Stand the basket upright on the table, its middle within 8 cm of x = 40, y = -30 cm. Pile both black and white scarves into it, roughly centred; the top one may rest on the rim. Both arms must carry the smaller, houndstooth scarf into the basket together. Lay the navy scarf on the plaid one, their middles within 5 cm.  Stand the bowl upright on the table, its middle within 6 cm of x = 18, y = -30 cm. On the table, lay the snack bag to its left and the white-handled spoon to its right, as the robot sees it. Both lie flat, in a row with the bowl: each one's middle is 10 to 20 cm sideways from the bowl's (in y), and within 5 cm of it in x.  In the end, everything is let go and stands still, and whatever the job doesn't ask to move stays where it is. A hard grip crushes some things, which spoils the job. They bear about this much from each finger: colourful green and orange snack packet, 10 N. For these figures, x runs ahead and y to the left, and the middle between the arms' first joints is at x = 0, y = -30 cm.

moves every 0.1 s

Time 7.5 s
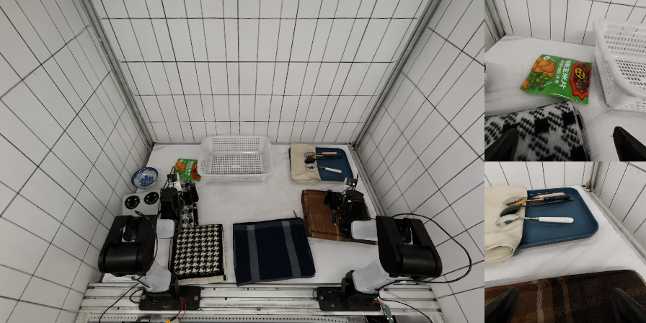C549 R607703380528546584595495471093 L434697387496536593599489508092

R489483487493497501500 L502486480
R477465474487494502500 L504473460
R466456462482492504493 L521472446496500499490
R460460457478490505493 L539482446491501497490
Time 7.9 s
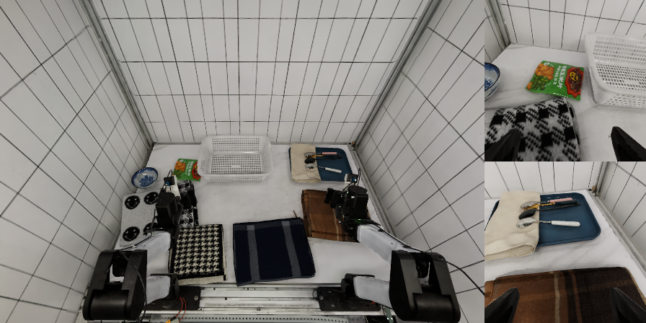C549 R600688374522550584597495477089 L439685377499531595599488505086

R458493445467490505482 L550507446482501496485
R457517434459489505486 L546528444475498497491
R456523428458489505479 L540529443475494499486
R456516426460490505486 L538519445478492499490
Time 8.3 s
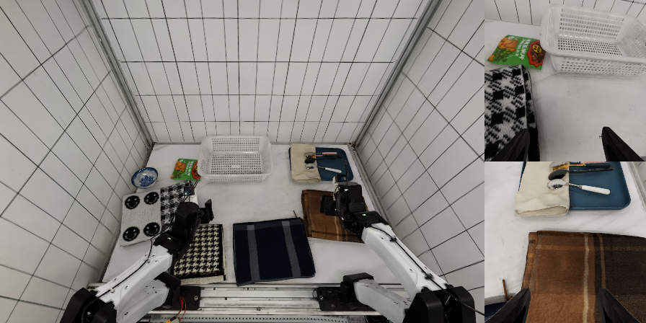C549 R585688359509575565600494494064 L461688360510547588599485497067

R458512428463491506478 L535510447481490499485
R460510431464491506485 L531505449483488499490
R464519435467493505491 L529508450484488500485
R465526438470494504500 L528511451484488501490
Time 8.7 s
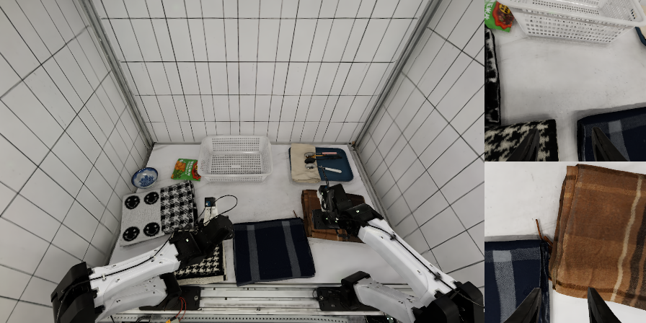C549 R572691343498591541600499507046 L478689345514560579598482497051

R471529447475496503500 L524521455487488501494
R477529456479498503500 L522525460490488500500
R486526467484500502500 L515528469493489500500
R490520476488500502500 L513525477495490499500
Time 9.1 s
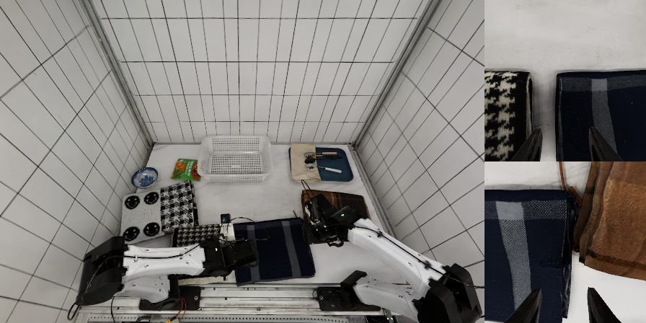C549 R563701329494598519599504514045 L491700329510573568599484503045

R494509486493501502500 L509516487498491498500
R497503492496501501500 L507509492500493498500
R499501495 L503502497501495498500
R499500496 L501497500502497499500
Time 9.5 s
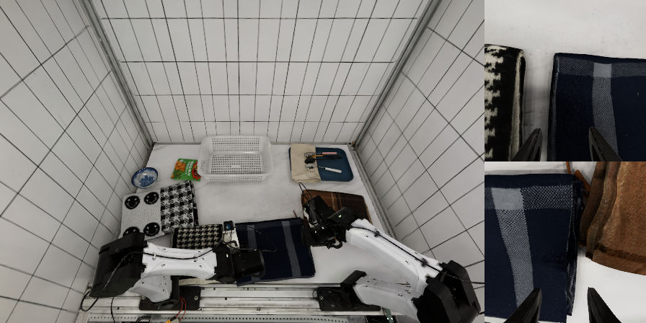C549 R562702327492599515599506513045 L493705325508575566598482509045

R500500496 L499495502502498500500
R500500496 L499495502502498501500
R500500497 L498495502502499501500
R501500497 L498495502503499501500
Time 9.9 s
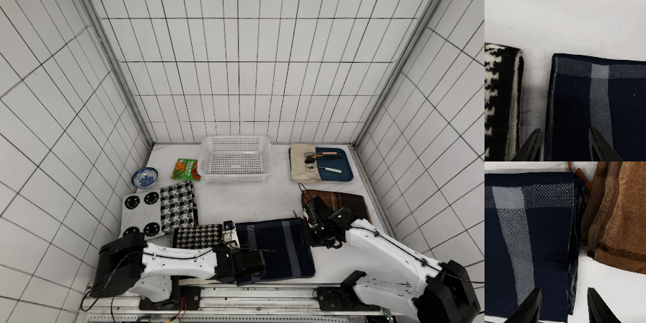C549 R561702327492599515599506513045 L494704325508575566598481510045

R501500497 L497497502502499502500
R501500498 L497497502502499502500
L498497502
L497499501
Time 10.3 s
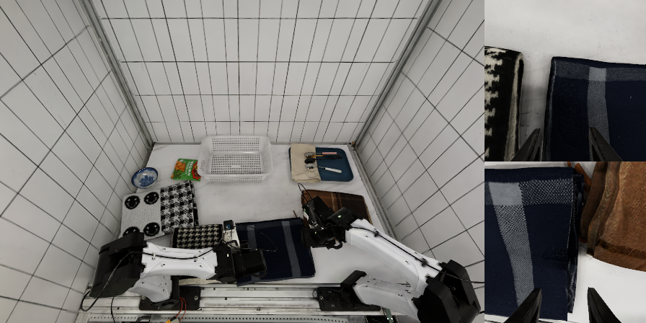C549 R561702326493599514599506513045 L494703326508574567597480510045

L497501500
L498501500
hold
hold
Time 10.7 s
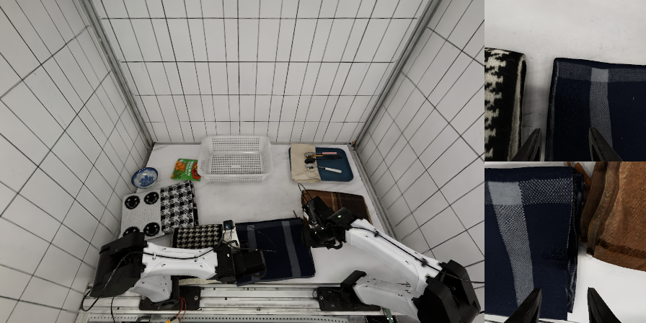C549 R562702326493599514599505513045 L494703326507573568598482510045

hold
R500509501 L500510499
R500516501 L500519499
R500521501 L500525499
R499520502 L499525500
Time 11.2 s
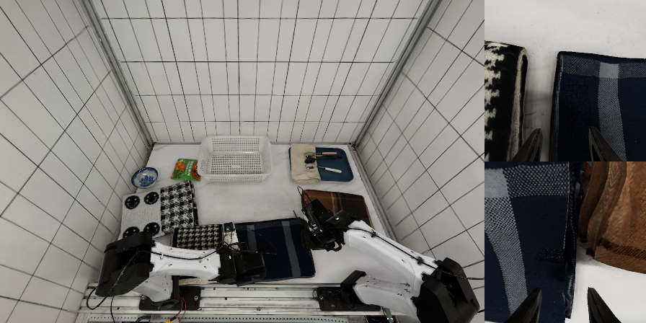C549 R562706325494599512599505513045 L493707326505574567598485510045

R497516505 L502521500
R497511506503500502500 L503516501501500496500
R497509506503500502500 L502515501501500497500
R497509505 L501515501
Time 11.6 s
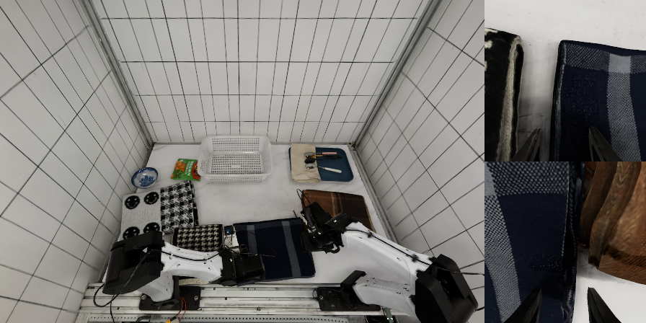C549 R562710325493599513599505513045 L493713326505574567598484510045

R498510504 L501515500
R498511503 L501516500
R498510503 L500515499
R498507503 L500514499
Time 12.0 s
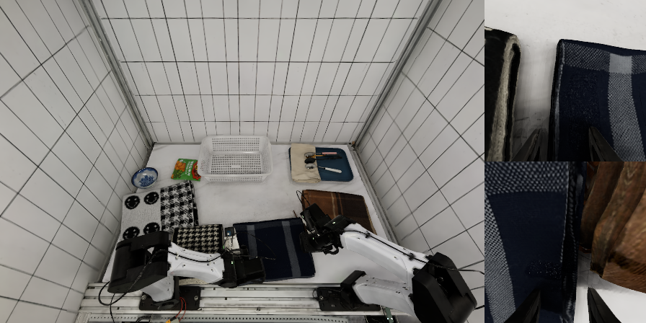C549 R562713325493599513599505513045 L493714326505571570598483509045

R498505503 L500513497496500498500
R498503503 L500512496495501498500
R498503503 L500511496495501499500
R499502503 L500511496495501499500
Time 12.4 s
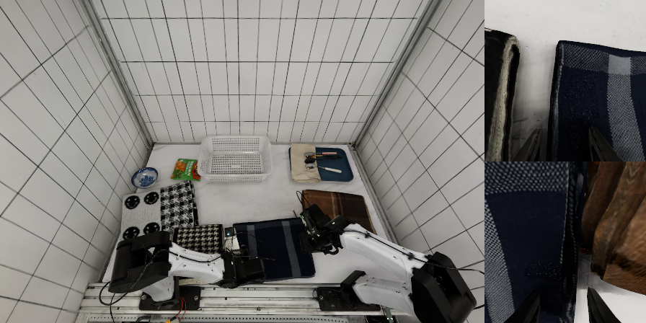C549 R562713326493599513599505513045 L493715327505570571598483509045

R498500503 L499510496495501499500
R498499503501500501460 L499510496495501499460
R498498503501500501460 L499510496495501499460
R504499502501501498476 L495512494494501501476
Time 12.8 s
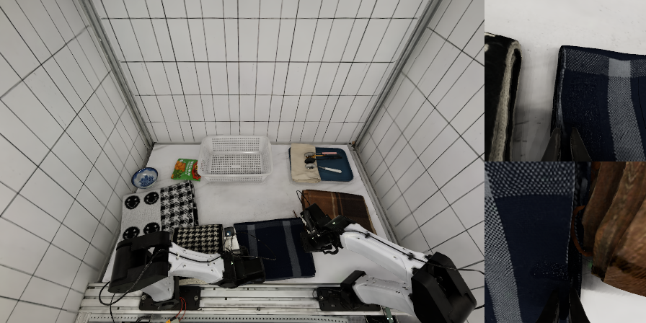C549 R562713326492599514599506512009 L493714327505569572598483510009

R500499501500500500492 L501512493493501498492
R500499501500499500492 L501512493493501498492
R500499501500499500492 L501511494493501499492
L501510494494501499492
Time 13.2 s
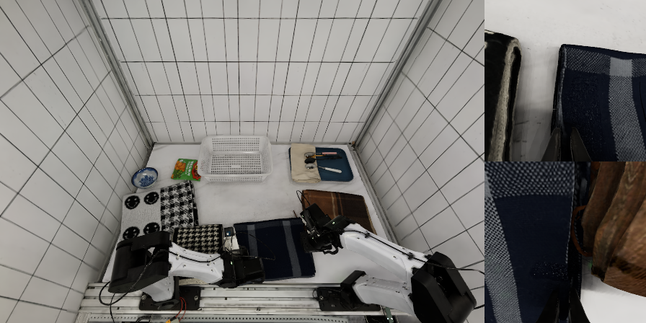C549 R562713326492599514599506512009 L493714327505569572598482510009

L501509494494501499492
L501508494494501499492
L501507494494501499492
R500500500500500500492 L500500500500500500492
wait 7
R498486500 L502486500
R496473500 L504470500
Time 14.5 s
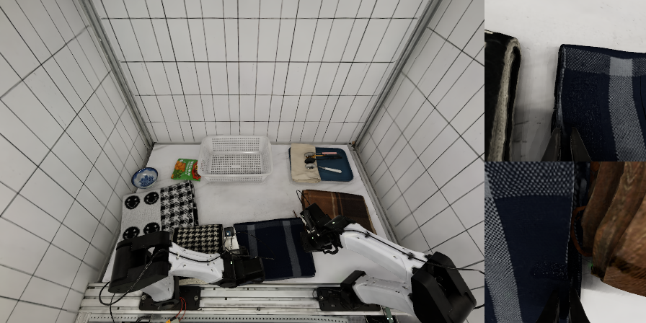C549 R562712326493599514599506512009 L493714327505570571598483509009

R493455499 L509452501
R490445499 L513439502
R496435501 L516430505
R505432502 L517426507
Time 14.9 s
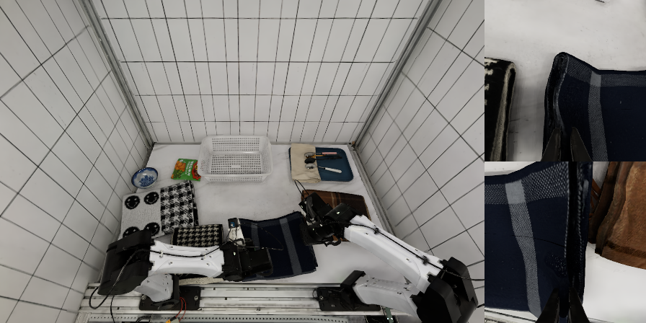C549 R558695327491599514599507515009 L500697328508570571597478511009

R528445507500505499492 L525440516501503502492
R547459513500507498492 L531457523500505506492
R561479517500508498492 L541480530500507508492
R562489520500505499492 L551493532499508508492
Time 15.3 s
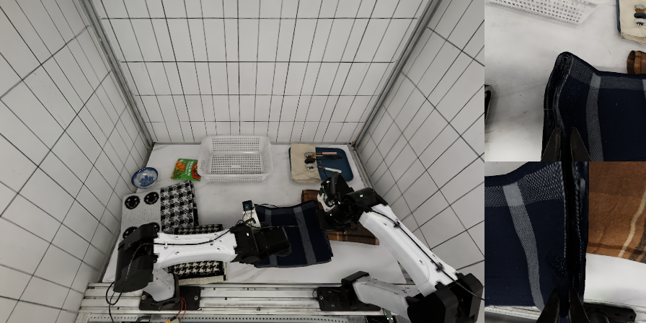C549 R569684332492599513600507507009 L511685335509570571597478509009

R559493522501503499492 L556495533500509505492
R557494526502501499492 L560491536502509502492
R556494529504500500492 L562487537503508500492
R557493530504500500492 L562487538503508500492
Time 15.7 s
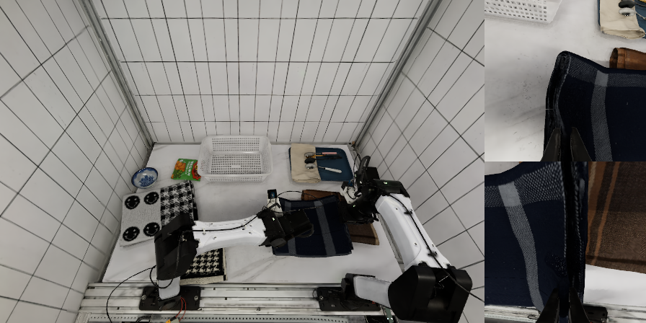C549 R592684339493599511600507498009 L532687347512572568598482502009

R558493531505501499492 L562488539503507500492
R558493533505501499492 L559488540503507500492
R558495532505502499492 L558490539503507501492
R558498532505502499492 L555492538503507503492
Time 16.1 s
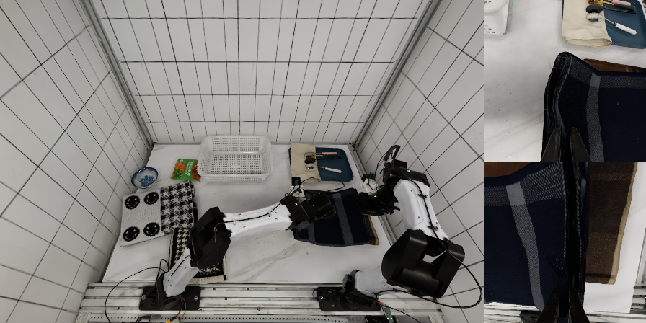C549 R612684348493599512599508493009 L555687360519571567598479494009

R549511526504501499492 L542503531502505504492
R540524521504500499492 L528513524502503504492
R529533513503500500492 L508525513501502506492
R523536508503500500492 L500527508502500504492
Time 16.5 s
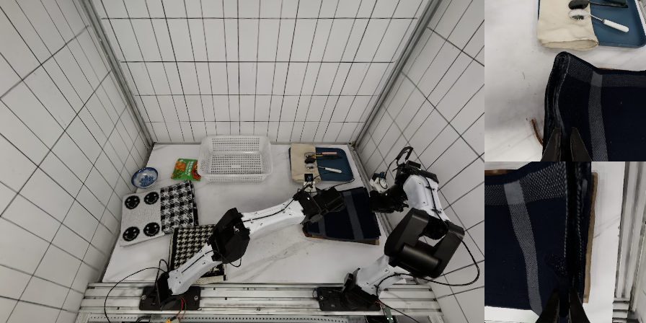C549 R625692352494599512599507492009 L565694366520572566598482491009

R518536505503500500492 L498525505502500502492
R513534506504499500492 L502524504503500500492
R508528506504499500492 L505515505504500497492
R506522505503500500492 L507509506505500496492
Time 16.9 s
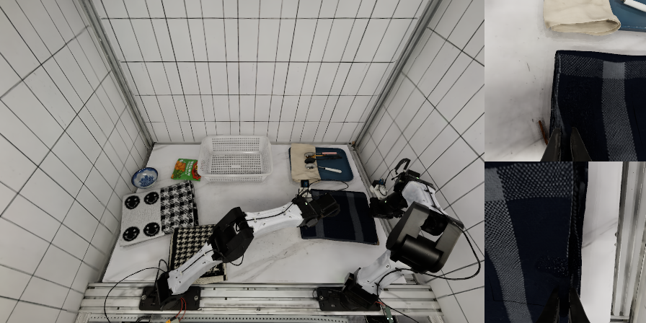C549 R629702352494599513600507493009 L562704366517574565599486491009

R503513505503501501492 L508502505505500496492
R502507504 L508495505505500496492
R501504503502501501518 L508491506505500496518
R499504502502501501518 L505493505504500497518
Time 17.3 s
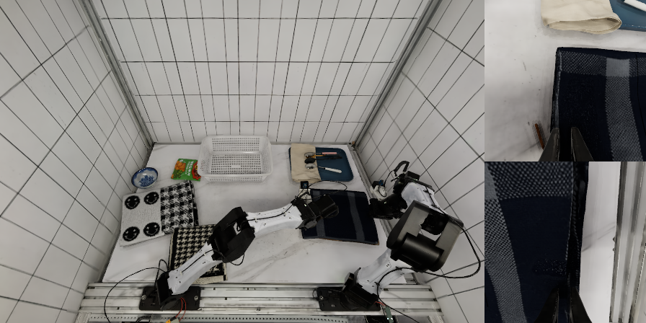C549 R630703353495599515600506493018 L564706367518573566598483491018

R498504502501501502515 L504493505504500498515
R497504499 L502494503503500499500
R497502498 L501494503
R498501498 L500495503
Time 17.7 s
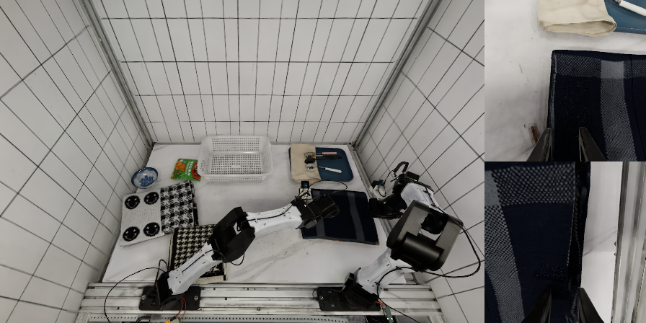C549 R630704354494599516600507494025 L564706367520572566598482490026

R499501497 L500495503
R499501497 L500495502
R499501497 L500495502
R499501498 L499496502
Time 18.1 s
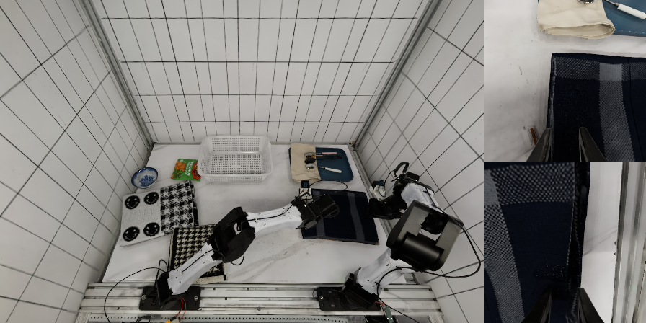C549 R630704354494599516599507493025 L565705367520571567598482490026

R499501498 L499497501
L499498500
L499498500
hold
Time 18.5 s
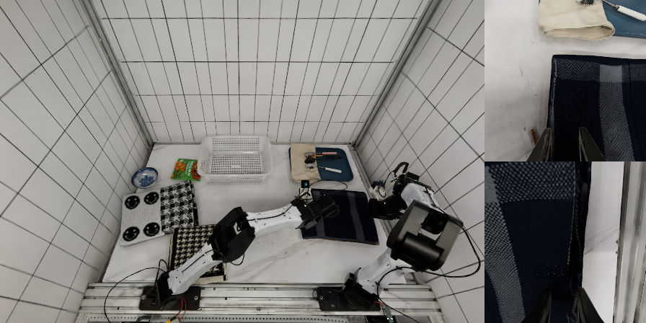C549 R630704354493599515599508493025 L564705368520571568598482490026

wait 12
L501498499
L501498500
hold
L501498500
L501498500
R499473501 L497473499
R497447502 L494449498
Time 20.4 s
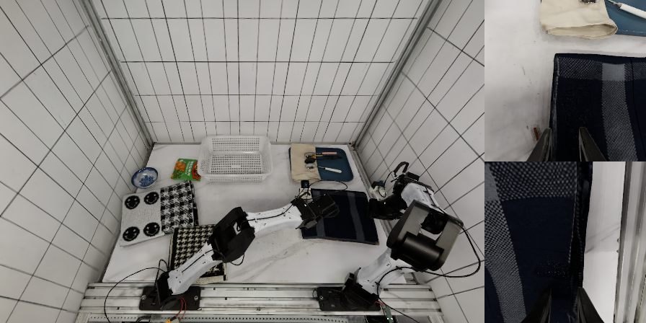C549 R629702353492599514599509492026 L564704367518572567598484490026

R481433516504500499500 L472444489498499499500
R465432527507500498500 L450448481496499498500
R442451533508499499500 L430469472493499500500
R434466537508500500500 L427488472491498499500
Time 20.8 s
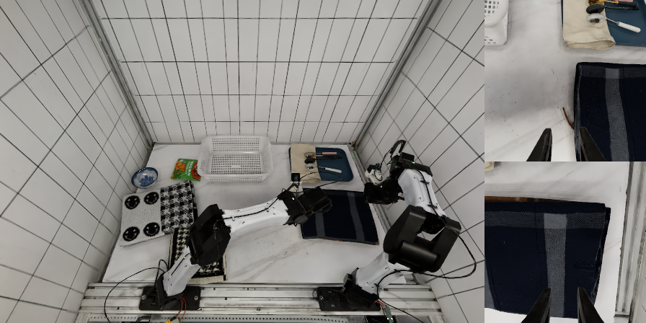C549 R618687362493598519600508497026 L547686361518573566598484491026

R435480541509502499506 L430504474490498498505
R439484546512504498506 L433511474490498498505
R441485553515505498506 L436510473490498497505
R442486558516505498500 L438505473491499495500
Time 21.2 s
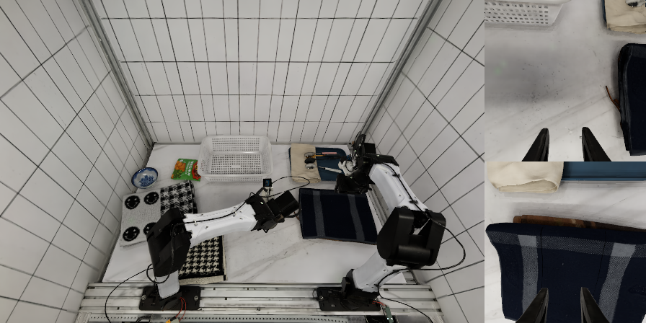C549 R595685372492597523600508501033 L522687353514579560599486496032

R442488562516505498505 L437503473491499495500
R442489564517505498500 L435504472491499496500
R441488563517505499505 L435506472490499497506
R440486563518505499500 L433510469489500499506
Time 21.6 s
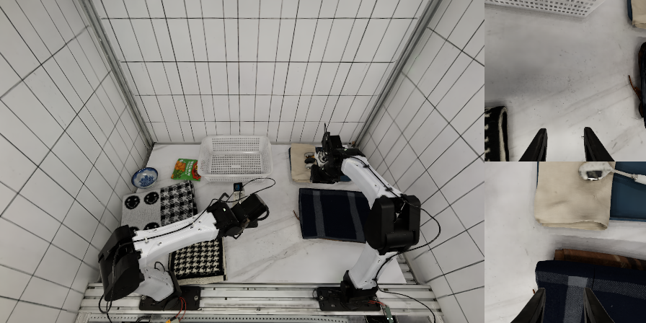C549 R574687387493595531600506503038 L499684345517581556598479501037

R439485564518505499505 L431513468488501501505
R437485563518504500500 L430514466487501502500
R437485562518504500505 L430514465486502503500
R438485560518504500500 L430515463486503503500
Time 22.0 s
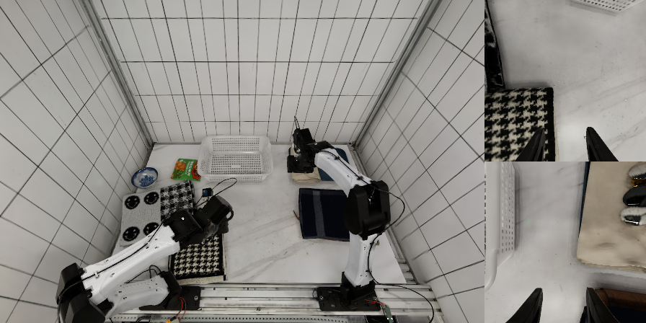C549 R553688404494591541600504504044 L475683338516584552597477507040

R444485555517504500500 L430518461485504504506
R450485549515504500500 L431521460484505504506
R462485539513503500500 L437529460484507503500
R472486531511503500500 L443536461484510502500
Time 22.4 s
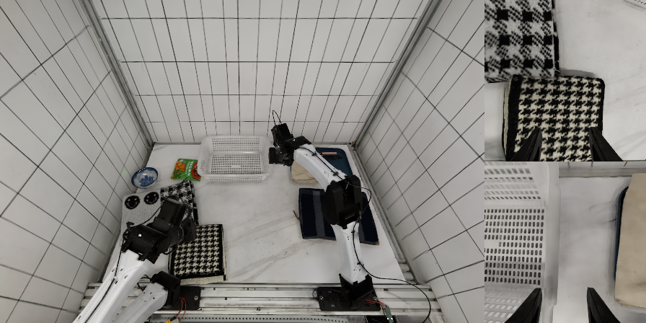C549 R537687417494586551600504505044 L448685330510587548596479518046

R485488518507503499500 L460540464485513500500
R493489512506503499500 L475540471488516498500
R497490508505503499500 L492531480492518496500
R498490506505502500500 L499522488496517496500
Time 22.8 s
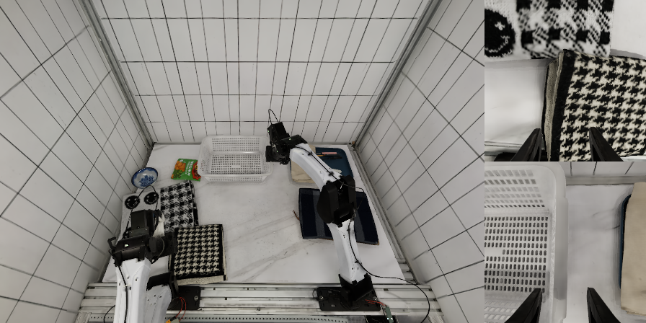C549 R535687419495585552600503503044 L435695322507592538596484522046

R497490506505501500500 L506512495499515496500
R496490506504501500500 L510509498499512495500
R496490506504501500500 L510507499499508495500
R496491506504501501500 L510507499498505494500
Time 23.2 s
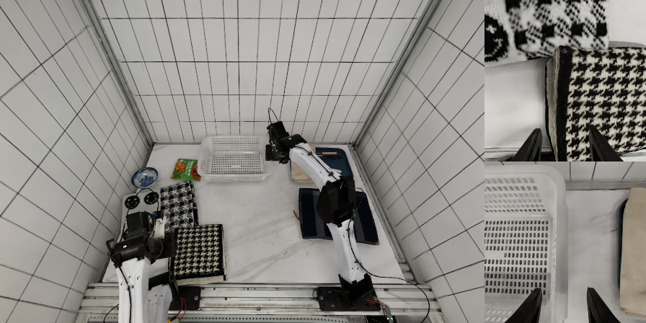C549 R535685420496584555600503502044 L434696321510592537598485511046

R498496503 L509507499498503494500
R500500502 L509507499498502494500
R500500502 L507506499498502495500
L504503500499501497500
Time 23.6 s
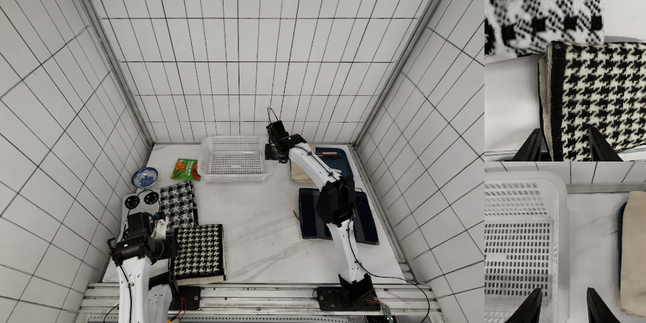C549 R535685420496583556600503502044 L436698320514592536598482509046

L502501501
hold
hold
hold
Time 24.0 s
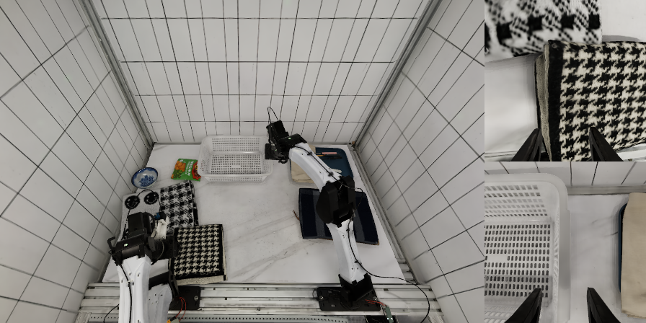C549 R534684421496583556600503502044 L437698320516592535598480509046

R501502500
R501502499
R500502499
R501502499
R501502499
R501502499
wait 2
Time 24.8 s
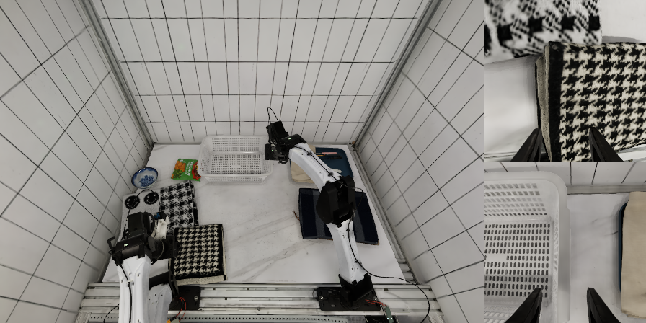C549 R534685421496583556600503502044 L436698321516592535598480509046

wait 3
R498511508
R497523517
R496530523
R495531525
R497518521
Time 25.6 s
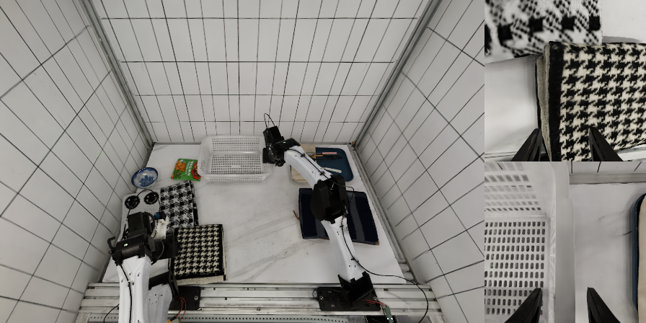C549 R533697425498585553600502501044 L436698321515592535598480509046

R497505518503499502500
R497493513504498502500
R496490510504498502500
R497492506503498501495
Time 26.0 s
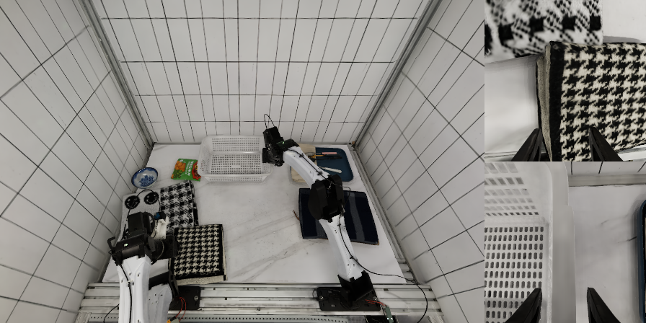C549 R533699428497584554600502501044 L436698321515592535598480509046

R498493505502498501495
R498493505502498501494
R498493505502498501494
R499494504502499501494
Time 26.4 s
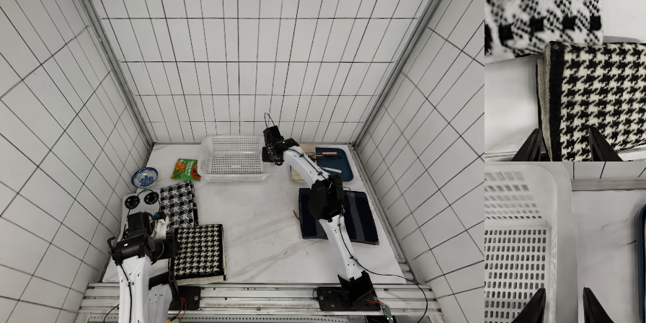C549 R533697429496583555600503502036 L436698321515592535598481509046

R500498502501499500494
R500501501500500500494
R500501501500500500494
R500501500500500500494
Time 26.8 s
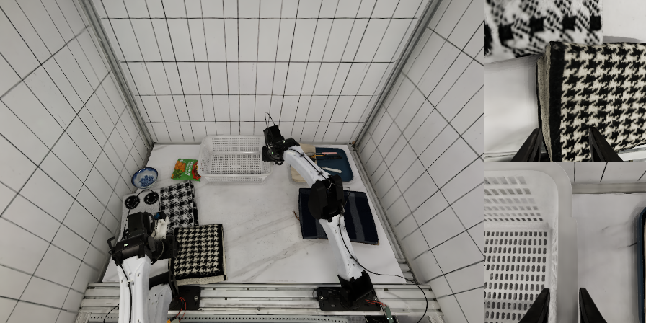C549 R533697429496583556600503503028 L436698321515592535598481509046

R500501500500500500494
R500500500500500500494
R500500500500500500494
R500500500500500500494
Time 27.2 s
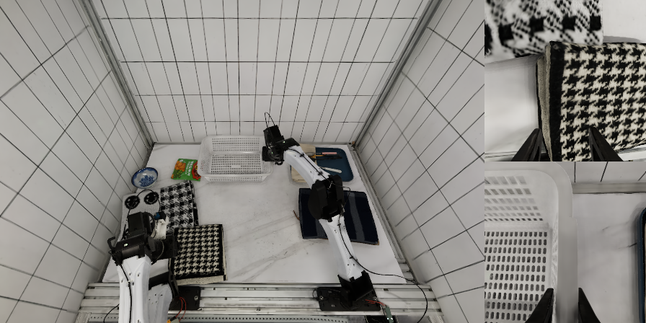C549 R533697429496583556600504503021 L436698321515592535598481509046

R500500499500500500494
R500500499500500500495
R500501499500501499495
R501501499500501499507
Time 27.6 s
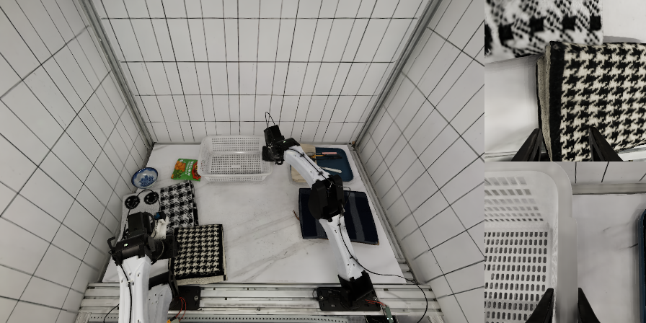C549 R533697429495583556600504503021 L436698321515592535598481509046

hold
R502501499
R502501499
R502501499
R503501500
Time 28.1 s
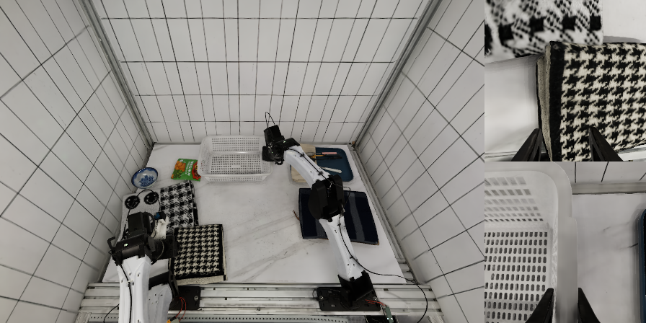C549 R533697429495583556600505503021 L436698321515592535598481509046

R503501500
R503501499
R502501499
R502500498
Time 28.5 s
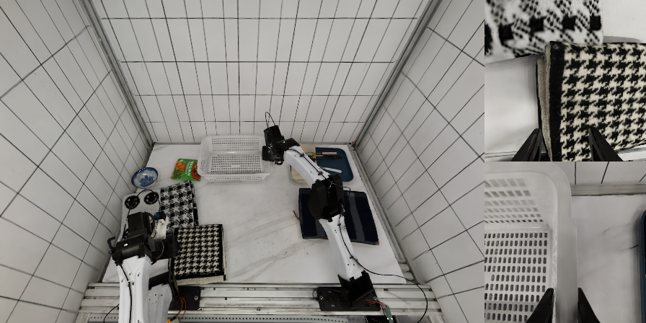C549 R532697430495582557600505502021 L436698321515592535598481509046

R503500498
R503501498
R512501485499499498500
R521501473
R529500461498498498500
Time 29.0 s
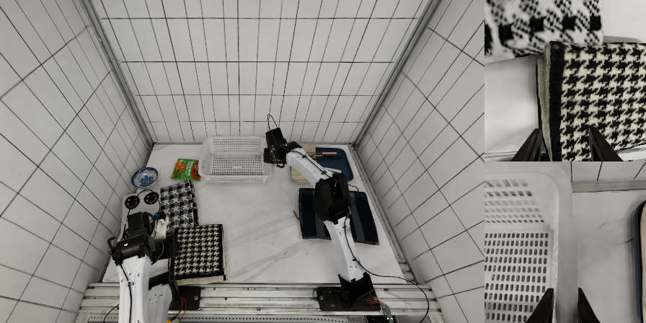C549 R535697425495582558600505501021 L436698321515592535598481509046

R531499460498496498500
R530499462499495499500
R528499463499493499500
R526498463499492500500
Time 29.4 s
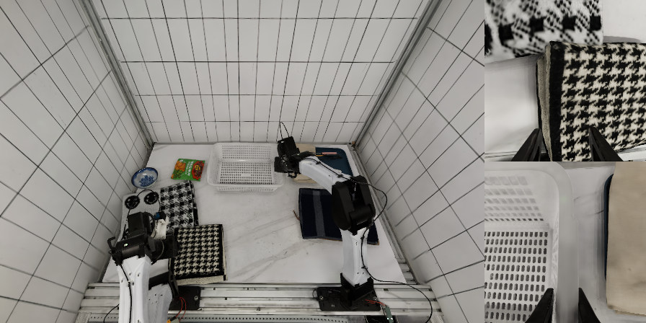C549 R547697412497582557600504500021 L436698321515592535598481509046

R524498462499491500500
R522497463499491500500
R519497464499491500500
R513497472499491500500
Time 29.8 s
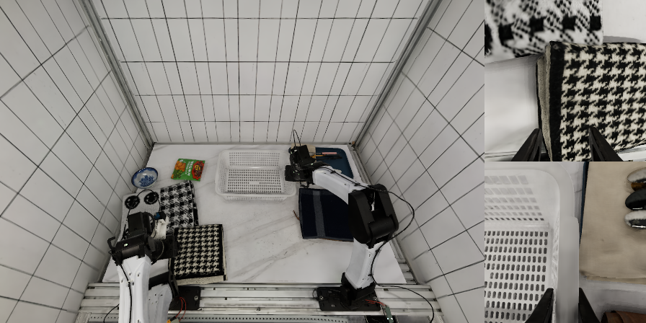C549 R555697402496582557600504501021 L436698321515592535598481509046

R507496479499491500500
R500496488499491500500
R496496494500492500500
R495496496500492500524
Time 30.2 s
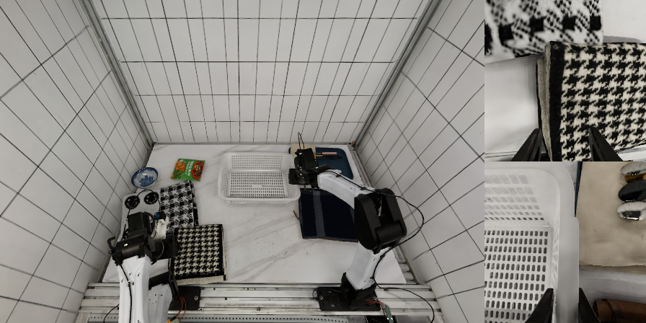C549 R558697397496583556600503503025 L436698321515592535598481509046

R495496496500492500524
R494494497500494502514
R493490501501496503500
R493489502502497504500
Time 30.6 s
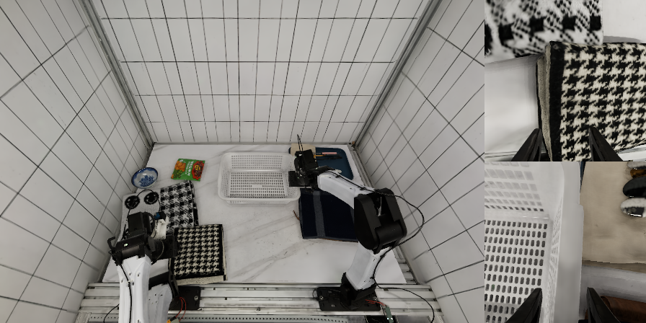C549 R559699396496584554600500507044 L436698321515592535598481509046

R493489503502498504500
R495489503502499504500
R496491504502499503500
R498494504
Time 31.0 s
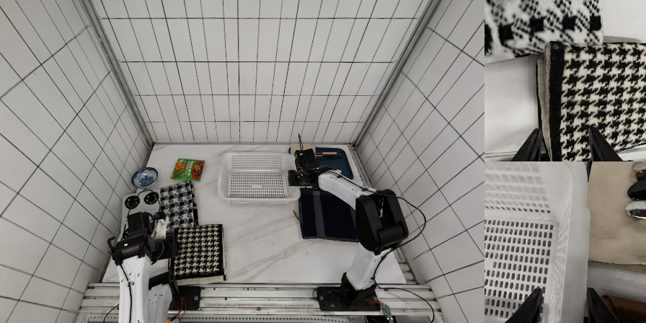C549 R557697396492584554599503509044 L436698321515592535598481509046

R499496504
R499497503
R500498502
hold
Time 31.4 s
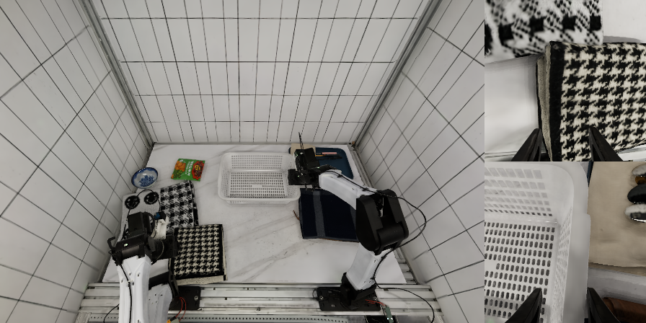C549 R557696396491583555599504510044 L436698321515592535598481509046

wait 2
R502478489
R505456477
R490450461499500500500
R474457452497500500500
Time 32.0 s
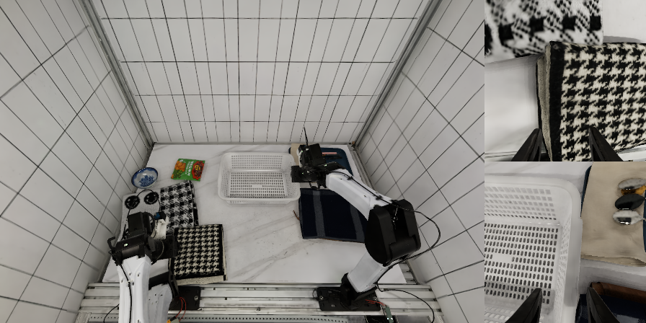C549 R556682391490580559599505510044 L436698321515592535598481509046

R456484444492500500500
R448509440487501499500
R450518441486503498500
R453515443487505498500
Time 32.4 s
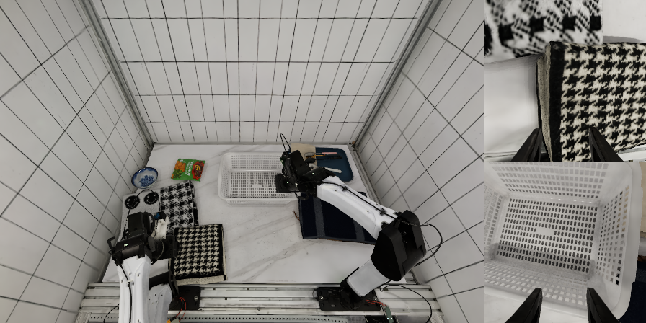C549 R536679373485584552598508516044 L436698321515592535598481509046

R454511446489506498500
R453508449491507498500
R452510450491507498500
R453516450490507496500
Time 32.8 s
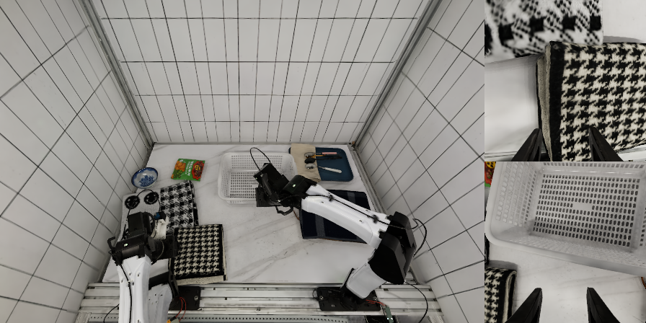C549 R516676356480587546598513517044 L436698321515592535598481509046

R454519450489507495500
R455518451490507495500
R455521451491507495500
R456524451491507495500
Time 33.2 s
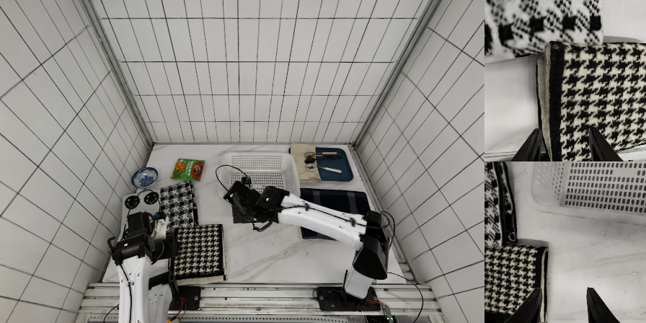C549 R497677340478590538597516516044 L436698321515592535598481509046

R460538455492506494500
R465549460493506494500
R475554469495506493500
R479553477496505494500
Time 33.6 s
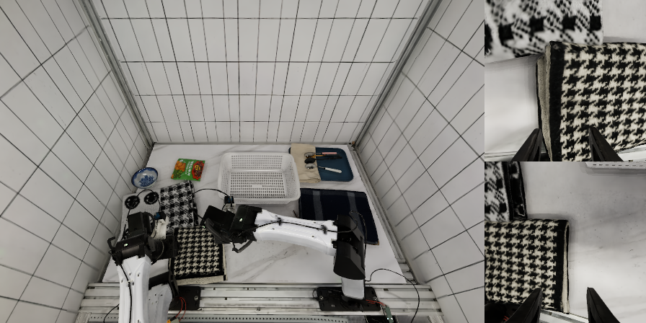C549 R484688327481593531598515514044 L436698321515592535598481509046

R483541486498505497500
R487532491499504498500
R493522495500503498500
R497519497500502497500
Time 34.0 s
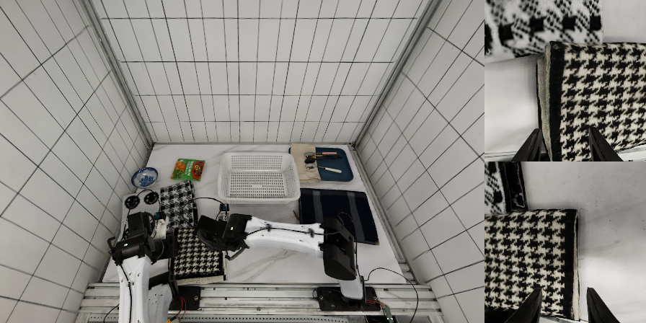C549 R480693324481593530598516511044 L436698321515592535598481509046

R500518498501502496500
R502518498501501495500
R503518498500501495500
R503518497500501494500
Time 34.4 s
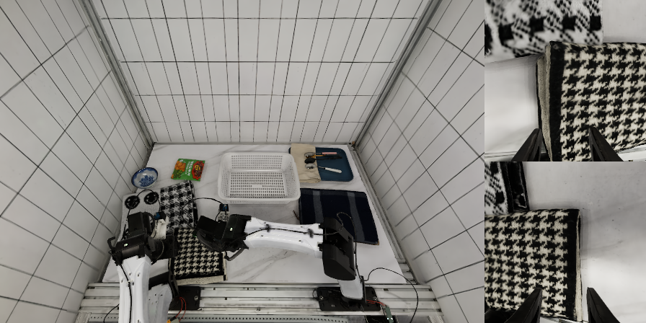C549 R479694324480593530598517511044 L436698321515592535598481509046

R504517498501501494500
R504511499501501496500
R504503500
R504500501
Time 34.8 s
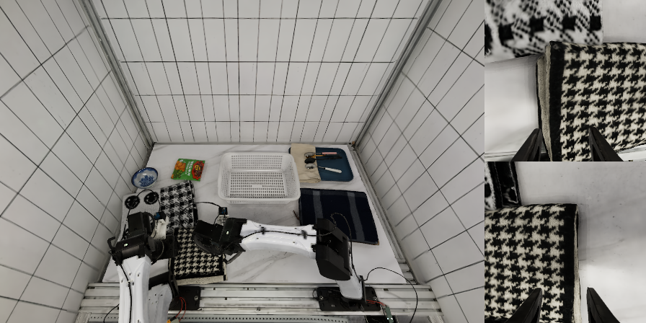C549 R479697324484594531599514510044 L436698321515592535598481509046

R504500501
R504500500
R503500500
R503500500
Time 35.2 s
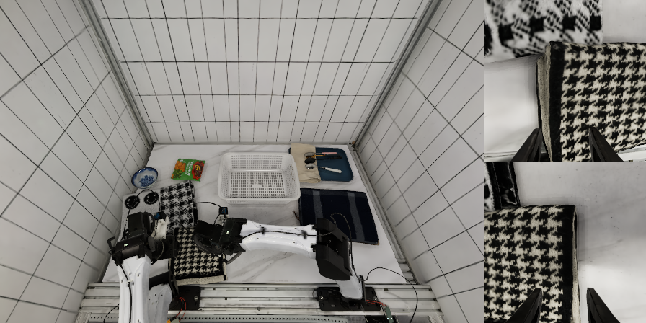C549 R480698324484594531599513510044 L436698321515592535598481509046

R502500500
hold
hold
R501508500 L500508500
R501515500 L500516500
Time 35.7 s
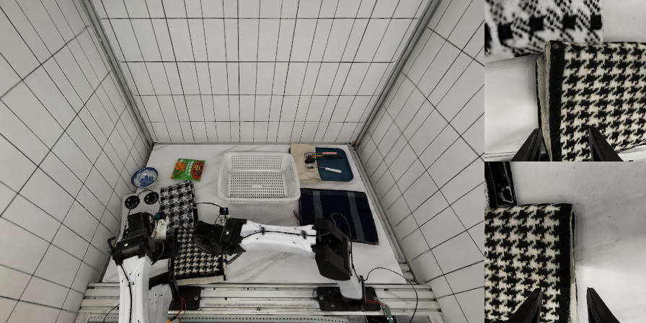C549 R481699323486594531599512510044 L436700320515593535598480509046

R499518501 L500522500
R495514502 L499519502
R492511502501499503500 L498514505
R492509502501499503500 L498509507503500501500
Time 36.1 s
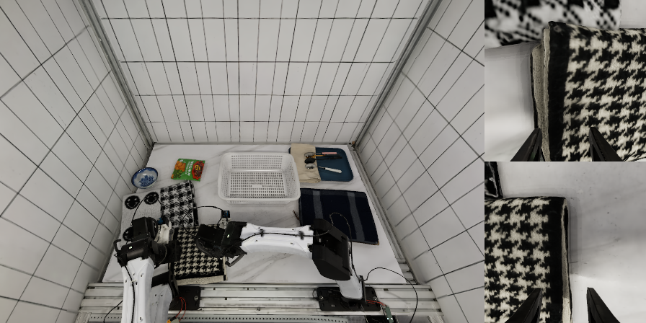C549 R482703323487594531599511510044 L437706319516593533597480510046

R493510502 L498509506503500501500
R494511502 L498510506503500501500
R494513501 L499513504
R494514501 L499513504
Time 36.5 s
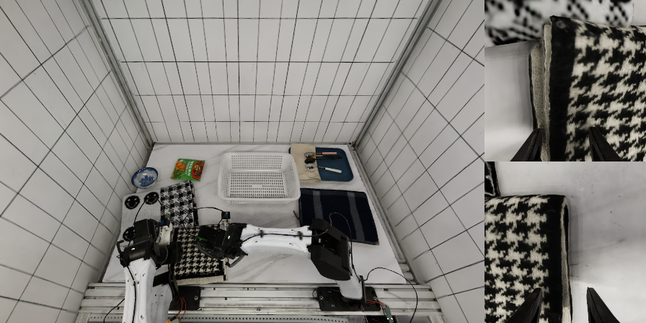C549 R482705323485594531599512510044 L437710319516593533598480509046

R494512502 L498509505
R495510502 L498506504
R495508501 L498505504
R495507501 L499504504
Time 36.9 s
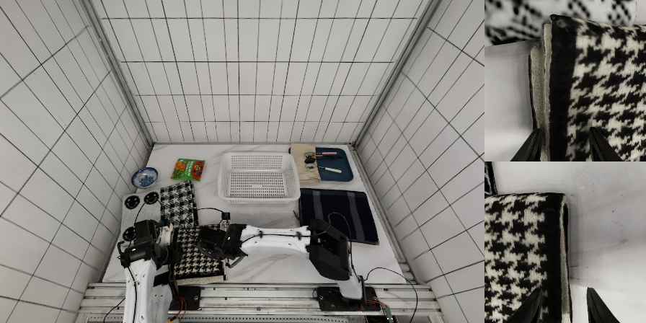C549 R481707323485594531599512510044 L437711319516593534598480509046

R495507501 L499503504
R495507501500500501460 L499502504502500500460
R495506501500500501460 L498501504502500500460
R500507500499500499477 L495503502501499503474
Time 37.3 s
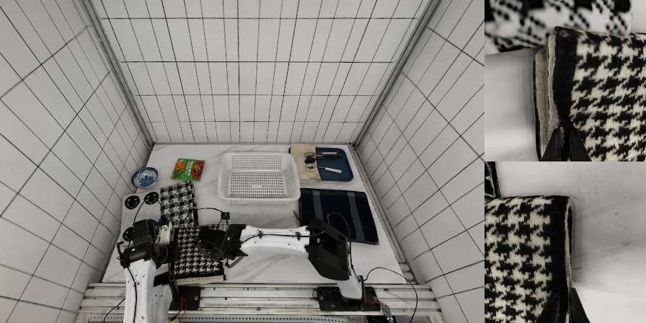C549 R481707324485593532599513510009 L436710321515592536597480510009

R498506499499499500492 L500505499499501500492
R498504499499499500492 L501504499499501500492
R498504498499500500492 L501504499499501500492
R498504499 L501504499
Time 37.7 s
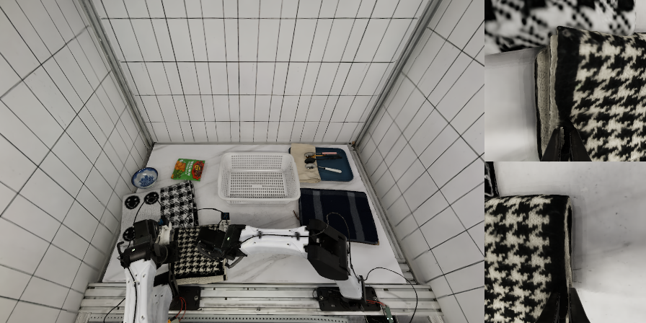C549 R481707324485593532599513510009 L436710321515592536598481510009

R498503499 L501503500
R498502499 L501502500
R498501499 L502502500
R500500500 L500500500500500500492
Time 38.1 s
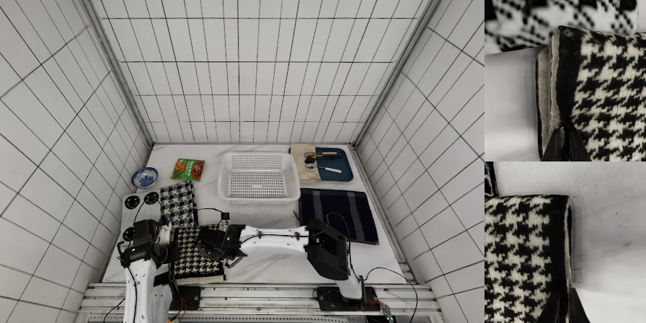C549 R481707324485593532599513510009 L436710321514592536598481510009

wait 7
R498489499 L502485500
R497477499 L503469500
R494459498 L506451501
R492443498 L508439500
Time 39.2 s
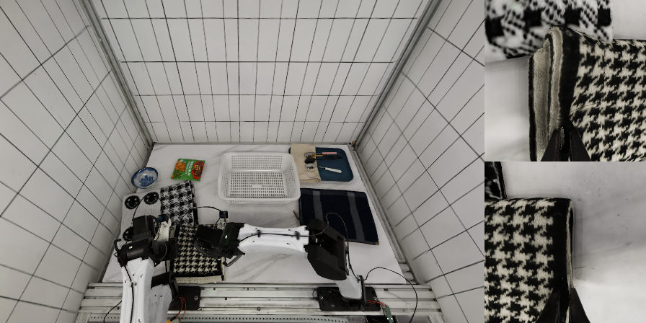C549 R478703324484593532599513510009 L437702322515592537598480508009

R496427499 L507432499
R505421500 L505429497497497500492
R514420501500500496492 L504427496496496500492
R521422502500500494492 L505427497496496500492
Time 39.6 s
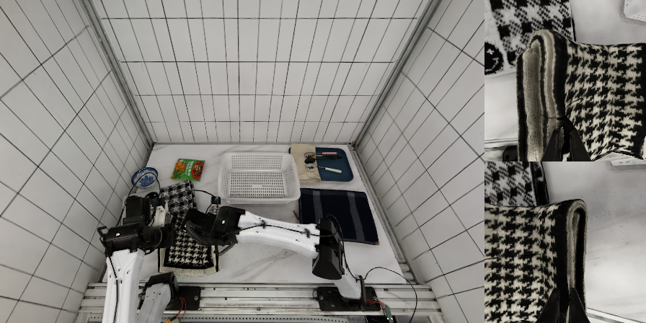C549 R472679325478592533598520510009 L440678324516591538598480506009

R537438515499500492492 L516441511496497501492
R552454530499501491492 L526455525496497501492
R566476544498501490492 L535477539496496501492
R566482552500501493492 L535489548497493501492
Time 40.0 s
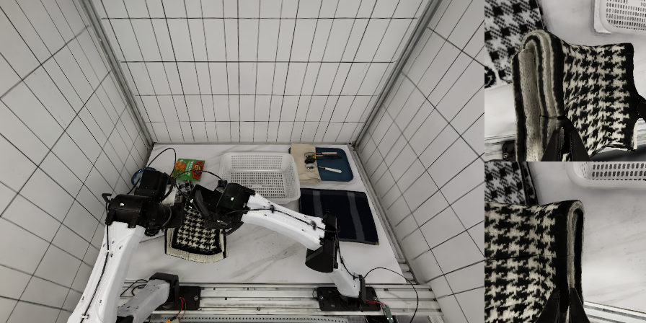C549 R483671335487595529599512507009 L451666335518592534598481501009

R563476555503501499492 L536495552499492501492
R557468556505500504492 L537493555501493500492
R550466557506500507492 L539489556503494500492
R547468558507499507492 L540488557504496500492
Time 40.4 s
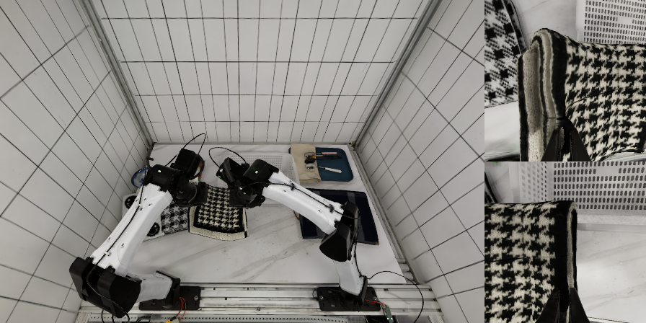C549 R499671350491596526600508504009 L463668350516594530598482503009

R547472558507499506492 L541489557503497500492
R547474556507499505492 L541491556502498500492
R547473555507499505492 L541491556
R546472555507498505492 L542491555502499500492
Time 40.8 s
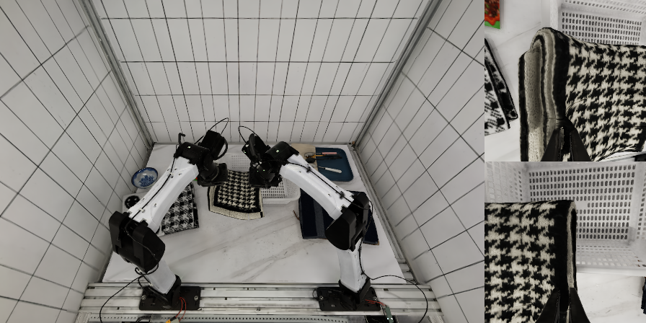C549 R517670371490596527599510500009 L480668372517593531598481502009

R545473555507498504492 L541492554
R542476554506497504492 L539493553
R540494548504497502492 L535505547500499502492
R538508541502497501492 L531517541
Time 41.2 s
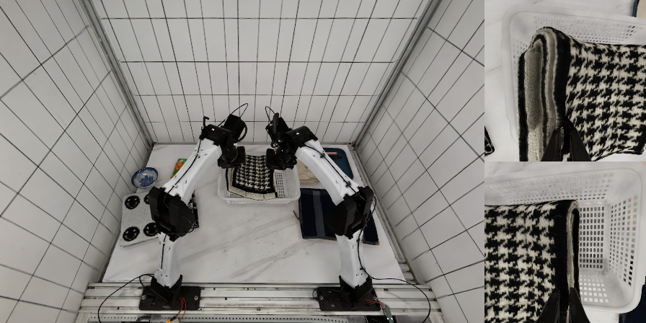C549 R532669390489594531599513498009 L495668392520592533598479500009

R526523526502497501492 L518536525498499503492
R513534517503496502492 L509546515499498503492
R504541510504496502492 L502551507500498503492
R499530512509497505492 L503544509504498500492
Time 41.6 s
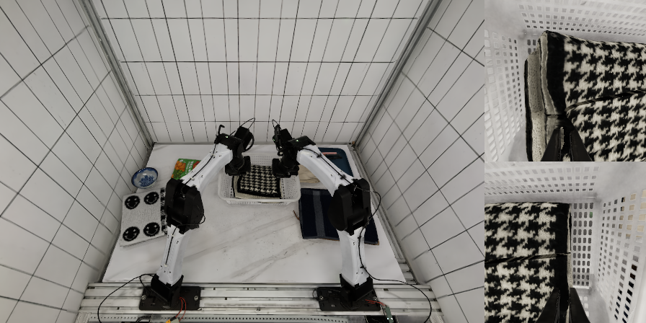C549 R539691392492597521600508499009 L498690394514596524599485501009

R499515515512498506492 L503529514509498498492
R501507517513499507492 L503520516511498496492
R502501518514500507492 L502510517512498495492
R503499517513499506492 L500505517512498495492
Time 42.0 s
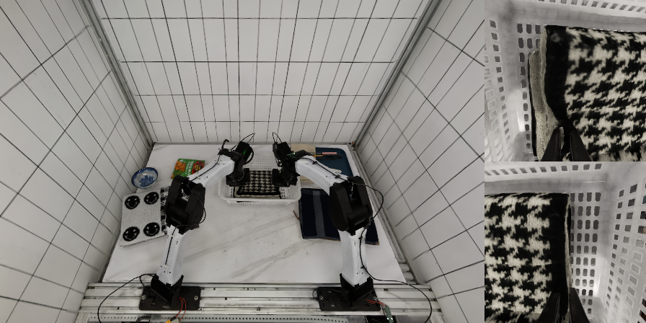C549 R540705392490597523599510500009 L497706394514596524599486502009

R502494516512499505492 L500499515511499496492
R501496515510499504492 L502499515509499496492
R501494512508500503492 L502498512506499497492
R500491508506500502492 L503496509505500498492
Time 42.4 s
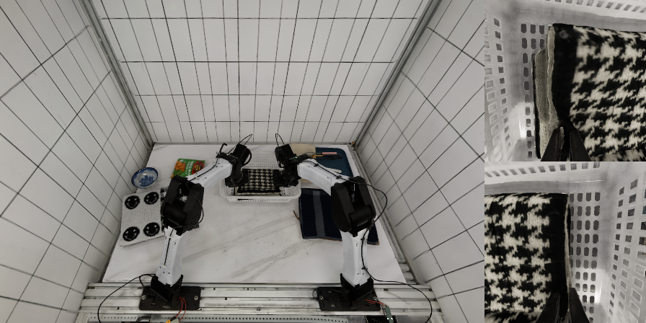C549 R541707395488595529599512501009 L497708396515594529599483502009

R500490505504500502518 L502495507504500499518
R500490504503500502518 L502495505503500499518
R500490503503500502515 L502494505503500499515
R498489502503499502500 L502494504
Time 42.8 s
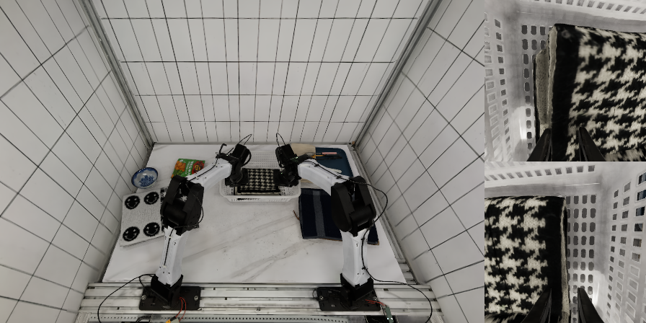C549 R542707396488595530599512500025 L496708397516594530599483502026

R498490501502499502500 L502493504
R498489501502499502500 L502494504
R498489501 L502494503
R498490501 L502494503
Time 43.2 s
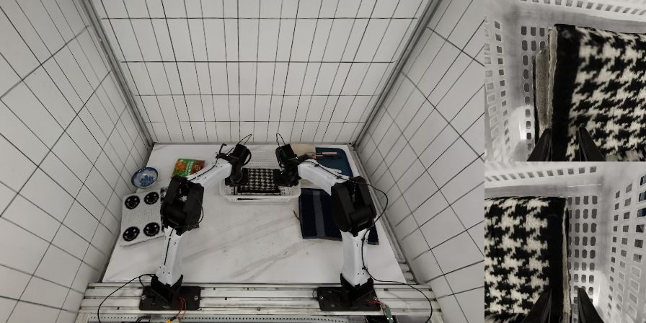C549 R541707396488594531599513501025 L497708397516594531598483502026

R499491501 L502494503
R500493500 L501495502
R501496500 L501495501
R501498500 L501495500
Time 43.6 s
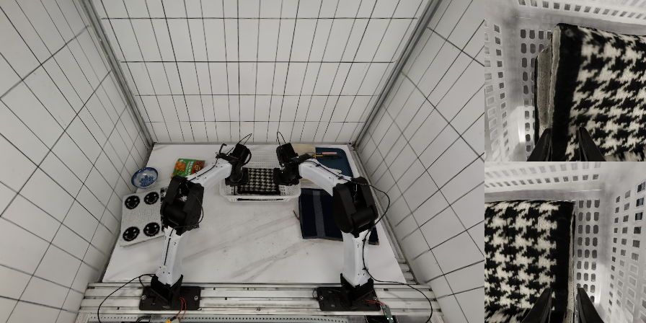C549 R541705396486594532599514501025 L497708397516593532598482502026

L501496500
L500496500
L501496500
L500497500
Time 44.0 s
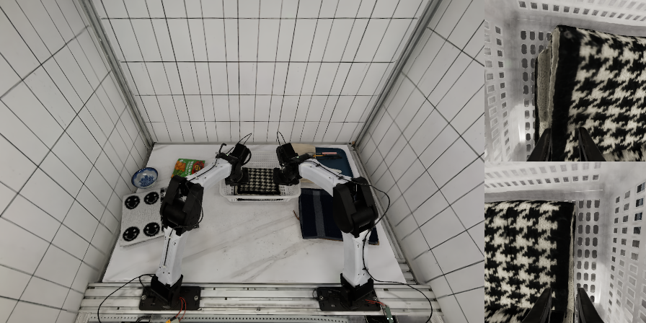C549 R541705396486594532599514501025 L497707398516593532598482502026

hold
hold
hold
hold
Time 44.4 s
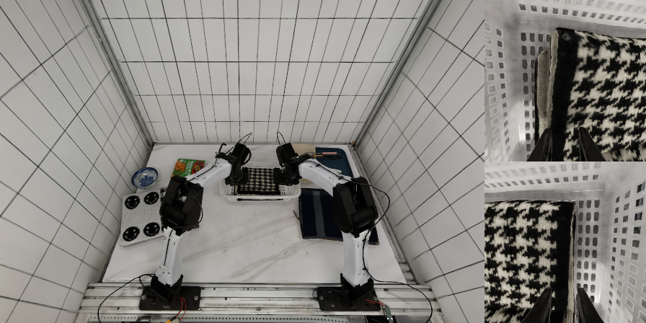C549 R541705396486594532599514501025 L497707398517593533598482502026

hold
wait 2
R500473500 L500475500
R499446501 L501450499
R496422501 L502428500
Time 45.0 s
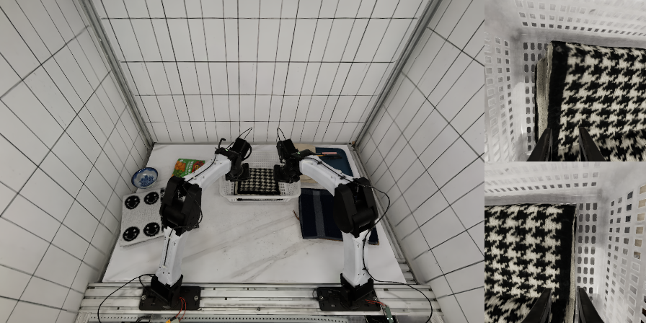C549 R540696397486594532599514501025 L498697400518592535598480501026

R496413499 L500423495
R477441480502499500500 L474450479498497503500
R457473466502499500500 L450482467498495506500
R438506455503498499506 L428516458497492508505
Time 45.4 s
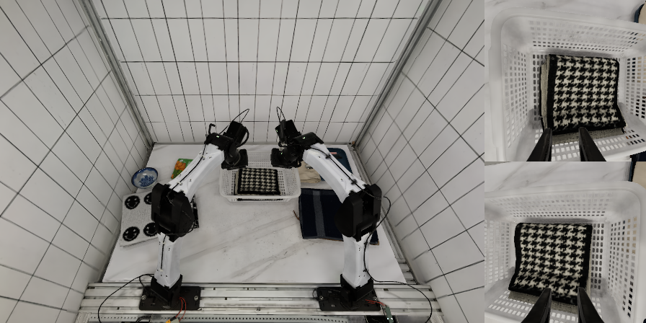C549 R532674394482590540598517506027 L493677394519590539598479501027

R427515459506499501506 L421517469504490507505
R428512469511502503507 L422509482512490505505
R430502480516505506500 L426505487517491504500
R430496484518506507505 L429504489518492504500
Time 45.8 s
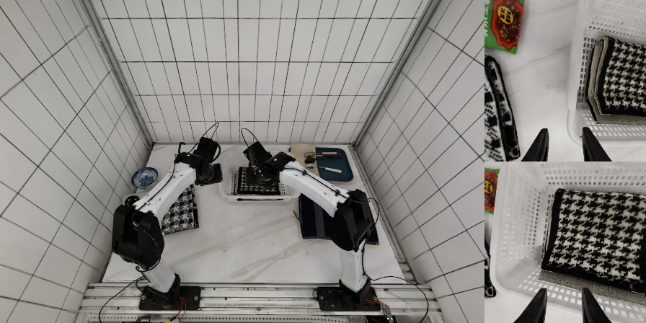C549 R507679379479588543598517513035 L467680382511588545598482511032

R428495484519505508500 L429505489517492504500
R427499484518505508505 L429505489517492505505
R426506484517505507500 L429506487516493505505
R425513484516506506505 L430506485515494505505
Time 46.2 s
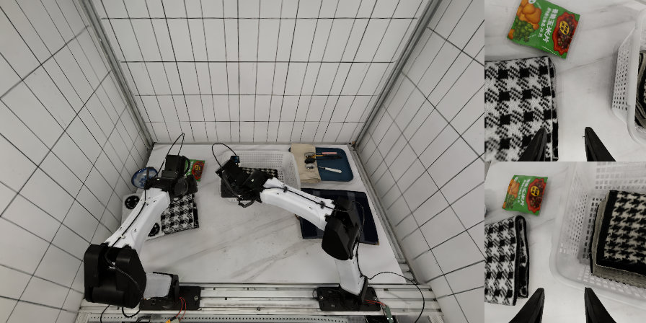C549 R484677369472579555596521519040 L442681374502581559596483520037

R424511484517506506500 L431506484515495504500
R423509485518505507505 L433506484515496504500
R424508486518505508500 L434507483514497504500
R435525504517505507500 L435507483514498504505
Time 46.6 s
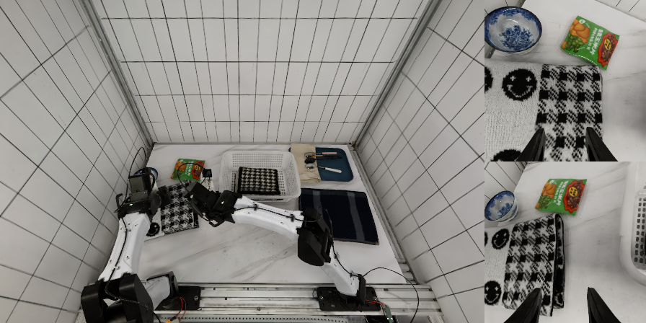C549 R461680361467570564595522524045 L421682366493573568594482529039

R446542520516505506500 L436506483515499504505
R464551532513505504500 L438509483515500504505
R476551539512505504500 L439510485515501504500
R484535534510504504500 L444519490515503504500
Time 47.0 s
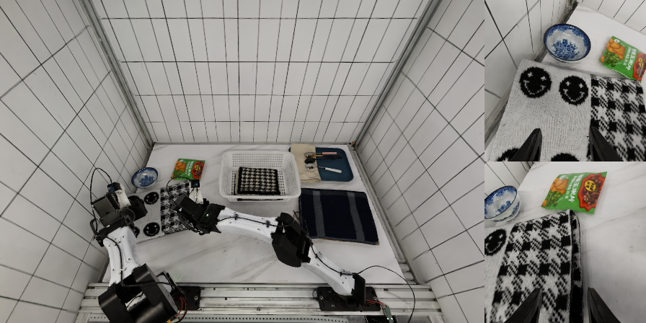C549 R447697365466562571594522525045 L394685356481562576590480538046

R485519528510503505500 L447529495514503504500
R488506519508502505500 L459536500512505503500
R490502511507502504500 L466532503511504504500
R494505507505502503500 L475519506510505506500
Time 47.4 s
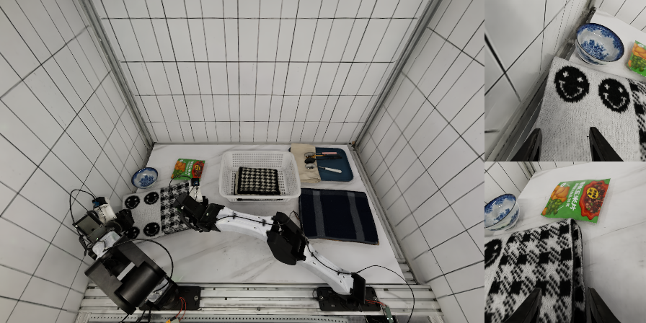C549 R445698370464557574593524526045 L380697353481557580589476539046

R496507505504502502500 L481512506509504506500
R497509505503503501500 L489505505507504505500
R498511504503503500500 L496505503505503503500
R498512504502502499500 L500506502503502501500
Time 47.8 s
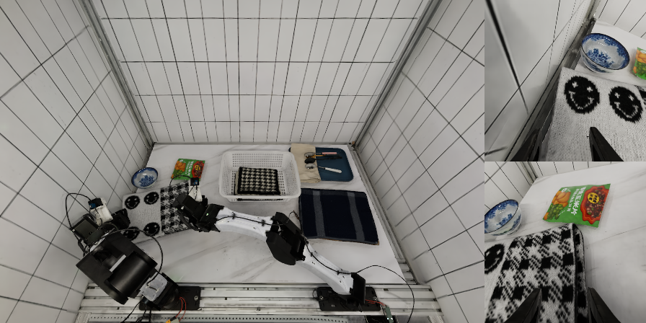C549 R445698371465555576593525526045 L375697355479551584591478536046

R500510503 L502508500
R500504502 L502510499
R499496501 L503511499
R499495500 L503510499
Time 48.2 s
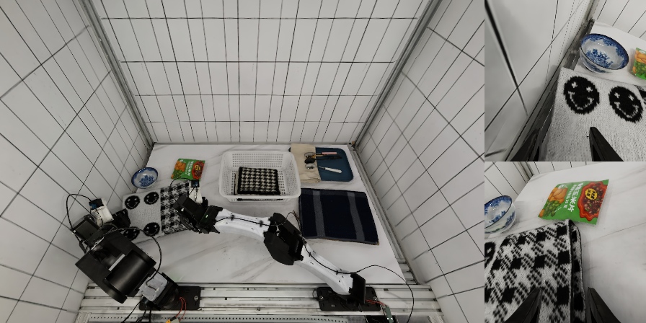C549 R445701372466555577594524525045 L376698355479550584591478535046

R499497500 L501506499
R499498500
R500498500
hold
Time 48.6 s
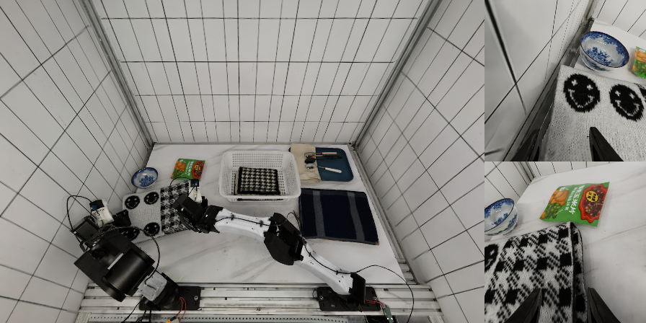C549 R444700372466554577594524525045 L376699355480550585591477535046

hold
hold
R500507499 L499508500
R499513499 L499515499
R499517499 L498520499
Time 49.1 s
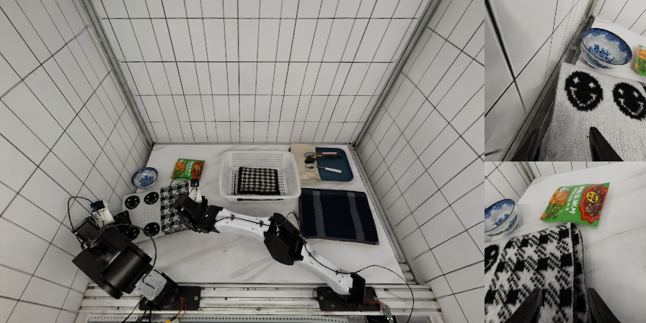C549 R444699372465553577594525525045 L376702354481551584591476535046

R499522499 L498518499
R500526498 L496512500
R502527498 L496507501502501503500
R503527498 L496507501501500503500
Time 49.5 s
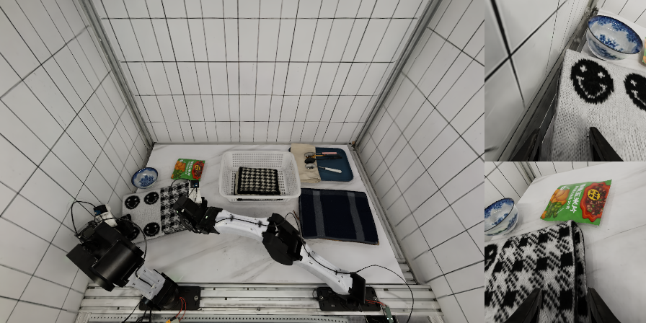C549 R443701372465553577593526525045 L376707354481551584591476535046

R502526498 L497509501
R501525498 L497512500
R502525498 L498513499
R503523498 L499512497
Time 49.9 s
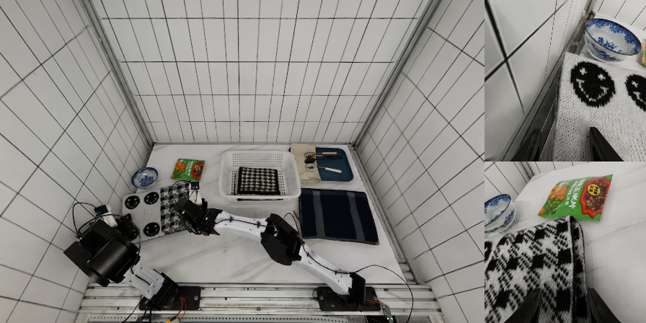C549 R443705372465553577593526525045 L375708355482547586592477532046

R503521498 L499511496497498499500
R503519498 L499511495496498499500
R503519498 L500512495496498498500
R503520498 L500512495496497498500
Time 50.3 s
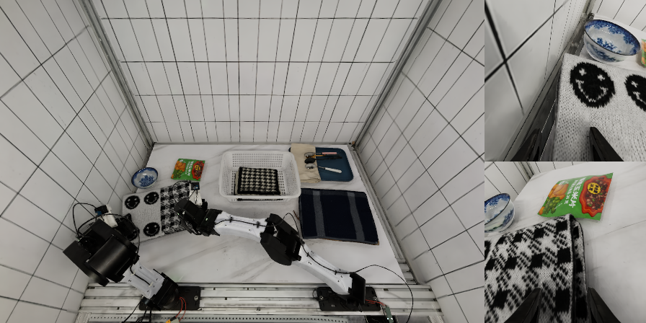C549 R443705372464552577593526525045 L375708355482546587592478531046

R503520498 L500513495496497498500
R503521497499500497476 L500512495496497498475
R503520497499500498476 L500512495496498498475
R504519497499500498486 L498513494495496498486
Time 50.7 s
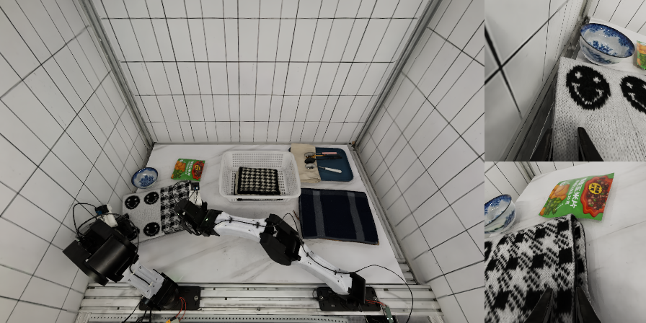C549 R442706372464551578593527525022 L375707356483544588593478529023

R505521497498500496500 L499516493493495496500
R505519497498500496500 L499514493494495496500
R506519497498500495500 L499513493494495496500
R506520497498500495489 L499513493494496496489
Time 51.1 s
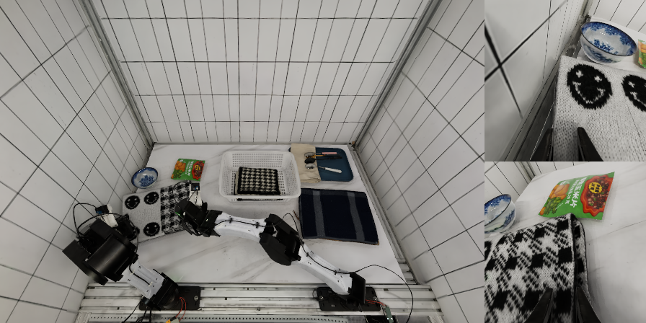C549 R442706372463551578593528526020 L375708356482544588593479529021

R505521497498500496490 L499513493494496496489
R506521497497500495494 L500512494494496496493
R505522496496499495500 L503513495495497495500
R504521496496499495500 L504512495495498495500
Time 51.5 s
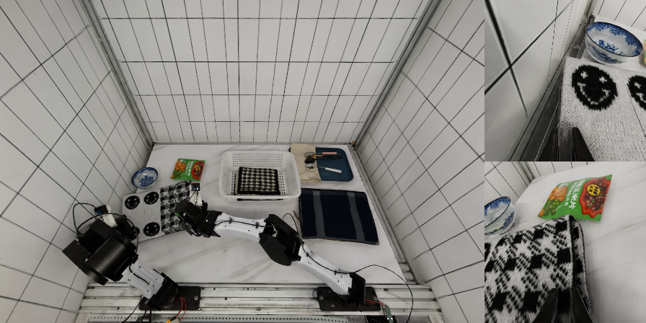C549 R443706373464550579593528525013 L374708356480545587593480531013

R504521496496499495500 L503511495496498495500
R504522496496499495488 L503510495496498495488
R504521496496499495488 L504510495496498495488
R504522495496498495492 L503510495496497494491
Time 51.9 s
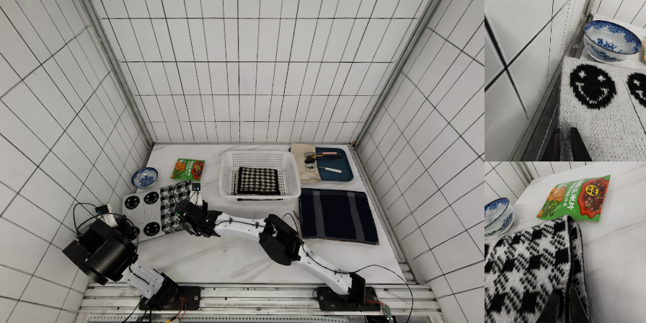C549 R443706373465550579593528524009 L374708356481545587594483530010

R503520495496498495492 L503510495496496493491
R504520495497498495492 L503510495497496492491
R504519495497498495492 L503510495497496492491
R504519495497498495492 L503510495497496492491
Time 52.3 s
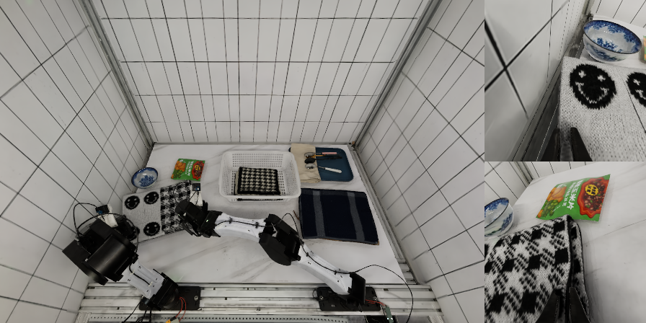C549 R443706373465550579593528524009 L374708356481545587594484529010

R504518495497498494492 L503509495497496492491
R504517495497498494492 L503509495497496492491
R500500500500500500492 L500500500500500500491
hold
hold
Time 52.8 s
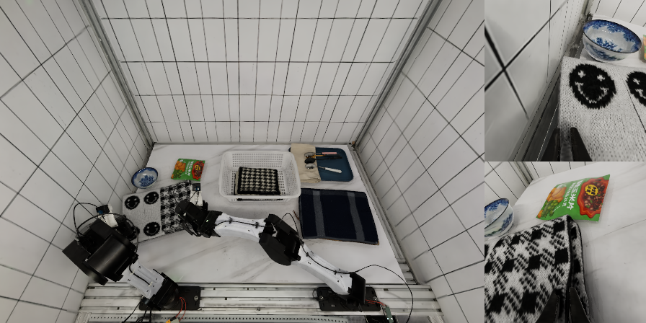C549 R443706373465549579593529523009 L374708356481545587595485529010

L501502499
hold
L501502499
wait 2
L501502499500499497492
L501502499500499497492
L501502499500499497492
L501502499500499497492
R500485500 L506487501500499497492
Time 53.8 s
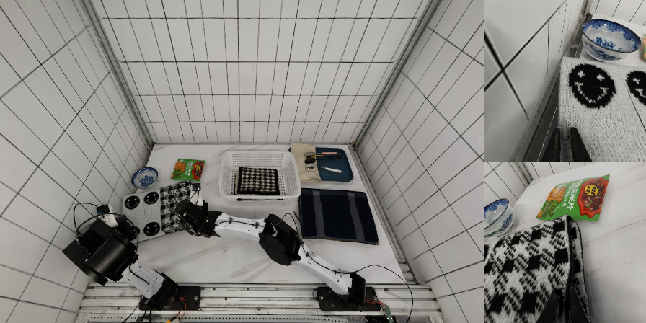C549 R443706373465549579593529523009 L374708356481545587595486528009

R500470499 L511471502500499497492
R501455500 L520456505500498497492
R501441500 L527443510502499498492
R506421501501501504492 L531432515504501498492
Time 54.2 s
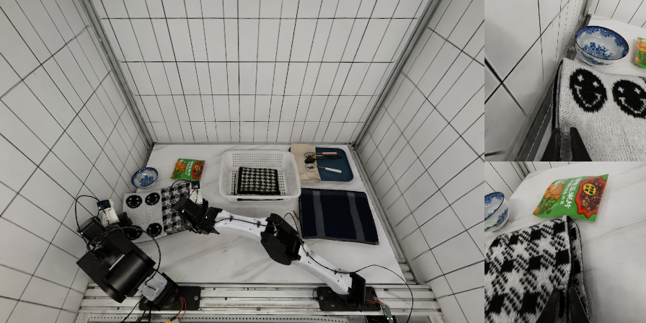C549 R445705373468555577595522524009 L380698355478549584594487532009

R511401503503502507492 L532426516504502497492
R516383506504503510492 L530418517505503498492
R520365508505503512492 L529412518506503499492
R527356511507503515492 L530409519508503501492
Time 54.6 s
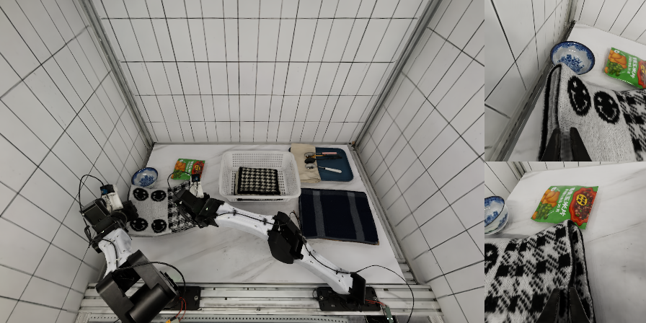C549 R448696373472560575596517523009 L389684359483553583594484530009

R535356512507504515492 L533407520509502503492
R549366515508505514492 L542413522510502503492
R557377516508506514492 L548418524510502503492
R565390517508506513492 L554426526511502503492
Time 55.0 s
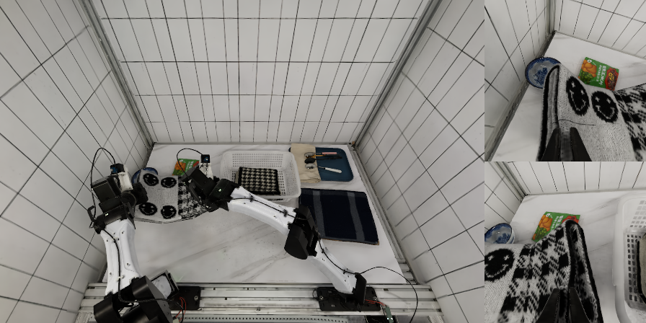C549 R460673377473560575596518520009 L403666365488555583596484525009

R568398518509507514492 L555432527511502502492
R570410520510507514492 L556440528512501502492
R571419521511508514492 L557446530513500501492
R571425523513508515492 L558457533513500500492
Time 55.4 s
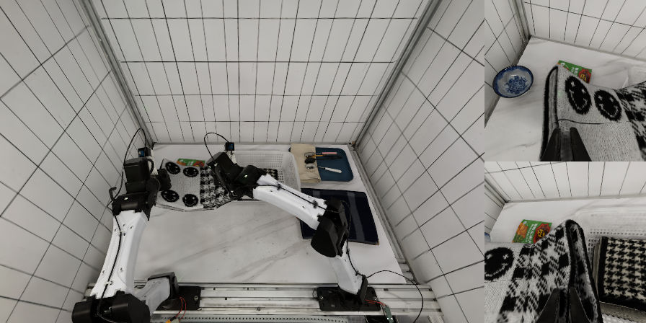C549 R485664382480564574598515513009 L428657374493557582598488516009

R569427524514507517492 L557461534513499499492
R568428525516507518492 L557461535515499497492
R567426526517507518492 L559456537517499496492
R566428526518507517492 L561455539518500495492
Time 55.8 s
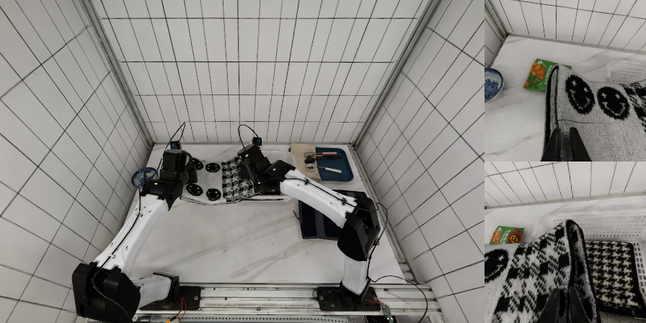C549 R509663387485566574599516506009 L449660382495560580599493511009

R566430526519507516492 L564455541518501493492
R566436525519507515492 L564459541518501492492
R566442525519507514492 L564463540518501491492
R563450524520506513492 L563472539518501491492
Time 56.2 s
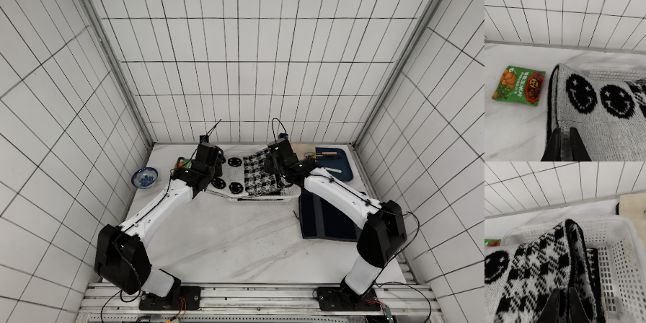C549 R529664392488566574598519499009 L468662391498559580600495506009

R559457523520506512492 L562478538517501490492
R545469520521504511492 L549489533517499489492
R532476519522502511492 L537496529517498488492
R517483517523501510492 L523503524517497488492
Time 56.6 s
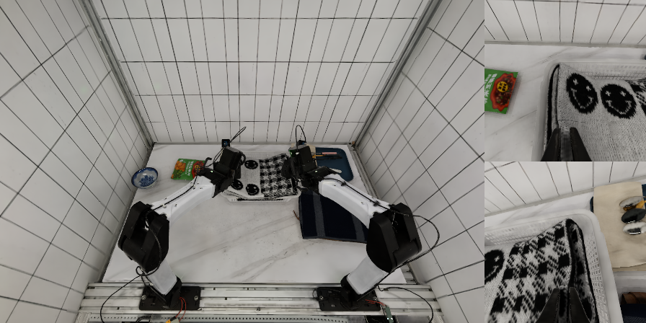C549 R549678395492568573598520493009 L486674397502559581600496500009

R509484517523500510492 L514511522517497488492
R505480518524501510492 L509514520517497488492
R504480519523501511492 L506518520515497488492
R501482518521501511492 L505512520515497487492
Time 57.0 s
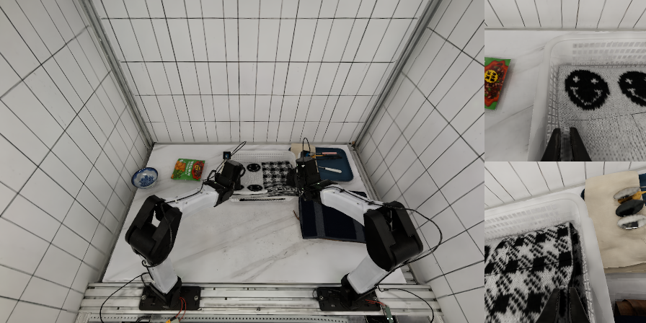C549 R554689396491564577598521494009 L485689397501558581600498501009

R500485517519501510492 L506497521517497485492
R497485514516500508492 L505501517513497487492
R496487512514500507492 L505508514510498489492
R495484509511500506492 L505508512507498491492
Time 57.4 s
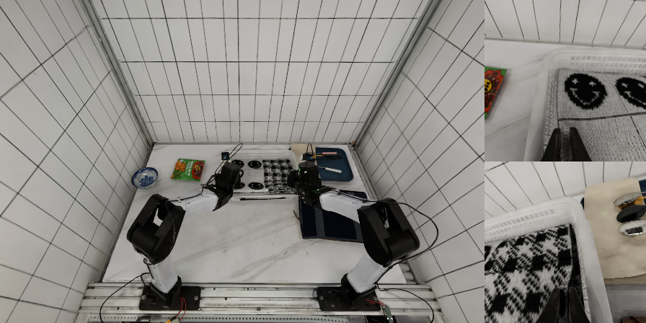C549 R556691399490556582597525495009 L485688400503549587600492501009

R495484506508500505492 L504509509505498492492
R495486503506500504514 L504511506502499493514
R494486502505500504514 L504512505501499494514
R494487501504499504512 L504512504500499494512
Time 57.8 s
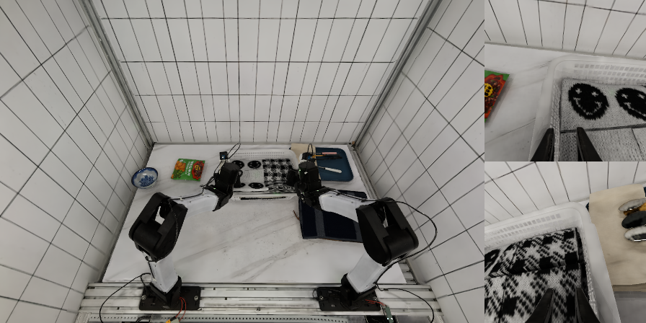C549 R554690399488553584596527497021 L484687403501545589599489504022

R499490501503501502500 L507512499498502495500
R500490501503501502500 L508512498497503496500
R500490501503501502500 L508512498497503497500
R500490501503501502500 L508512498497504497500
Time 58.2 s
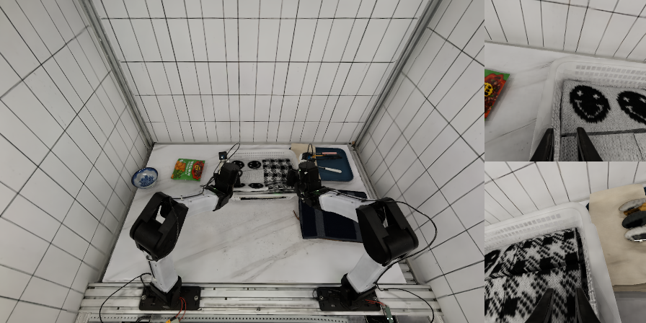C549 R554690399488553584596527497021 L483688403500544590599488506022

R500490501503501502500 L508512498497504497500
R500491500503501502500 L508512497497504497500
R499491500503501502500 L509512497497504498500
R499492500 L508512497497504498500
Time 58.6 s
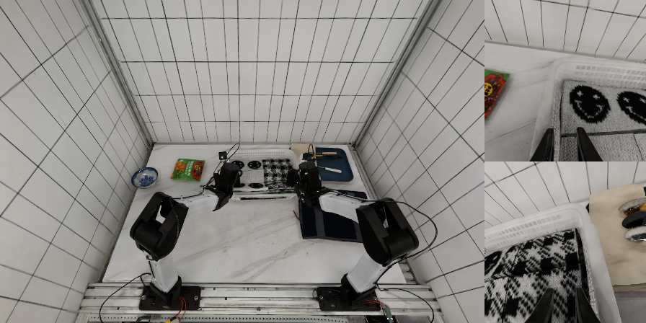C549 R554690399487552585596529497021 L483688403500544590599488506022

R499492501 L508512497497504498500
R499492501 L507512497497504498500
R499492501 L507512497497504498500
R500493502 L507512497497504498500
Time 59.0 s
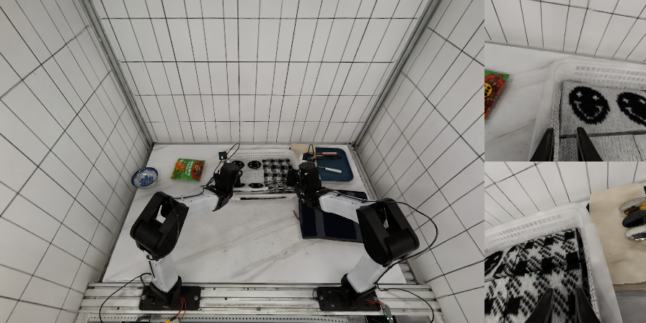C549 R554689399487552585595530497022 L484688403501544590599487506022

R500493502 L507512497497504498500
R500494502 L507512496496504498500
R500495502 L507512496496504498500
R501495502 L507512496496504499500
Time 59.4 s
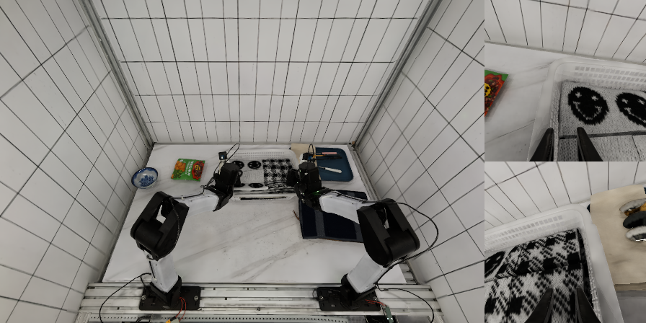C549 R554689399487551585595530497022 L484688403501543590599486506022

R501496502 L506511496496504499500
R501496502 L506511496496504499500
R501496502 L506511496496504499500
R501497502 L507511496496504499500
R501497502 L506512496496504499500
R501497502 L506511496496504499500
R500497502 L506511496496504499500
R501497502 L506511496496504499500
R501497502 L506511496496503499500
R500497502 L506511496496503499500
R500497502 L506511496496503500500
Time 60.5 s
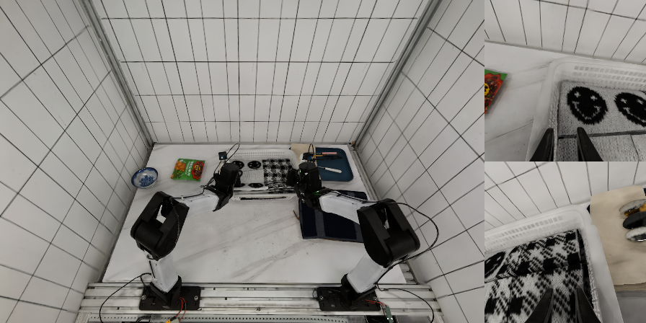C549 R554688399487551585595530497022 L484688403501543590599486505022

R500497502 L505511496496504500500
R500497502 L505511496497504500500
R500498502 L505511496496504500500
R500498501 L506511496496504500500
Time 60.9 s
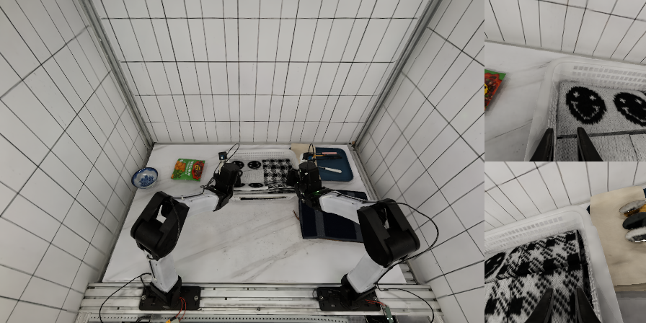C549 R554688399487551585595530497022 L484688403502543590599485505022

R500498501 L504511496497503500500
L503510496497502501500
L502508497497502501500
L502504498
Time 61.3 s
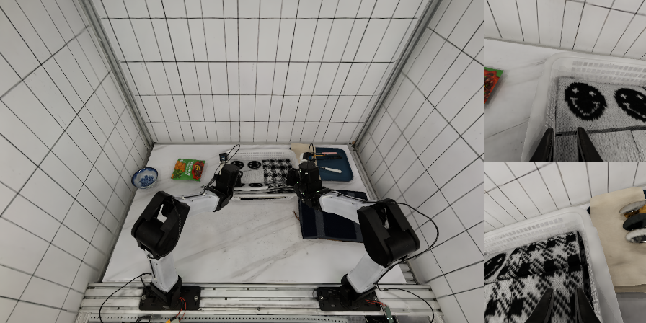C549 R554688399487550585595530497022 L485690403503545589599485504022

L502504498
L502503498
L501504498
L501503498
L501503498
L501503498
L501503498
L501503498
L501503498
L501503498
L501503498
L501503498
R503493501491497494506 L496493500489502501505
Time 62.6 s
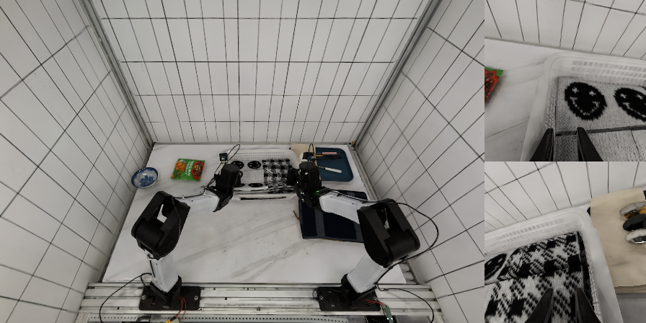C549 R554688399487551585596529497023 L485690403503546589599486504023

R507486502483494489506 L492482501479502501505
R514488503476492484508 L489481499472503500508
R522502498470490481506 L485480498471502499506
R526530491465490480507 L485491496473502498507
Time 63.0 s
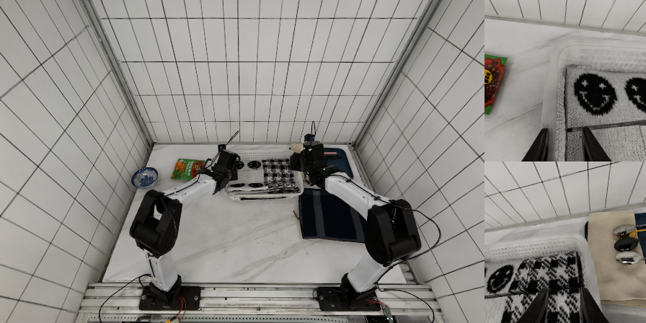C549 R557672406489560580598518499033 L481688403503569572599491505033

R526553487461489479505 L487502494473502498500
R517573484466492484500 L493513496482502497500
R510575483474494489500 L498515501492501497500
R503564485482496494500 L503507507501501496500
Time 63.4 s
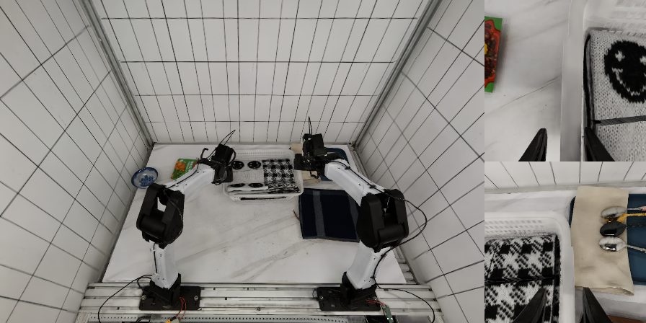C549 R563683406495577563600505502036 L477699399502586552600494506036

R502552490488497497500 L506500513506500495500
R500541492491498498500 L505490517509499495500
R500534493492498499500 L504485518509499496500
R500528494494499500495 L504484517509499496495
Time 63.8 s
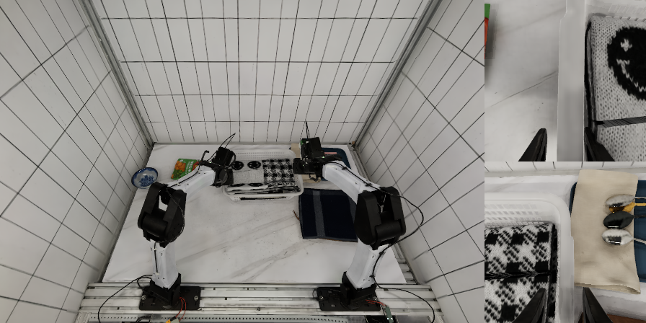C549 R563688405495580560600503504036 L477702398503586550600493505036

R500526495494499500495 L504483517509499497495
R500526495494500500494 L503483517509499497494
R501526494494500499494 L502483517509498498494
R501524494494500499494 L501483517509498498494
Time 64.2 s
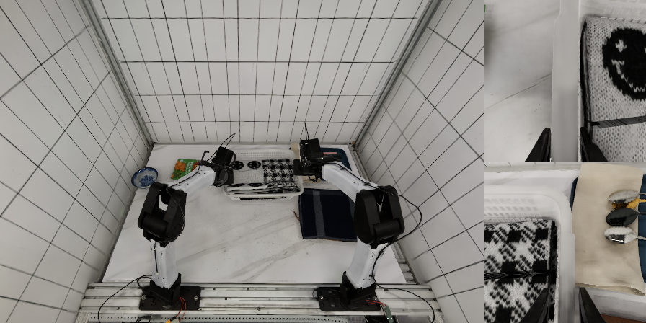C549 R562692405495582558600503504027 L478702399505586551600491504027

R501516495496500500494 L500484515508498498494
R500506499498500500494 L500485514507498499494
R500500500500500500494 L500486511506498499494
R501498501500500500494 L499488508504499499494
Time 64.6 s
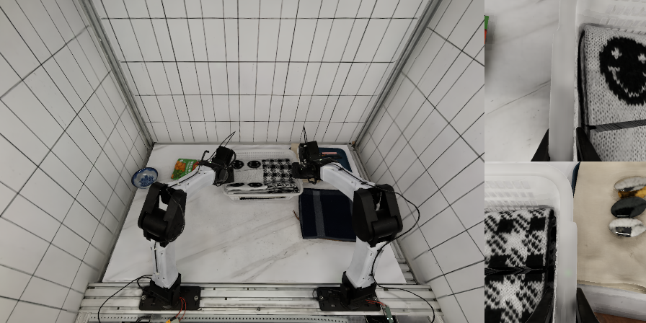C549 R562695404494583555600504505020 L479700401506584554599491504021

R502498501500501500494 L499489507504499499495
R502498501500501500495 L499489507504499500495
R502498501501500499495 L499491506503499500507
R501498501501500499507 L499492505503500500500
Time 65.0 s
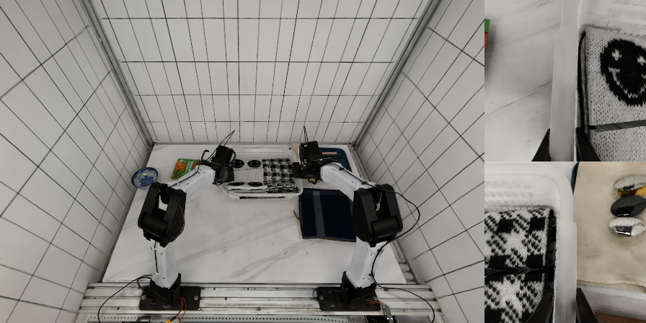C549 R562695404494583555600505504020 L479699402506584555599489505020

R501498501 L499493504
R501498500 L499494503
R501498500 L499494503
R501498500 L499495503
R501498500 L499494503
L499495502
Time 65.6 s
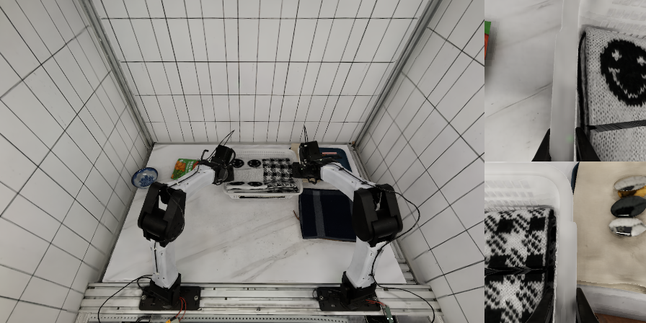C549 R562695404494583555600505504020 L479699402506583555599489505019

R502499500 L499495502
R502499500 L499496501
R502499499 L499496501
L499496500
R502500499 L499497500
R502500499 L499497500
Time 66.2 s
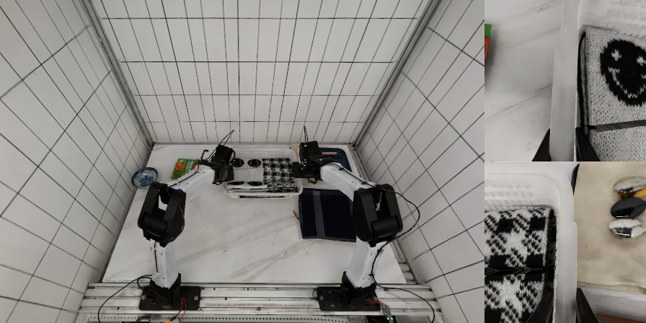C549 R562695404494583556600505504020 L479699403506583556599489505019

R502500499 L499497500
R502500499 L500497499
L499497499
L499498499
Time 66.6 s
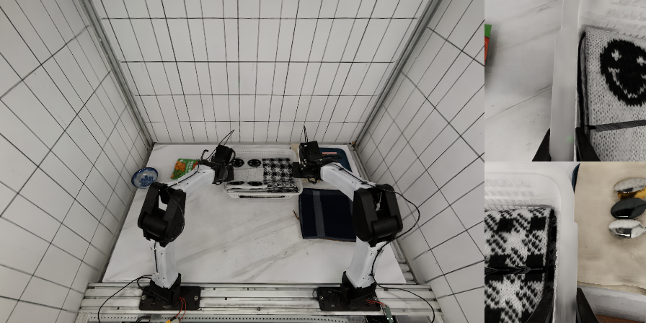C549 R562695404494583556600504505020 L479699403506583556599489504019

L499498499
L499498499
L499497500
L499498500
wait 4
R497500492 L495500492
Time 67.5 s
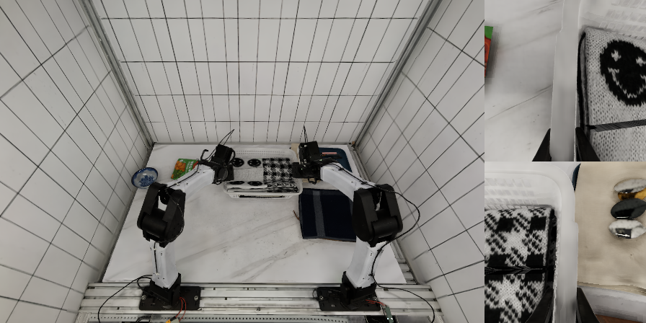C549 R562695404494583556600504505020 L479698403506582556599489505019

R492500486 L491501486
R489500480 L487502479
R489500479 L485505477
R490500483 L487506482
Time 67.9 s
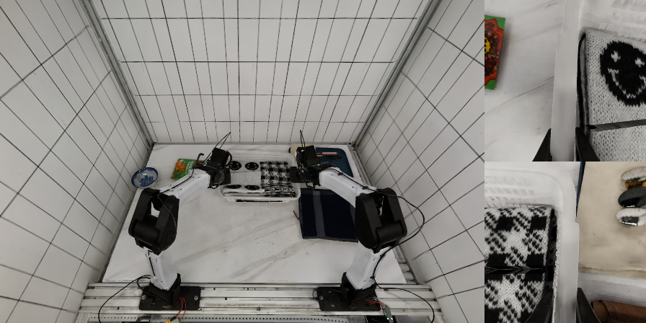C549 R558695398494583555600503506021 L475697396506582556599490505019

R492499486 L490506485
R495499493 L494506493
R499499497 L498506497
R501499500500502500516 L500506500500500500518
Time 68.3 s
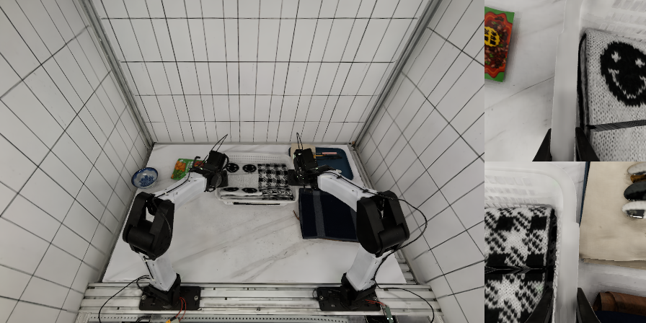C549 R556695395494583556600503506021 L473696394505582557599490505019

R502499500500502500516 L501507499499500499518
R499500500499502503510 L503512495497501498510
R494500500499501506500 L510523489492504498500
R493500500499501506500 L512528486489505498500
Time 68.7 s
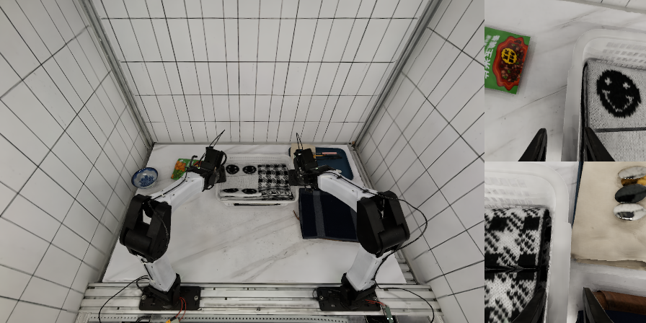C549 R558695395499583556600498505036 L470691397502577564599491509036

R494500500499501506500 L511528486489505498500
R494500500499500506500 L508527487490504498500
R494500500499500505500 L506523489491503499500
R494499501499499504500 L504514492494502499500
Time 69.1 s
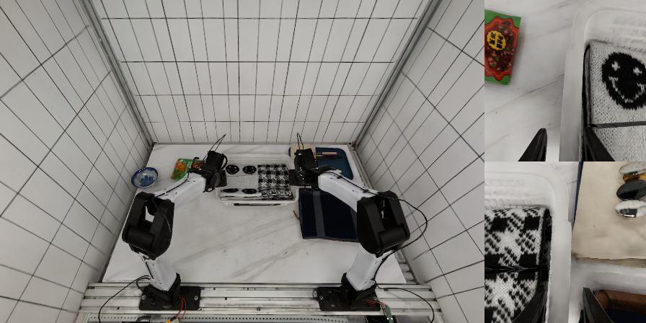C549 R558695395497583556600501504036 L471697395504582558599490506036

R495499501 L504504496
R497499501 L503499499
R498498502 L502498500
R499498503 L501498501
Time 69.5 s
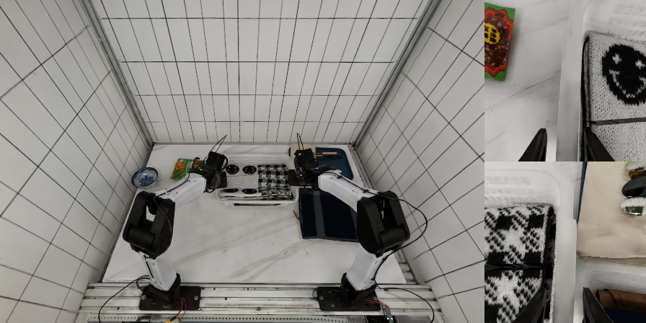C549 R557696394495583555600503505036 L472698394505582556599490506036

R500498503 L500498501
R500498503 L500498501
R500498502 L500498501
R500499502 L500498501
L500498501
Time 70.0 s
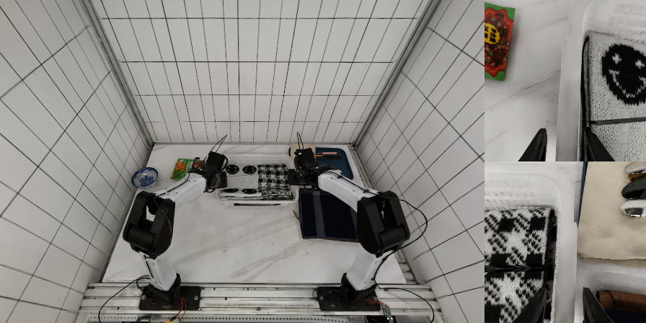C549 R557695395494583555600504505036 L472698394505583556599490506036

L500498501
L500498501
L500498501
L500498501
L500498501
L500498501
L500498501
L500498501
L500498501
L500498501
L500498501
L500498501
L500498501
R500476496 L500473497
R500450492 L500448494
R507442494501506502500 L491430494500498501500
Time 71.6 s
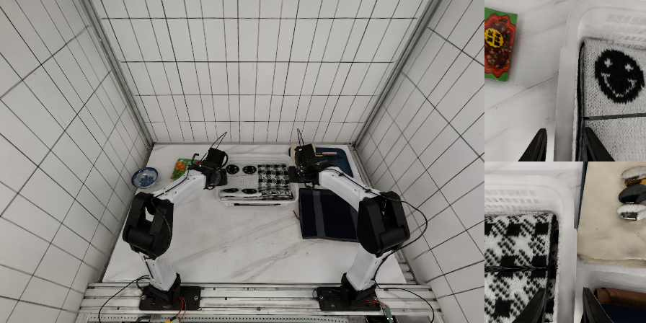C549 R556688396495583555600504504036 L472691394505583556599490506036

R514445494502513504500 L480424493499497502500
R525469495500522506500 L453452494492492506500
R532490500498529508500 L431483496485489510500
R536502504498533510500 L415513497479486514505
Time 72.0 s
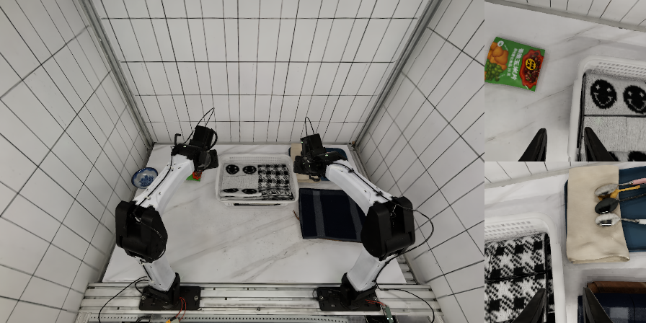C549 R561678397499582558599508490036 L464669397502581559599489512036

R536504508500535511500 L415530498476486516505
R534506512501536512500 L420538498475487517505
R533507514501536512500 L420535498476487516500
R533507514501536512500 L420532501479487516500
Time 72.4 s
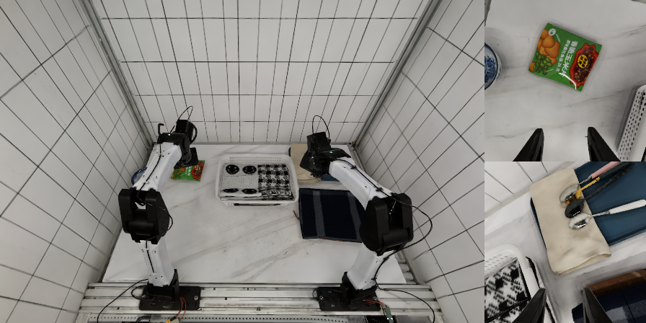C549 R572680401510582556589517458036 L439676400484590541596504528042

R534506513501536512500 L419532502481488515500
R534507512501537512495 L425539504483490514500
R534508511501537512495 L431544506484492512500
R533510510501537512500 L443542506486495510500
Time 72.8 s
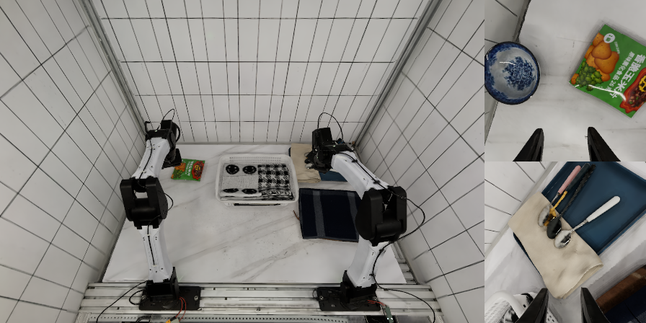C549 R583681407520583552567528431032 L416686404471592526590518540042

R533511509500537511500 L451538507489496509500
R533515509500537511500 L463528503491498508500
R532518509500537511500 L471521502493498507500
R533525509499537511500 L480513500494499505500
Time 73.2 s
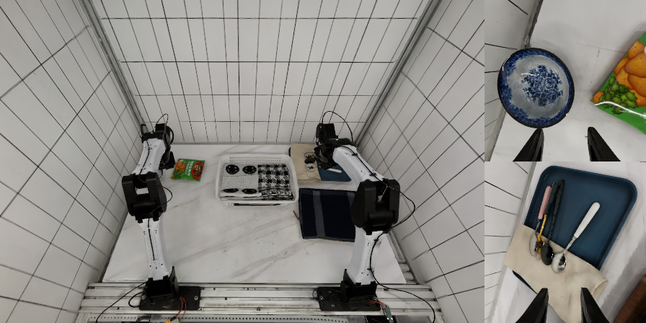C549 R593684413527585545535535413032 L405695407466592518588524542042

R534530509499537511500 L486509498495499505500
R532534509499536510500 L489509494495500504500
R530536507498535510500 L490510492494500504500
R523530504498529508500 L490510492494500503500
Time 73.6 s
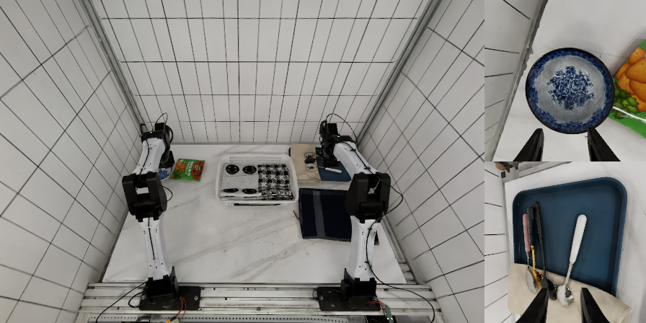C549 R604694419531588536500538407032 L404694408465592519587525542042

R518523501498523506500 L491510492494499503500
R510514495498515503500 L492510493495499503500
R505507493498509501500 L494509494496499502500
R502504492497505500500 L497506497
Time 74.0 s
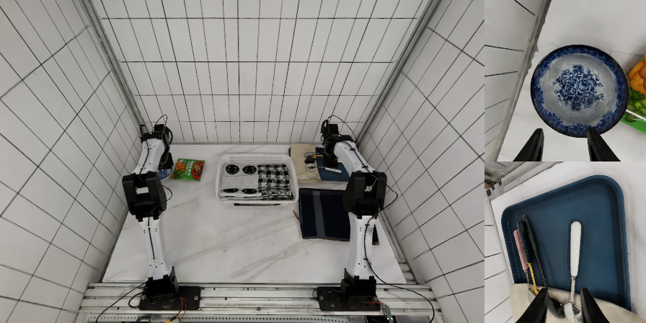C549 R608699421531590531481538409032 L401696407462591516586529541042

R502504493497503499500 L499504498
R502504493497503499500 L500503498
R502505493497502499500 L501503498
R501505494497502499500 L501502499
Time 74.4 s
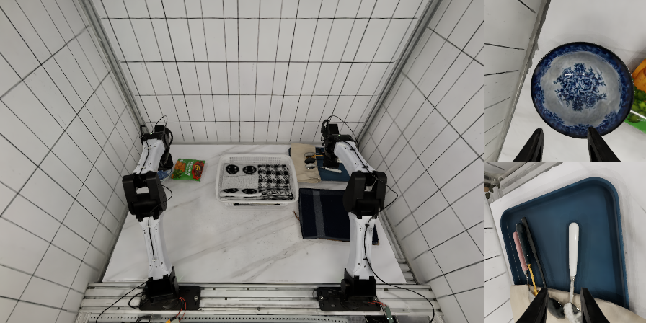C549 R608699420532590530479537410032 L401697406462591514586530541042

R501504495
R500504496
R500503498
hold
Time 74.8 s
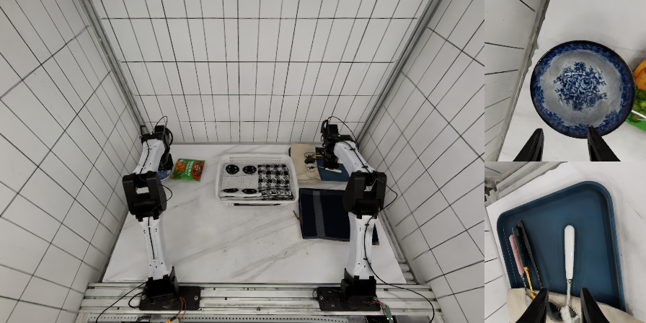C549 R609699419533590528478536409032 L401697406462591514586530541042

hold
R500502500 L505500500500512500500
R501503500 L510501498500523500500
R502504500 L514498498501532499500
R502504500 L517481506507536498500
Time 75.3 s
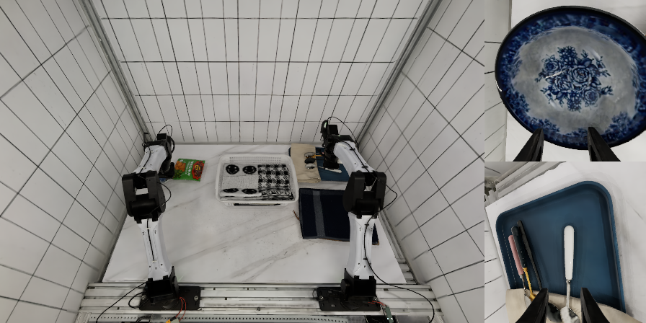C549 R609700419533590528478536409032 L403705402465593512592532521042

R502505500 L518471513511539498500
R503506500500501500500 L519473513511540497500
R504506501 L519480511509542497500
R505506502 L520486510507542497500
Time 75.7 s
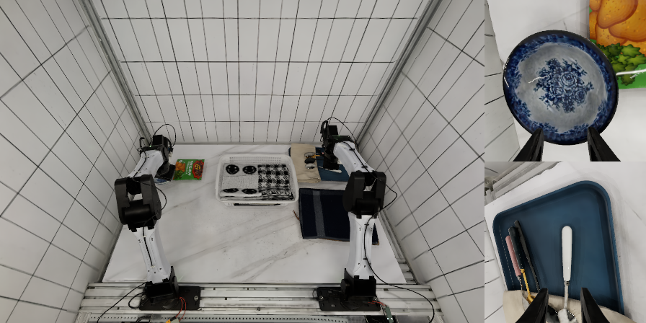C549 R609701419533590527478535409032 L407703402474593527595530488042

R508514505 L518495513507536497496
R511521508 L517502516507530497500
R514529511 L513509520507521497500
R515532512 L509514521506514497500
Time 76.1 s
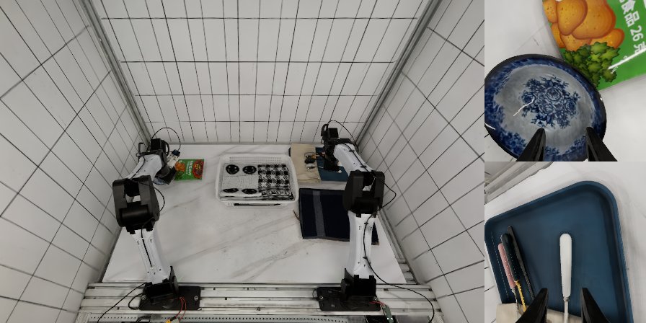C549 R612707420534591526476535409032 L410706405482592534589530465039

R511525511 L507513520505508497500
R507516510 L506516516503505496500
R502506508 L507510510503504496500
R500501507502498500500 L506502509503503496500
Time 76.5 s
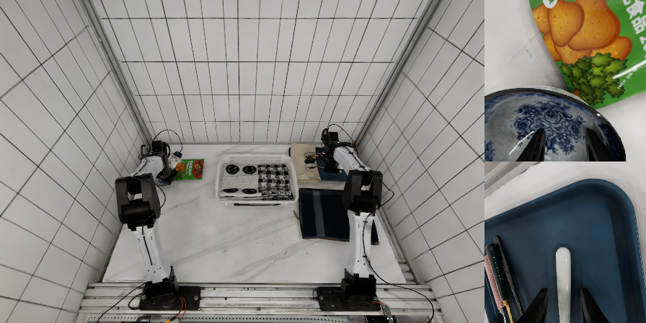C549 R614713422534590525476535409032 L410711408484592535587530461039

R500500505502498500495 L506497508504502496495
R500500504502498500495 L506497507504502496495
R500500504502498500490 L506497507503502496490
R500500503501499500490 L506497506503502497490
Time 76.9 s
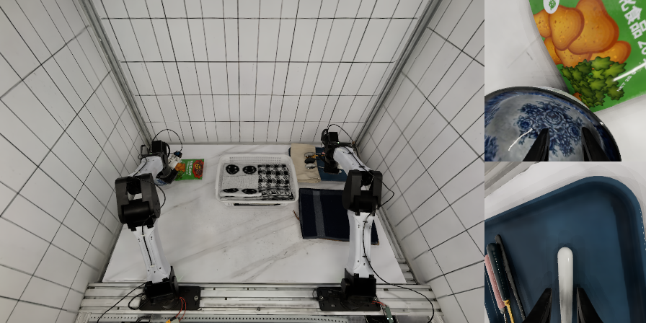C549 R614713422534590526477535409022 L410711408485592536587529461028

R500499503501499500490 L505498505503502497490
R500498502501499501490 L504498504502501498490
R500498502501499501492 L503498503501501499490
R500499502501500501494 L502499501500500499491
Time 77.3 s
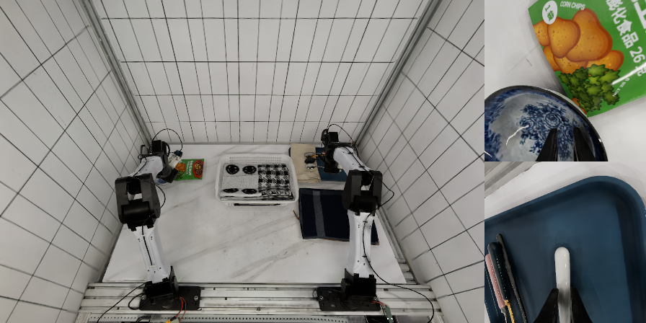C549 R614713422534590527477536409012 L411710409487592538587528461015

R499499501500500501495 L501499500500500500493
R499499501500500501495 L500499500500500500494
R499499501500500501505 L500499500500500501495
hold
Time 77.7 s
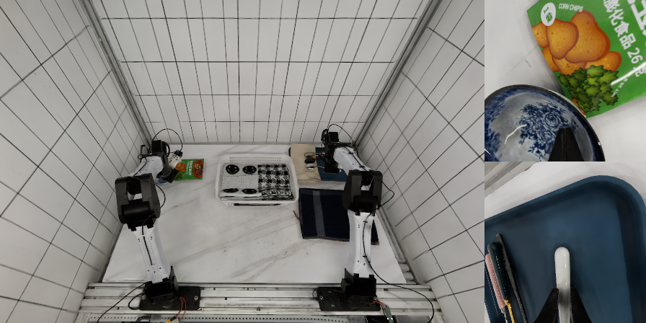C549 R614713423534590527477536409011 L411710409488592538588528460000

hold
hold
hold
hold
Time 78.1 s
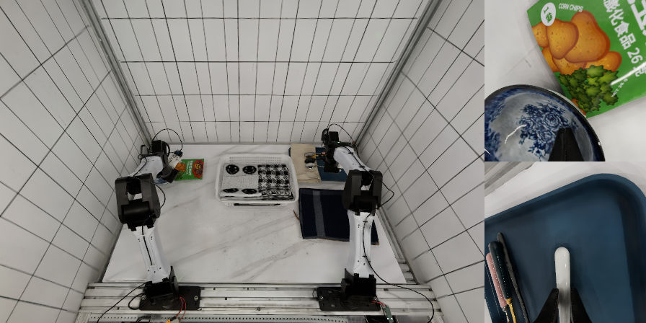C549 R614713423533590527477536409011 L411710409488592538588528460000

L498499500
hold
hold
hold
L499483499500500500508
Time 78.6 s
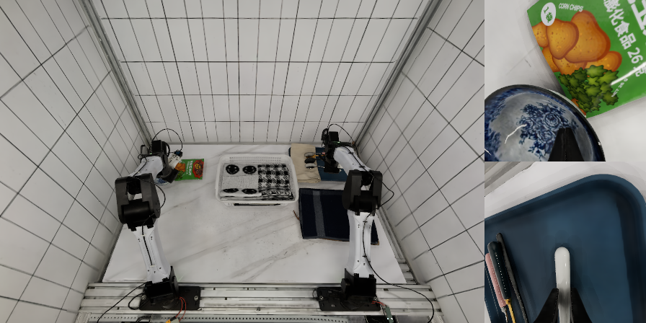C549 R614713423533590527477535409011 L411710409488592538588528460001

L498468497500500500508
L499454496501500500511
L500444494502500500507
L505453484502504500516
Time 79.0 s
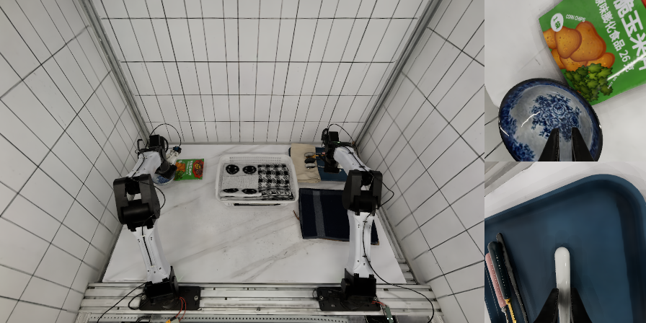C549 R614713423533590527477535409011 L411702409488592537588527460015

L510463476502508500512
L514477469501511500517
L518490467500513499511
L517495474501512499512
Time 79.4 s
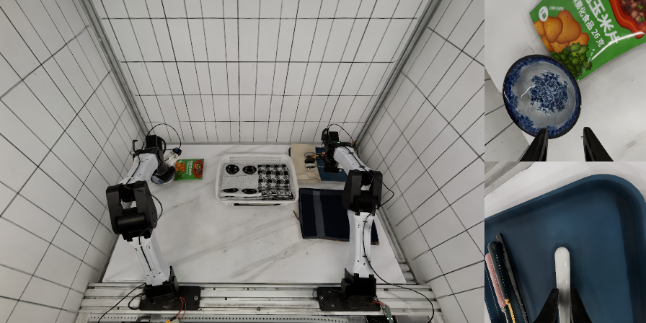C549 R614713423533590527477535409011 L414697399490593536584527452036

L515493482503511498506
L510489494505508499500
L507486501506505499500
L505487504506503499500
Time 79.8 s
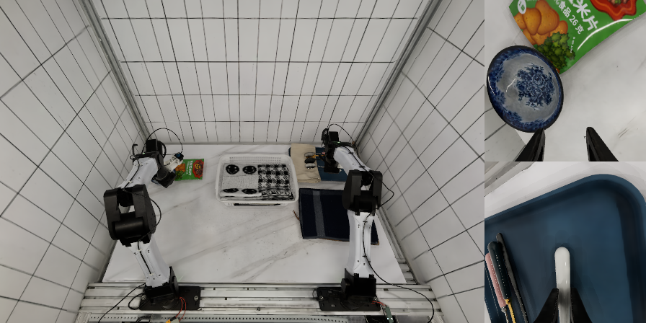C549 R614713423533590527477535409011 L416698396492593535580527447040

L504488503505502498500
L505489503505502498500
L505489502505502498500
L504490502504501498500
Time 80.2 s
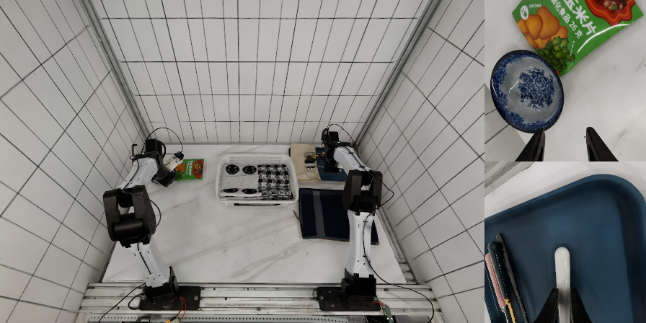C549 R614713423533590527477535409011 L417696396494592538580527447040

L502493502503501499500
L501497502
hold
hold
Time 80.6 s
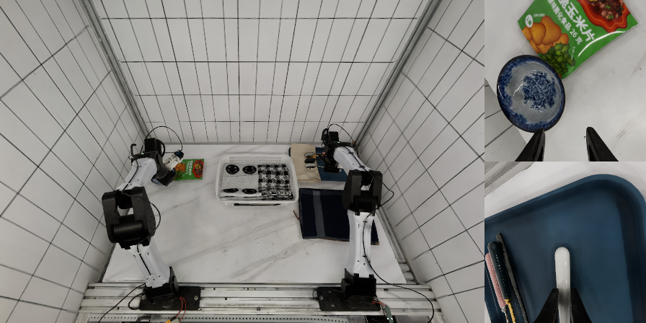C549 R614713423533590527477535409011 L417694397495591540580528447040

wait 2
L499515507
L498530515
L498541519
L497550519
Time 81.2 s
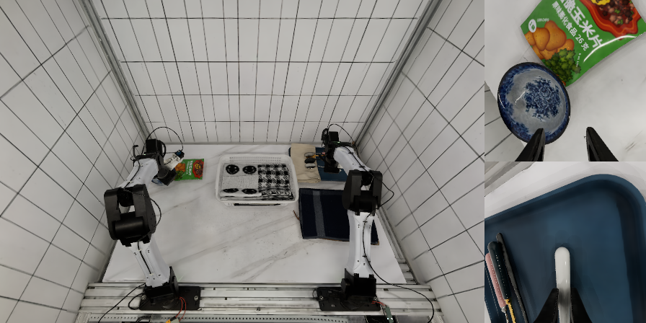C549 R614713423533590527477535409011 L417699400494591542580529447040

L498544514497500500500
L499531511
L499518508
L500514505
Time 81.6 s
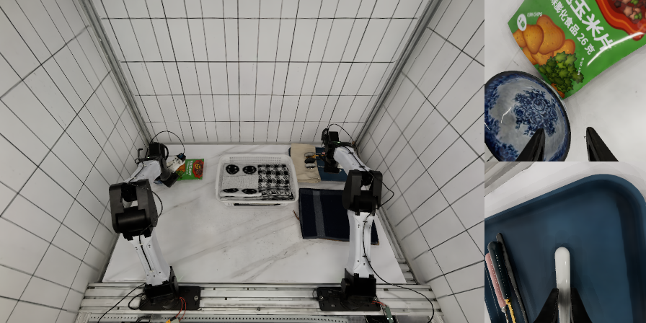C549 R614713423533590527477535409011 L416705403494591542580529447040

L500514502498500500495
L500515500497500500495
L501516499496500500490
L501516499496500500490
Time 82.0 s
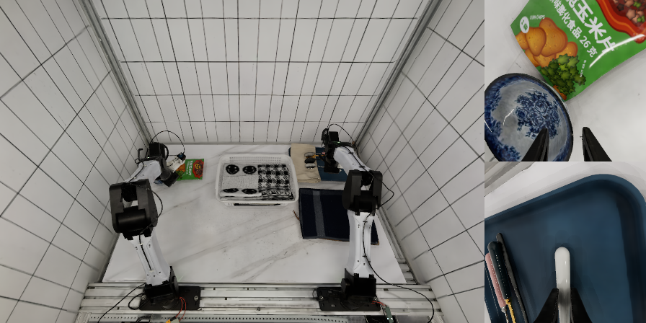C549 R614713423533590527477535409011 L416705404494590543580530447032

L501514499496500500490
L501509499498500500490
L500502500499500500490
L500498501500500500490
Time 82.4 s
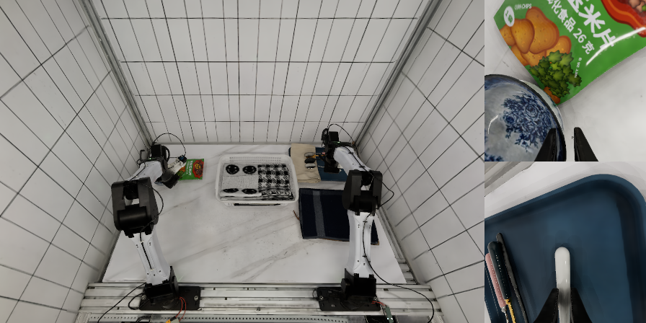C549 R614713423533590527477535409011 L416709403495592540580528446017

L499498500500499500492
L499498501500499500494
L499498500500499500495
L500499500500499500495
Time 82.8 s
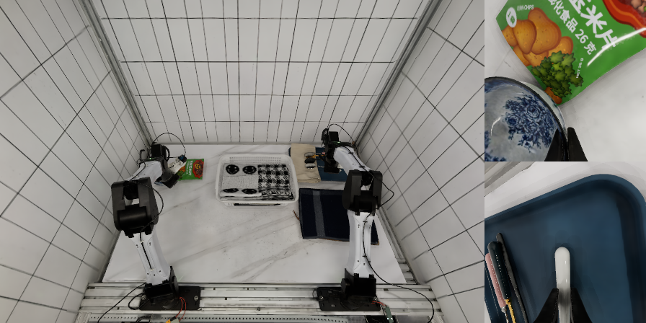C549 R614713423533590527477535409011 L416709404494591540580528446004

hold
hold
hold
L501500499499500500505
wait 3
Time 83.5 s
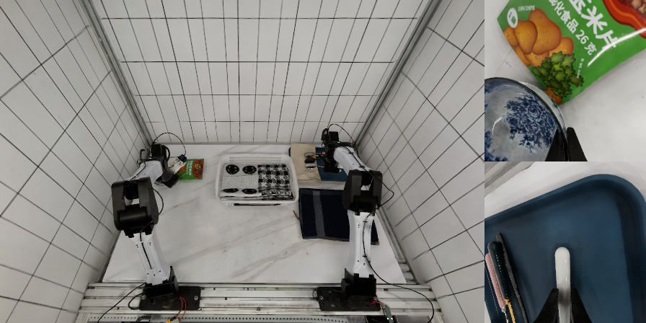C549 R614713423533590527477535409011 L416709404494592540580528447004

hold
R500487500 L501489498
R500475500 L501478497
R500464499 L502467497
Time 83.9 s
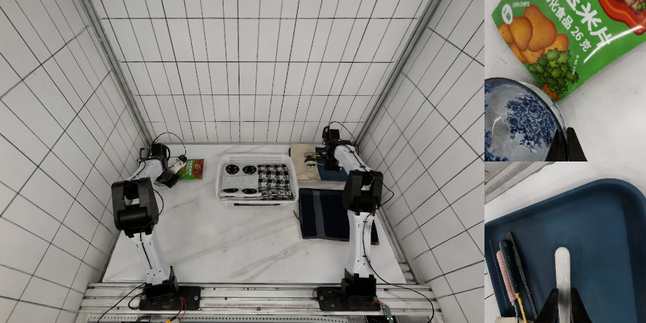C549 R614710424533590528477537410011 L417709403495593537580526446004

R500462496 L501458498
R499464488497499500500 L505453496506500501500
R498467482495498500500 L508451492508501501500
R494469468494492500500 L513455485509501502500
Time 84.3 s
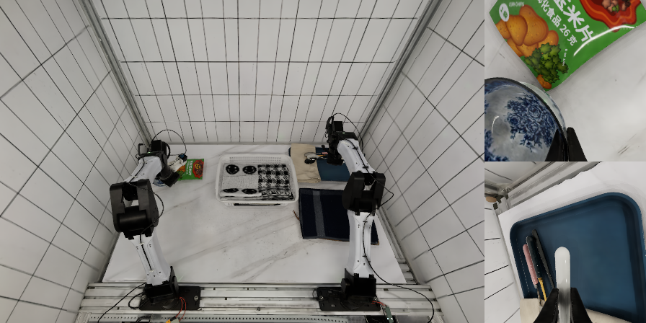C549 R614699424533590529478538410011 L419702398496594533580523445004

R491460460496487500500 L515464480509501502500
R485455448498480500500 L516475475507501502500
R480452447502475500500 L515482475506500502500
R475465441502470500500 L514483477507500502500
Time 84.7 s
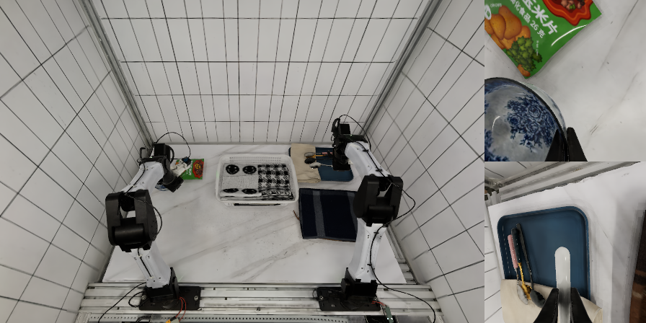C549 R611690406529592528493531405011 L426699388498595532580521443004

R471480438501467499500 L514481479508500502500
R467491435499464499500 L513479480510500503500
R464494435499462499500 L512479482510500503500
R463493436499462500500 L512480482510499503500
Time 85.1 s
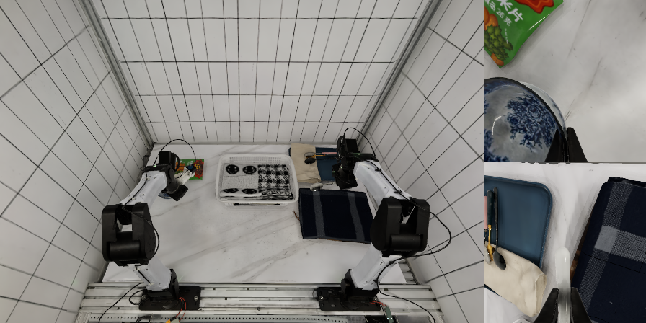C549 R603688383521593531522526406011 L433698378499595532579521442004

R464492434499462500500 L512482483510499503500
R465494432498462499500 L512484482510499503500
R465498428497461499500 L512485481510499503500
R464502424495461499500 L511484482510499503500
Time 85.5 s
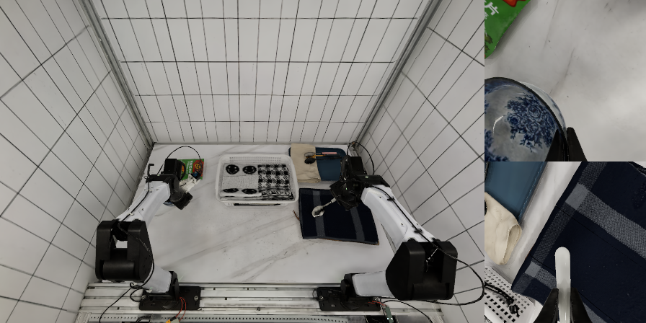C549 R595686365512593535550525417011 L438698370498595532578521441004

R464505421493462499500 L511485482509499503500
R456509426492462499500 L512486481509498503500
R450514432492463499500 L512488479507498503500
R439520447492468500500 L512490477507498502500
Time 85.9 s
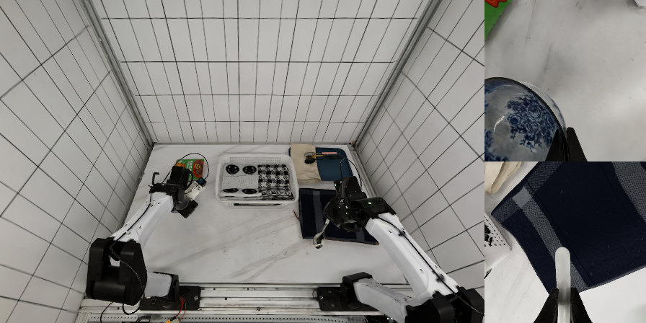C549 R579686342500594534581520445011 L445696360498594535577523441004

R433525459493473500500 L510490477507498502500
R430526473495479500500 L510491477507497502500
R431526483498484500500 L511491477506497502500
R443530494500490501500 L512492477506497502500
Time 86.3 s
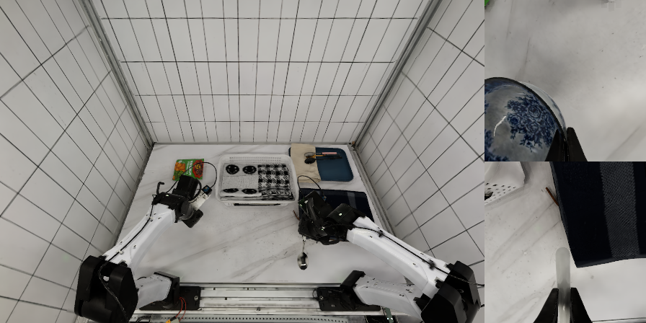C549 R555694332492596526594515471011 L452695351499594535576524440004

R453533500502493502500 L511493477506497502500
R474536504503498503500 L511494478506497503500
R487537505503500503500 L512495479506496503500
R495533505503501503500 L514496481506496502500
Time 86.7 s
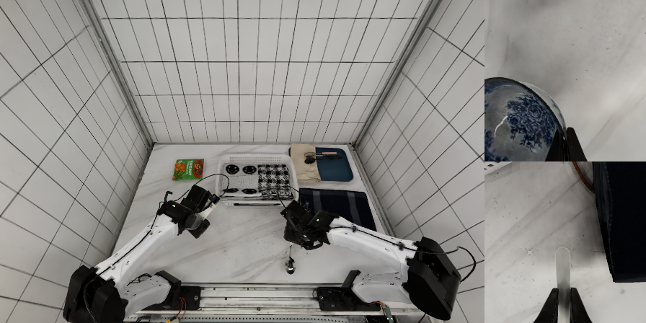C549 R547706333492596525596515475011 L459695342499594535574524438004

R496530505503501503500 L514496482506495502500
R496522504503501503500 L514496483506494502500
R497516502503500503500 L515496485507494501500
R498508501502500503500 L516497487507495501500
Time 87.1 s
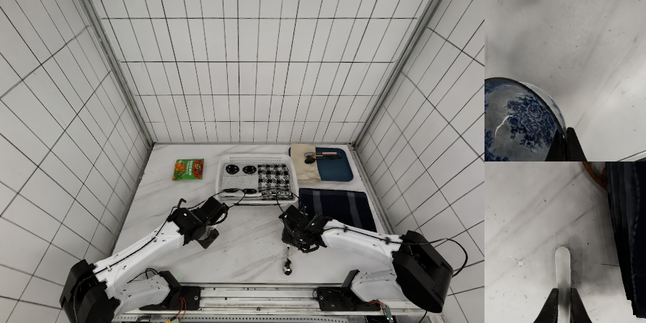C549 R546712334491596527595516475011 L467695334499594535573525436004

R500505500 L517498489507495501500
R502504498500500501518 L519499492507495502500
R503505496500500500518 L521499494506496502500
R503485491499500500512 L524496498507496500500
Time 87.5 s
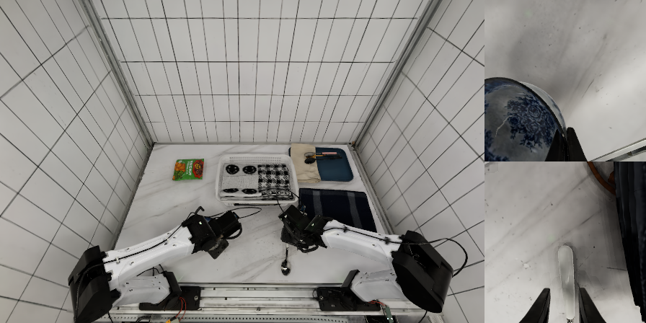C549 R545712335489595528595518475028 L475698327497594534572526435004

R504465488 L527493501508496499500
R504446486 L529492503509497498500
R502433486 L530493503509497498500
R514436484500499497500 L531494504509498498500
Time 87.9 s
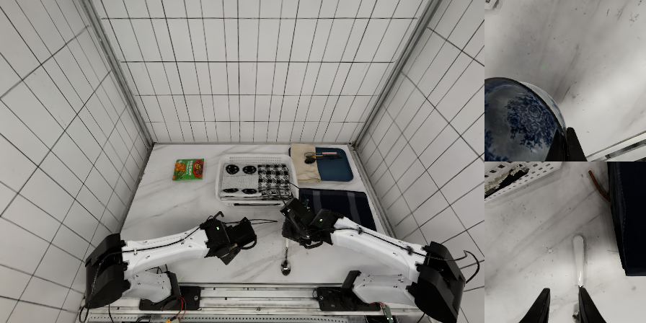C549 R543698334486594531594522476028 L483699323496594534571527435004

R528444481499498493500 L533494506509498498500
R555458486502494487500 L534494507508499497500
R575468491505490483500 L534494507508499497500
R590476496508487480500 L534494506508499497500
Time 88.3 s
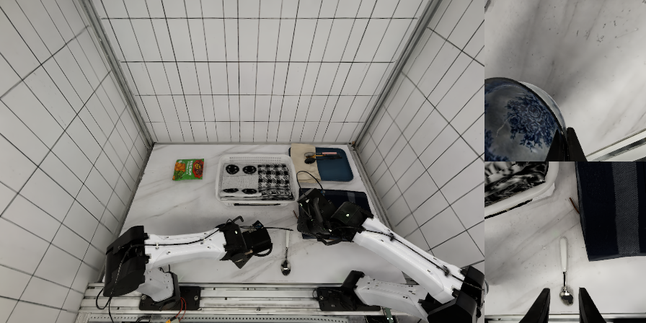C549 R557680333491593536596518478028 L496700321497594535570527434004

R589479497509482478500 L535495506508500498500
R576484496508480479500 L535495505508500498500
R563489496506478480500 L534495505508500498500
R543494495503479485500 L534495505508501498500
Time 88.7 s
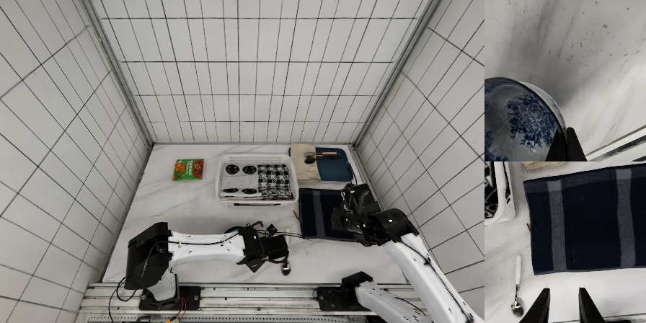C549 R584673334506589546599502485028 L507702319498594535569527433004

R527496495502480489500 L533496506508501498500
R509499495501482494500 L531502506508501498500
R498500496500486498500 L529507506507501498500
R493501496500490500500 L519514508507500498500
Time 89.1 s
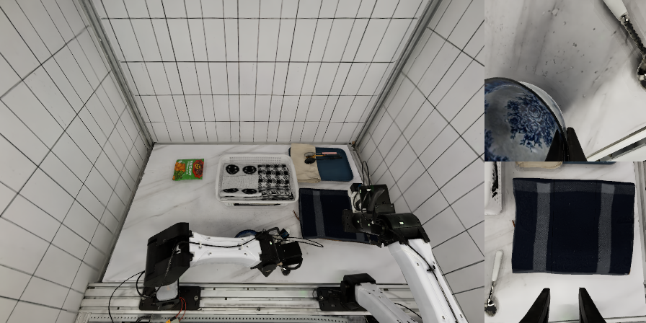C549 R589672334507588547600494496028 L516706317498593536568527432004

R494501496500493501500 L512518510507500498500
R495501496500495502500 L506514511507499498500
R495501496500496502500 L501511511507500499500
R496501497 L499507509506500499500
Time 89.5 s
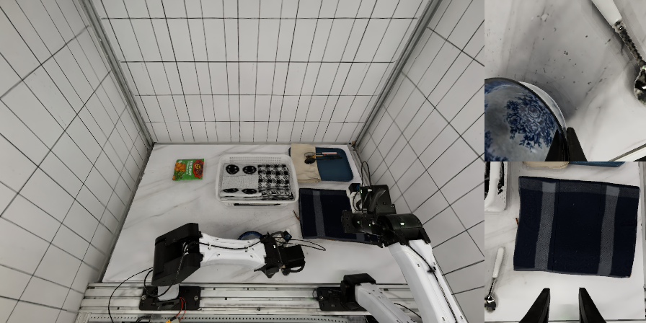C549 R589672334505588548600494500028 L519710317500593538569528433004

R497502497 L498507508505500500500
R498503498 L497506507504500500533
R499503498 L497505506503500500533
L497505506503500501520
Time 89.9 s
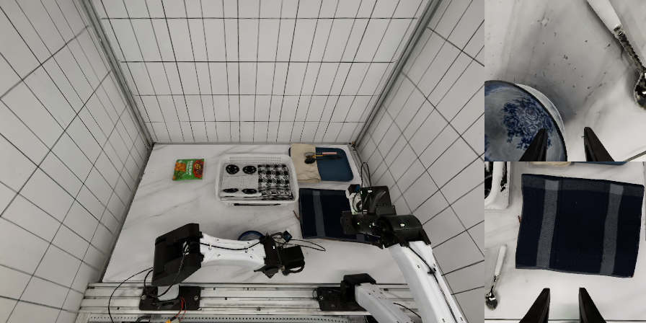C549 R588673333504588547600495501028 L519710318501592539569527433036

L496504506503500501500
L496503505503500502500
L497501504
L499499503
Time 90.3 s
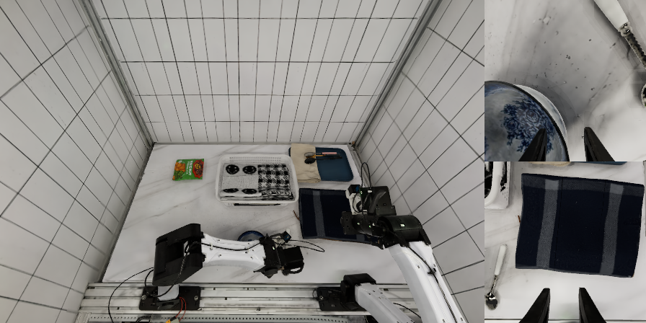C549 R588673333504588547600495501028 L519711319501591541569529434036

L499499502
hold
hold
hold
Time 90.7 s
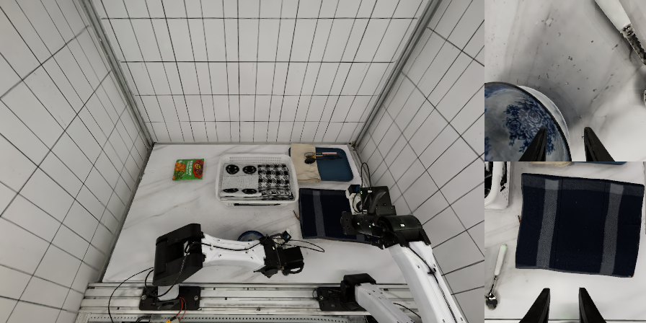C549 R588673333504588547600495501028 L519711319500591542569530434036

hold
L500480495
L500461491
L499443488
L497431486
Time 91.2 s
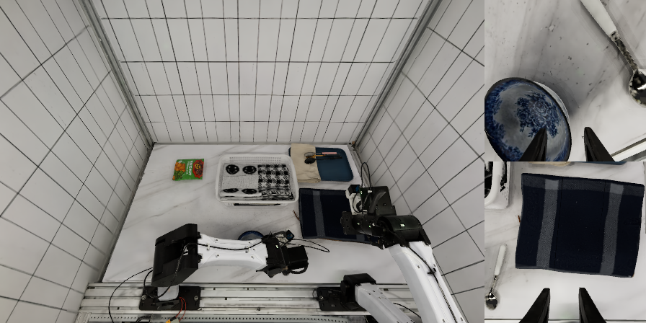C549 R588673333504588547600495501028 L520703317500591542567531433036

L467444497499493495500
L438461510498486494500
L416480520497482494500
L414489525496480493500
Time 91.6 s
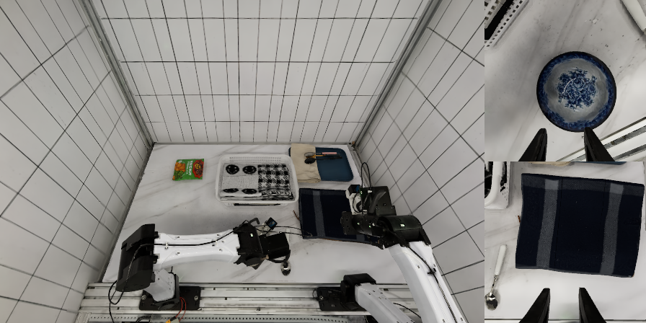C549 R588673333504588547600495501028 L502691322500591542577527442036

L422493522496482491500
L427495520496484490500
L430495521496485489500
L432496522496486489500
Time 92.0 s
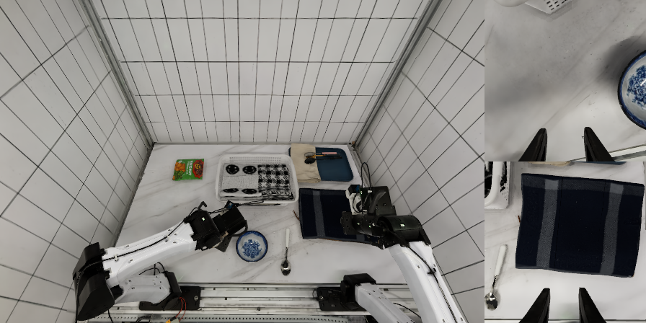C549 R588673333504588547600495501028 L474689331496591540591520464036

L438498529496488489500
L445500536496490488500
L458502549498495488507
L468503559501500489507
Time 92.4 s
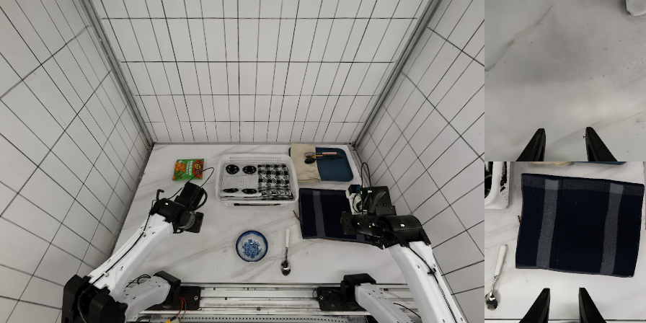C549 R588673333504588547600495501028 L449691343493594533598513486041

L483502571504504490510
L491497583509505490507
L496493592512504491510
L497493595513502491507
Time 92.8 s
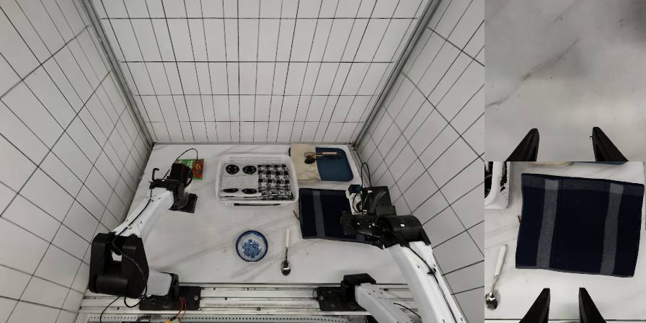C549 R588673333504588547600495501028 L442696361495595530599509488052

L495493595513499492510
L494494594512498492507
L492494592511497492510
L491495591511497493506
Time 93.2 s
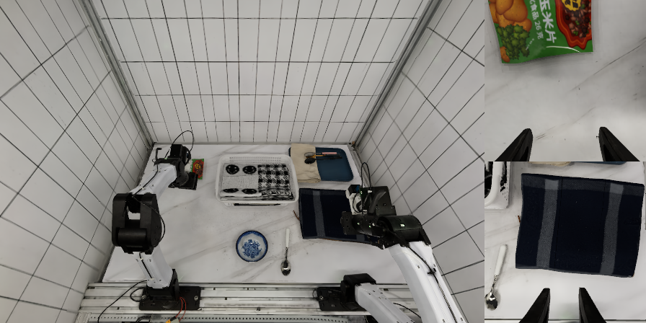C549 R588673333504588547600495501028 L437699392497593536600506493066

L490496588510496493509
L490497585509496493507
L492497576507496493508
L493499564505496493505
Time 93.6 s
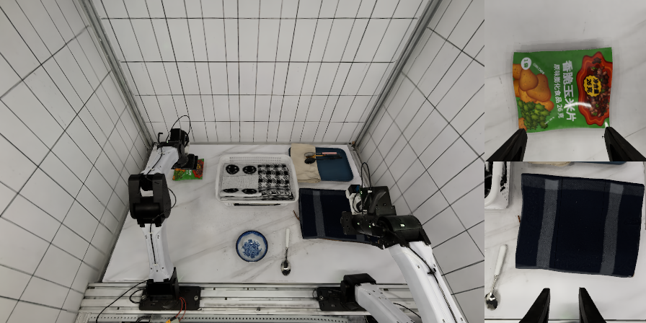C549 R588673333504588547600495501028 L432700420497590543600504499076

L496499546503497493505
L498500534502497493500
L502499518500498493500
L504498508500499494500
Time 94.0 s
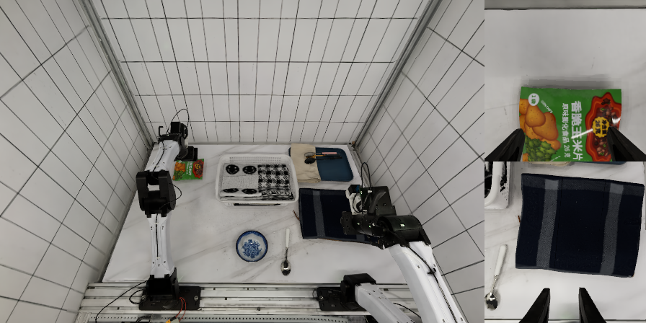C549 R588673333504588547600495501028 L430701431497589545600503502080

L505498502500500494500
L505497502501500495500
L505496503502500495500
L505495504502500495500
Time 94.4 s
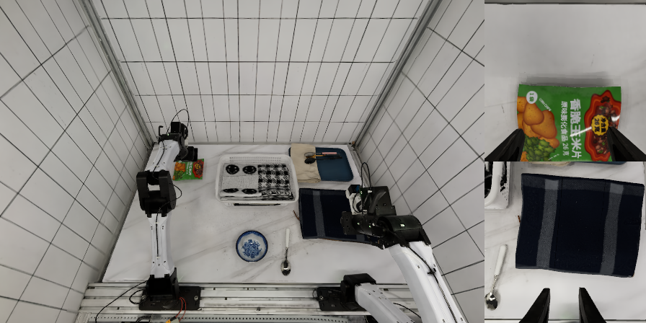C549 R588673333504588547600495501028 L430702430498590543600501502080

L504495504502500496500
L503495504502500497500
L501497503
hold
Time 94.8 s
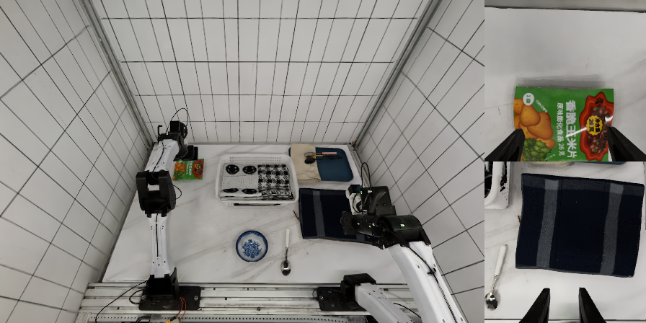C549 R588673333504588547600495501028 L431701431501590544600498502080

hold
hold
hold
L500505527511501500500
L501510552521501500500
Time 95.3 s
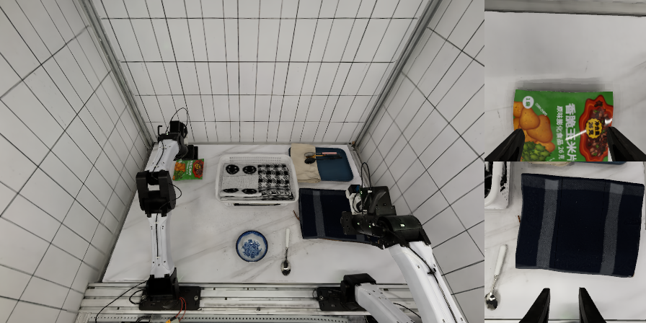C549 R588673333504588547600495501028 L431701434501588548600498502080

L501522558523501500500
L501531552521501501500
L501530532514500501500
L502526518509500500500
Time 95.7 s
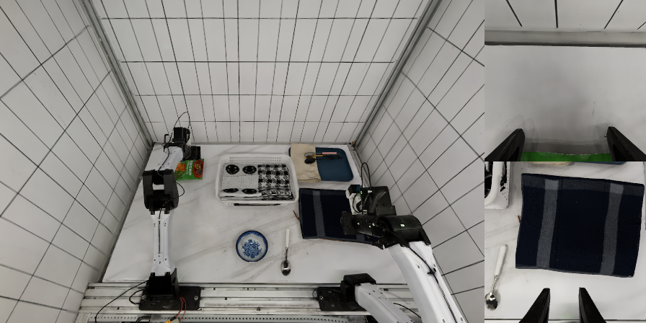C549 R588673333504588547600495501028 L431712446501579561600497501080

L502517510506500500500
L502511507505500500500
L500509484495498500500
L499509461486495500500
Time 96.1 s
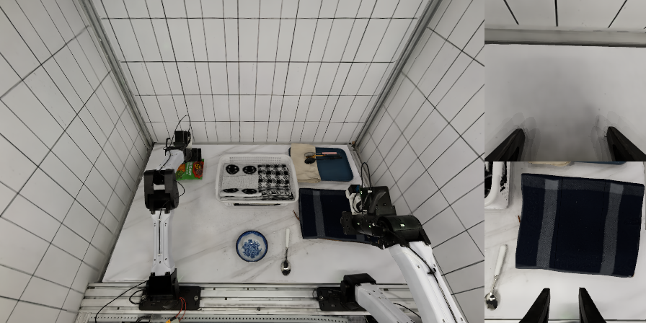C549 R588673333504588547600495501028 L431716446501578562600497502080

L498507441478492499500
L498500428473489499500
L498501420471488499500
L499501417472487499500
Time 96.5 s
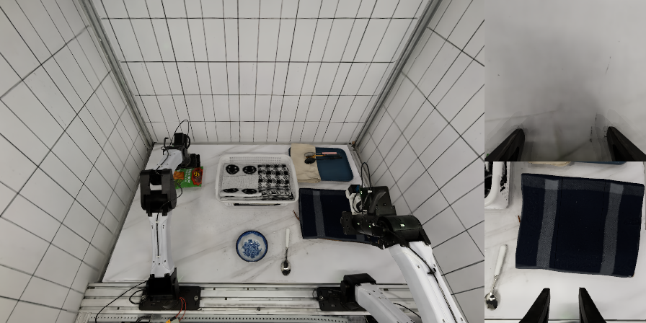C549 R588673333504588547600495501028 L431717430499589545599495511080

L500501415474486499500
L502501416475485499500
L504501417479485499500
L507500419482485499500
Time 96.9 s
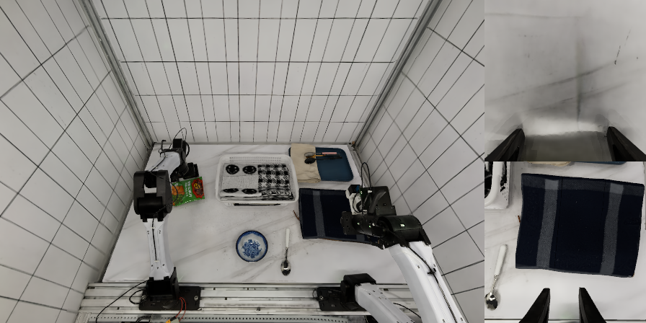C549 R588673333504588547600495501028 L430718409497596526597496525080

L510499419486485499500
L513500422487485499500
L516499425491486499500
L517499428493486500500
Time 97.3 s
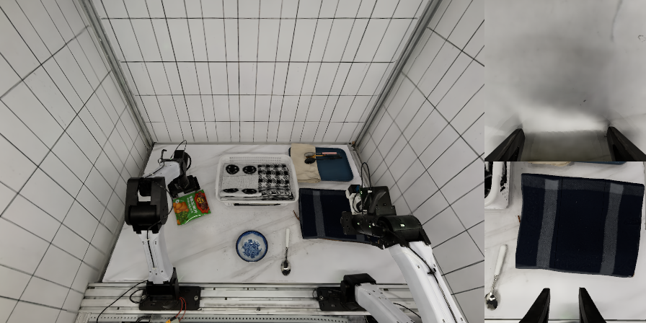C549 R588673333504588547600495501028 L434718386496599515592498539080

L520499429495485500500
L521499433496485500500
L523498436497485499500
L525498437497485499500
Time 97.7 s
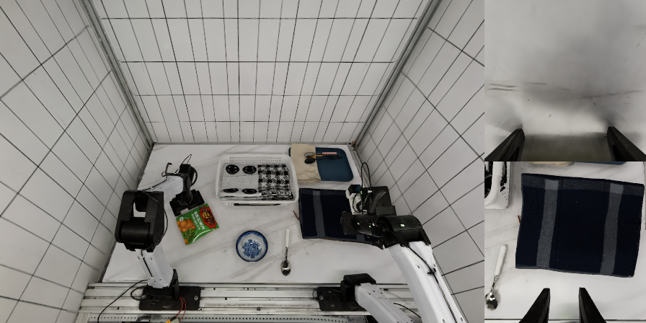C549 R588673333504588547600495501028 L441718366495599510587499550080

L526498438498485500500
L528498438498485500500
L525498443499485500500
L522498448499485501500
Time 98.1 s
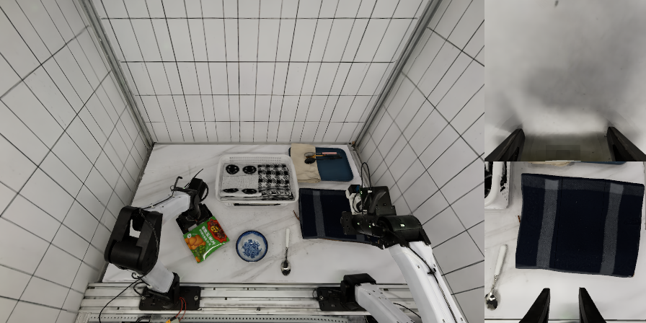C549 R588673333504588547600495501028 L451718349496600509581498559080

L514498458498487501500
L508499465498489502500
L499500475497492503500
L495500480497495503500
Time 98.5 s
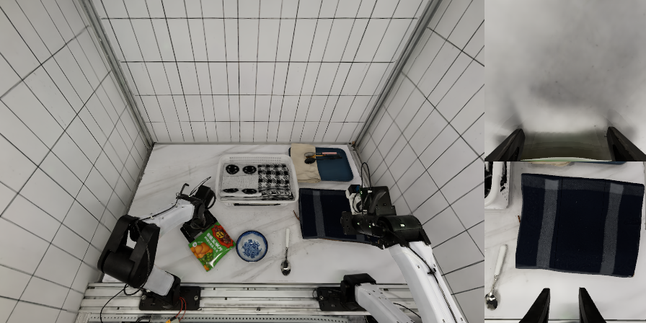C549 R588673333504588547600495501028 L456718342497600509575496566080

L493500484497498503500
L493500485498499504500
L493500485497500504500
L493500485498500504500
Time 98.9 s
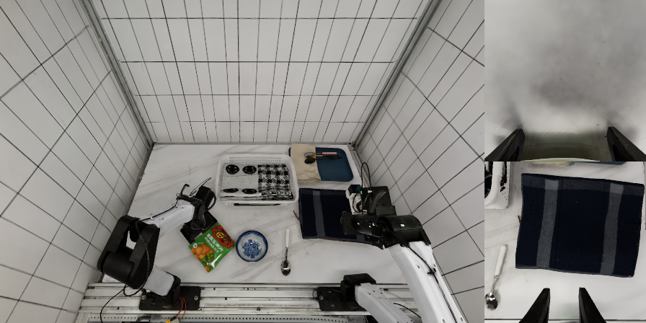C549 R588673333504588547600495501028 L456718341497600508573497568080

L493499488498500503500
L494499492499500503500
L496499496
L498500499
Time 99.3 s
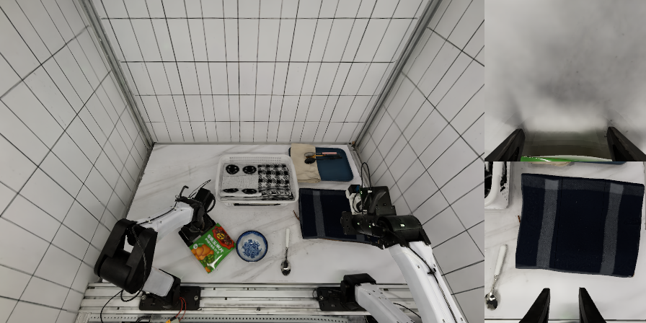C549 R588673333504588547600495501028 L454718338494600507573500568080

hold
hold
hold
hold
L491479509
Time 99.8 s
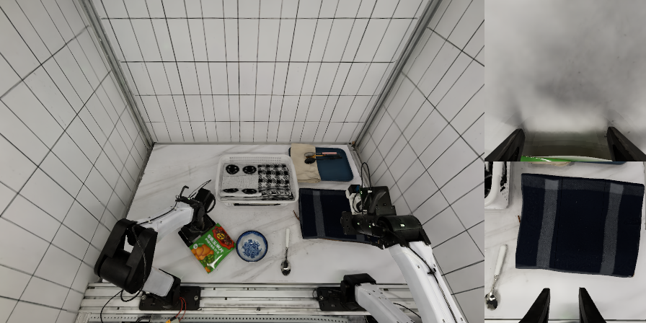C549 R588673333504588547600495501028 L454718338493600507573500568080

L481458517501501500500
L469440515507507503500
L462433507513514507500
L457438490513519511500
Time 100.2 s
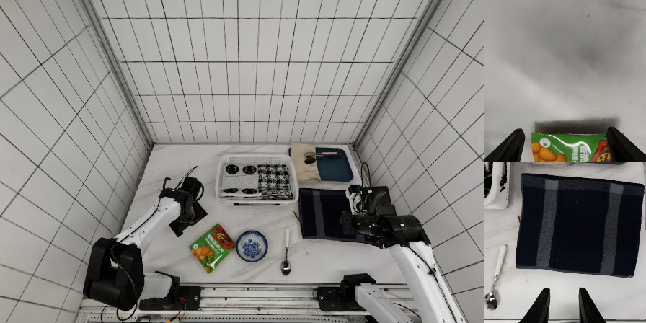C549 R588673333504588547600495501028 L446700343492598518576494565080

L455442486512521514500
L460450491510519513500
L466457494509518512500
L475468498506516510500
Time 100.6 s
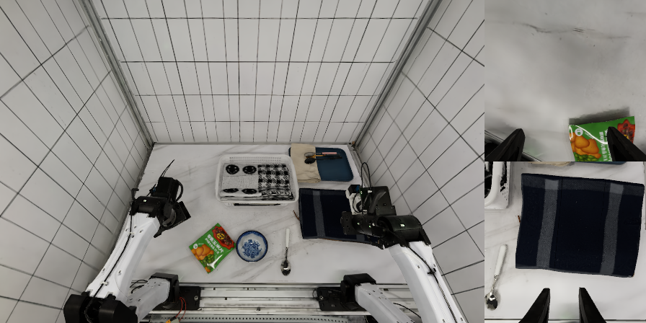C549 R588673333504588547600495501028 L433685338485594531585496553080

L482474500505513508500
L490482504504510505500
L495488506503507503500
L498491507503504502500
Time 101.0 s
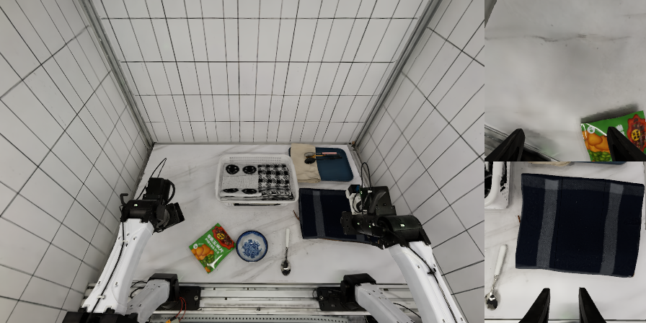C549 R588673333504588547600495501028 L430682337483593533589500546080

L499492508504503501500
L499491509504502500500
L499491509504502500500
L499492509504501500500
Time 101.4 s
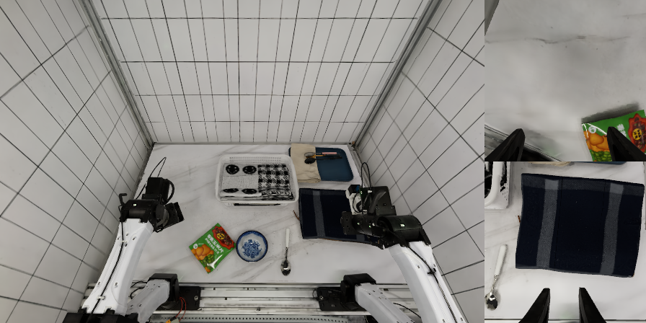C549 R588673333504588547600495501028 L430681337483593534590500544080

L500495508503501500500
L501498506
L501499504
L501500503
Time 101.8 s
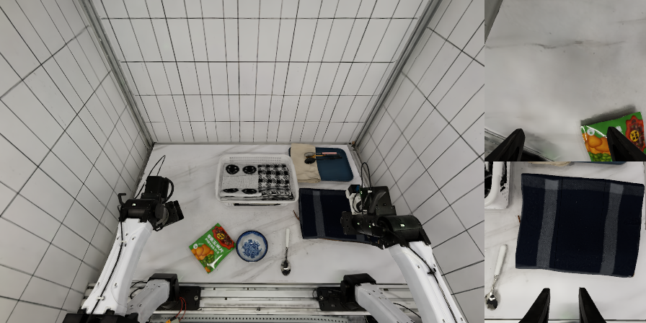C549 R588673333504588547600495501028 L430680339483592537590499543080

hold
hold
hold
hold
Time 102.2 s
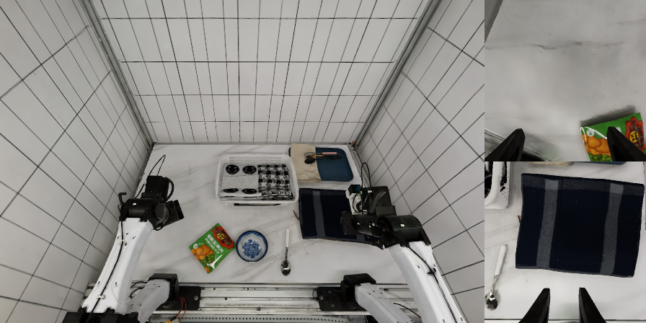C549 R588673333504588547600495501028 L430680339483591537590499543080

hold
hold
hold
hold
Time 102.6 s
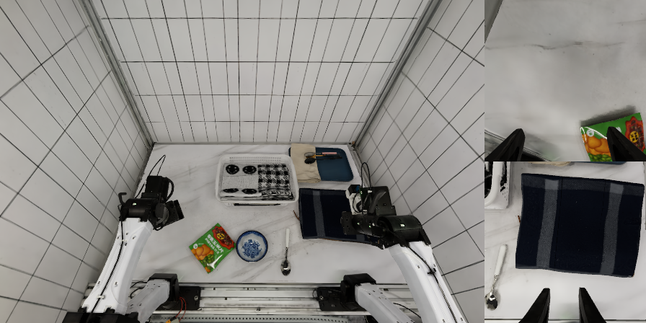C549 R588673333504588547600495501028 L430680339483591537590499543080

hold
hold
hold
hold
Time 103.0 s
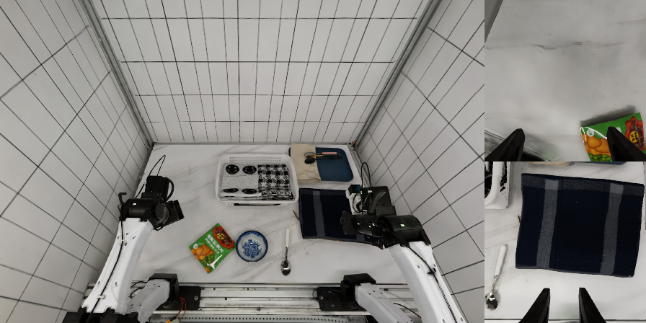C549 R588673333504588547600495501028 L430680339483591537590499543080

hold
hold
hold
hold
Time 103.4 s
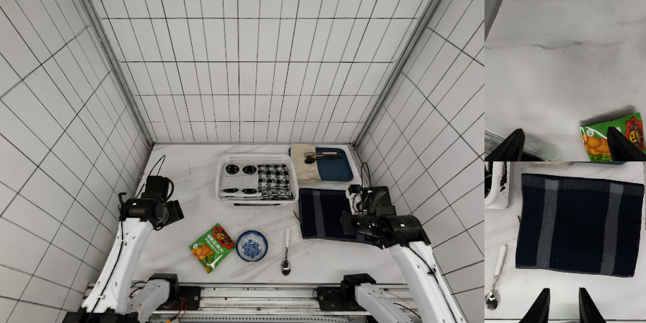C549 R588673333504588547600495501028 L430680339483592537590499543080

done
